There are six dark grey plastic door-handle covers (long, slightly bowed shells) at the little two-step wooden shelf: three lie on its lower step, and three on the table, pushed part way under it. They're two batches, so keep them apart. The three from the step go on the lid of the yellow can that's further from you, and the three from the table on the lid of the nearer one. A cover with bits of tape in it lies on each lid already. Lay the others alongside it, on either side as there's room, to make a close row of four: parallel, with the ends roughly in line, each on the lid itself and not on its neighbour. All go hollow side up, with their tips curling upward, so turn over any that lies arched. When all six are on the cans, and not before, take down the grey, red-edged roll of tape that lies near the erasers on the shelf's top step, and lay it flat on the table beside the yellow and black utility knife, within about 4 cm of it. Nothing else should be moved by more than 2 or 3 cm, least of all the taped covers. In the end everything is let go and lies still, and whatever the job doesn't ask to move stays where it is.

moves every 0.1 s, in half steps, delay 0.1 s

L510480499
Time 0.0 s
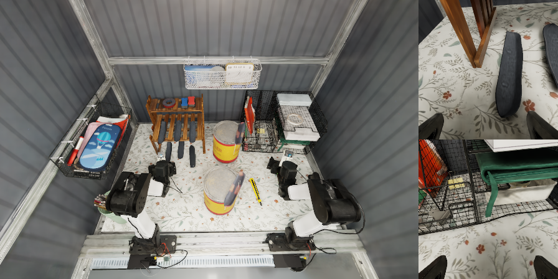C551 R598704378524536590596503474089 L431715377470547583595515526090

L520458498500502500500
L536422498502504500475
L544390501506504499475
L548376501504506498479
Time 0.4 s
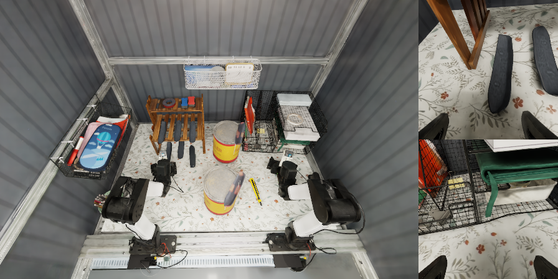C551 R598704378524536590596503474089 L437706378474546585597514522066

L548384495498506498492
L544396497492506497500
L545402503488508497500
L543410522485510494500
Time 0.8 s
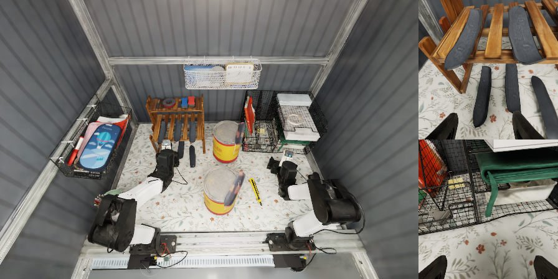C551 R598704378524536590596503474089 L447685380481544588598511515059

L542414536487514489500
L532448537487514487500
L524490532485512490500
L516520520483510492500
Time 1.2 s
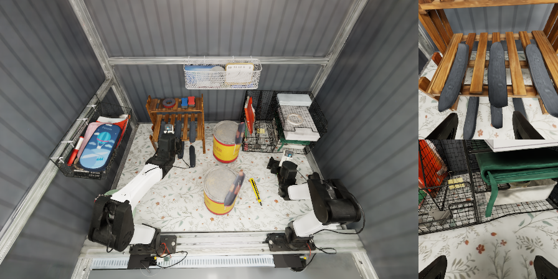C551 R598704378524536590596503474089 L453671388490546588599506508059

L508518517487506491500
L506498519495504490500
L506484521501504492500
L504484522501502492500
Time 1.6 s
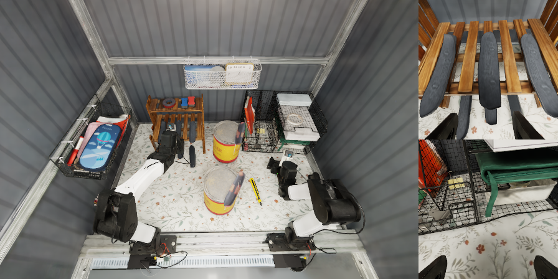C551 R598704378524536590596503474089 L455675390494552585600504504059

L502486522501502492500
L502488522501502494500
L500488516
L499488510
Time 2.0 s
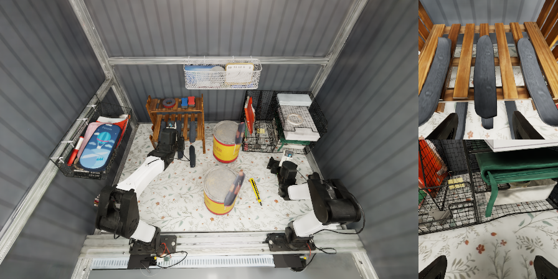C551 R598704378524536590596503474089 L456675392497553585600501503059

L497486508
L495484507
L495484507
L495484507
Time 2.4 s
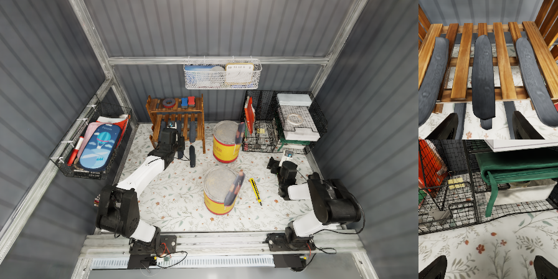C551 R598704378524536590596503474089 L456675392498553585600501502059

L495488507
L496494504
hold
hold
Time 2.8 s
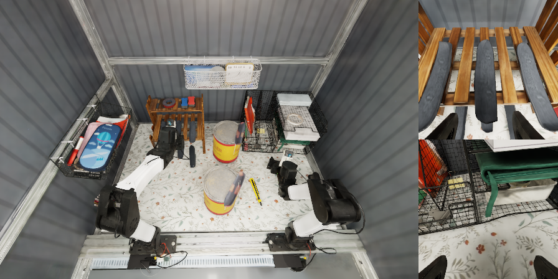C551 R598704378524536590596503474089 L455673393497552585600500503059

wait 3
L498514518
L495524533
L495532543
L495518533
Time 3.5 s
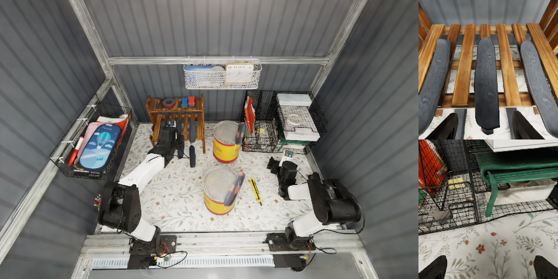C551 R598704378524536590596503474089 L454679396496555584600500504059

L499504528508502499500
L501496526510502499500
L501498528510502499500
L501502524508502499500
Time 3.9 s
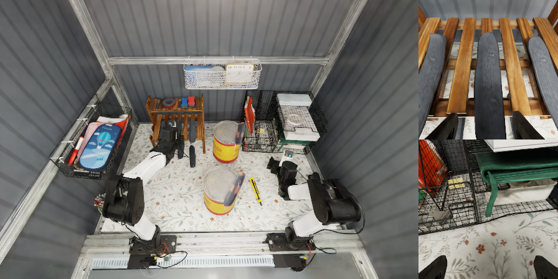C551 R598704378524536590596503474089 L454682399497555584600499504059

L500498518506504501500
L502496516508502501500
L501498514508502501500
L503504514506502501500
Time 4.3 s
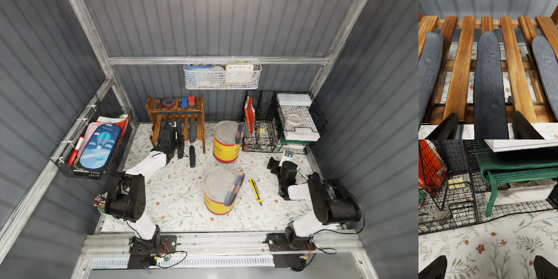C551 R598704378524536590596503474089 L453683401497554584600499504059

L501508512506502501500
L501506508504502502491
L501502506504502502491
L500502502502502504495
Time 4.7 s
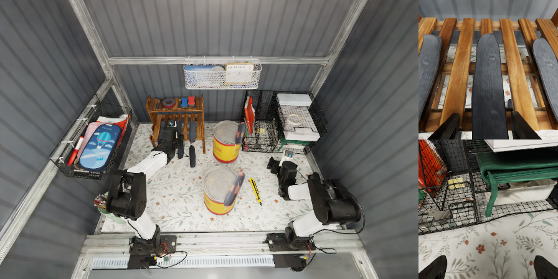C551 R598704378524536590596503474089 L454684402497553585600499504050

hold
hold
hold
L500502500502502502472
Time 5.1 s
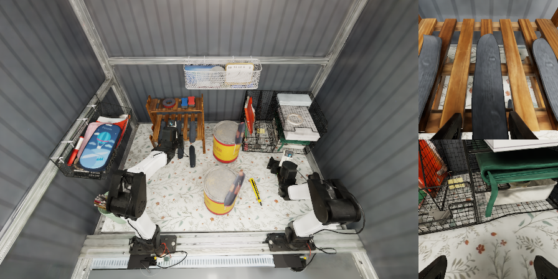C551 R598704378524536590596503474089 L454683403497553585600499503050

L500504500502502502472
L500508498500500500485
L500508498500500500487
L500506498498500500487
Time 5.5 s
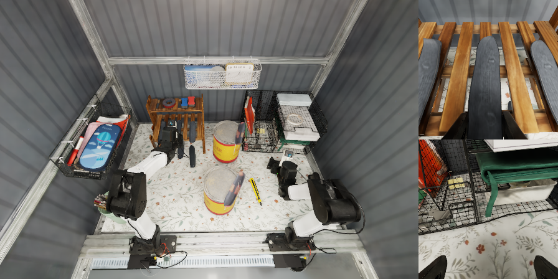C551 R598704378524536590596503474089 L454683403498551586600500503036

L500506496498500500487
L500506496
L500506496
L500506496
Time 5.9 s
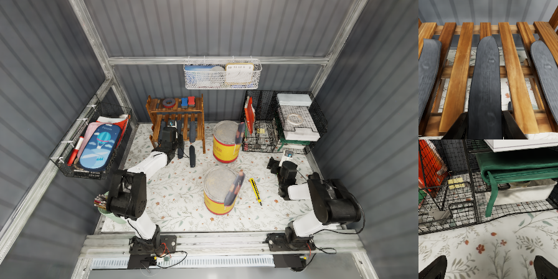C551 R598704378524536590596503474089 L454683403498551586600500503036

L500506496
L500506496
L500506496
L500506496
L500506496
L500506496
L500506496
L500506496
L500506498
L500504498
L500504498
L500504498
L500504498
L500504498
L500504498
L500504498
L500504498
L500504498
L500504498
L500504498
L500504498
L500504498
L501476488
L500448480
L503430455
L508414439506500497490
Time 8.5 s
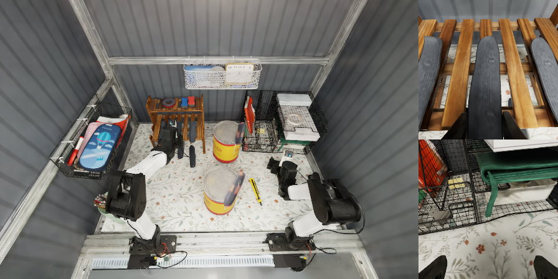C551 R598704378524536590596503474089 L453683400497556583600501503036

L527414435513500495490
L546420437521500492490
L544434457523498491490
L561420469519500492490
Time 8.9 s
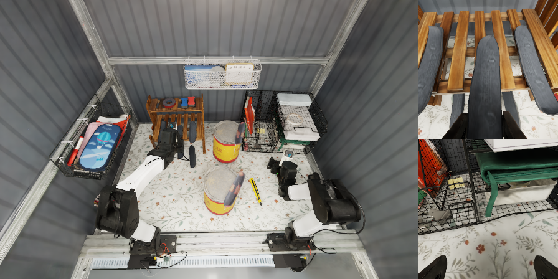C551 R598704378524536590596503474089 L459678387501559581600501499036

L576396480517500490490
L588382493517502490490
L589374503521502488490
L577392510517500488490
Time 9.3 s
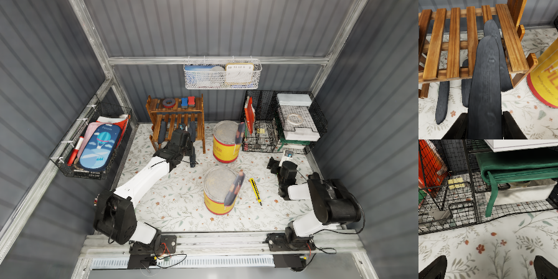C551 R598704378524536590596503474089 L473669382506560580600500492036

L548430513513496491490
L552444517509498491490
L564442517509500491490
L585424523511502489490
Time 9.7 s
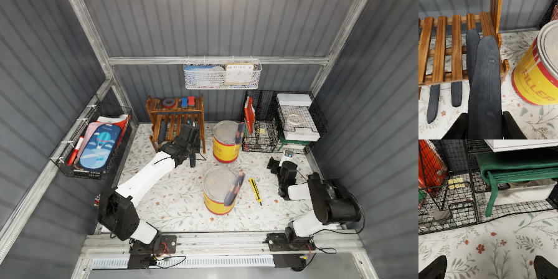C551 R598704378524536590596503474089 L481666381507564576600500490036

L569428523515502488490
L565434521513500487490
L569442521509500489490
L587438527509502487490
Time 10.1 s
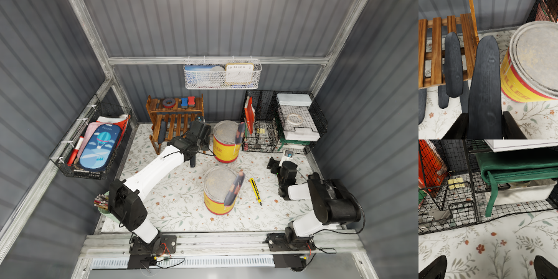C551 R598704378524536590596503474089 L494662382511567573599499485036

L573444522511502487490
L569452521509502487490
L571454521509502487490
L583450525508504485490
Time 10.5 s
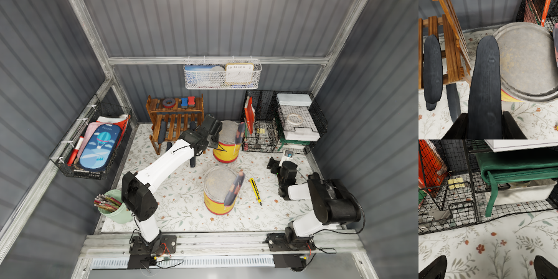C551 R598704378524536590596503474089 L503660383513570570598499483036

L577454520508504485490
L566460515509502487490
L556462516508502485490
L554462516510502485490
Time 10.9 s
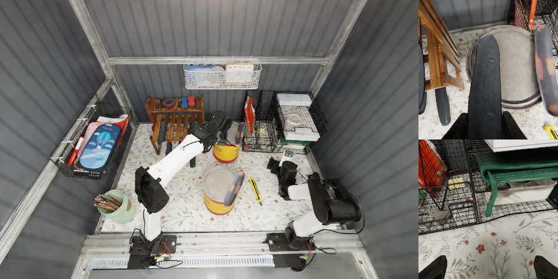C551 R598704378524536590596503474089 L512660384515572568598498480036

L550462517510502485490
L546462517512500485490
L544460517512500485490
L544460517512500485490
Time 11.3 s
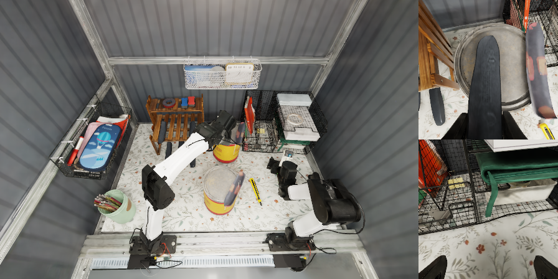C551 R598704378524536590596503474089 L516661384516574565598498478036

L544460517514500482490
L544462517514500482490
L538462516514500482490
L534458518514500482490
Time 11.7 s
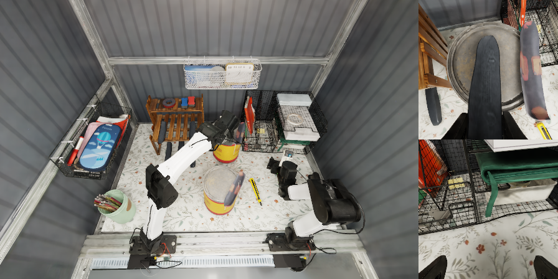C551 R598704378524536590596503474089 L518661383516575565597498478036

L530458519514500484490
L528456519516500484490
L528458519516500484490
L528458519516500484490
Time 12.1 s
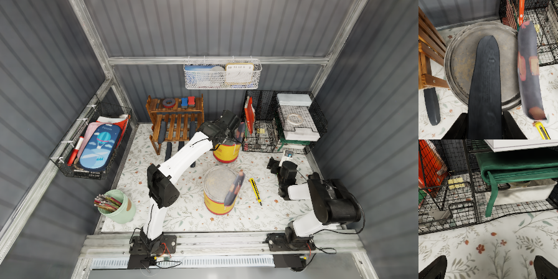C551 R598704378524536590596503474089 L519661383517575564597498478036

L526460519516500484490
L522462520514498484490
L516474518513498489490
L511480513509498491490
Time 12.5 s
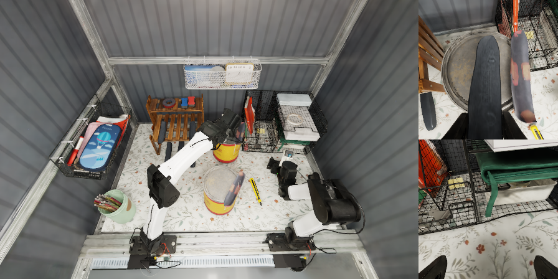C551 R598704378524536590596503474089 L521657385521570568597493477036

L507488509506500495490
L502496504
hold
hold
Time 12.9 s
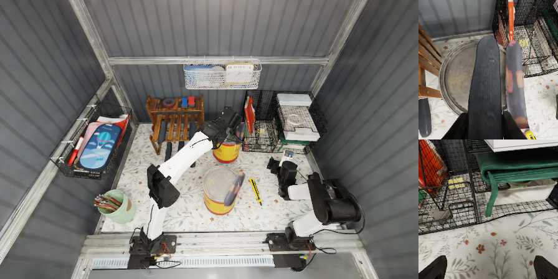C551 R598704378524536590596503474089 L522656386522569569597492477036

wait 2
L507518511498502500490
L516528518498504498490
L523538526496504498490
L524534522496506498490
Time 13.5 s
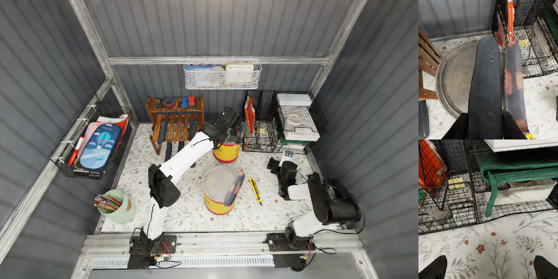C551 R598704378524536590596503474089 L524659387523569569597491477036

L520528518496506496490
L511518513498504496490
L507510513
L507514513
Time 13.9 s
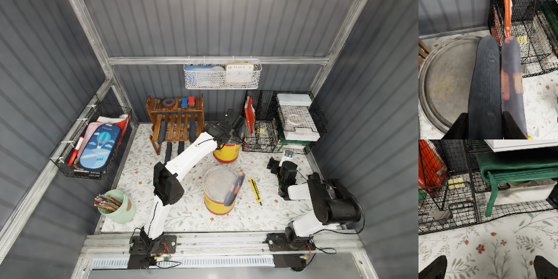C551 R598704378524536590596503474089 L527662389524570567596490475036

L505516512
L503520510
L501520508
L501522508
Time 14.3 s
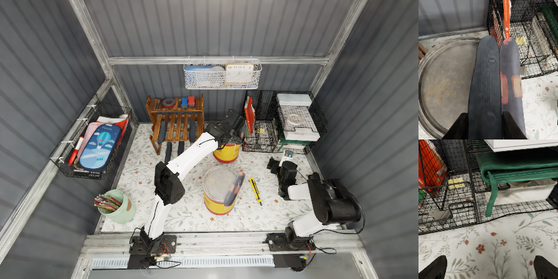C551 R598704378524536590596503474089 L528664390525569568596490475036

L499524506
L496520504
L496514504
L494516503
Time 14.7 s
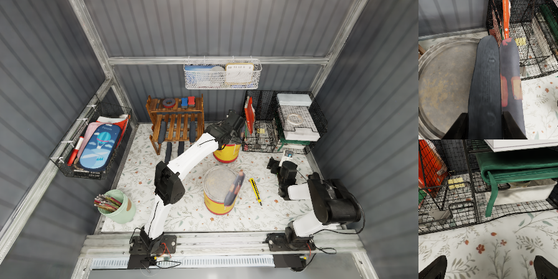C551 R598704378524536590596503474089 L529665391525569568596489475036

L494514503
L496510500
L498504496
L500504496
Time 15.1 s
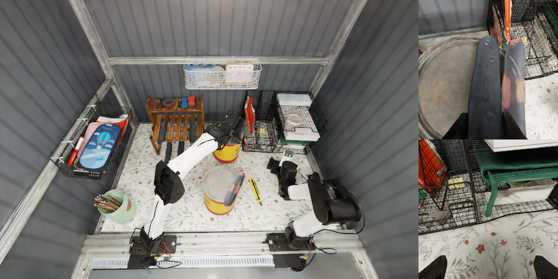C551 R598704378524536590596503474089 L528666391525569567596489475036

L500504496
L500504496
L498504496
L500504496
L500504496
L498504496
L498504496
L498504496
L498504496
L498502496
L498502496
L498502496
L498502496
L498502496
L498502496
L498502496
L498502496
L498502496498502500514
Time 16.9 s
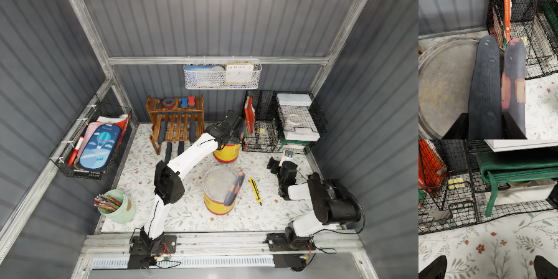C551 R598704378524536590596503474089 L528666391525569568596489475036

L498502496498502500511
L498498500500502500508
L503478510508500495500
L505472513509498493500
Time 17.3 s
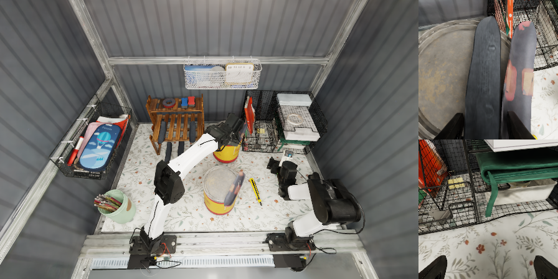C551 R598704378524536590596503474089 L527670389524574563596491474047

L505472513509498493500
L501448510509498493500
L497424506509498493500
L468422501512490497500
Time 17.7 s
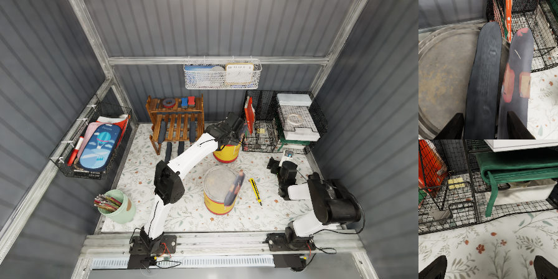C551 R598704378524536590596503474089 L528663390527570566596489473047

L437452495509482507500
L435494491501482512500
L423500494503480512511
L413498497507478509511
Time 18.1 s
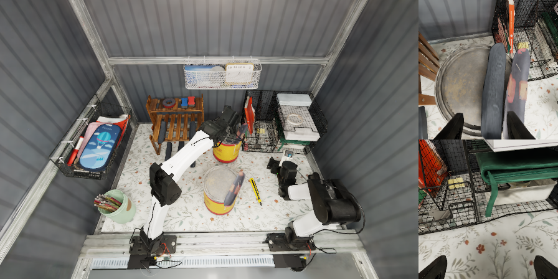C551 R598704378524536590596503474089 L521658390521568570597492478051

L401498499509476509507
L424486506513480505500
L430486507514482502500
L428498504514482502500
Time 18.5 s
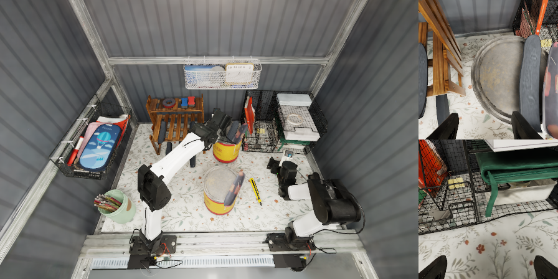C551 R598704378524536590596503474089 L506660389510568573599497488057

L415510499515482504500
L432502503514484502500
L434498507516486500500
L437504509518488500500
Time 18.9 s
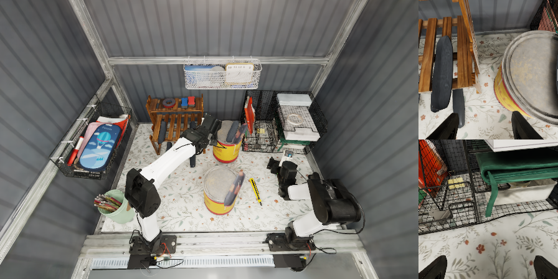C551 R598704378524536590596503474089 L494664388504566575600500495057

L426518504514488502500
L438510507514490502500
L453504511516492498500
L465504514516494498500
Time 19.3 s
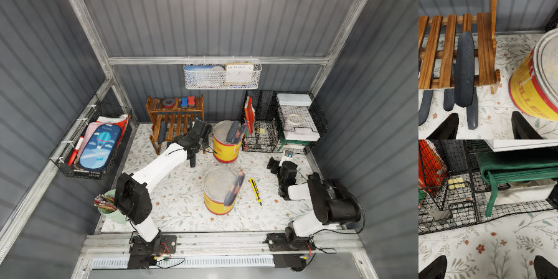C551 R598704378524536590596503474089 L484668387499563577600501500057

L469510513514496499500
L473508513512496499500
L479504510510498497500
L485500508510498497500
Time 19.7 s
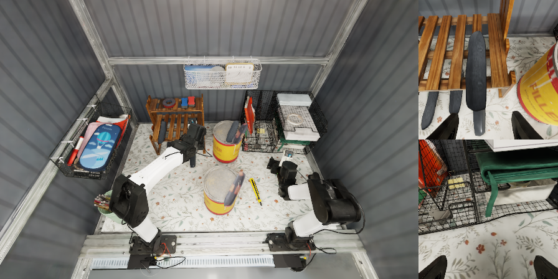C551 R598704378524536590596503474089 L480672389497561579600502502057

L489498507510500497500
L490500505508500497500
L488502505506500497500
L488502505506500497500
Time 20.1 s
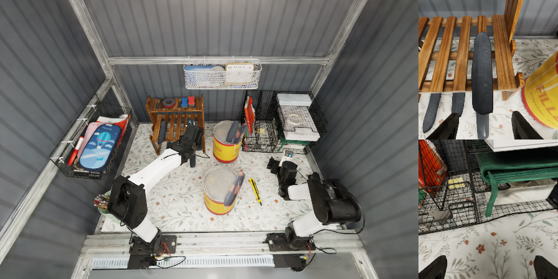C551 R598704378524536590596503474089 L477673389497560580600502503057

L494500503506500497500
hold
L502494500
L502494500
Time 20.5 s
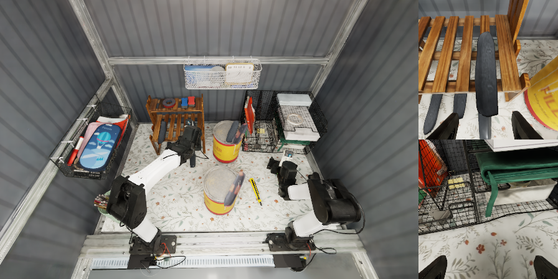C551 R598704378524536590596503474089 L476673390496559581600501503057

L502496498
hold
hold
hold
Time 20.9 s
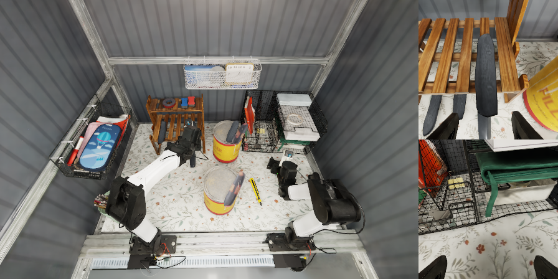C551 R598704378524536590596503474089 L476673390497558582600500503057

hold
hold
L498516520
L496528537
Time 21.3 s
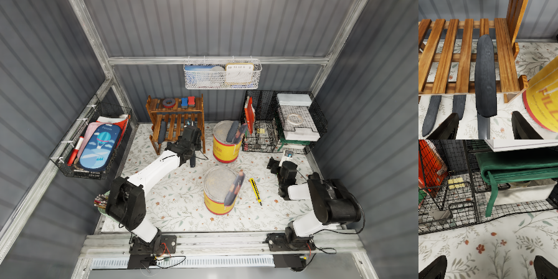C551 R598704378524536590596503474089 L476672390498557582600500503057

L493538547
L497542543
L502540536
L504530534
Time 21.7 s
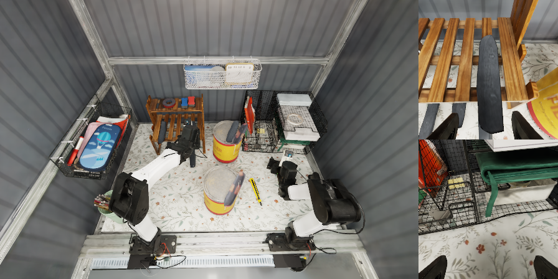C551 R598704378524536590596503474089 L475677395497558582600500503057

L502528534
L501528532
L501524526
L502524522
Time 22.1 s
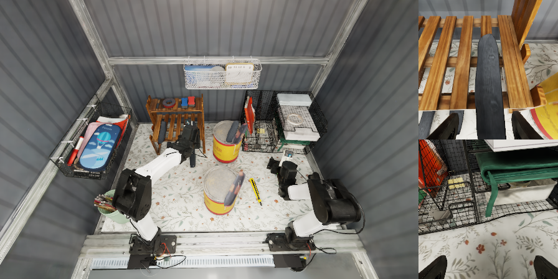C551 R598704378524536590596503474089 L475680397498557582600500503057

L502524520
L502530520
L502534518
L500534514496500502493
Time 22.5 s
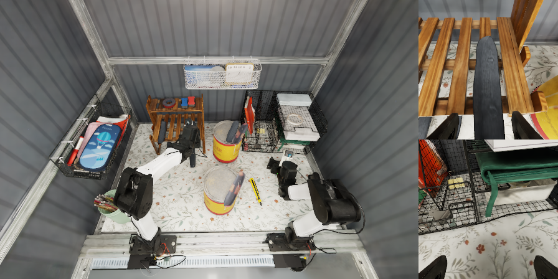C551 R598704378524536590596503474089 L475680399498556583600499503056

L499530510494500503493
L499528508494500503495
L499528506494500503500
L499528506494500503500
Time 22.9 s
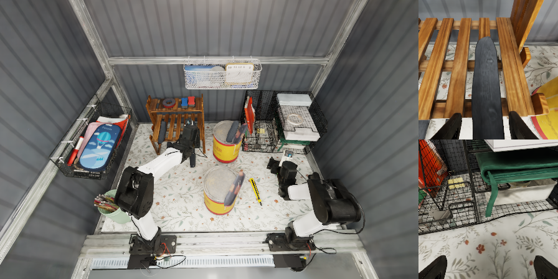C551 R598704378524536590596503474089 L475680400499556583600499502051

L497528506494500503500
L499526506494500503471
L498516504496500500471
L500506502500500500485
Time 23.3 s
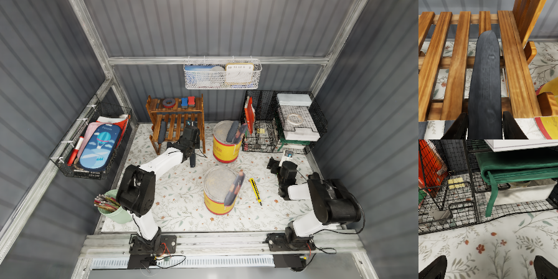C551 R598704378524536590596503474089 L475683400498557582600500502035

L500504500498500500487
L500504500498500500487
L500504500498500500487
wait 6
L500502498
L498502496
L500504496
L498502496
L500502496
L500504496
L500502496
L500502496
L500502496
L498502496
L498502496
L500502496
L500504496
L500502498
L498502498
L500502498
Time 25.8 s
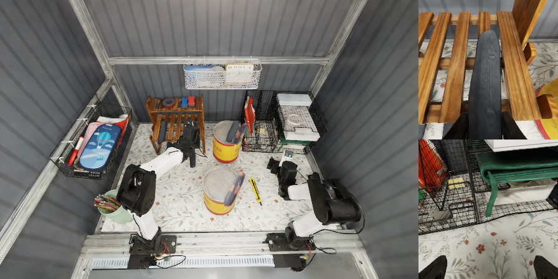C551 R598704378524536590596503474089 L475684401498557582600500502035

L500504498
L500502498
L500502498
L499474488
L500446480
L499428454
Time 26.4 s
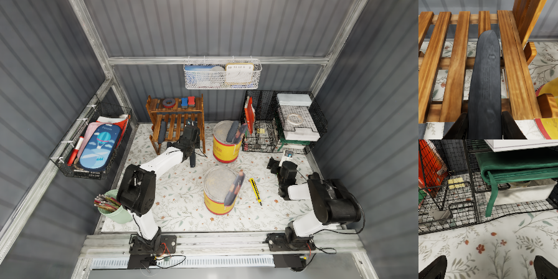C551 R598704378524536590596503474089 L475683400498560580600501502035

L499412434
L514410424509504493490
L526416423511508489490
L524440445511506491490
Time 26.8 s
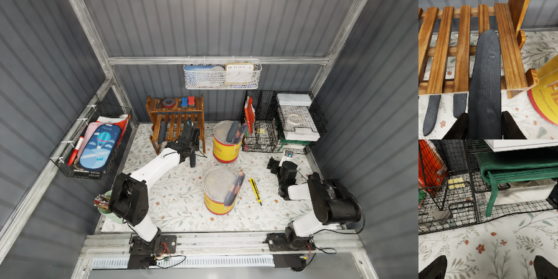C551 R598704378524536590596503474089 L476675387500563577600502498035

L549430467505510489490
L574410482499514490490
L601388501499518486490
L616390516496522484490
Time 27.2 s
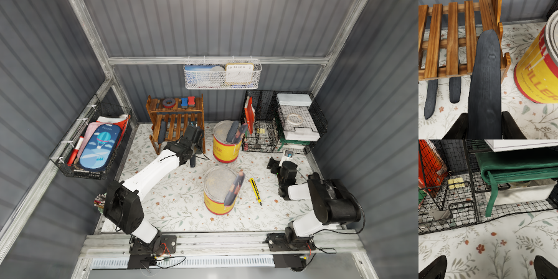C551 R598704378524536590596503474089 L485665382507566574600501490035

L603432519491520487490
L587466519485518490490
L570480515487516489490
L552478513495512488490
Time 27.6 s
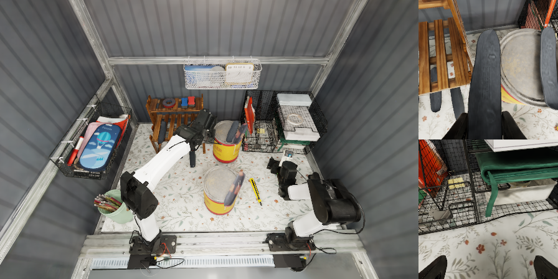C551 R598704378524536590596503474089 L499659385516573567598497481035

L548474513499512488490
L546472517503510488490
L549470525504510485490
L547474523507510487490
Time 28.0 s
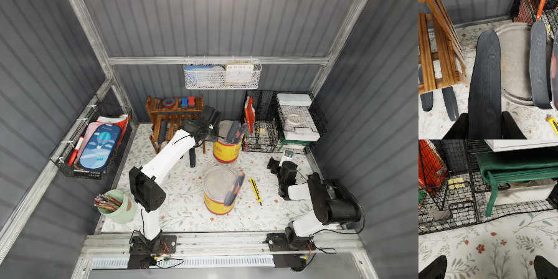C551 R598704378524536590596503474089 L503659386519576562597494477035

L543474522507510487490
L539472522509508487490
L539468522509508487490
L539468524511508487490
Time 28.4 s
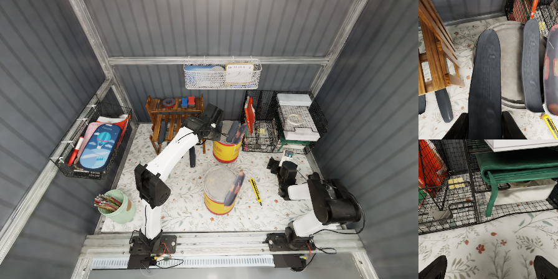C551 R598704378524536590596503474089 L506660387522578558596491474035

L537470522511508489490
L530472521511506489490
L524470520513504491490
L522468518513504491490
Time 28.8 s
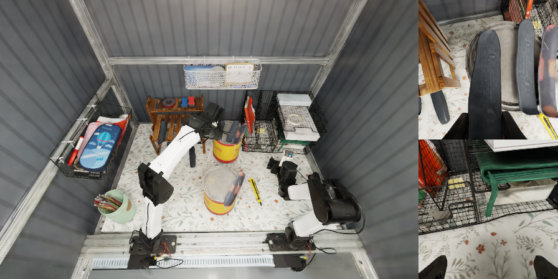C551 R598704378524536590596503474089 L508660388524579556596490473035

L522466520515502490490
L522466520515502488490
L520470520515502490490
L518476516513502491490
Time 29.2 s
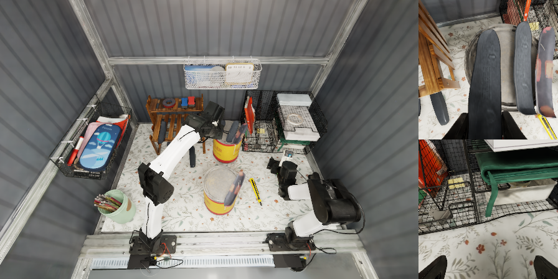C551 R598704378524536590596503474089 L509659388526578558595489472035

L514480515509502493490
L509486509508500495490
L505492506
L502496502
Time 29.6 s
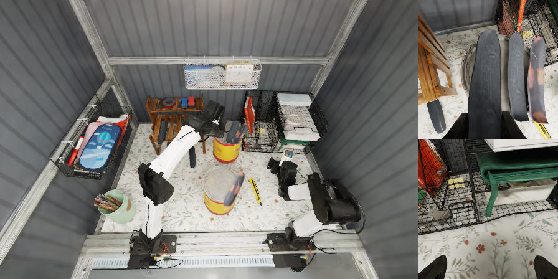C551 R598704378524536590596503474089 L511656390529574561595488471035

hold
L496502498
L496502498
L496502498
L496502498
L496502498
L496504498
L496502498
L496504498
hold
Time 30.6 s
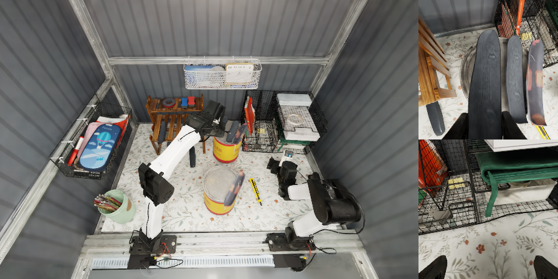C551 R598704378524536590596503474089 L511656390528574561595488471035

hold
hold
L498496498
L498496498
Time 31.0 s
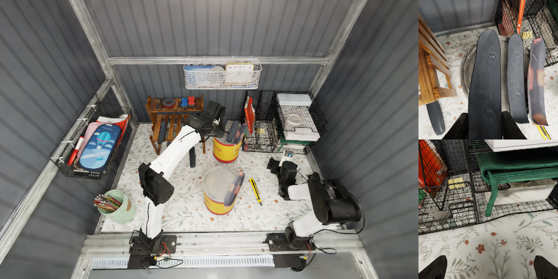C551 R598704378524536590596503474089 L511657390528574561595488471035

L509508509500506500490
L520518518502510500490
L522518518502510500490
L530526521502512500490
L533536523500512500490
L533540525500512500490
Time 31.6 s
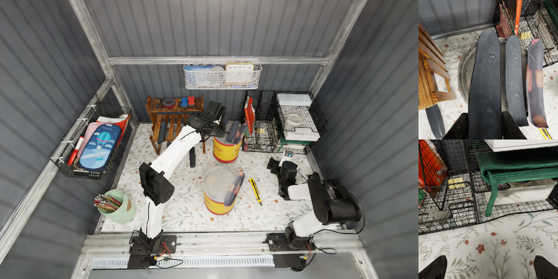C551 R598704378524536590596503474089 L513658392530573561594489467035

L528534519500510500490
L524532516500510500490
L522530514498508498490
L522532514498508498490
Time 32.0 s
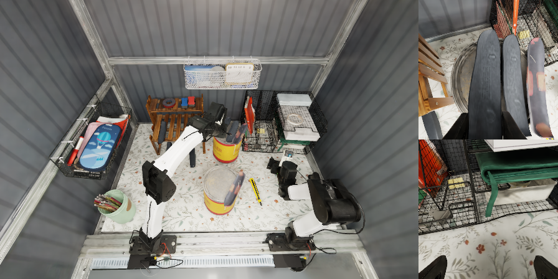C551 R598704378524536590596503474089 L515661393531573561593490464035

L519530512498506498490
L519534512
L517536512
L517534510
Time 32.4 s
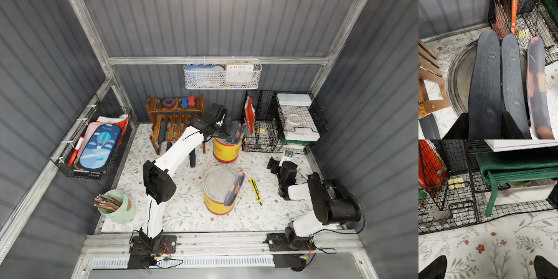C551 R598704378524536590596503474089 L516662394532573561593490464035

L515530510
L515524508
L515518508
L515518508
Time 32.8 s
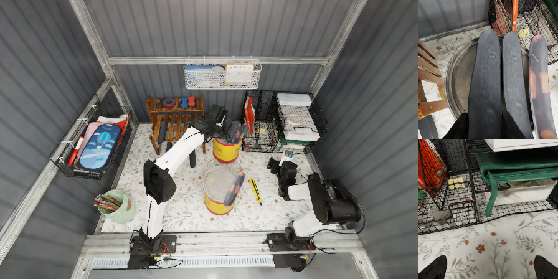C551 R598704378524536590596503474089 L516664394532573561593490464035

L513520507
L513520507
L511518507
L508512503
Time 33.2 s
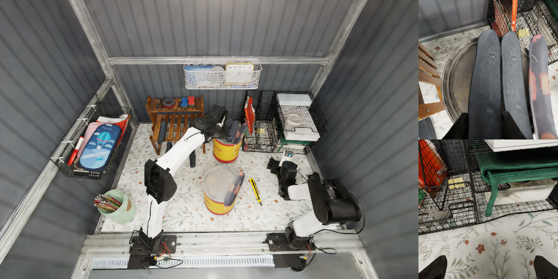C551 R598704378524536590596503474089 L517666395533573560592489463035

L504504502
hold
hold
hold
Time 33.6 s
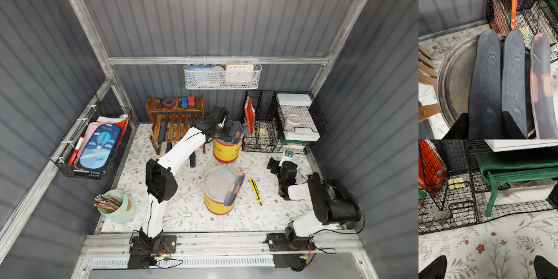C551 R598704378524536590596503474089 L517666395533574559592489462035

hold
L504498498
L510498495
L512498495
L508498497
L508498497
L504496500
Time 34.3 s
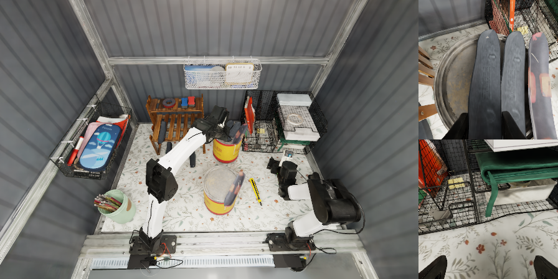C551 R598704378524536590596503474089 L518667395533574559592489462035

L504496500
L504496500
L504496500
hold
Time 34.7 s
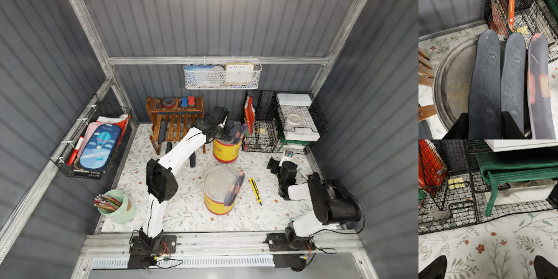C551 R598704378524536590596503474089 L519666395534573559592489462035

hold
L496498498
L496500498
L496502498
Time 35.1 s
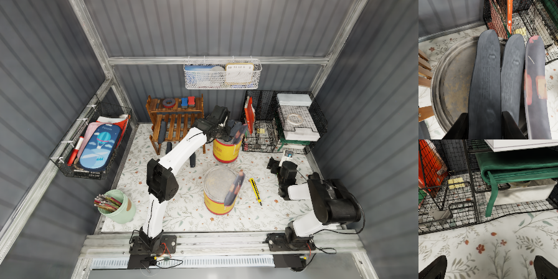C551 R598704378524536590596503474089 L519666395534573559592488462035

L496502498
hold
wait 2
L496498504502514498490
L495498509503528494490
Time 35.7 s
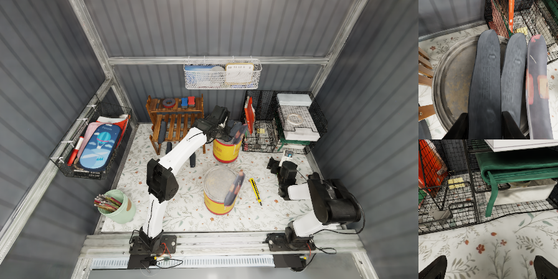C551 R598704378524536590596503474089 L519666395533573559592489462035

L499498506503528492490
L493496509503528494490
L494492503504528496490
L496490500504524496490
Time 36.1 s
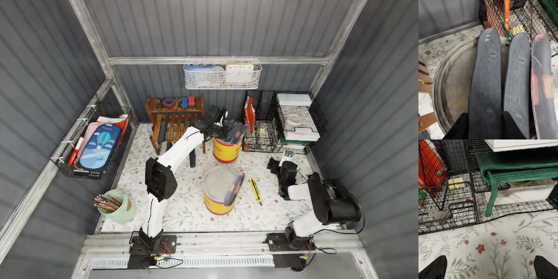C551 R598704378524536590596503474089 L517668397541573555587487452035

L500490498502518496490
L502492496502512496490
L504492496502510496490
L502492496502508498490
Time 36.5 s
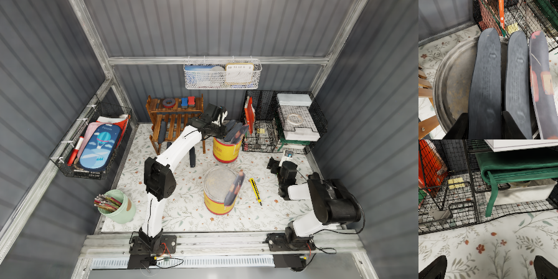C551 R598704378524536590596503474089 L517668397544572553585487448035

L500492498502506498490
L500492498
L498492500
L498492500
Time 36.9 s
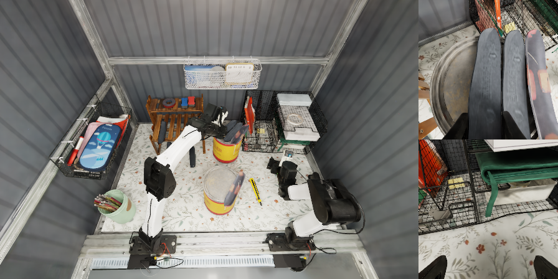C551 R598704378524536590596503474089 L518667397545572552583486446035

L498492500
L498492500
L500492498
L500490500
L500492500
L500492500
L500492500
L500492500
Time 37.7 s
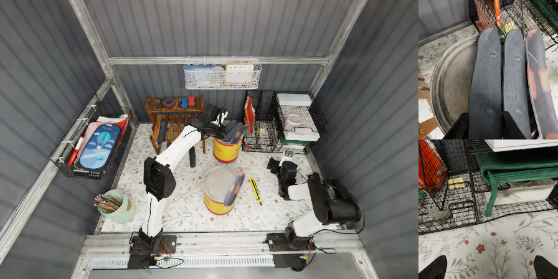C551 R598704378524536590596503474089 L517667397546572552583486446035

L500494500
hold
hold
hold
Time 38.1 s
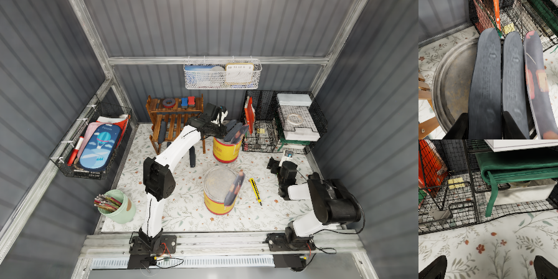C551 R598704378524536590596503474089 L517666397546572553583486446035

hold
L500500500500500500514
L500502500500500500512
L500502500500500500509
hold
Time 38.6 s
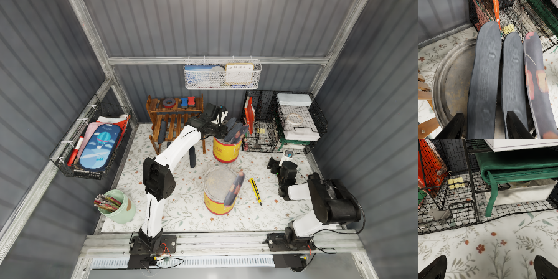C551 R598704378524536590596503474089 L518666397546571553583486446046

hold
hold
L496482496
L494462497
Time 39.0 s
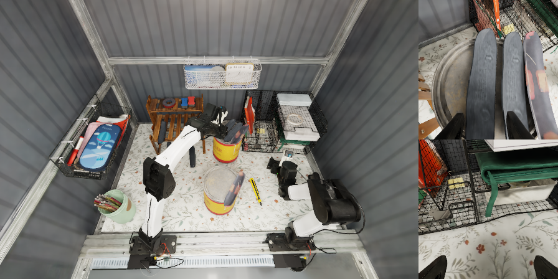C551 R598704378524536590596503474089 L517666397546571553583486446046

L479446492502496500500
L467444491500492502500
L436478487497484506500
L414490487499476508500
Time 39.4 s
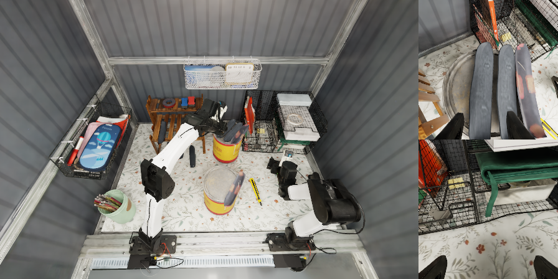C551 R598704378524536590596503474089 L515657396546569556584487447046

L400496485501472508500
L401498493507470505512
L408502502510470503512
L408510506510472503507
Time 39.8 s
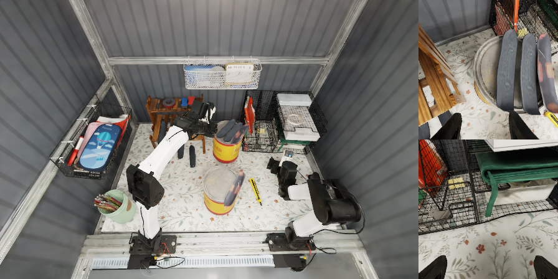C551 R598704378524536590596503474089 L499657392536570562590491458057

L435508513508478503500
L435506513510480503500
L433508509510480501500
L414516503508476503500
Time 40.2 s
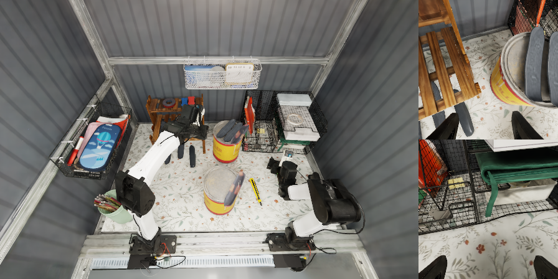C551 R598704378524536590596503474089 L486660391527569567595494469057

L432506507508482501500
L435502509510482501500
L432508505510482501500
L416516501508480503500
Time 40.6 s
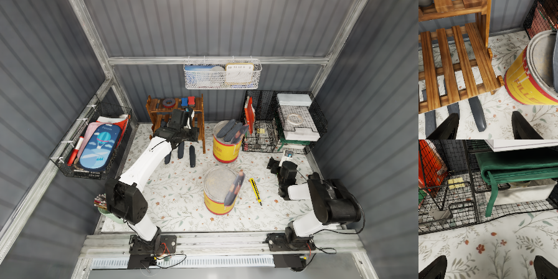C551 R598704378524536590596503474089 L476661390521566572597495476057

L434508503508484503500
L434504505508484503500
L432508505508486503500
L416518501507482505500
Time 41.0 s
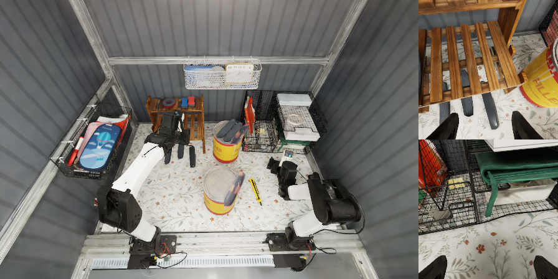C551 R598704378524536590596503474089 L465662389514564575599496485057

L434512503505486506500
L440514502504488504500
L434516503504488504500
L424526500500486504500
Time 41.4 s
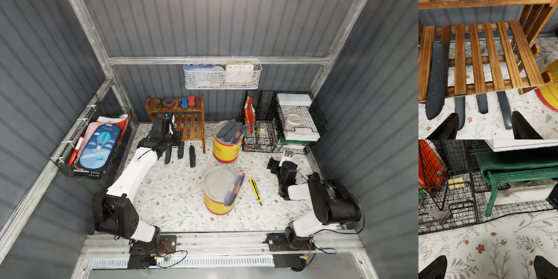C551 R598704378524536590596503474089 L451665388505563578600498495057

L440520502500488502500
L456520507500492502500
L466522506500494502500
L466524506
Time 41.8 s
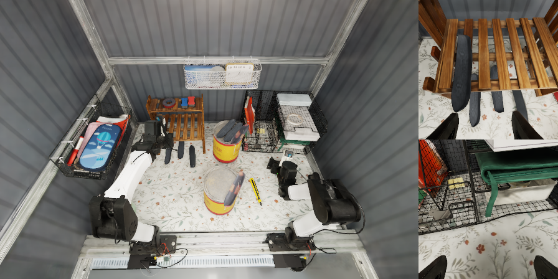C551 R598704378524536590596503474089 L443668387499563578600499502057

L470522505500496502500
L477516507
L483512508500498500500
L485512508
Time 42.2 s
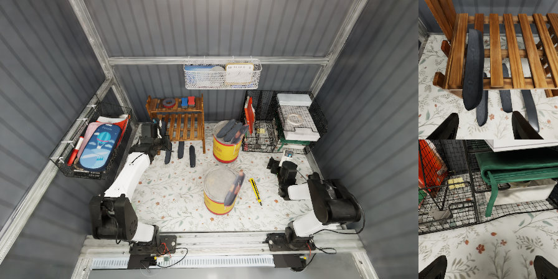C551 R598704378524536590596503474089 L439671387497563577600500505057

L487514505500498500500
L485518506
L486518503498498500500
L490510505
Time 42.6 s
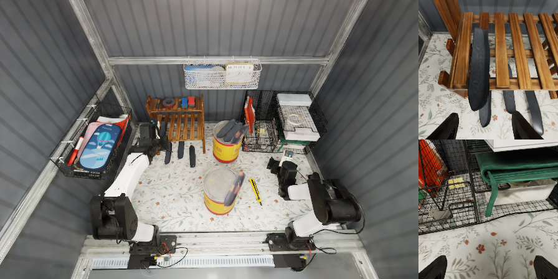C551 R598704378524536590596503474089 L436672387495563577600500506057

L497508506
L499508506
L498508504
L498510504
L498510504
L498510504
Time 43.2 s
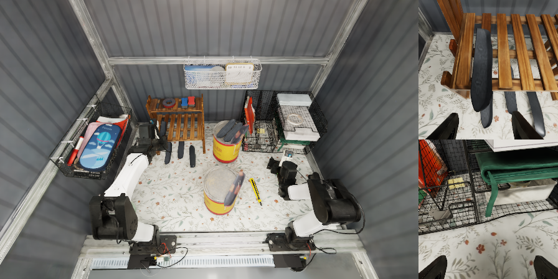C551 R598704378524536590596503474089 L436672388495562578600500507057

L500510502
L500510502
L500510502
L500510502
L500506502
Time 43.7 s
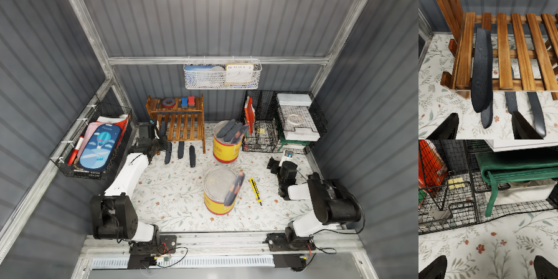C551 R598704378524536590596503474089 L436673388495563577600500506057

hold
hold
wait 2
L496514521500502500500
L492526537
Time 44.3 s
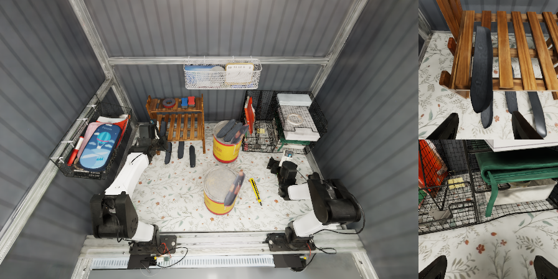C551 R598704378524536590596503474089 L436673388496563577600500506057

L491532547500504500500
L494514537
L498496534508506499500
L498484534510504501500
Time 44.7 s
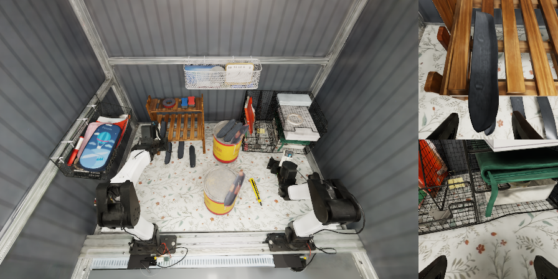C551 R598704378524536590596503474089 L434682393497567574600500505057

L498488534510504501500
L497494530508504501500
L499490524508502499500
L498490520508502499500
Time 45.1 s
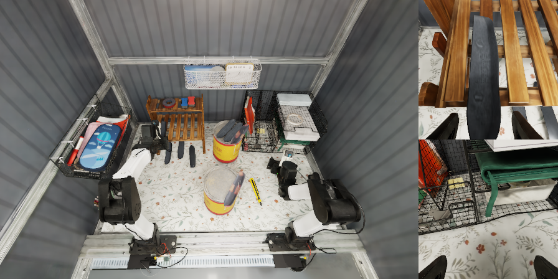C551 R598704378524536590596503474089 L434684396498566576600500503057

L500494518506500499500
L500498516
L500502514
L501500510504500500493
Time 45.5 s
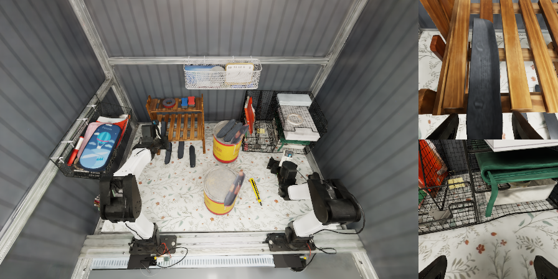C551 R598704378524536590596503474089 L434684398498565576600499503057

L501496508504500500493
L501496506502500500495
hold
hold
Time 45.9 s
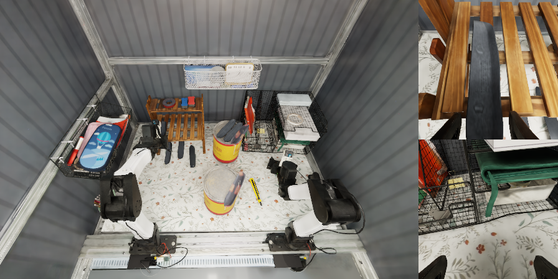C551 R598704378524536590596503474089 L434684399498564577600499503051

hold
L500498502500500500471
L500496502502500500471
L500496502502500500485
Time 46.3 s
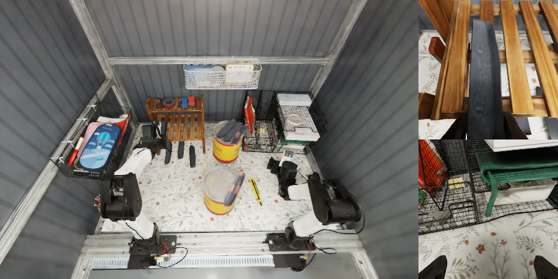C551 R598704378524536590596503474089 L434685399498564577600499503036

L500496502502500500487
L500496502502500500487
L500496502502500500487
L500496502
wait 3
L501470490
L500442482
L505424457500502500490
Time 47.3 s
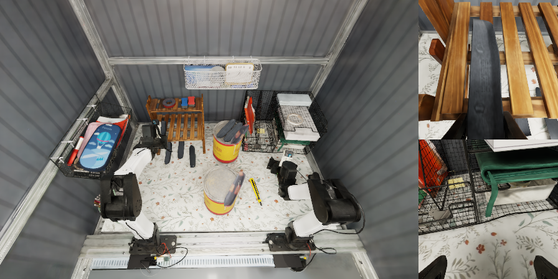C551 R598704378524536590596503474089 L434682399498564577600499503036

L509412437504504500490
L536440428504512502490
L563480435502522502490
L559520449494520503490
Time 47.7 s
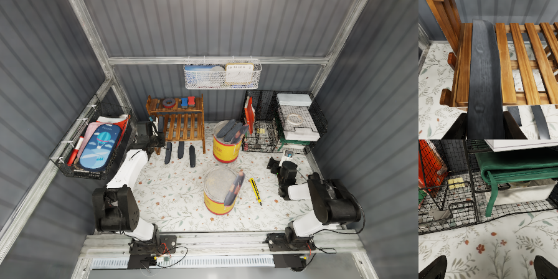C551 R598704378524536590596503474089 L436670392500559581600499500036

L568522460488524505490
L571496468493526507490
L579478467493528509490
L585460467493532511490
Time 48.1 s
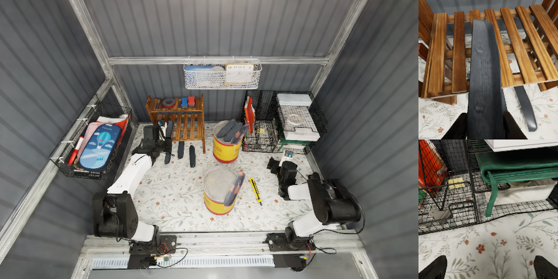C551 R598704378524536590596503474089 L448675388510563577599501487036

L581446469493532511490
L579444467491532511490
L555468470491522509490
L557480472487522511490
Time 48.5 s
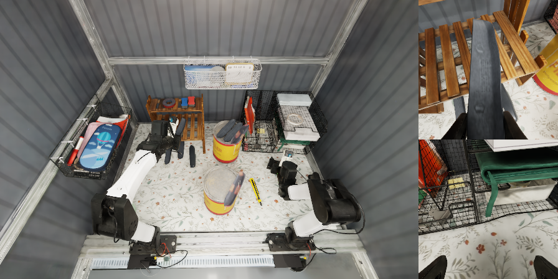C551 R598704378524536590596503474089 L461664386519563576596505471036

L562490477481524512490
L574480482481528514490
L556486482485522512490
L555492484485520512490
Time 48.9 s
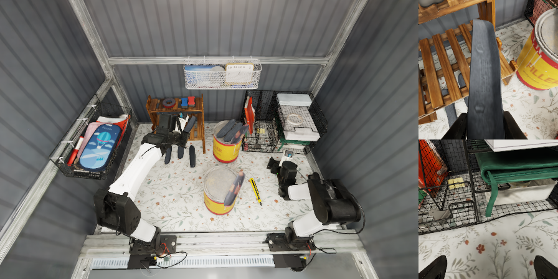C551 R598704378524536590596503474089 L472659386526566571591508459036

L557494492485522514490
L573486502487524513490
L556494496489520511490
L552500500489518511490
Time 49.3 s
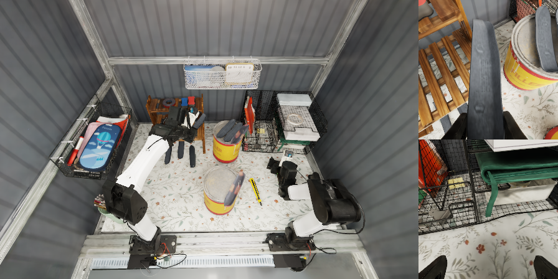C551 R598704378524536590596503474089 L483655389531568566586510449036

L551504511489518513490
L563500523493518511490
L552508513493516511490
L541514506493512509490
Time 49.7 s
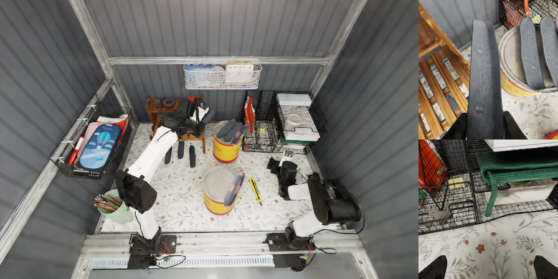C551 R598704378524536590596503474089 L493654394534570563581513442036

L529514507493510509490
L530510513497508506490
L529514511495508507490
L525516503495508507490
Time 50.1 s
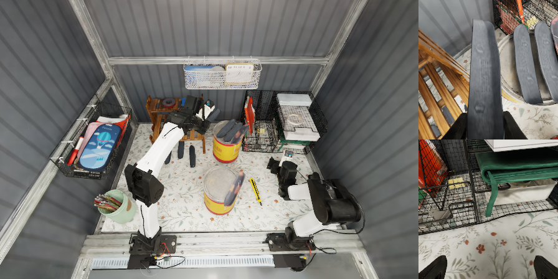C551 R598704378524536590596503474089 L496654398535570562579514440036

L520512502495506507490
L516512498495506507490
L516510498495506507490
L516512498495506507490
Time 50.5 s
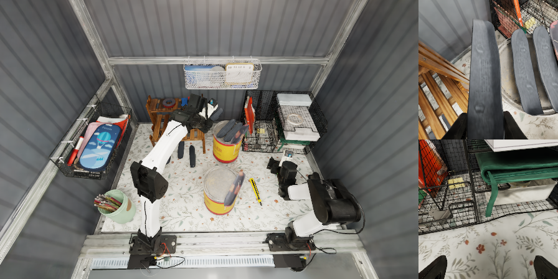C551 R598704378524536590596503474089 L499654401535570562577516439036

L516514498495504507490
L511516493494504505490
L507514489494502505490
L503512488494502505490
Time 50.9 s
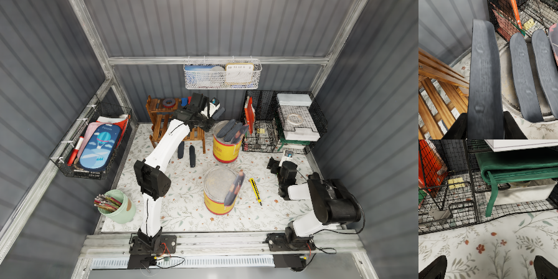C551 R598704378524536590596503474089 L501654402536570562577516438036

L503514488494502505490
L503514488494502505490
L503514488494502505490
L501512490494502505490
L499510492494500505490
L498508496
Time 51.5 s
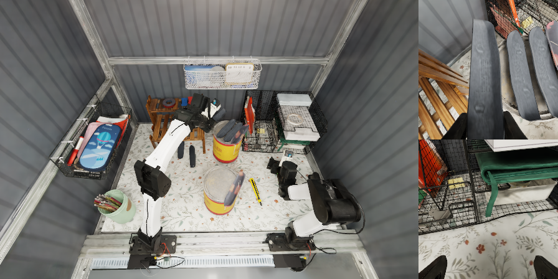C551 R598704378524536590596503474089 L501655400535572560576516437036

hold
hold
L500494502
L500494504
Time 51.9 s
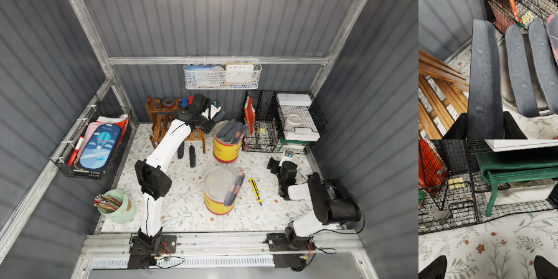C551 R598704378524536590596503474089 L501656400535573559575516436036

L500496502
hold
hold
hold
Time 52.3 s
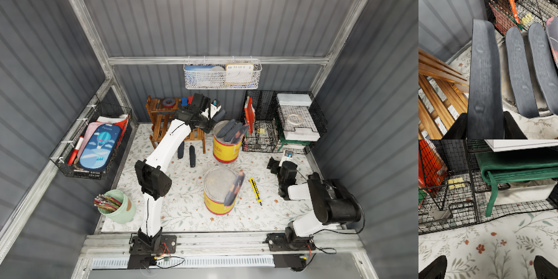C551 R598704378524536590596503474089 L501656400535572560576516436036

L511518507493498495490
L517532510487496491490
L523542512483494490490
L519536504485494492490
L516528498487494491490
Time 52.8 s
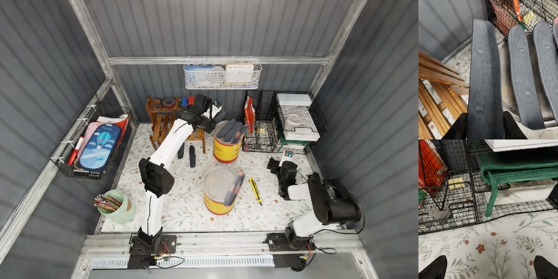C551 R598704378524536590596503474089 L503662403534575557578512438036

L514516497489496491490
L514516499491496491490
L512518501491498491490
L510520499493498493490
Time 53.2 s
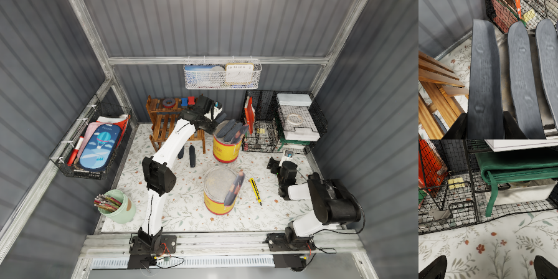C551 R598704378524536590596503474089 L505664403534576555579508439036

L510518499495500494490
L508522499495500494490
L510520501
L510512501
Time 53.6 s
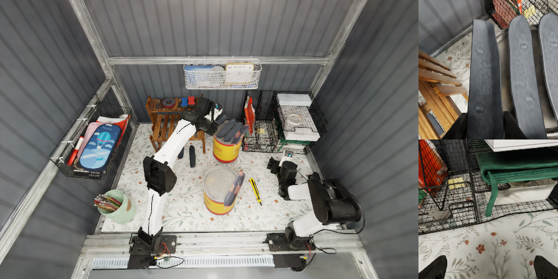C551 R598704378524536590596503474089 L505667403534578553579506440036

L508502501501500494490
L508498501
L506496499
L504496498
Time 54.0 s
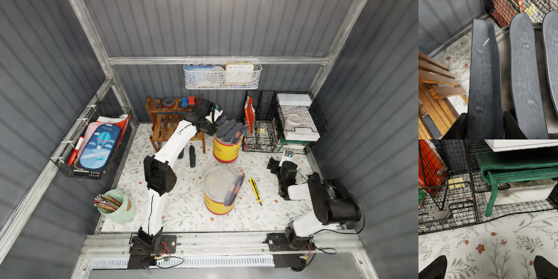C551 R598704378524536590596503474089 L506668403535577553579506440036

L504496498
L504496496
L501494494
L499492492
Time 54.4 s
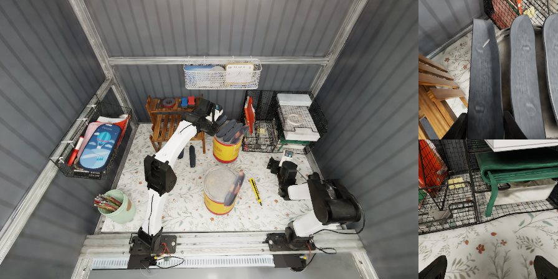C551 R598704378524536590596503474089 L506669404536576554580505440036

L497492492
L497492492
L497492492
L497492494
L498494496
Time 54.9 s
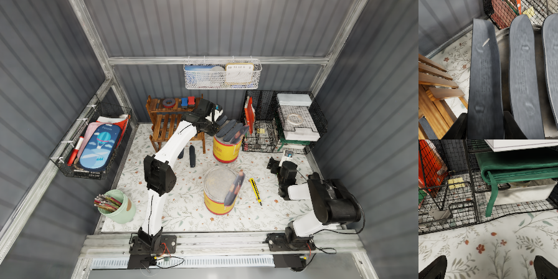C551 R598704378524536590596503474089 L506668403536577553580504440036

L498494498
L500494500
L500494502
L500496502
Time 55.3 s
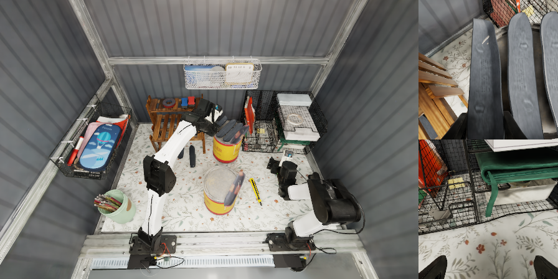C551 R598704378524536590596503474089 L506668402536577553580504440036

L500496502
L500496502
L500496502
L500496502
L500496502
L500496502
L500496502
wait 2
L500498502500500500514
L500498502500500500511
L500498502500500500508
hold
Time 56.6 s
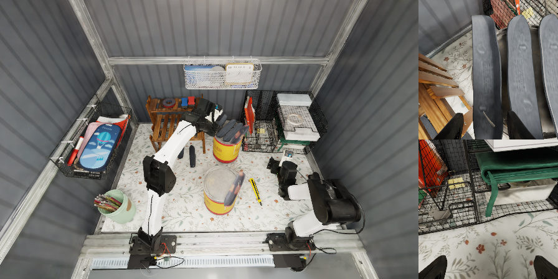C551 R598704378524536590596503474089 L506667403536576554580504440047

L500506500
L500508500
L495490494
L489472491
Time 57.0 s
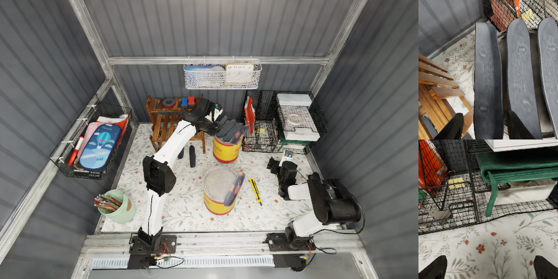C551 R598704378524536590596503474089 L506666403537576554580504440047

L480460482496498500500
L473466473494496503500
L455502455484488504504
L439514438480480504500
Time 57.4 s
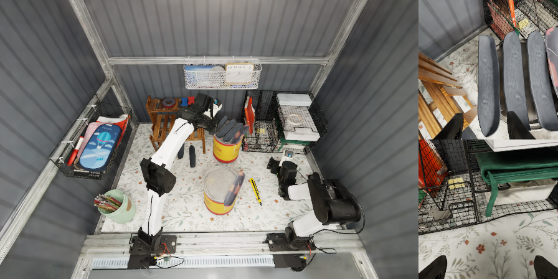C551 R598704378524536590596503474089 L504659400537575554580504440048

L433510439482474502500
L430520451484468502508
L434544463484464504508
L436572467483462506500
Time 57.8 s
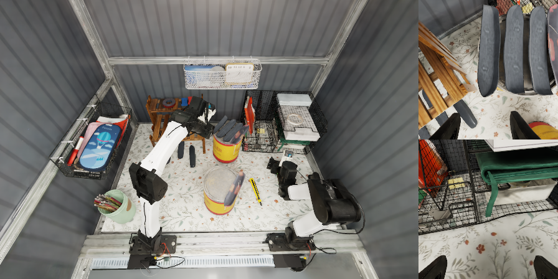C551 R598704378524536590596503474089 L495660388530581550586500449057

L443584478487462505500
L450580485492462503500
L453576491498462502500
L466548502502470500500
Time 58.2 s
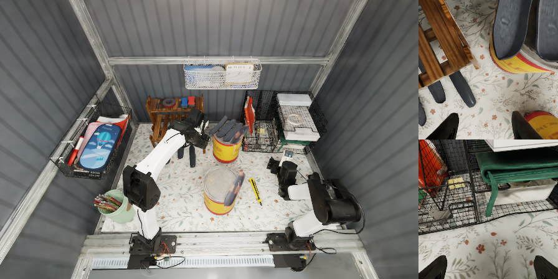C551 R598704378524536590596503474089 L488674381519587545592499462057

L468550505504468500500
L470556505506468499500
L463578494504464502500
L472558497504472502500
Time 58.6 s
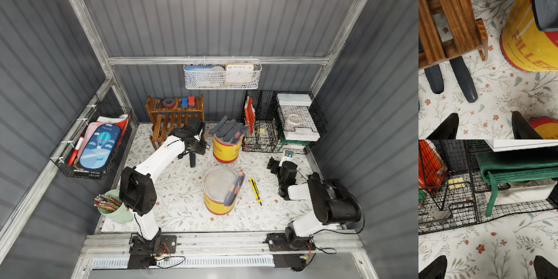C551 R598704378524536590596503474089 L483686378511588545597500475057

L476556501508470501500
L476558501512468499500
L471570493512466501500
L477558496510472501500
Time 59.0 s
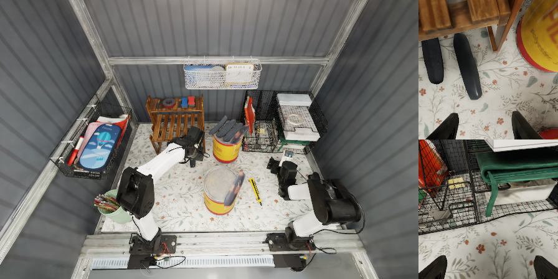C551 R598704378524536590596503474089 L480697375505588547599501488057

L480544504514474499500
L483534508516476498500
L480536502514476499500
L484534502512480499500
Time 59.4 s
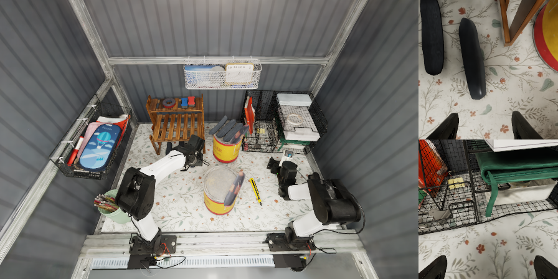C551 R598704378524536590596503474089 L478703375501586550600501496057

L484526502510482499500
L486520501510484499500
L486518501508486501500
L486520500508486501500
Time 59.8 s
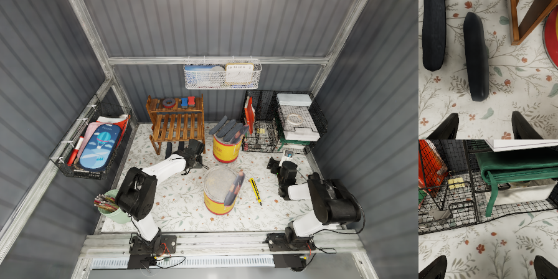C551 R598704378524536590596503474089 L478706375499585553600500501057

L486522498506488501500
L483524496506488501500
L485518496504490504500
L488512497504492504500
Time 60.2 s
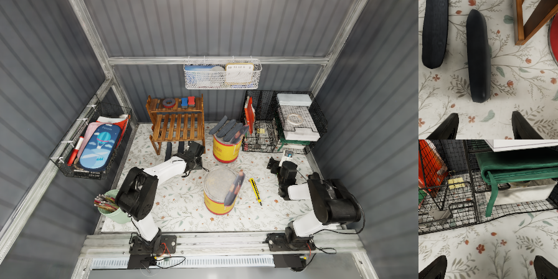C551 R598704378524536590596503474089 L477708374498584554600499505057

L490508499502492504500
L488508497502494504500
L488510497500494504500
L488510497500494504500
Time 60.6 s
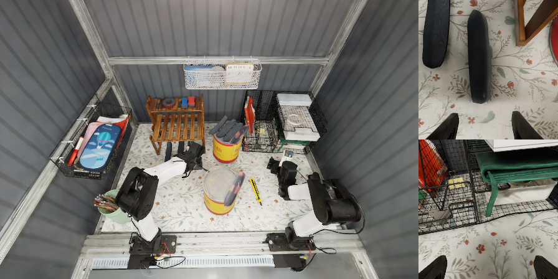C551 R598704378524536590596503474089 L477708375498583555600499506057

L490510497
L492508497
L496506498
L498504498
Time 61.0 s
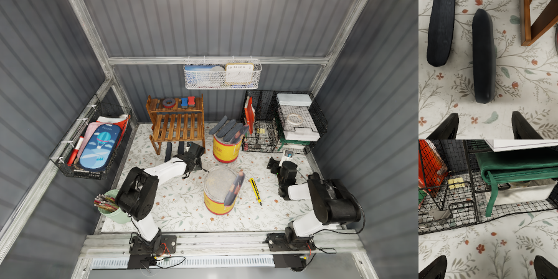C551 R598704378524536590596503474089 L475709374495583555600501508057

hold
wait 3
L500518520
L500532536502500500500
L501544546
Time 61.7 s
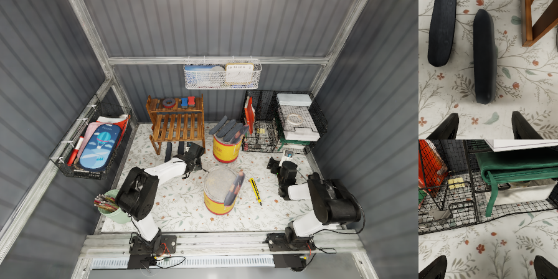C551 R598704378524536590596503474089 L476711375495583556600500508057

L500534540
L502522542
L506512542506502497500
L508514541506502497500
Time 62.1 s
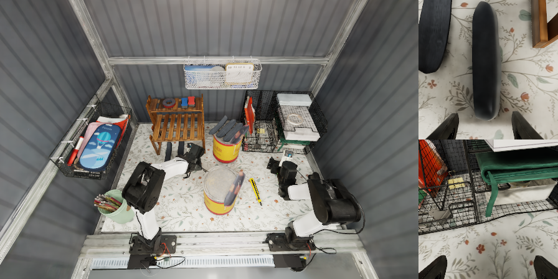C551 R598704378524536590596503474089 L475716379494583556600501509057

L506518534
L503516528
L503514526
L503514524
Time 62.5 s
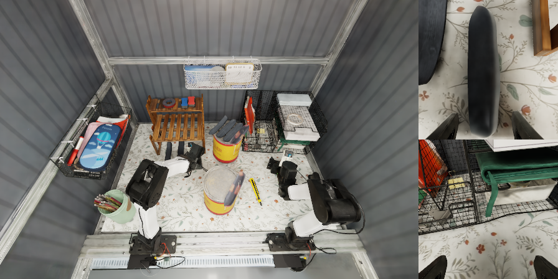C551 R598704378524536590596503474089 L475719382493582556600501510057

L504516522
L504518520
L504514518500502498492
L504508516500502498492
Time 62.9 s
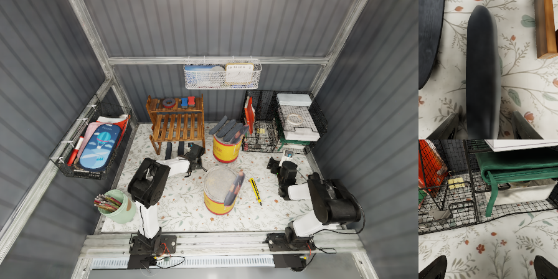C551 R598704378524536590596503474089 L475721383493582557600501510053

L503506514500502498495
L503504514
L503504512
L503506512
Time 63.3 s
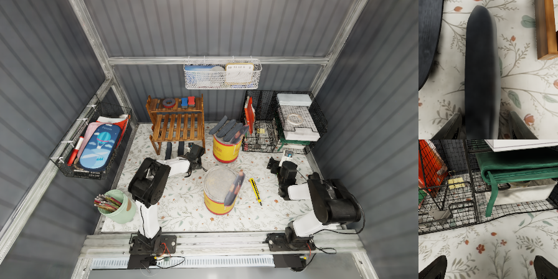C551 R598704378524536590596503474089 L475721383493582557600501510050

L503504510500504498472
L503504506500504498472
L502504500498502498485
L500504498498502500487
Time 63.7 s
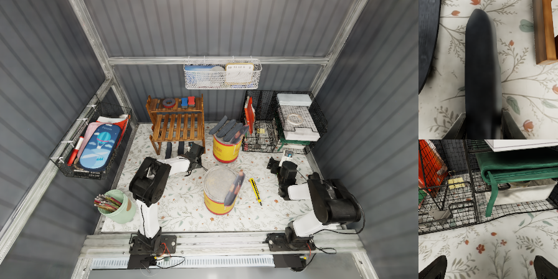C551 R598704378524536590596503474089 L475721385495582557600500509035

L500504498498500500487
L500504498498500500487
L500504498
L500504496
L498504496
L500504496
L498504496
L498504496
L498502496
L498504496
L498504496
L498502496
L498502496
L498502496
L498504496
L500502496
L498502496
L500502496
L498502496
L500502496
L500502496
L498502496
L498502496
L500502496
L500502496
L498502496
L500502496
R489494493493494513500 L497476488
R477486488487488526500 L496450478
R468476483484486536500 L491436455
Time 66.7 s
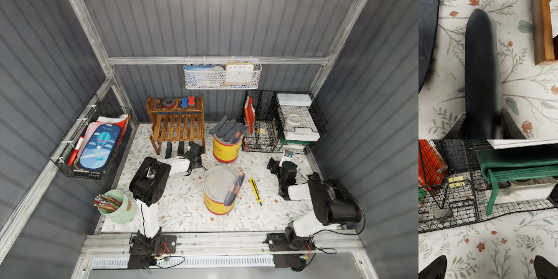C551 R597703377521539590597505476089 L475721384494583555600501508035

R464472484480486540500 L487426439
R468490481478486535500 L490430449510500497490
R465502474471486533500 L495428450516502496490
R462500468469486533500 L495432450520502496490
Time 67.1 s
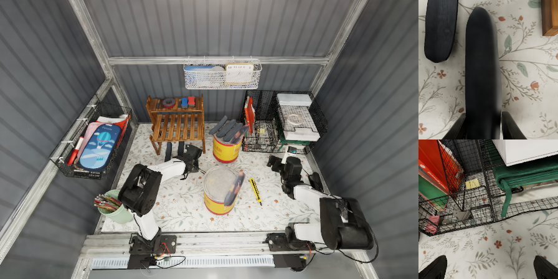C551 R593697376508545589596520482089 L471715372494585552600503507035

R463492470473488531500 L495436456522502496490
R456472466474486535492 L498424462534510496490
R449466459468484540492 L505418467544516497490
R440454450464482542484 L509410469552524498490
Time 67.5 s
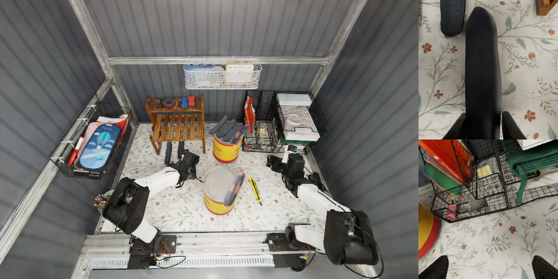C551 R587692372493554584593533486082 L469710359496583555600503502035

R435446443463482544488 L514398482560528498490
R435452435460482542494 L518396498562528497490
R434458431460482540500 L519398504560528498490
R445470438463486534500 L522408514554522496490
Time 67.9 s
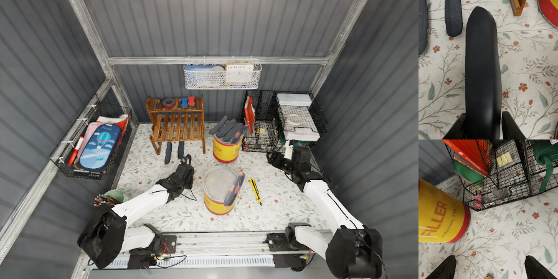C551 R578679366474562574585551488071 L469702351507571571599506485035

R443464438465486532500 L522410514552522496490
R441456438465484532500 L521408512552522494490
R443448442469486529500 L521408510550520495490
R443442442471486529500 L523404510550522493490
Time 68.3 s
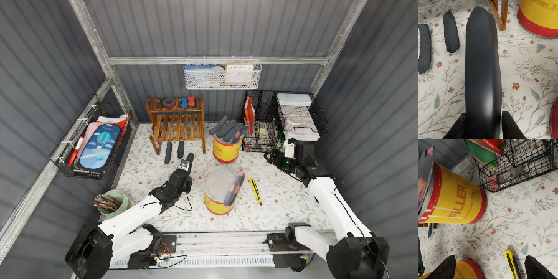C551 R571671360461566565578561486071 L470697349514560579596510475035

R443444438469486529500 L527404509549524491490
R445446438469486527500 L525406507549524491490
R447442437467486528500 L529404505549524491490
R447444437465486528500 L529400507549526491490
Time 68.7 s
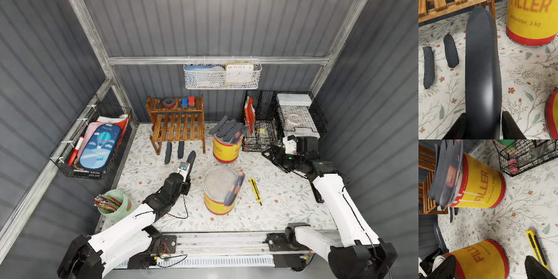C551 R564661355450566557572568485071 L471692347521551583593515467035

R447444435465486528500 L529398505551526488490
R447442433465486528500 L528398503551526488490
R449440433465486528500 L528398503551526488490
R449436433465488528500 L526396503551526488490
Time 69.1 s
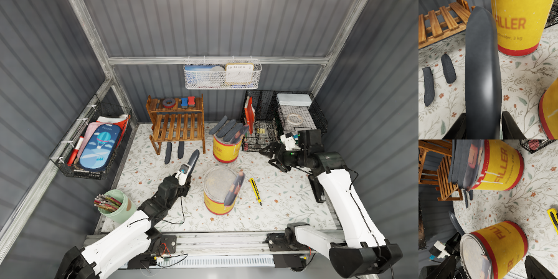C551 R556649347437564545563575480071 L473686346533539586588521457035

R462460448470490521500 L521406506543520487490
R464458446470490521500 L523404504545520487490
R464452446468490522500 L522400502547522487490
R458434442469488526500 L524396497549524489490
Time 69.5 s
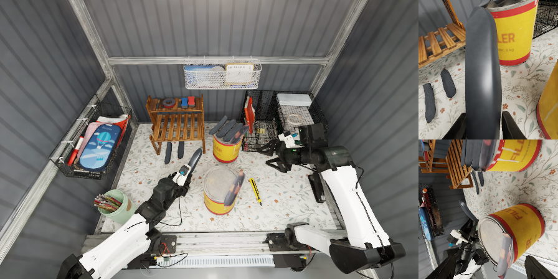C551 R552642343431562536557578475071 L475682345540532586584524452035

R467450451476490521500 L520400498545518487490
R468452449472490521500 L522398496547520487490
R466450445470488521500 L522398496547522489490
R460432442469486526500 L519394494551524488490
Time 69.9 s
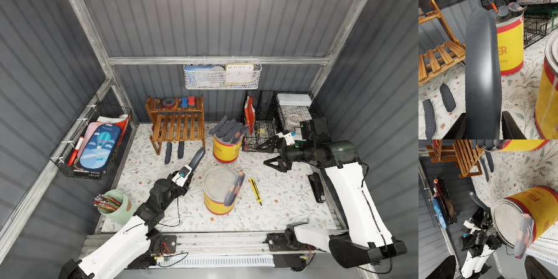C551 R547633338423558528550581471071 L477678345548523585580529447035

R469448451476490519500 L517400494547520487490
R472448449472490519500 L521396490549522487490
R470446449470488521500 L523394486549524489490
R466432445469486526500 L523388486553524488490
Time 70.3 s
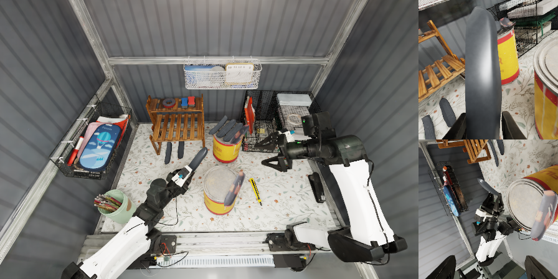C551 R542623332417552521543583466071 L479673345556514582575534443035

R464426442467484528500 L522384484555526488490
R465422437467484528500 L524380481557528490490
R468424441467484528500 L524384479557528490490
R468424441465482528500 L526382477557528492490
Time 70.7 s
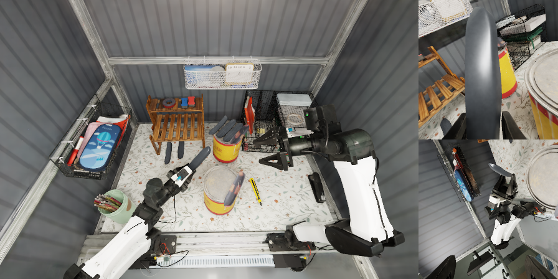C551 R537611326410541510534585461071 L482666344565503576569541440035

R470424443465482528500 L527376475559528490490
R470428447467482526500 L525374473559528490490
R480452460474488519500 L529360471565530489490
R489472475481492512500 L531346467571534490490
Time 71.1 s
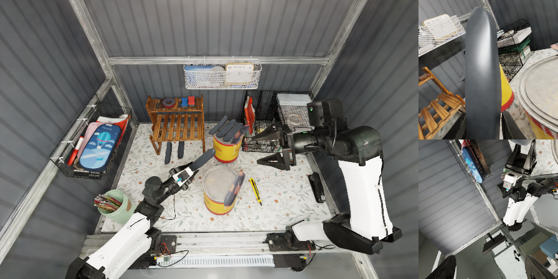C551 R533600319405530499527583452071 L487660343576494565559549436035

R495486488489494507500 L523360467565526489490
R497492488492494505500 L524358463565526489490
R497494490496496502500 L530360459567528491490
R497494492 L538346458571532490490
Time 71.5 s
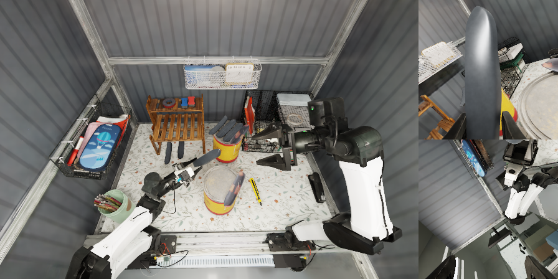C551 R533599319404529498526582449071 L491652342582485555552558437035

R497496494 L543340453575536490490
R499496494 L531370454561526491490
L531374450561526491490
L531378450557524492490
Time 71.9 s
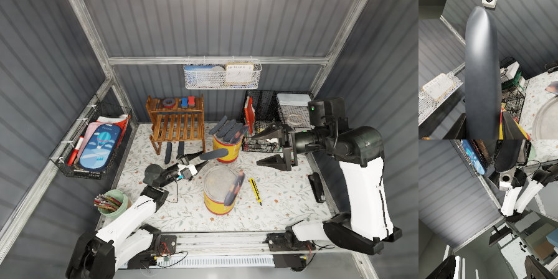C551 R532598318404528497526582449071 L497639340589476538543569442035

L532382458555522492490
L528392461550520493490
L522404461545516491490
L518414466539514492490
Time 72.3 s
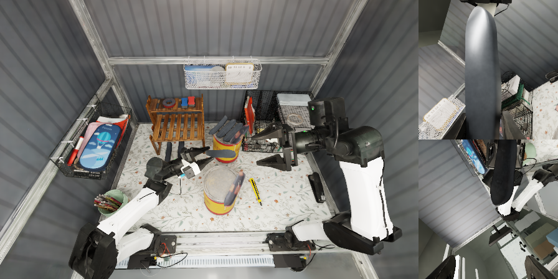C551 R532598318404528496526582449071 L503629338593472524536577448035

L512422466535510490490
L509428471533508490490
L505432471531506491490
L505434473529506491490
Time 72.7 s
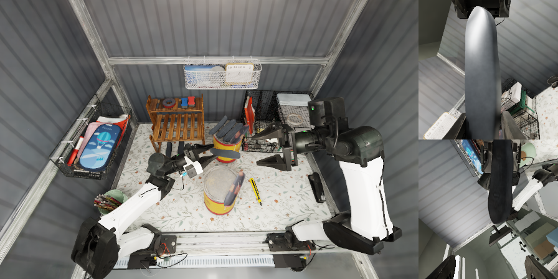C551 R532598318404528496526582449071 L506625337594471517534581451035

L503436474527506491490
L505438475525506491490
L504444477523504491490
L500450478521504492490
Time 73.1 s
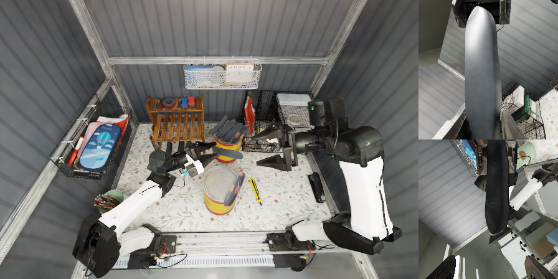C551 R532599318404528496526582448071 L508622336595470513532583454035

L498456478519502492490
L496456478519502490490
L494456481519500490490
L494456481519500490490
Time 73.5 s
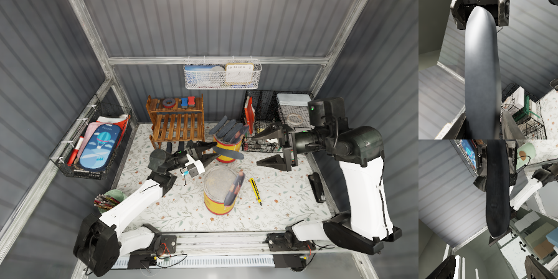C551 R532599318404528496526582449071 L509622336595470512532583455035

L494458481517500490490
L492468485513500493490
L493478491510500495490
L495486492506500495490
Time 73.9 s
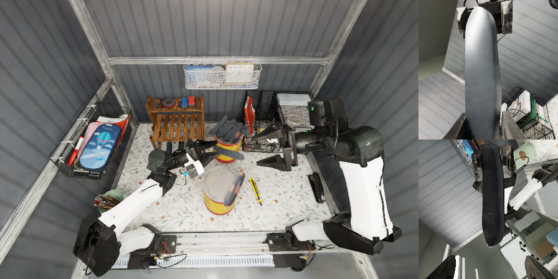C551 R532599318404528496526582449071 L508618335594467510534585460035

L495492494
L498498498
hold
L500504502
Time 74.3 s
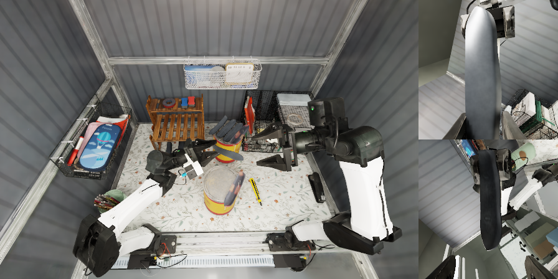C551 R532599318404528496526582449071 L508616334593465509536586463035

L500506502
L500506502
L500506502
L500506502
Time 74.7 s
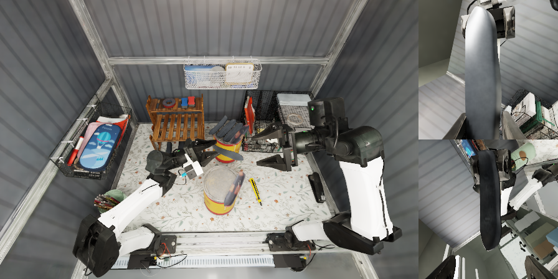C551 R532599318404528496526582449071 L508616334593465509536585462035

L502506502
L502506502
L502506502
L500506502
L500504502
L500506502
L500504502
L500504502
hold
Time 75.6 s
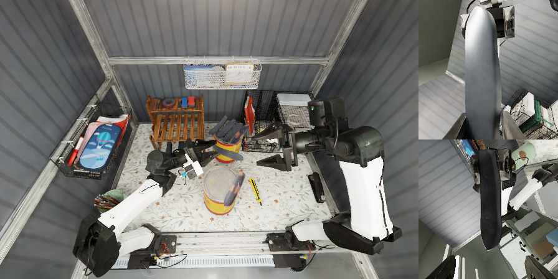C551 R532599318404528496526582449071 L508616334593465509536585461035

hold
R478506498
R455514495500500502500
R460512498
R463504508503508506500
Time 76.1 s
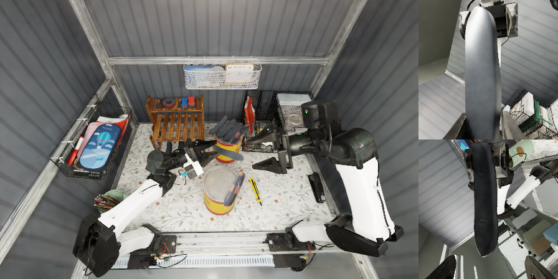C551 R527602315405529492529581448071 L508616334593465509536585461035

R463496514505512508500
R463500512503510506500
R467498514503510506500
R472496517505510506500
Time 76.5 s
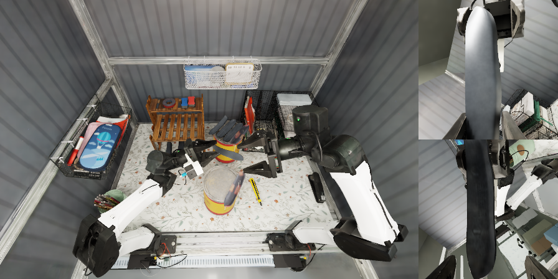C551 R521603315404528493528581449071 L508616334593465509536585461035

R475498513502508504500
R483496510502508504500
R487496509502508504500
R485500510500506504500
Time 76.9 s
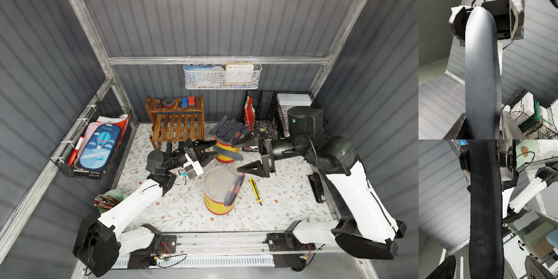C551 R518603315404528494527582450071 L508616334593465509536585461035

R485502508500506502500
R485500506
R488498505500506504489
R493498509500506502489
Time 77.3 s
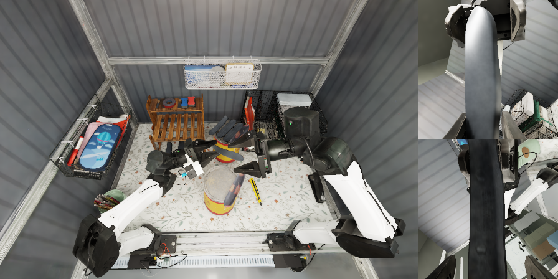C551 R516604315404528495526582450063 L508616334593465509536585461035

R497500508500504502494
R499496506
R501496506
R501496506
R501496506500504502462
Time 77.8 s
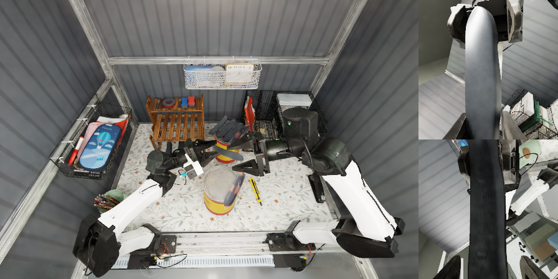C551 R515604316404527495526582450061 L508616334593465509536585461035

R500498504500504502462
R500500502498502502480
R502500502500502500490
R500500502500500500490
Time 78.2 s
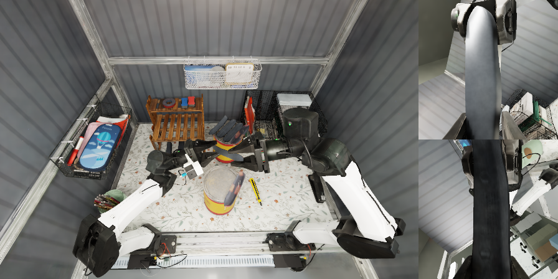C551 R515604316404527496525583449033 L508617334593466509535585461035

R500500502500500500490
hold
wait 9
L500498500500498500526
L500498500500498500526
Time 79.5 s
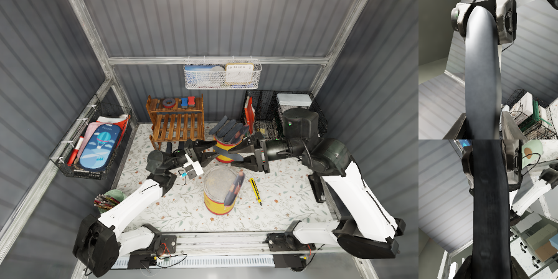C551 R515604316404527496525583449033 L508616334593465510536585461050

L500498500500500500519
hold
L502504500
L502504500
R520494500 L475514497
R538488500 L449524493
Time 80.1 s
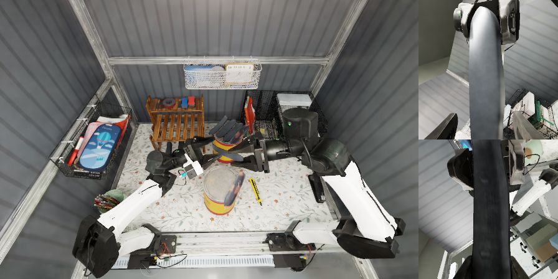C551 R516604317404527497524582449033 L506617334593465511537585461060

R548490497503502494490 L433540497494498501500
R547496489506502485490 L433546497490496497500
R533514484511504473490 L449556510481490492500
R523536487512508461490 L460564522475482489500
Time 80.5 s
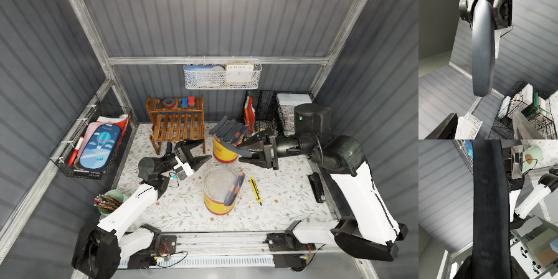C551 R522600317404529501525584453033 L497623336592465518540582459060

R515544494508508463490 L476544521479486490500
R510560495507512457490 L471542531477478488500
R510568499511516453490 L466544540474472487500
R510556499510514463490 L469542533477476488500
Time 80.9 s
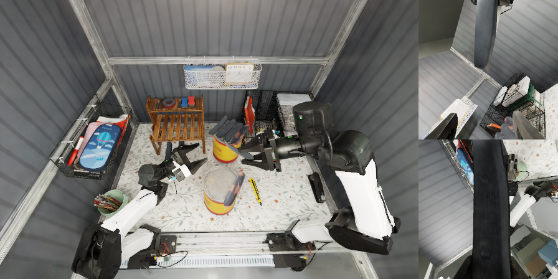C551 R522604315411545506538582456033 L493632340588464531547575453060

R509562505514518460490 L468548540474474487500
R507570507517520456490 L465550546472470485500
R504558504514514462490 L470544537477474488500
R503570512514518458490 L468550544473472489500
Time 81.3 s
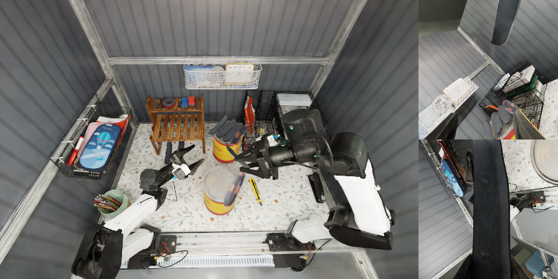C551 R521611313419558513549577461033 L489640345582465546556566451060

R500580516517522454490 L465556548470470487500
R501566508514518462490 L470554541473476489500
R499580512514522460490 L468562544471474489500
R498588518515526456490 L465560546470470487500
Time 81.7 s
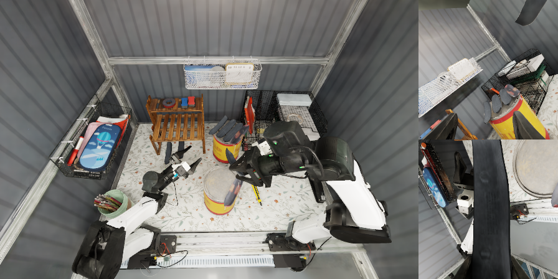C551 R519620313431569521560571463033 L486647351574469560565558450060

R498576514514522462490 L470552537475474489500
R496576515516522464490 L470554537475474489500
R496582517518524462490 L468556540474474487500
R495578513516520464490 L472554535477476488500
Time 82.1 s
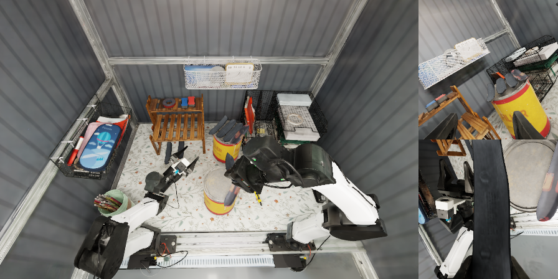C551 R516631312446579529570561464033 L481655357563475574574548453060

R490580515518520464490 L471556533474476487500
R492584517520522464490 L471550531476474486500
R493576513520520466490 L473546529478476486500
R493580513520520464490 L471554533476474486500
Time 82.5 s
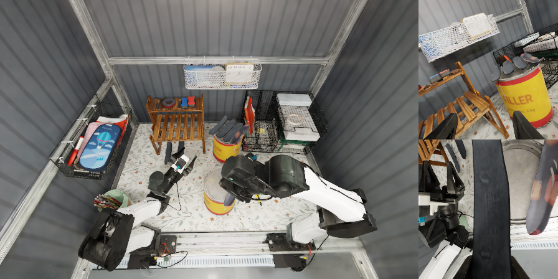C551 R512644311462585537578551464033 L477664362552483584582539457060

R493582513522522461490 L468558536474474487500
R499572512520520464490 L471550529479476488500
R509548511515516472490 L469552531476474486500
R522522514512512483490 L468558538474472485500
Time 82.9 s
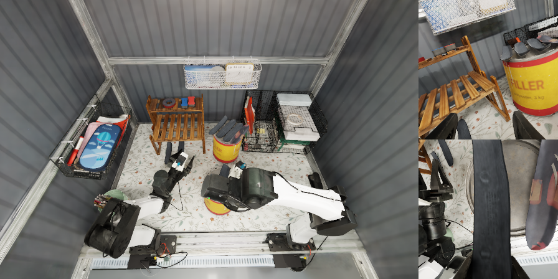C551 R507655311476587544582542462033 L473673368539493592588530464060

R532506513511510487490 L475546531478478486500
R531504511509506487490 L474548535476476486500
R529506509509506487490 L470548539476472484500
R529506507507504487490 L478540535481478488500
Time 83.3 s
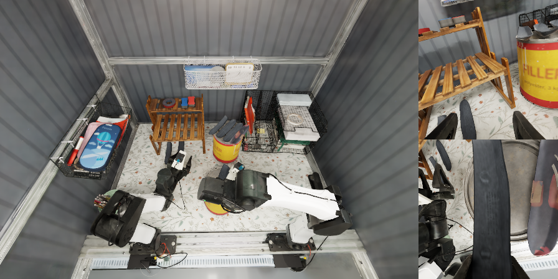C551 R508655312478586546582542461033 L468681373527503596594521473060

R525506505507504489490 L476554535474476487500
R518504502503502494490 L474560537472474487500
R510500501 L479548532479478488500
R506496499 L475558533475476489500
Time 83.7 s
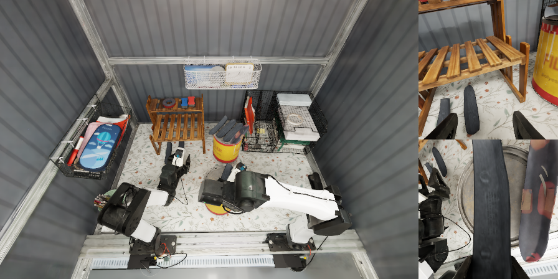C551 R511656313484586548583538460033 L465689378515515598598514483060

R502494500 L470564535470472487500
R502494500 L477552531477478488500
L477558529475478489500
L473560525475476489500
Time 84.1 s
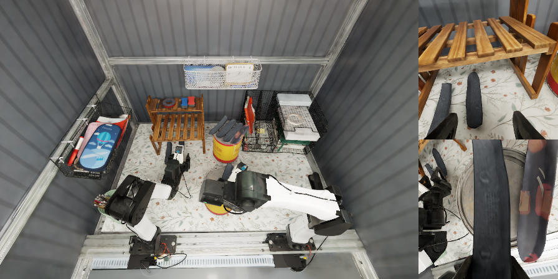C551 R511655313483586549583539460033 L462697383505526596599508493060

L471558529475476489500
L476544521481482492500
L479540514483484492500
L483538512485486494500
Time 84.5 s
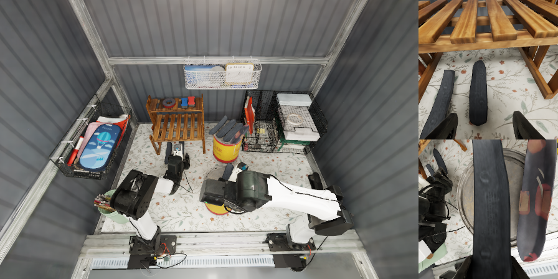C551 R512655313483586549583539460033 L459703386497535594600504502060

L484538516485486494500
L483534514487488495500
L483530512489490495500
L485528510489490495500
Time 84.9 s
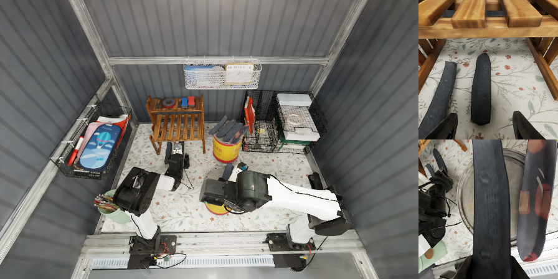C551 R512655313483586549583539460033 L458706388492541591600502507060

L487528511491490495500
L489526511491490495500
L489524509492492497500
L490518505494494497500
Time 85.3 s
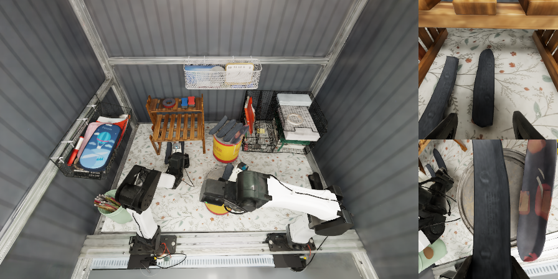C551 R512655313483586549583539460033 L457709390490544589599501511060

L492512503
L494512503
L494510503
L494508505
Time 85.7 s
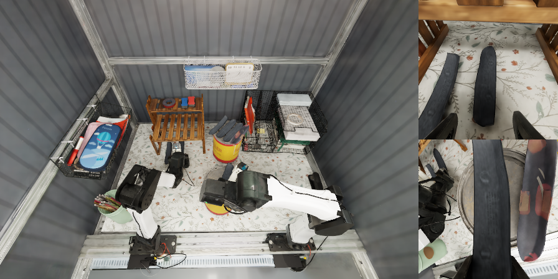C551 R511655313482586549583539460033 L456710390489546588599500512060

L494506503
L498504502
hold
hold
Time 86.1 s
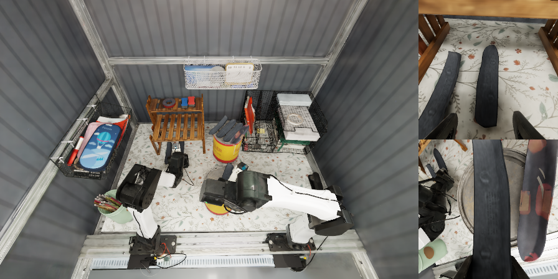C551 R511655313482586548583539460033 L455710390488546588599500513060

hold
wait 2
R501520508499504494490
R501534514499508492490
R500542516497512490490
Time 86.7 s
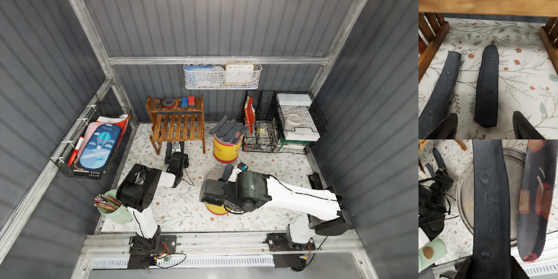C551 R512657313484586548584538460033 L455711390488546588599500513060

R498532516499510492490
R496530515499510494490
R497530512499508494490
R497530512499508494490
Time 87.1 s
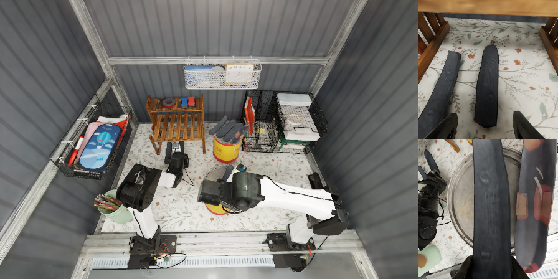C551 R512661314488587548583535457033 L455711390488546588599500513060

R497524512500508496490
R497522508500506496490
R497522508
R497522506
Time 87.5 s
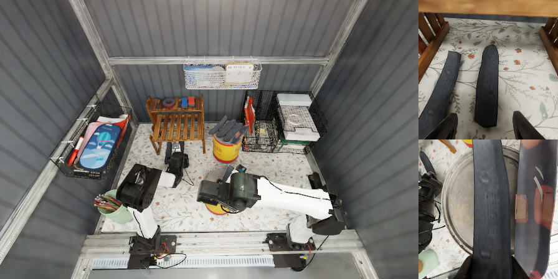C551 R512664315490587548583534455033 L455711390488546588599500513060

R497520506
R499520506
R499518506
R501514506
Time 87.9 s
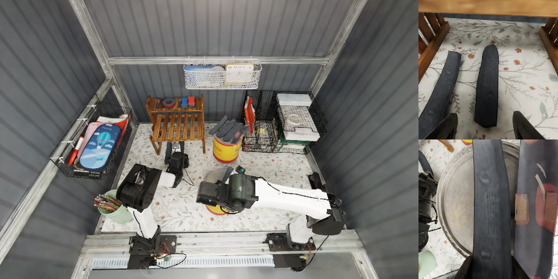C551 R512666315491587548583533455033 L455711390488546588599500513060

R499506506
R500504504
R500502504
R502502504
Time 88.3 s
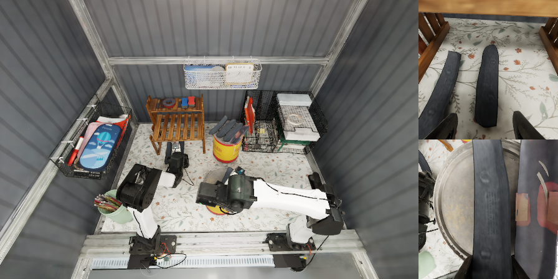C551 R512667315491587548583533455033 L455711390488546588599500513060

R502502504
R502502504
hold
hold
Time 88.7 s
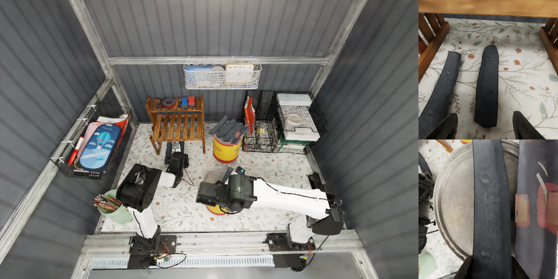C551 R512667315491587548582534454033 L455710390488546588599500513060

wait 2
R498502502500500498514 L494520523
R498502502500500500514 L491542543
R498502502500500500511 L490540539
L491536529
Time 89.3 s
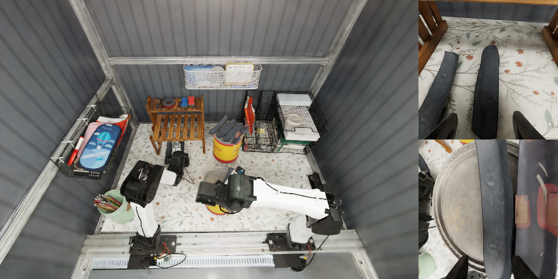C551 R512667316491587548582533454045 L454717395487548587599500514060

L495524527
L499522528506504499500
L496528521
R500486498 L497518508502504502490
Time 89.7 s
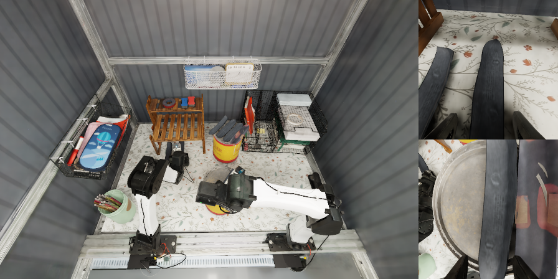C551 R512667316491587548582533454045 L454721398488546588599500514060

R502474496 L498506504500502500490
R500466496 L498508500498502500494
R502470496 L498508498
R503474494 L498508498496502500471
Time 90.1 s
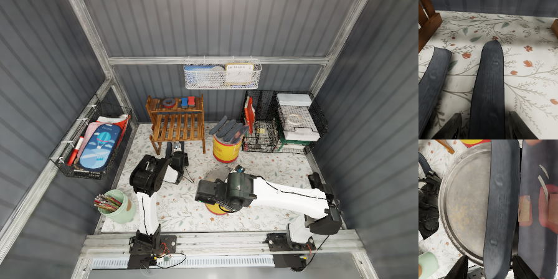C551 R511664316491587548582534454045 L454721399488545589599499513051

R503478494 L498508498496502500471
R501476494 L498508498498502500485
R503476494 L498508496498502502486
R503476494 L498508496496500502486
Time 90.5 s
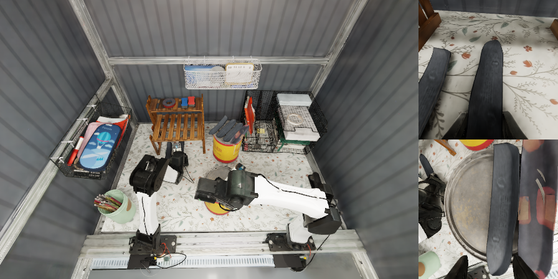C551 R511661316491587548582534453045 L454721399489545589599499512037

R503478494 L500508496496500502486
R503482494 L500508496
R503488494 L498508496
R501492494 L500506496
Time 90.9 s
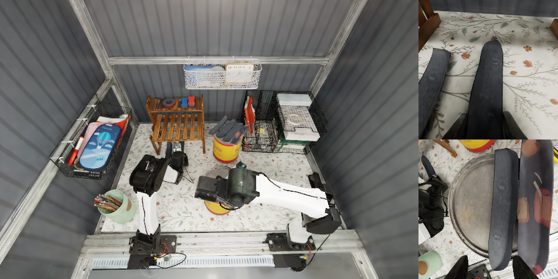C551 R512659316492588548582533453045 L454721399489545589599500512037

R499492494 L498506496
R497492494 L498506496
R498492496 L500506496
R500496496 L500506496
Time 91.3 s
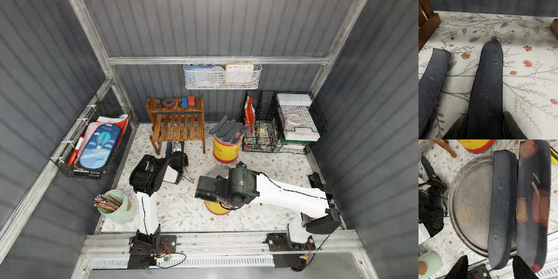C551 R512658315492588548582534453045 L454721399489545589599500512037

L500506496
L500506496
L500506496
L500506496
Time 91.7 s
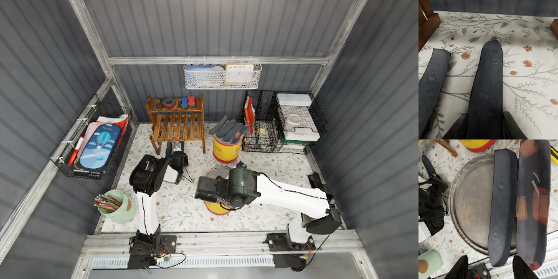C551 R512658315492588548582533453046 L454721399489545589599500512037

L500506496
L498506496
L500506496
L500506496
L498506496
L498506496
L500506496
L500506496
L498506496
L500506496
L500506496
L500506496
L498504496
L498504496
L500504498
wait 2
R509492513504500502500 L501476488
R521486526508500501500 L504452477
R530480535510500503500 L505444449
R532470539511500505500 L507440435506500497490
R528468537511500507500 L513436450513500495490
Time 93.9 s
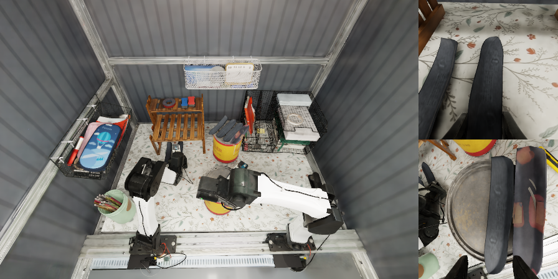C551 R515658318493586550582534454046 L453721389487553584599504512036

R526472535511498507500 L515430456519500492490
R524480534511498505500 L515424456523498491490
R524480534510498503500 L515420456527498491490
R522478534511498505500 L517416456529498489490
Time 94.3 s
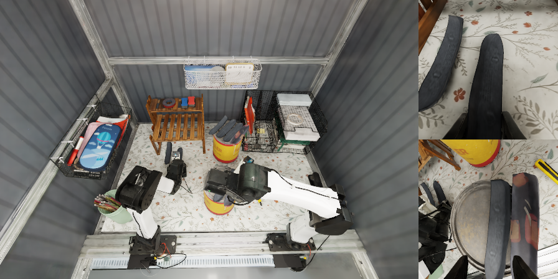C551 R519656322492584554581537455046 L454720375487557581599507511035

R522478536511498505500 L516412460531496489490
R522478534511498505500 L516414462531496487490
R524476538513498507500 L526406465531498487490
R527476541515498506500 L534404464529500487490
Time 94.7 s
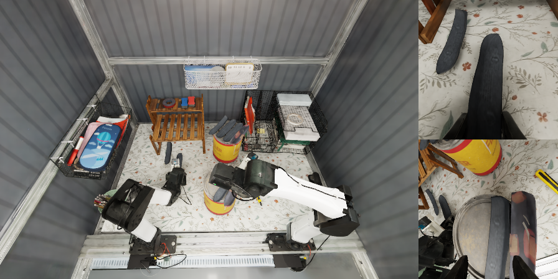C551 R522654326491582557581539456046 L455716364488555583599508510035

R527478541513498507500 L535406472529500487490
R531474549517498508500 L538400478527504487490
R534472559519498510500 L540398480523506487490
R541470566523496510500 L548390479521510488490
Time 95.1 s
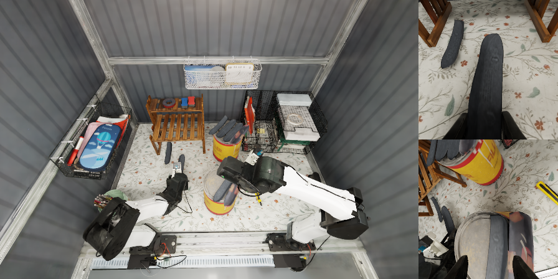C551 R528654333490578561580543458046 L460707356492552585600507505035

R542464574525496511500 L548380483521512486490
R541464578530494513500 L545372487521514486490
R539464580530494513500 L541370488520516484490
R518468558523490512500 L532394495518512484490
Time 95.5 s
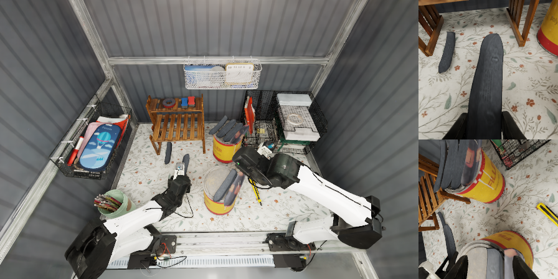C551 R540651345491570571577550461046 L466695349501550587600507495035

R512464559524488514500 L531394493514514484490
R515464563526488515500 L535388486512520485490
R530464573528490517500 L544368481516526480490
R516460557526488515500 L541380490518522478490
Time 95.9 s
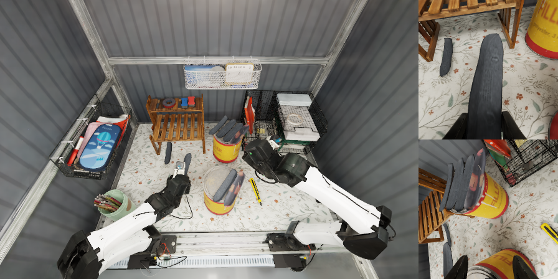C551 R546651353490564576576554464046 L468687346506551586599507489035

R510452557528484517500 L544390483514522480490
R513452563532484519500 L548394475508524483490
R528452571534486518500 L557378466510528481490
R514452555530486517500 L544386479514520476490
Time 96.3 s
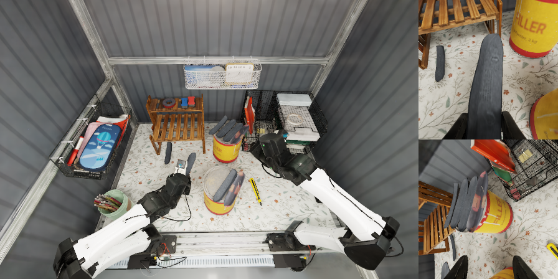C551 R554650362488557581573561469046 L473678341516553583597507477035

R510442553534482518500 L546396475510518477490
R516440559538482518500 L553404468506518479490
R533440567542484520500 L566394459504520477490
R517440550536484516500 L552402474507512475490
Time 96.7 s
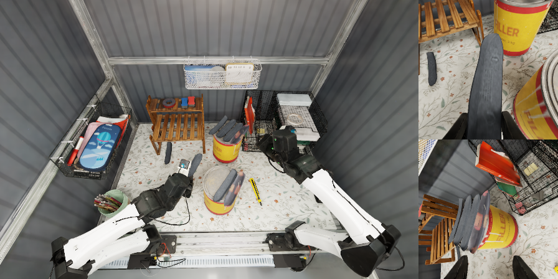C551 R561649371485548586569567475046 L479669334526555579593506465035

R513432549540482516500 L546418475504506477490
R519428550544482515500 L547426471500504480490
R532436555544484515500 L559418466500506478490
R525440548539484512500 L552420474501502476490
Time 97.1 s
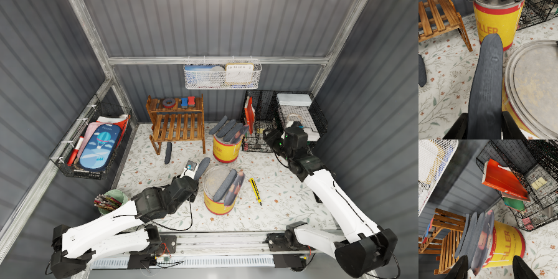C551 R569646378483537591565574483046 L486664327530560574590506457035

R499440530533482509500 L542434479502496478490
R484448518527482505500 L536440482502496478490
R481456508522484502500 L539442486501496476490
R487464507518488500500 L537444490503494474490
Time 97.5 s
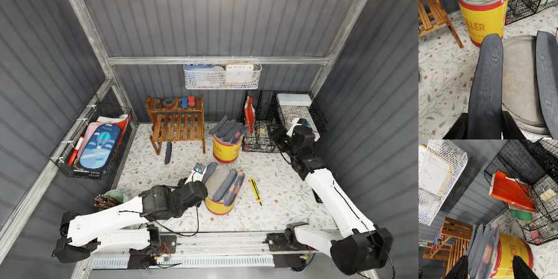C551 R570643381479528593563577491046 L491663322529565570589508455035

R490468505516490500500 L534444494503494474490
R490468505514490500500 L534444496503496472490
R492474505512492501500 L534442498503496472490
R494482503508496501500 L536442496505496471490
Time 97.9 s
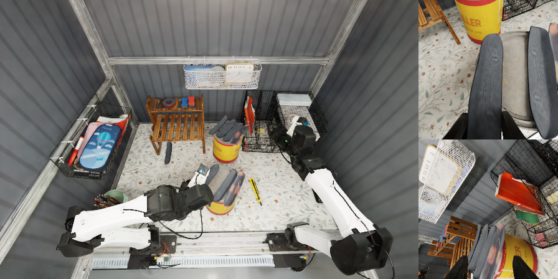C551 R569641382475524594563578496046 L493663320528567569589508455035

R498488502 L538444496503498472490
R500494502 L534446498505496471490
L528446503505496471490
L529446505507496471490
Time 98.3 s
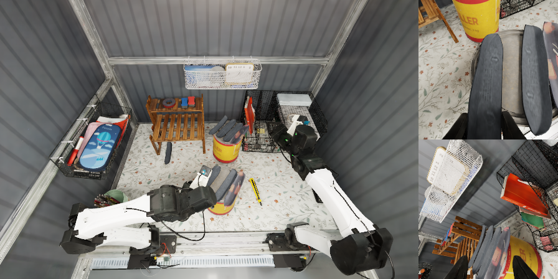C551 R569639382474522594563578499046 L494663318528568568589509455035

L527446507507496471490
L527446509507496471490
L527446509507496469490
L527446509509498469490
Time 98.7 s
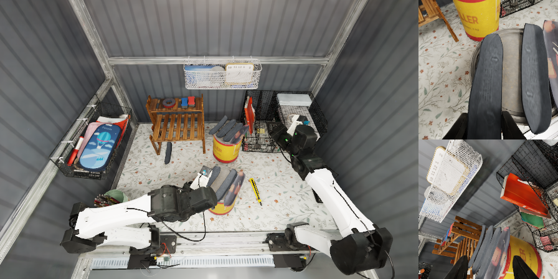C551 R569639382474522594563578499046 L494662318528568568589508455035

L527450507507498471490
L523460506505498475490
L519468504504498481490
L512482503503500488490
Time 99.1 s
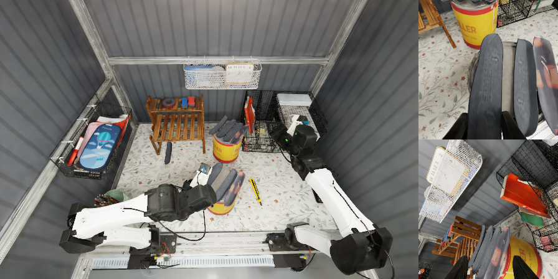C551 R569639382474522594563578499046 L497657319533564570590501457035

L506492501501500494490
hold
hold
L500506500
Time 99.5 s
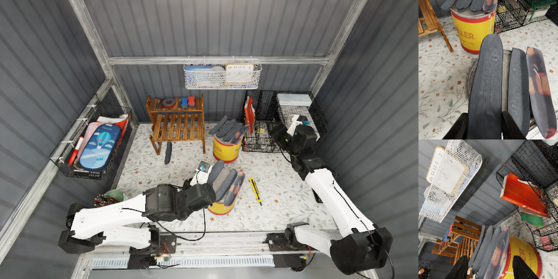C551 R569639382474522594563578499046 L498655319535562570590498457035

L500506500
L500506500
L498506500
L500506500
L500506500
L500506498
L500506500
L500506500
L500506500
L500504498
L500504498
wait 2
L508514503492500497490
L517526504483500492490
L527534505476500484490
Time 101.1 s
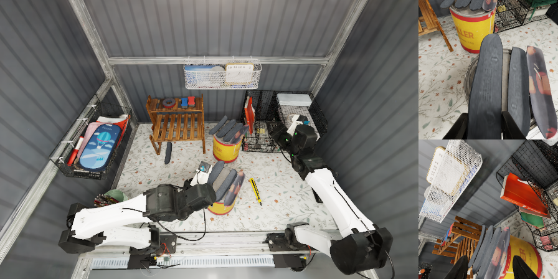C551 R569639382474522594563578499046 L498657320535564569590497457035

L531532505474500481490
L530520501480502480490
L530514497482504482490
L526512495486504483490
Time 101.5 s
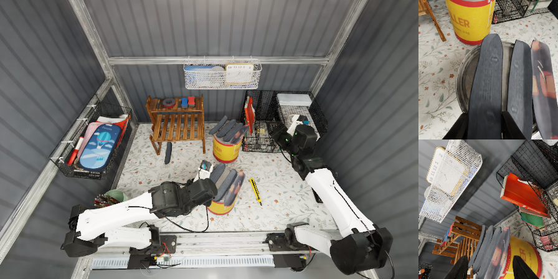C551 R569639382474522594563578499046 L501663321538569562590488458035

L522512498486502485490
L518510498491500487490
L516508500493500489490
L514510499495500490490
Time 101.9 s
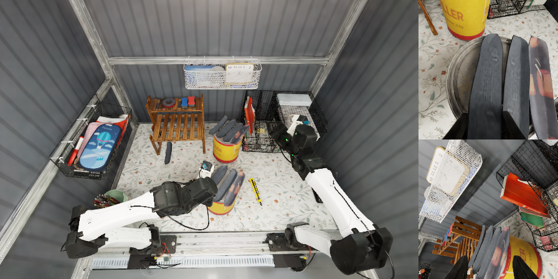C551 R569639382474522594563578499046 L502665320540570559590484459035

L510510501497500492490
L510506501497500492490
L508498501499500492490
L506498499497500492490
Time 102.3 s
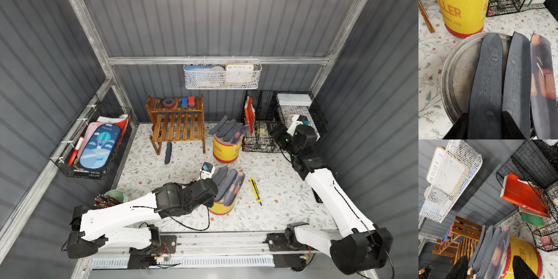C551 R569639382474522594563578499046 L503667321541570559589483459035

L504496500497500494490
L504496500497500494490
L502496500
L502496500
L502496498
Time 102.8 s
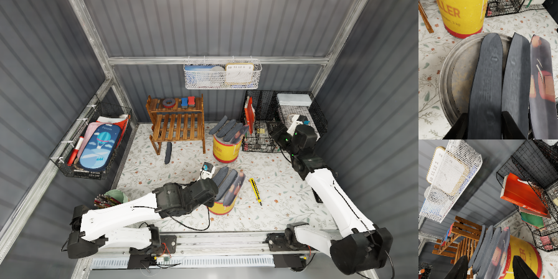C551 R569639382474522594563578499046 L503667321541570559589482459035

L502496498
hold
hold
hold
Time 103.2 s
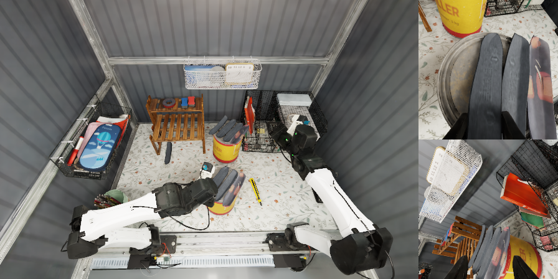C551 R569639382474522594562578499046 L504667320542570558589480459035

hold
hold
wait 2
L500498502500500500514
L500498502500500500512
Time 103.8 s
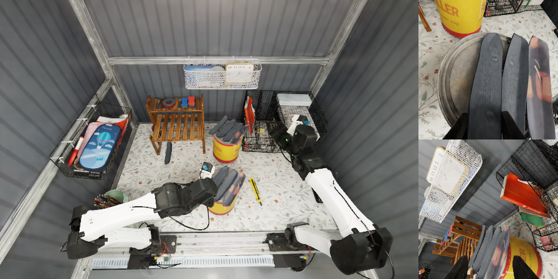C551 R569639382474522594562578499046 L503667320542570558589480459036

L500498502500500500509
hold
hold
hold
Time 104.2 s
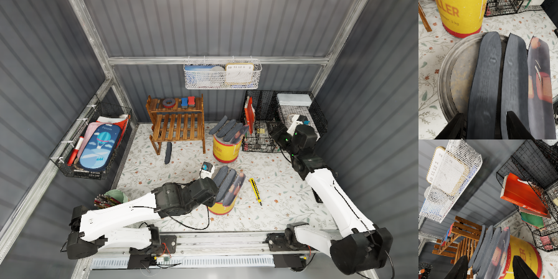C551 R569639382474522594562578499046 L503667320542570558589480459046

L498480498
L495460494
L486446500500498500500
L474446505500496504500
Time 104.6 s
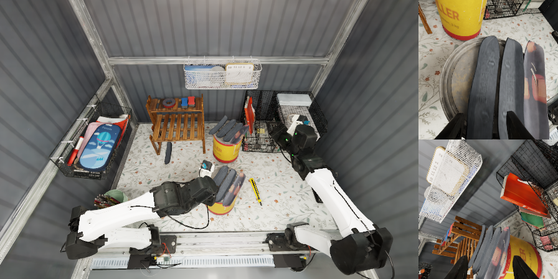C551 R569639382474522594562578499046 L503660321545567559588477459046

L450472521499490510500
L430492538498484514500
L422504543498484516500
L424512540498488514510
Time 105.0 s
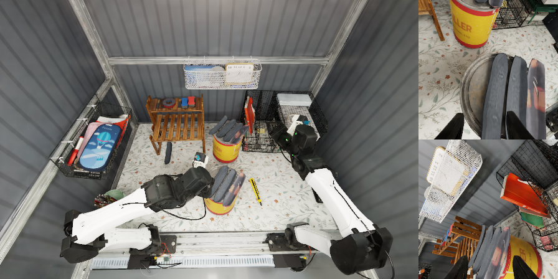C551 R569639382474522594562578499046 L494657328536569564593480470048

L428520540499490512510
L430532542499492512506
L456532525497498512500
L467534528499500510500
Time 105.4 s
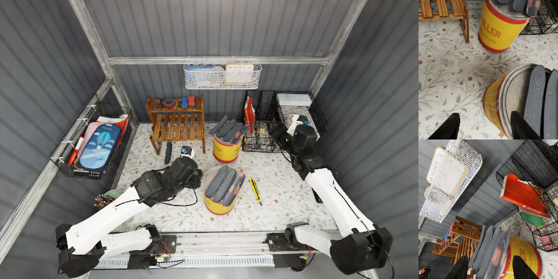C551 R569639382474522594562578499046 L482660335527570566596484478055

L467538534501500508500
L451550546501496508500
L467534532
L475530533504504504500
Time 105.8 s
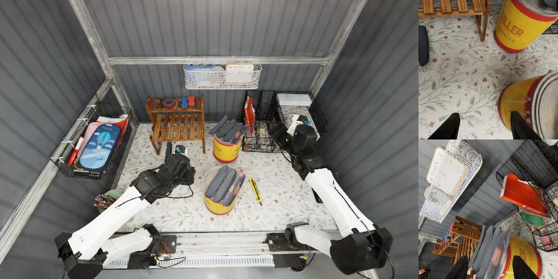C551 R569639382474522594563578499046 L474667341520572566598488484055

L476534537506504503500
L461548546504498504500
L474536535
L480532536506502503500
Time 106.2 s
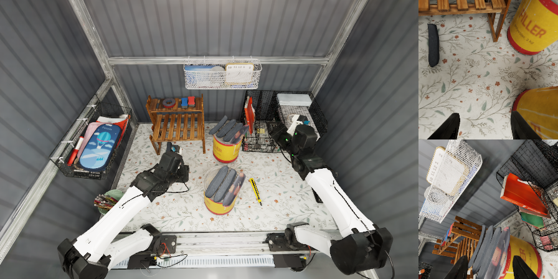C551 R569639382474522594563578499046 L467674347516572567599490488055

L478536543508502503500
L463552550507500505500
L476542539
L480538542504502504500
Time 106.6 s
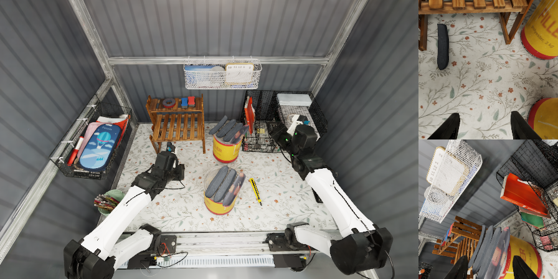C551 R569639382474522594563578499046 L460681352512572569599492492055

L479538547506502503500
L466552554504498504500
L474544541
L478540543506502503500
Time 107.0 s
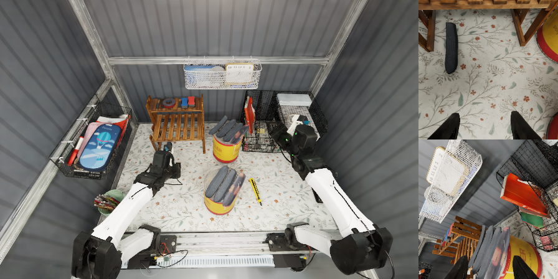C551 R569639382474522594562578499046 L454689358507572569600494495055

L477538547508502503500
L466550554506498503500
L474540543
L475538545506500503500
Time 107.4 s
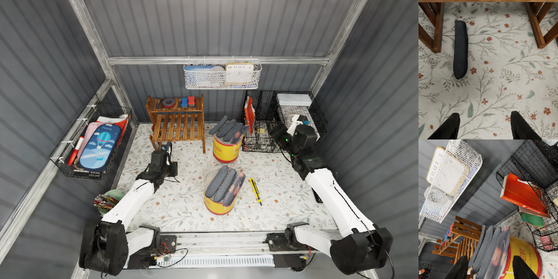C551 R569639382474522594562578499046 L448696364504572569600496499055

L473538549508500503500
L467548552506498503500
L474542541506500503500
L482530538506502503500
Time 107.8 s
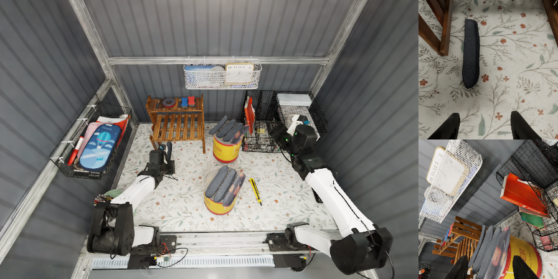C551 R569639382474522594562578499046 L442703370500571570600498502055

L486522536508502501500
L486522534506500501500
L487522528
L490516523
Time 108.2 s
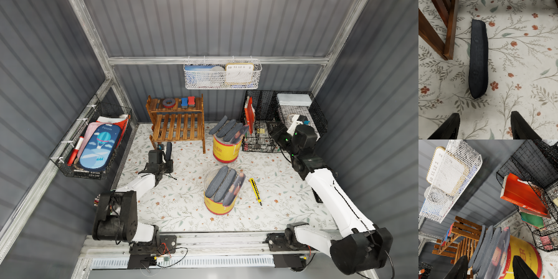C551 R569639382474522594562578499046 L439707375499570572600499503055

L492514521504502502500
L494512519
L496514517
L496514517502502502500
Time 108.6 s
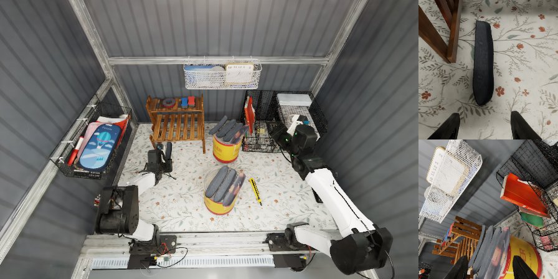C551 R569639382474522594562578499046 L437709377498569572600499504055

L496512517
L500510514
L499504512
L501502510
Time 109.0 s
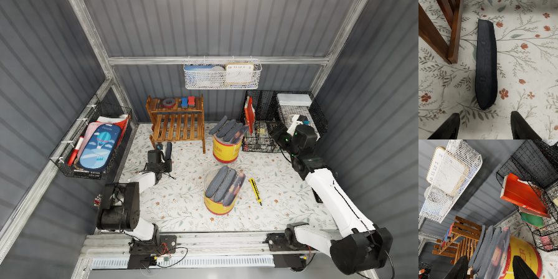C551 R569639382474522594562578499046 L436710378497569572600500504055

L503502508
L505502508
L505502508
L505502506
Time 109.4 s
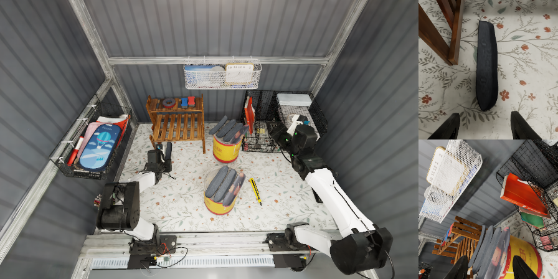C551 R569639382474522594562578499046 L436710378497569573600500504055

L503500506
L503496506
L500496504
hold
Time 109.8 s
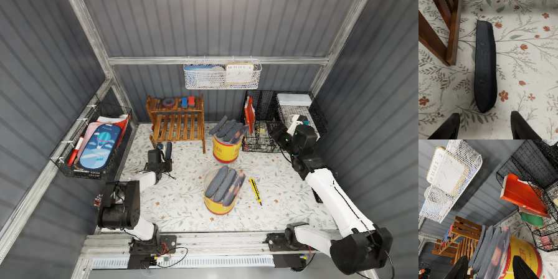C551 R569639382474522594562578499046 L437710379498568573600500503055

hold
hold
L500516518
L500530534
L501538542
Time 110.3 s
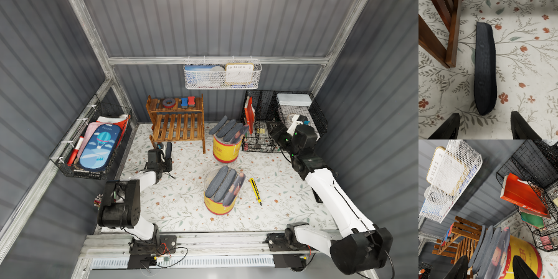C551 R569639382474522594562578499046 L437712381498569573600500503055

L501526530
L501514526
L501508524
L501514524504502500500
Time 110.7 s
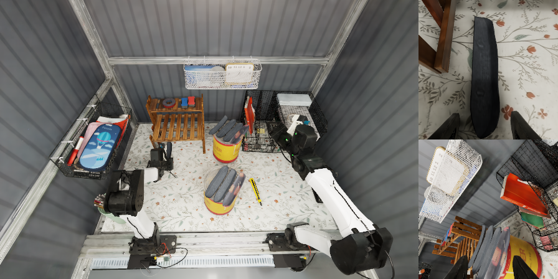C551 R569639382474522594562578499046 L436717385498569572600500503055

L500516518
L501512512
L499510508
L499512508
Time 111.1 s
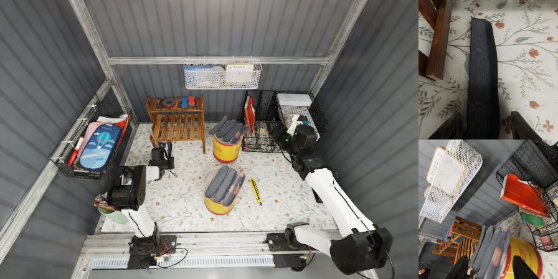C551 R569639382474522594562578499046 L437719388499569573600500502055

L499518506
L499518506
L498512502500500500495
L498506502500500500495
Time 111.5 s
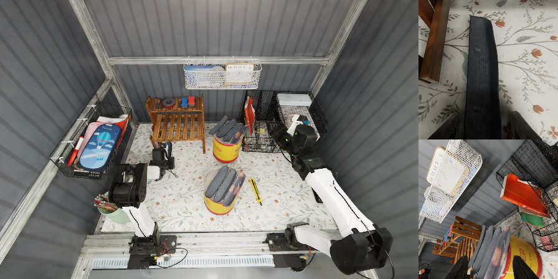C551 R569639382474522594562578499046 L437721389499568573600500502054

L498506498
L498506498
L498506496
L498506496
L498506496498498500471
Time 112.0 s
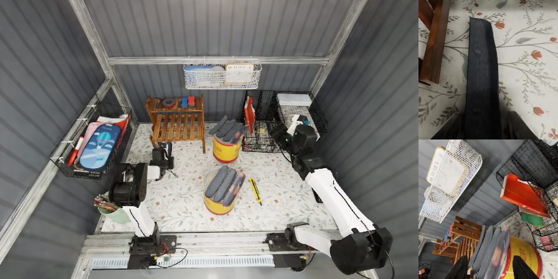C551 R569639382474522594562578499046 L437721389499568573600500502051

L498506496498500500471
L500506496498500500485
L500506496498500500486
L500506496498500500486
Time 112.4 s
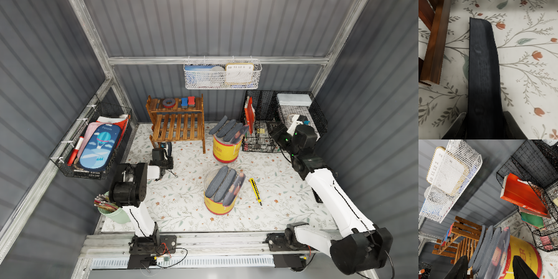C551 R569639382474522594562578499046 L437721389499568574600500502037

L500506496498500500486
L500506496
L500506496
L500506496
L500506496
L500506496
L499506494
L499506494
L499506494
L499506494
L499506494
L499506494
L500506496
L500506496
L500506496
L500506496
L502506496
L500506496
L500506496
L502504496
L500504496
L500504496
L502504496
L502504496
L502504496
L502504496
L500478486
L501452474
L502444447
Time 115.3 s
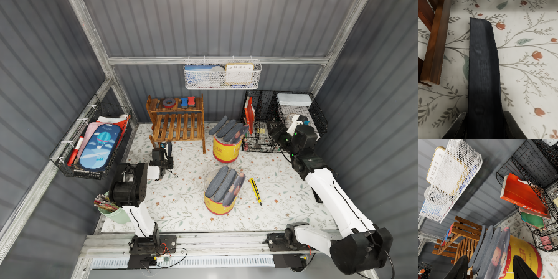C551 R569639382474522594562578499046 L437721388499569572600500502037

L501436432
L502434447510500499490
L501428454516500500490
L499424458520498500490
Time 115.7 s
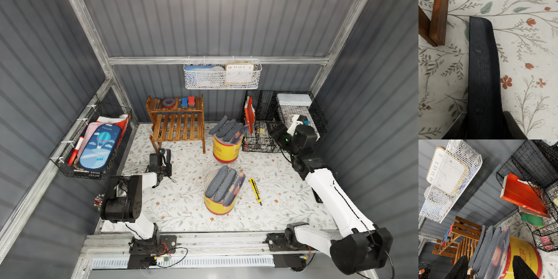C551 R569639382474522594562578499046 L437719371500575566600499501037

L499426458520498500490
L510424459522502500490
L518426458520506500490
L524432459518510500490
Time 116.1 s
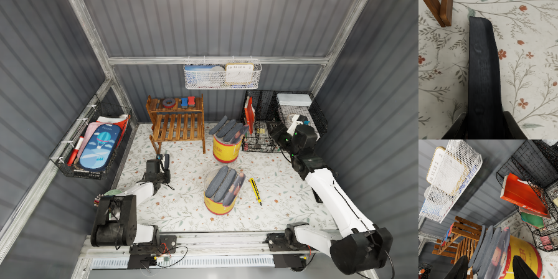C551 R569639382474522594562578499046 L437715360500575567600499501037

L539426466518516500490
L553424468516522498490
L563422467514526499490
L546436483514520499490
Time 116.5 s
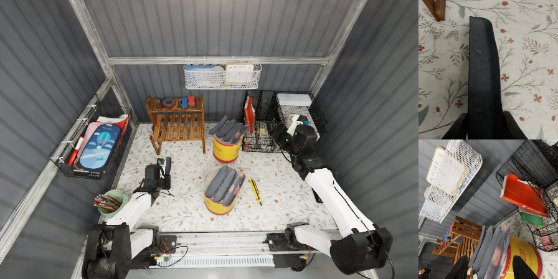C551 R569639382474522594562578499046 L444708351505574567600499493037

L556418478512524499490
L569394472512528497490
L585354471518534496490
L559372490519522494490
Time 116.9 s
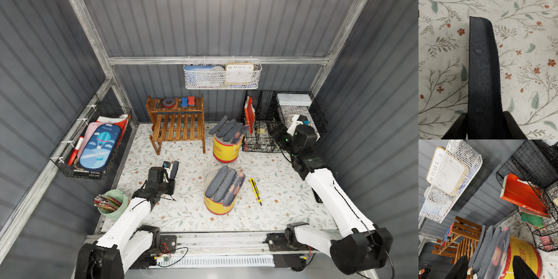C551 R569639382474522594562578499046 L456698344518575564597499474037

L552378482515518494490
L555384472508518495490
L575356464511526493490
L579340463513524493490
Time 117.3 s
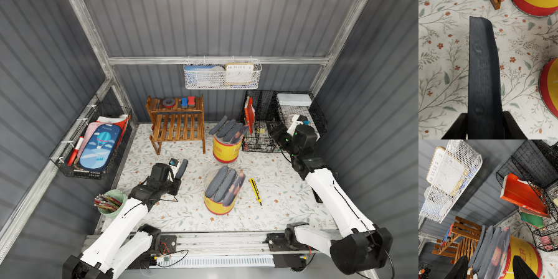C551 R569639382474522594562578499046 L464687338525577559592498462037

L574348456509522493490
L575366448504520498490
L572378444498518500490
L556408456498512500490
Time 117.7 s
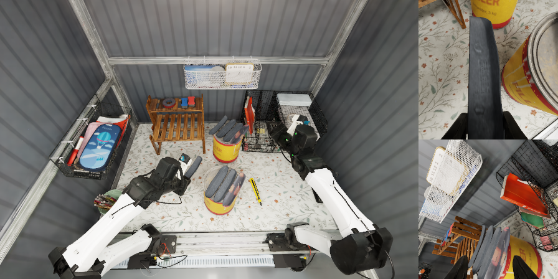C551 R569639382474522594562578499046 L479668329535578552584499445037

L533430472500504500490
L514450484502498498490
L513446491505498493490
L518444496507498489490
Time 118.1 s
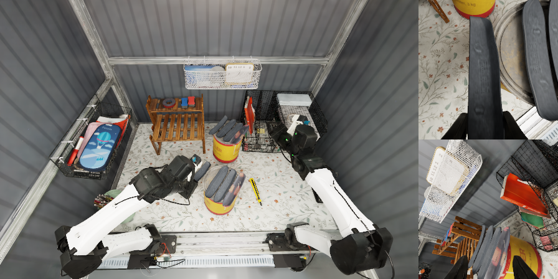C551 R569639382474522594562578499046 L483665324531584544581501441037

L520444500509498487490
L522444500511500487490
L524444499511500487490
L524444501511500487490
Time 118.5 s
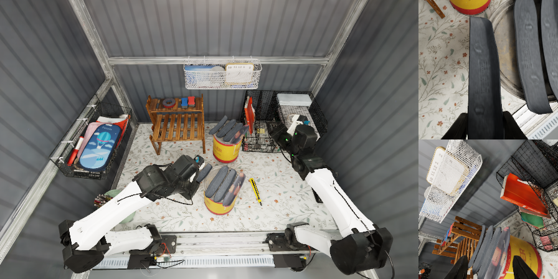C551 R569639382474522594562578499046 L485664322529587540580501440037

L519446506512498485490
L515450508514498482490
L511452511514498482490
L513450511516498482490
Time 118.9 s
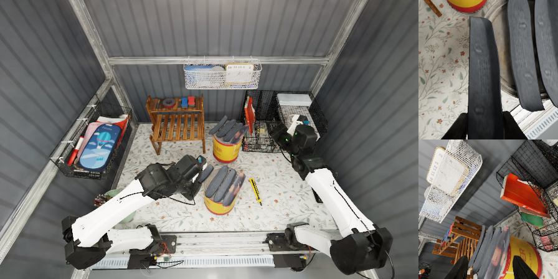C551 R569639382474522594562578499046 L486663321529588539580501439037

L513450511516498482490
L513450513516498480490
L511454513514498482490
L509464511512498485490
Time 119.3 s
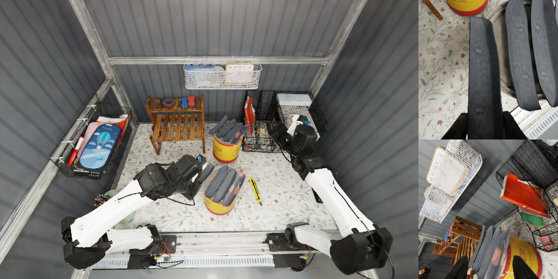C551 R569639382474522594562578499046 L486660321532585542580500439037

L509478507507498489490
L507492505504498496490
L504498504
hold
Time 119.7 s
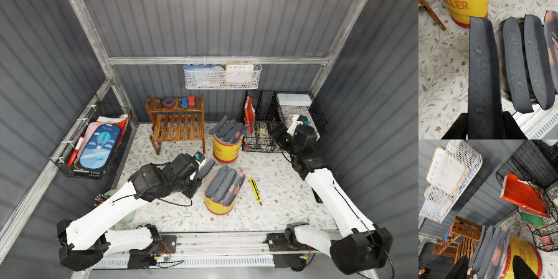C551 R569639382474522594562578499046 L487657322535582545580499441037

hold
L502504500
L502504500
L502504500
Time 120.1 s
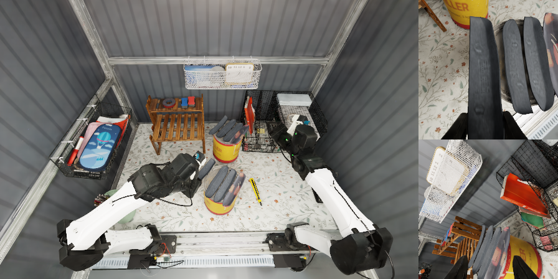C551 R569639382474522594562578499046 L487657323535582546580499441037

hold
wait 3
L507508505
L515514510
L522520516500498500490
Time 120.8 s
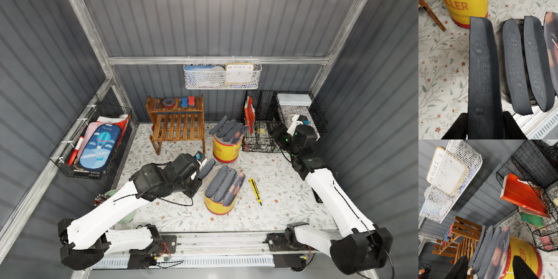C551 R569639382474522594562578499046 L488657323535582545580499440037

L526526519
L526530519
L524532518500498500490
L517526512
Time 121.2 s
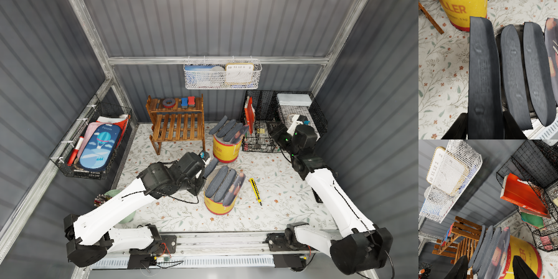C551 R569639382474522594562578499046 L492660326535582546581499441037

L513524509
L509524507
L509526507
L504530504498498502490
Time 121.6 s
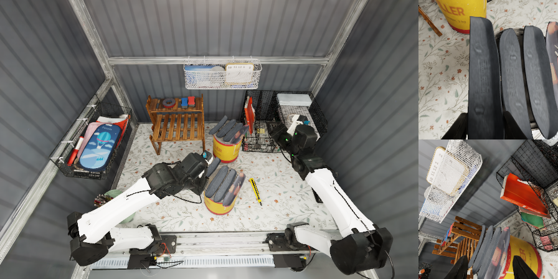C551 R569639382474522594562578499046 L494662327535581546581498441037

L502530504
L500532500
L500524500
L500516500
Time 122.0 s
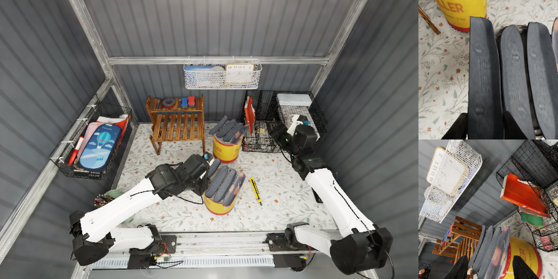C551 R569639382474522594562578499046 L495665327534582546581499442037

L498510500
L498512498
L496512498
L496512498
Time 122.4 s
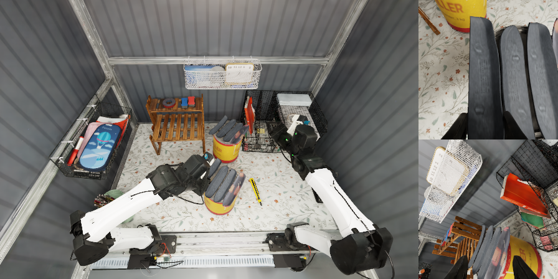C551 R569639382474522594562578499046 L495665328535582546582498442037

L496508496
L498504498
hold
hold
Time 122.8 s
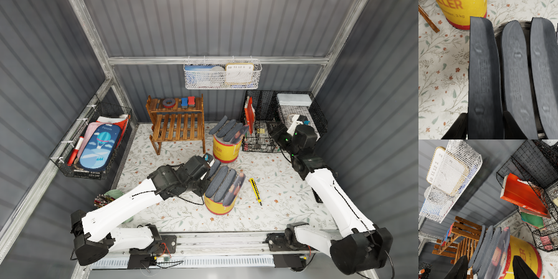C551 R569639382474522594562578499046 L495667327534582546582499442037

hold
hold
hold
hold
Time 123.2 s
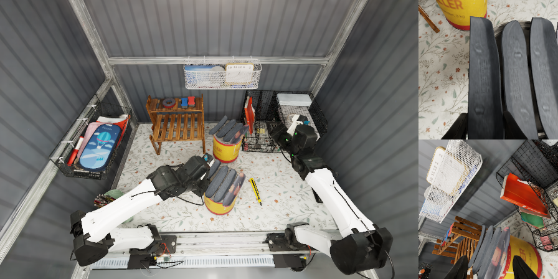C551 R569639382474522594562578499046 L494667327534582546582499442037

hold
L500500500500500500514
L500500500500500500510
L500500500500500500508
hold
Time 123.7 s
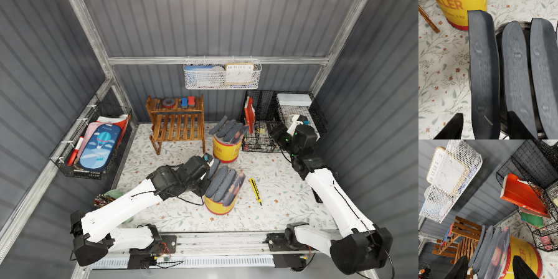C551 R569639382474522594562578499046 L494666327534582546582499442047

hold
hold
L498482498
L496462496
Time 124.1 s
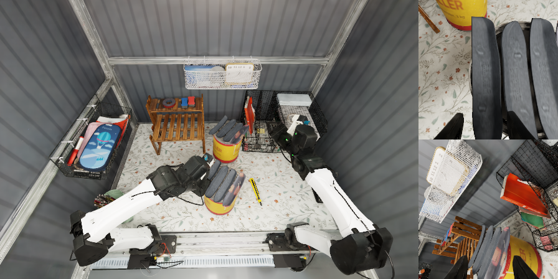C551 R569639382474522594562578499046 L494666327534582546582499442047

L488444503502498500500
L481436512504494500500
L467454534508490501500
L456470555510484503500
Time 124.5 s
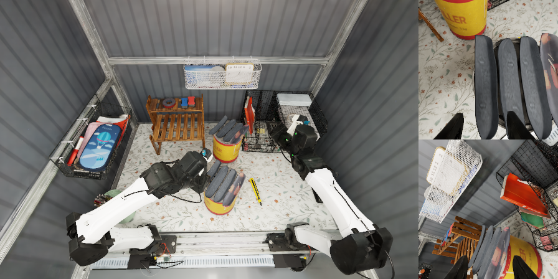C551 R569639382474522594562578499046 L494656329537578550583497444047

L449478568512484503500
L454474573516486500530
L462470578518490496530
L467470582519492494517
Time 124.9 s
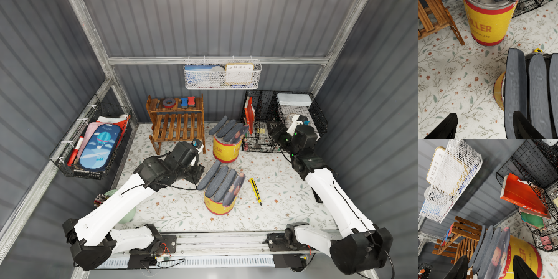C551 R569639382474522594562578499046 L484654340529576559589501455075

L482476560515498494500
L487480562513500495513
L485486568513500495513
L475488583513494495507
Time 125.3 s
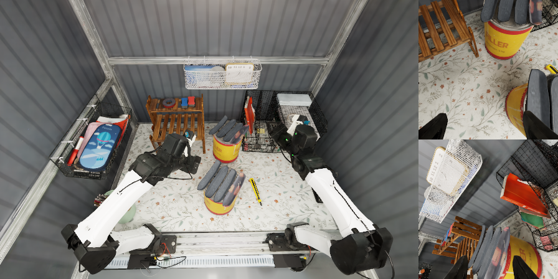C551 R569639382474522594562578499046 L477651352526569567592502462088

L487492564510498497500
L491492565510500497500
L486488572512500495500
L473484587515496492500
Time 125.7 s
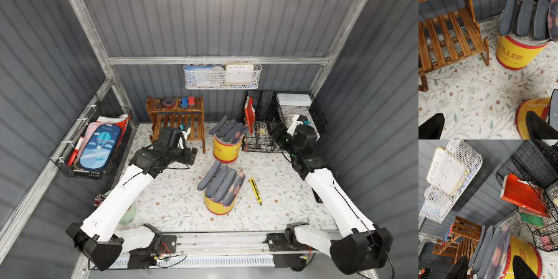C551 R569639382474522594562578499046 L474651360524567570594502466088

L485482568513498495500
L489478570515500494500
L486474574515500494500
L474470591517496492500
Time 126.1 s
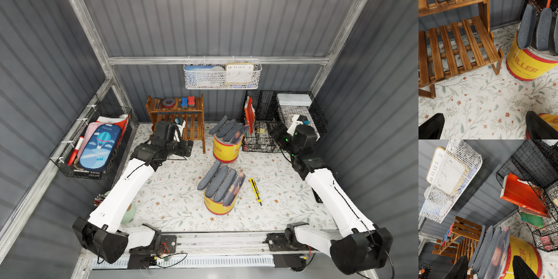C551 R569639382474522594562578499046 L469651370521564574596502471088

L482472572515498494500
L484470572515500494500
L482468574517500494500
L470466592519496492500
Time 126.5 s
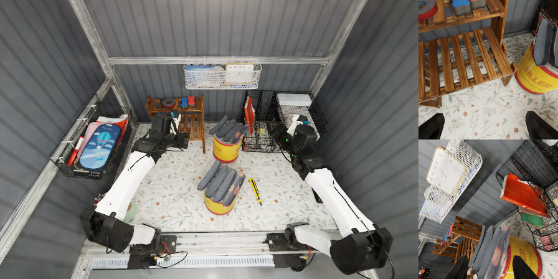C551 R569639382474522594562578499046 L463649382518559579597502477088

L480472573515498494500
L482472572515500494500
L478468577515500494500
L467466590517496494500
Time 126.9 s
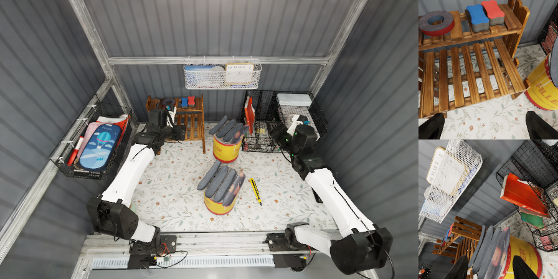C551 R569639382474522594562578499046 L459648391516555582598501481088

L477474571514498497500
L479478571514500497500
L476476575514500497500
L466472592516498496500
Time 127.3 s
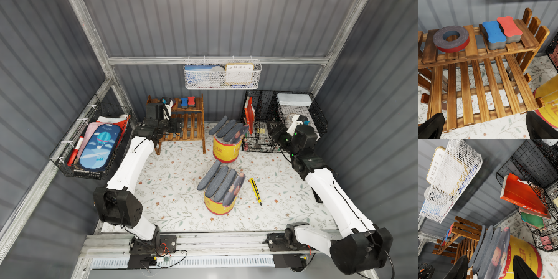C551 R569639382474522594562578499046 L454646401513552585599500485088

L474480573512498497500
L477486571512500499500
L478484573512502499500
L473480583512500499500
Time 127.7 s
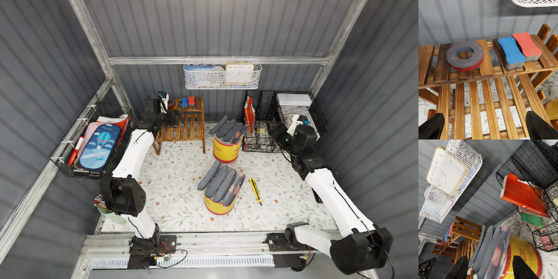C551 R569639382474522594562578499046 L449645412510548587599499489088

L474486573510500499500
L483494562508502499500
L489498551506504499500
L491496549506504499500
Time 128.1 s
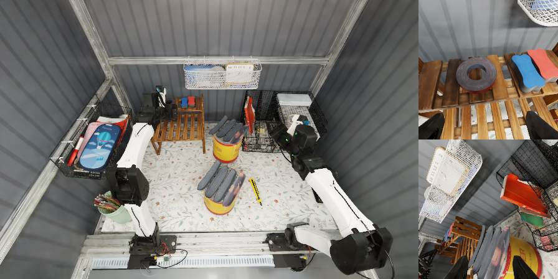C551 R569639382474522594562578499046 L445645421508546589600499491088

L491498545506504499500
L492500539504504500500
L491502533
L493502531
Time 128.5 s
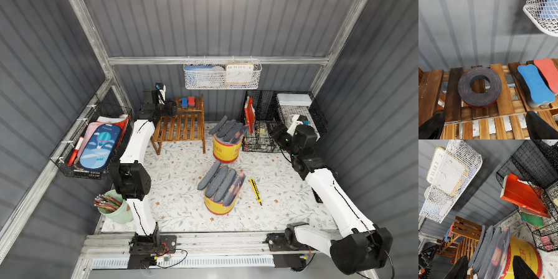C551 R569639382474522594562578499046 L444644426508544590600499492088

L493506529
L493508529
L495512525500504500500
L496514519
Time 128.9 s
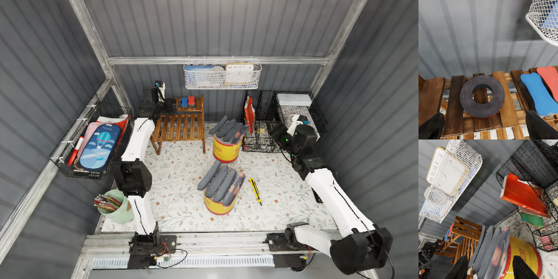C551 R569639382474522594562578499046 L444643429508542590600499492088

L495514513
L497512512
L497512512
L497512512
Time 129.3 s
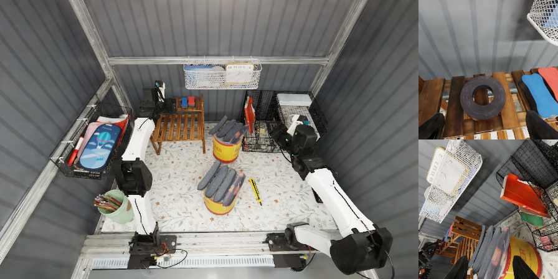C551 R569639382474522594562578499046 L443644430508543590600499492088

L497510510
L499504506
hold
L502494500
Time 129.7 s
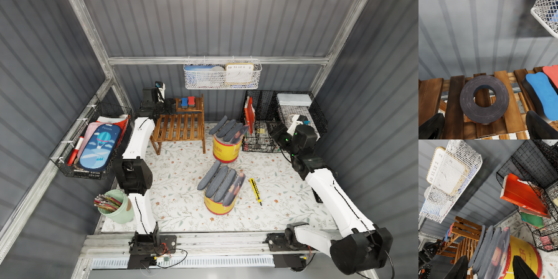C551 R569639382474522594562578499046 L443645431509543590600499490088

hold
hold
hold
L500514518
L499524532
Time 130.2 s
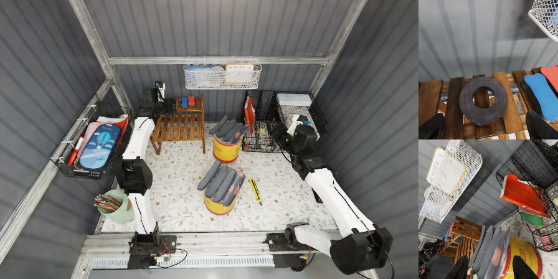C551 R569639382474522594562578499046 L443645431510543590599499490088

L500534540
L499530530
L501518526
L501502524
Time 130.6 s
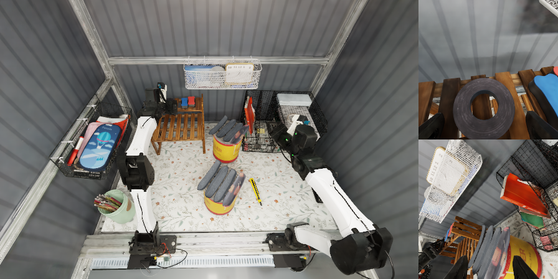C551 R569639382474522594562578499046 L443651436510545589599499490089

L501496524506500499500
L500504520
L502508520
L502510520
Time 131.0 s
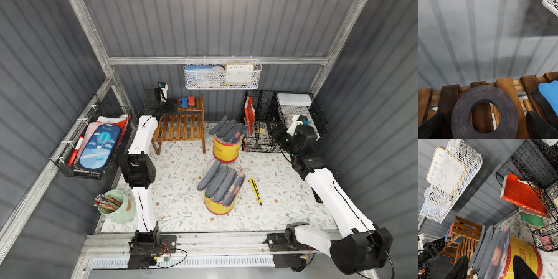C551 R569639382474522594562578499046 L443651439510544589599499490089

L502508520
L502508520
L502508516
L501506510
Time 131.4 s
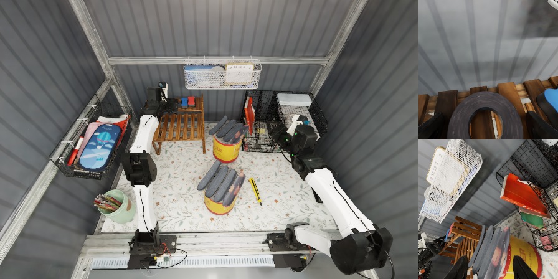C551 R569639382474522594562578499046 L444652442510543590599499490089

L502506504
L502504504
L502504504
L502506502
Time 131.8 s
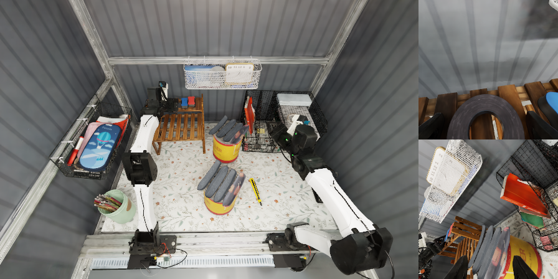C551 R569639382474522594562578499046 L444652442510543590599499490089

L502508502498500500471
L502506502498500500471
L502506500500500500484
L500504500498500500489
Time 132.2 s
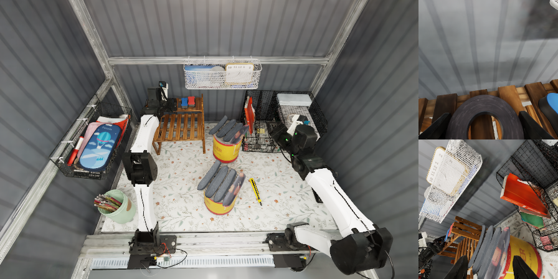C551 R569639382474522594562578499046 L444652442510543590599499490072

L502504498498500500489
L502504498498500500489
L500504498
L500504498
L500504498
L500504498
L500504498
L500504498
L500504500
L500504498
L500504498
L500504498
L500504498
L500504498
L500504500
L500504500
L500504498
L500504498
L500504500
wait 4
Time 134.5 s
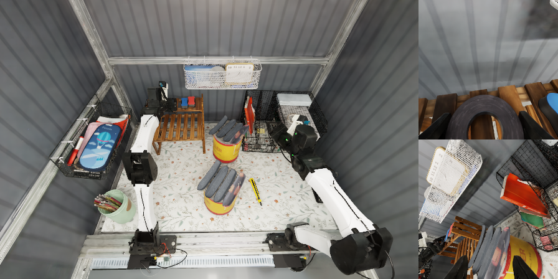C551 R569639382474522594562578499046 L444652442510543590599499490072

hold
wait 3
R470498503510490497500 L498484484
R439494509518482496500 L497466468
R433496511522480496500 L496460462
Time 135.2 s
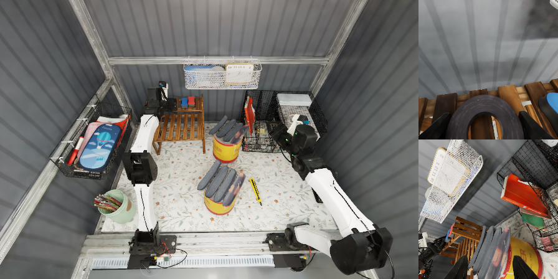C551 R567638382472519594563578503046 L444652442510543590599499490072

R417498513526476495536 L497448436
R415496515530476495536 L495436414502500498490
R421488513528476497519 L495432414
R417484511532476497508 L504426427505498487490
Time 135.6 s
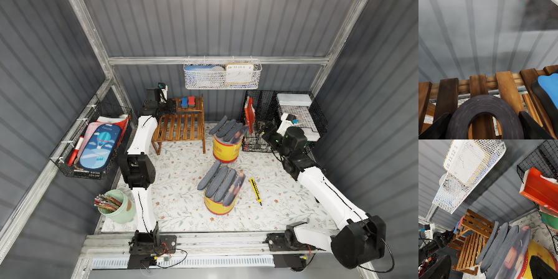C551 R553639385461509592563575519083 L443652431510550586599498490072

R414480509534474496508 L516420446506498477490
R418484505532474497505 L520422458507498475490
R414486505532472497500 L532420460505498469490
R410486506534472496500 L538412460504498463490
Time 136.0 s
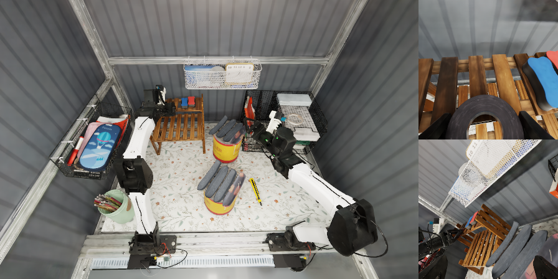C551 R543637387452499588561572534089 L444651427512554583599490493072

R416486503530474497500 L542412461506500465490
R412482501532472497500 L546412463506500461490
R410470502536472498500 L546414463504498459490
R417460499536474500500 L541410465506498463490
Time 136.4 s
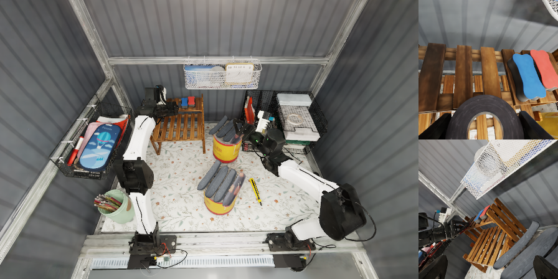C551 R531640390442491581557566549089 L450650423519558579596473496072

R413460499538472498500 L543410467506498461490
R411460497538470498500 L547420465502498460490
R417464497536472498500 L541424467504498463490
R411472495534472498500 L545424469504498461490
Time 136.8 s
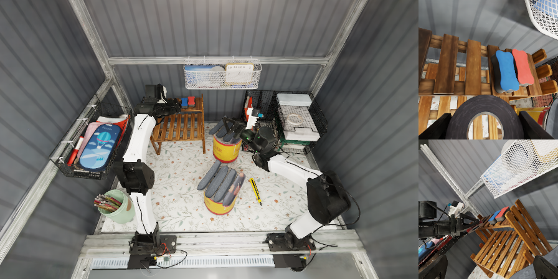C551 R519636392432480571551557565089 L456645419527559576591458501072

R407476494536470498500 L547428467502498460490
R417478495532474499500 L541422469504498461490
R413480495534472496500 L543416469504500459490
R411484493534470496500 L545414467503498457490
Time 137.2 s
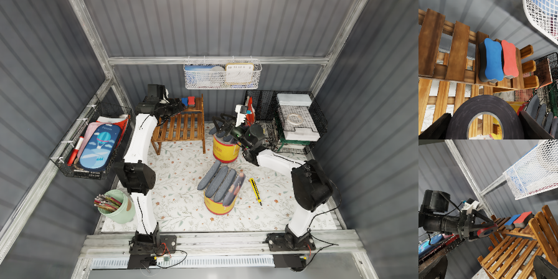C551 R507635394424472559542547577089 L462645416534560572583444507072

R417482495532472497500 L541418469506500461490
R440494488520480496500 L548424465501500458490
R466502486512488497500 L554418460499498454490
R482500486506492497500 L559414453498498448490
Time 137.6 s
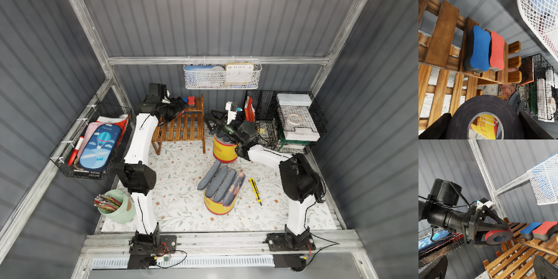C551 R498633394418467547534537586089 L468643413543559568571431515072

R487500491504494498500 L561410449498498446490
R487502493 L557408452500498446490
R487502493 L550402462505498451490
R487504495 L543404469509498457490
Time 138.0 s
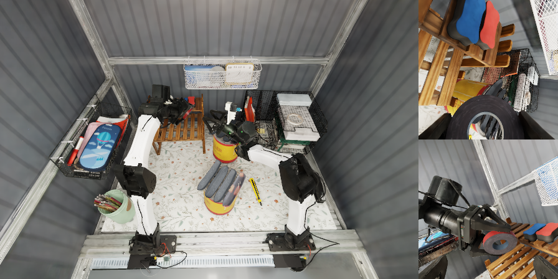C551 R497632393418466545533536587089 L476641407554557562554420526072

R490506497 L530412479512498466490
R494508501 L526416479515500470490
R496510502 L522416482517500474490
R498506504 L522416480518500476490
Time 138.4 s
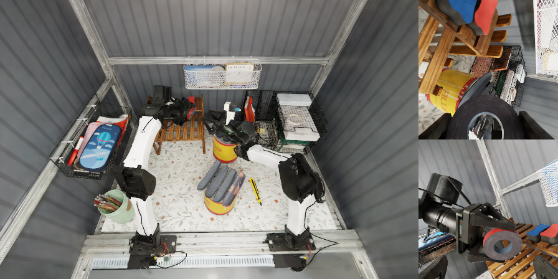C551 R496632393417466544532535588089 L480640405558554561544416533072

R500504502 L524412477520500476490
L524412477520502476490
L522414478520502476490
L518414482522502480490
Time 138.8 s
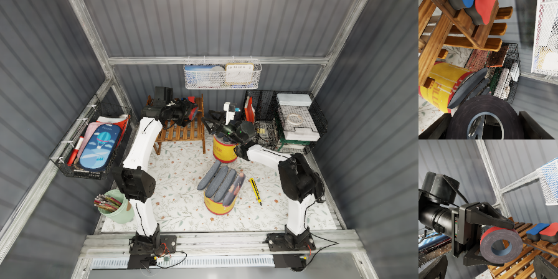C551 R496633393417467544532535588089 L483639404562551560536414536072

L512418485522502484490
L508420485523502487490
L506420485525502489490
L506422485525502491490
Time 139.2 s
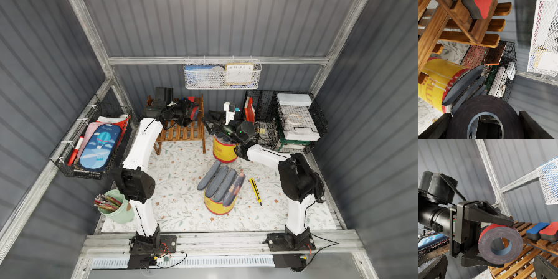C551 R496633393417467544532535588089 L483639403563550559534414537072

L506422485525502491490
L505428487523502493490
L503446494519502494490
L502474502512502497490
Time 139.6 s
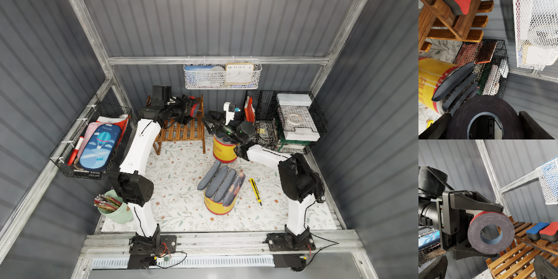C551 R496633393417467544532535588089 L484629401565542563531409528072

L501498508
L501512508
L499514508
L499516506
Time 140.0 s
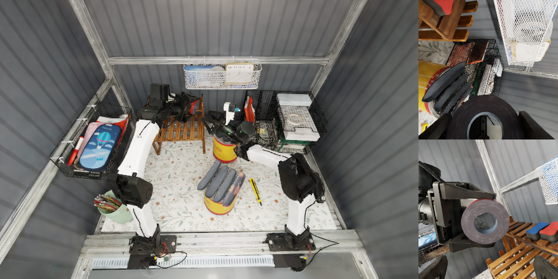C551 R496633393417467544532535588089 L484627401566539564530408525072

L499514506
L501514506
L501512506
L501512506
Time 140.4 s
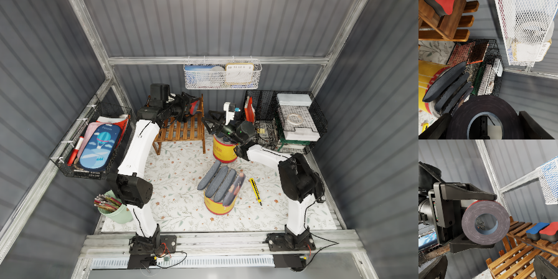C551 R496633393417467544532535588089 L484627401566540564530408526072

L498510504
L500504502
hold
hold
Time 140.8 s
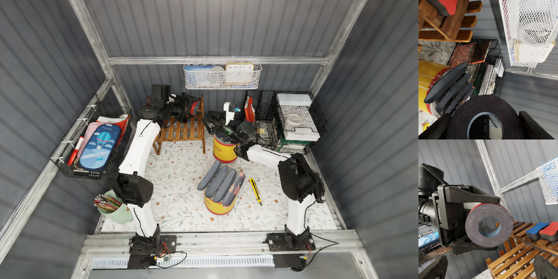C551 R496633393417467544532535588089 L484629402566540564530409527072

hold
R483490510502500502500
R466482518502498504500
R464482520
R460490522
R464502524
R467502526498500498500
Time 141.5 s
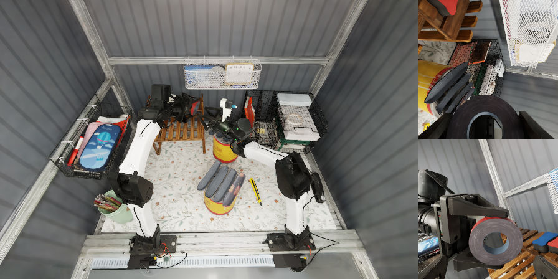C551 R491628395417464542530533589089 L484629402566541564531409527072

R468504524
R472506521
R474506519
R479508514
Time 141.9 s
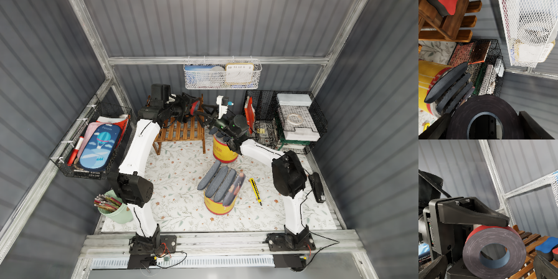C551 R487627397416464541530533589089 L484629402566541564531409527072

R482508516
R480508516
R478506518
R478508516
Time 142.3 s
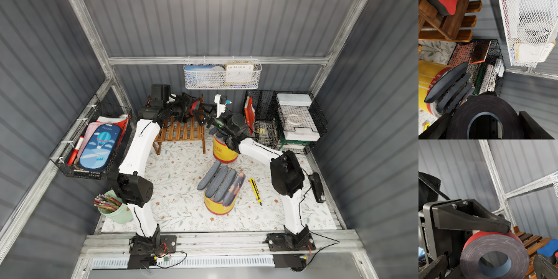C551 R485626398417464541530533589089 L484629402566541564531409527072

R481510512
R487512511
R491512509
R491510511
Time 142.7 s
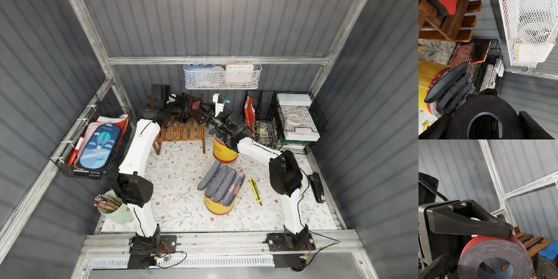C551 R484626399416464541530534589089 L484629402566541564531409527072

R491510509
R491510509498502500471
R493510507498502500471
R494508505498500500484
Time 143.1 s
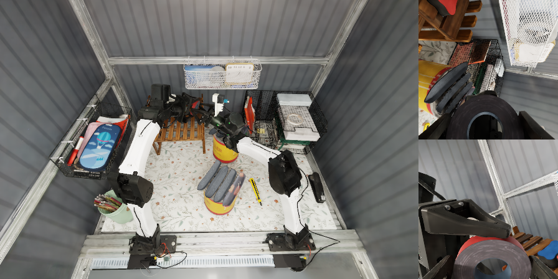C551 R484626400417464543531534589071 L484629402566541564531409527072

R496506500500498500490
R496504500500498500490
R498506500500500498490
R498506498
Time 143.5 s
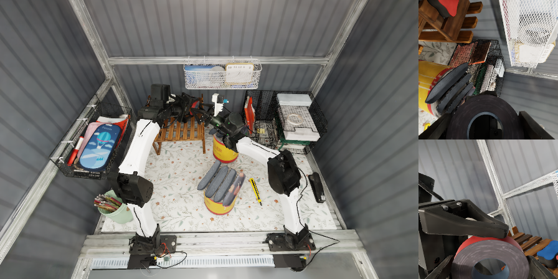C551 R483626400417464543531534589071 L484629402565541564531409527072

R498504498
R498504498
R498504500
R498504498
R498504498
R498504500
R498504500
R498504500
R498504500
R498504500
R498504500
R498504500
R498504500
R500504500
R500504500
R500504500
R500504500
R500504500
R500504500
R500504500
R500504500
R500504500
R500504500
R500504500
L500500500500500500518
R500504500 L500500500500500500518
L500500500500500500514
R506490501499498506490 L502500498
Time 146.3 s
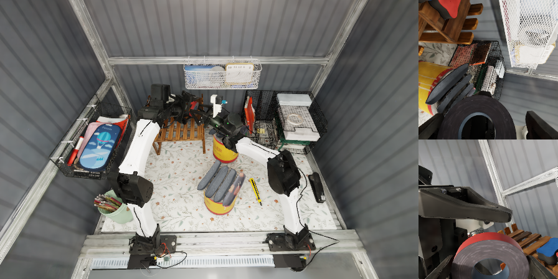C551 R482628400416466542532532589071 L484629402565541564531409527088

R506490501497498506490
R506490501497498506490
R523498493497498506490 L484488480
R539504486499498506490 L466478463
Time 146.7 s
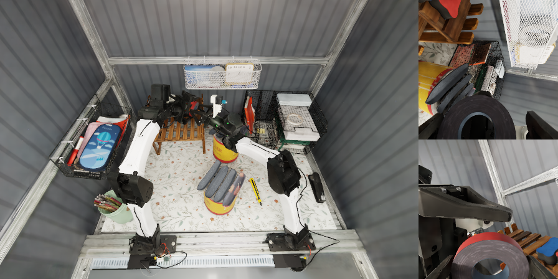C551 R482628399416466542531533589071 L484629402565541564531409528089

R555508472498500498490 L448466447
R569500466499502490490 L433442435508500501500
R584488461500502480490 L438432448514498500500
R592468454503504475490 L460456460510498503500
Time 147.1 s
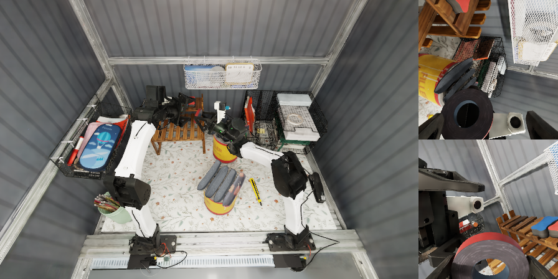C551 R491640395413480546535540584071 L477622394566539564529408525089

R579442453512502481490 L484496480
R577442449514500476490 L487520495494500505500
R575462450511498473490 L488522497492498505500
R568486459505498471490 L488522497492498505500
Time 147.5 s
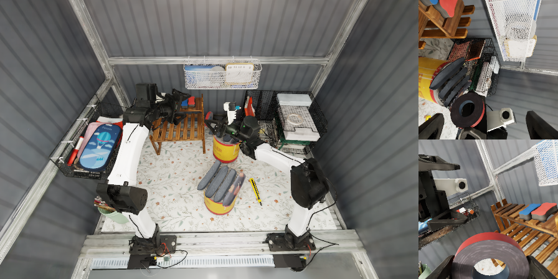C551 R502636389412490546540536584071 L477620393567537564529407524089

R570498460505498469490 L492520497492498505500
R572502458505498467490 L492516501494498503500
R566502459505496469490 L492512503
R570502456505496469490 L492508505
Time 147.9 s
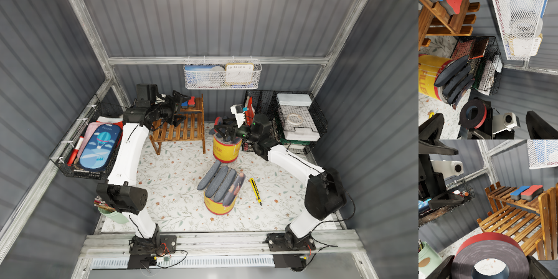C551 R514641384412510546547532582071 L476623392566540563531409526089

R570506454507494467490 L494504505
R564508457507494471490 L496502504
R566514459505492469490
R566520457505492469490
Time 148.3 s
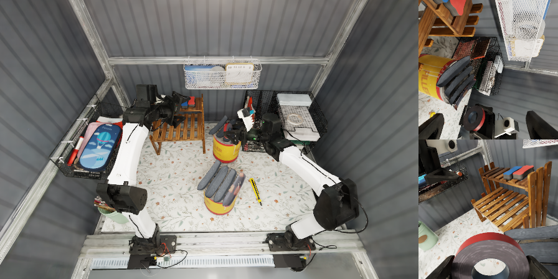C551 R523646379414524545550528582071 L476623392566541563531409527089

R564518459505492469490
R564518457507490469490
R564520455507488469490
R562518459507488471490
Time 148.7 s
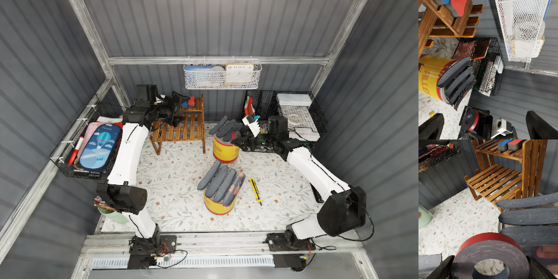C551 R533654374419541541553523581071 L476623392566541563531409527089

R564518459507486471490
R562518459509486471490
R560516459509484471490
R560518461511484471490
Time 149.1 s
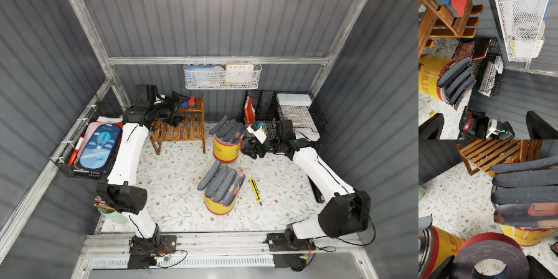C551 R543664368425556535553519583071 L476623392566541564531409527089

R563522465511486469490
R563526469511488469490
R563532467509488467490
R563542467504486465490
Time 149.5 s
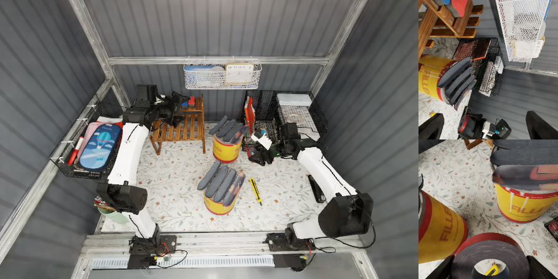C551 R553671362433568530551513585071 L476623393566541563531409527089

R563546467502486466490
R563550467502486466490
R561554467500486466490
R559554470500488466490
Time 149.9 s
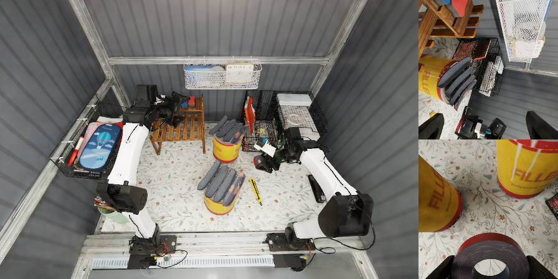C551 R562681356443579522547509588071 L476623393566541563531409527089

R560552473502488466490
R561554473500486466490
R560548477500486466490
R558548478500486466490
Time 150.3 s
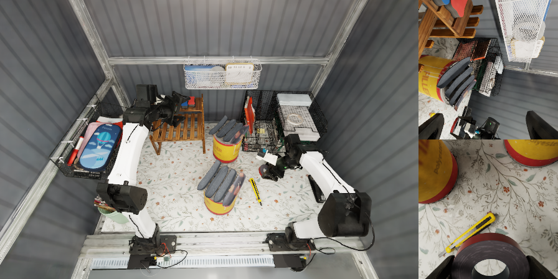C551 R571692350458590514542506590071 L476623393566541564531409527089

R556550478498486466490
R552550478499488468490
R541532490502492478490
R536524496502492480490
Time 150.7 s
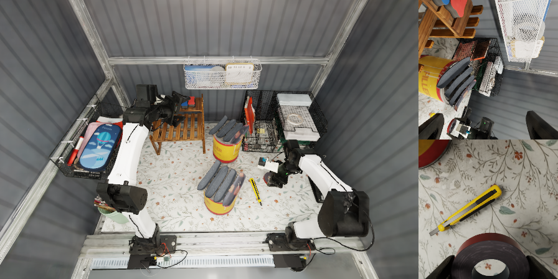C551 R576700345469595507538505592071 L476623393566541564531409527089

R532518503504492483490
R528520501502494484490
R526520499502494486490
R522516502501496488490
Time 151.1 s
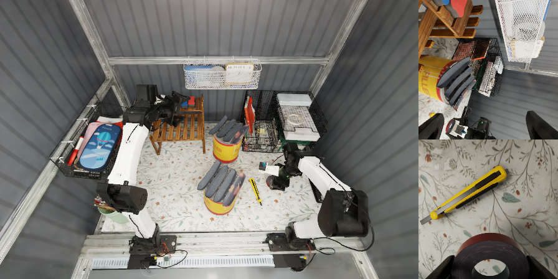C551 R580704343476597506535503594071 L476623393566541564531409527089

R519512504503496490490
R517512506503496492490
R517512504501496492490
R517512504501496492490
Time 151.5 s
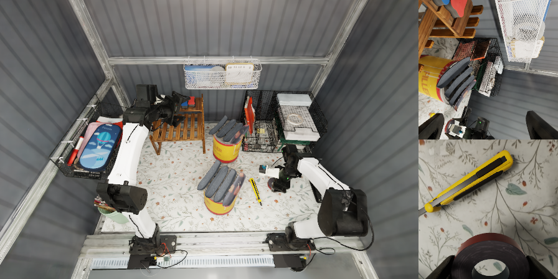C551 R582706342481598503533503594071 L476623393566541564531409527089

R515508506503498494490
R511504509
R507498511
R507496513
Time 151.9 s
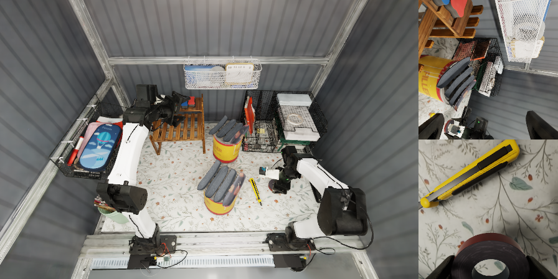C551 R583708341483598503533503594071 L476623393566541564531409527089

R505496512
R505496512
R505496510
R503496508
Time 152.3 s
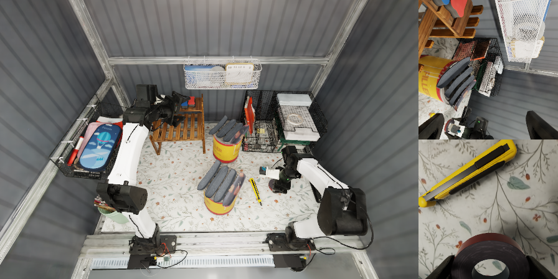C551 R583708342483598504533502594071 L476623393566541564531409527089

R501496506
R500496504
R500496504
R500496504
R500496504
R500496504
R500496504
R500496502
hold
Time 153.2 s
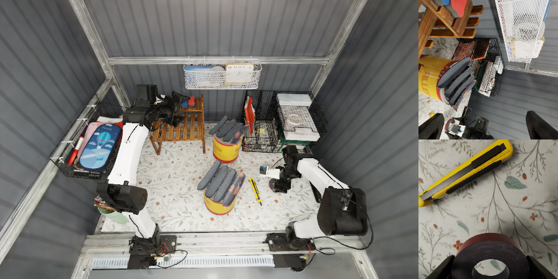C551 R583707343483598505533501594071 L476623393566541564531409527089

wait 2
R488518503
R477538507
R469554507
R466564502
R472556499
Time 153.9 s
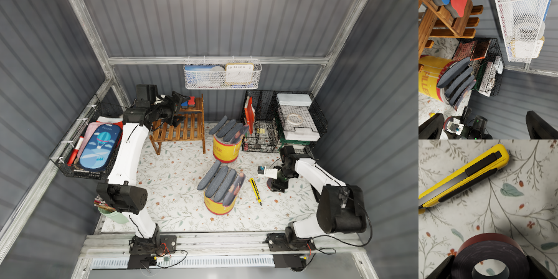C551 R580713344483598505531500595071 L476623393566541564531409527089

R478546502
R482540502
R486538498
R487534493
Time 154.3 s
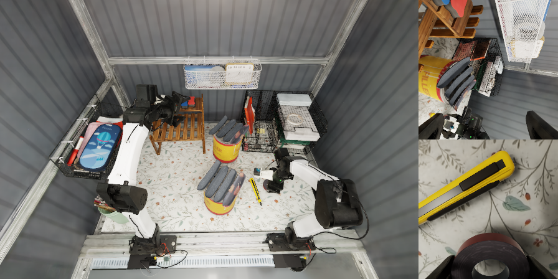C551 R578717346483598507532499595071 L476623393566541564531409527089

R489534491
R491534491
R491534489
R493532489
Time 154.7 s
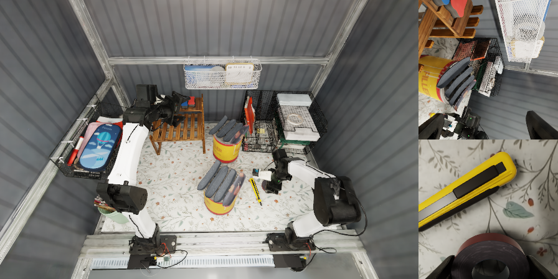C551 R577719346483598506533499595071 L476623393566541564531409527089

R493526487
R492522485
R494518485494500499490
R494518483494500499490
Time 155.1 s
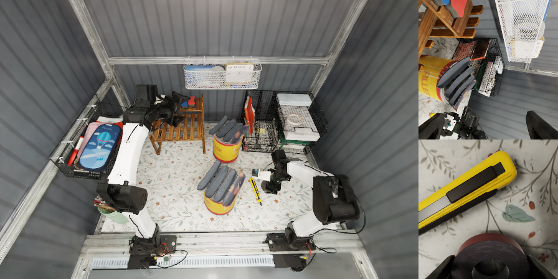C551 R577721347483598507533499595071 L476623393566541564531409527089

R494518483494502499490
R494516483494500501490
R497514486494502501490
R499508492
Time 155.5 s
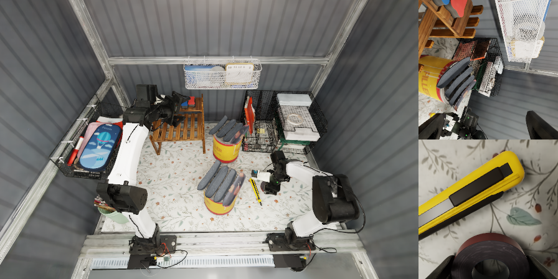C551 R577722346483598506533499595071 L476623393566541564531409527089

R499508492
R499508492
R499508492
R499506492496500500519
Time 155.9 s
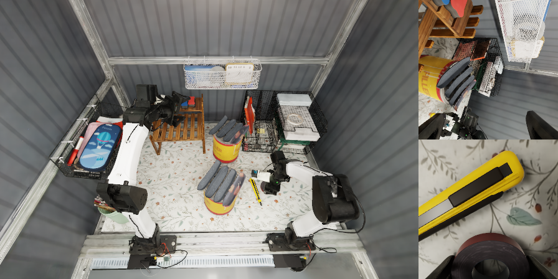C551 R577722346483598506533499594071 L476623393566541564531409527089

R499506490496500500519
R499508490496500500514
R500500500500500500500
hold
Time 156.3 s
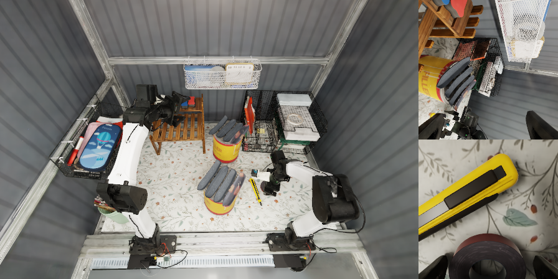C551 R577722347483598508534498594088 L476623393566541564531409527089

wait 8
R502486498
R504472496
R515442490
R527412489
R540380498506498501500
R552368500508498501500
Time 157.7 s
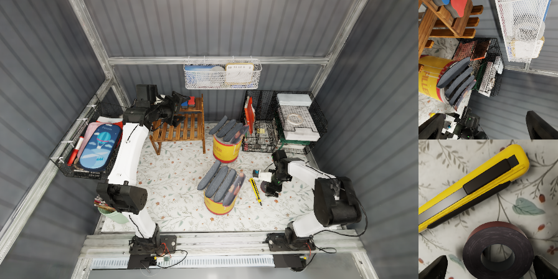C551 R579714344484599505535501594088 L476623393566541564531409527089

R538404494504496502500
R516444484500494502500
R500472484498494502500
R497476492502494502500
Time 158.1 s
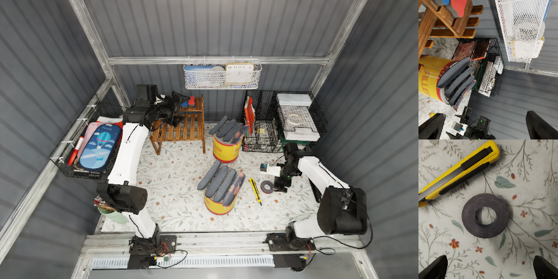C551 R584705344484599505535501594088 L476623393566541564531409527089

R498476500506496503500
R498476504508496503500
R499478506508498503500
R499482508506500501500
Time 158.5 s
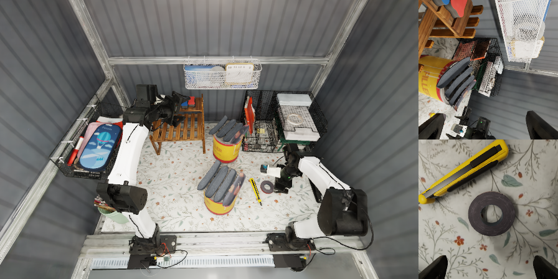C551 R584704343484599505533500594088 L476623393566541564531409527089

R501488508
R501494506
hold
hold
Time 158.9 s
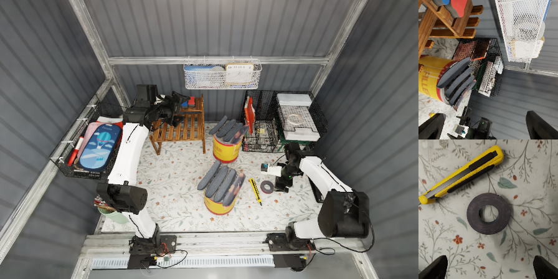C551 R584702344483598507533499594088 L476623393566541564531409527089

hold
hold
hold
hold
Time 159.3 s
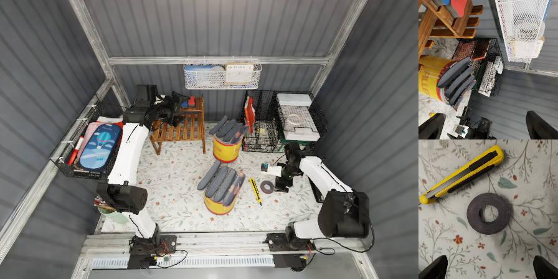C551 R584702344483598507533499594088 L476623393566541564531409527089

hold
hold
hold
hold
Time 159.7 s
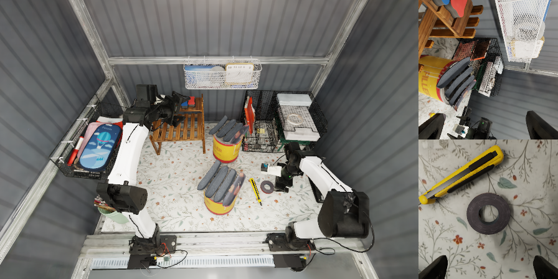C551 R584702344483598507533499594088 L476623393566541564531409527089

hold
hold
hold
hold
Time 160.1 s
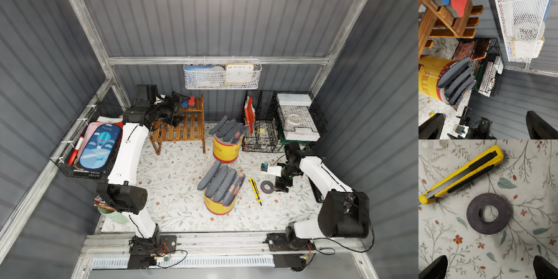C551 R584702344483598507533499594088 L476623393566541564531409527089

done
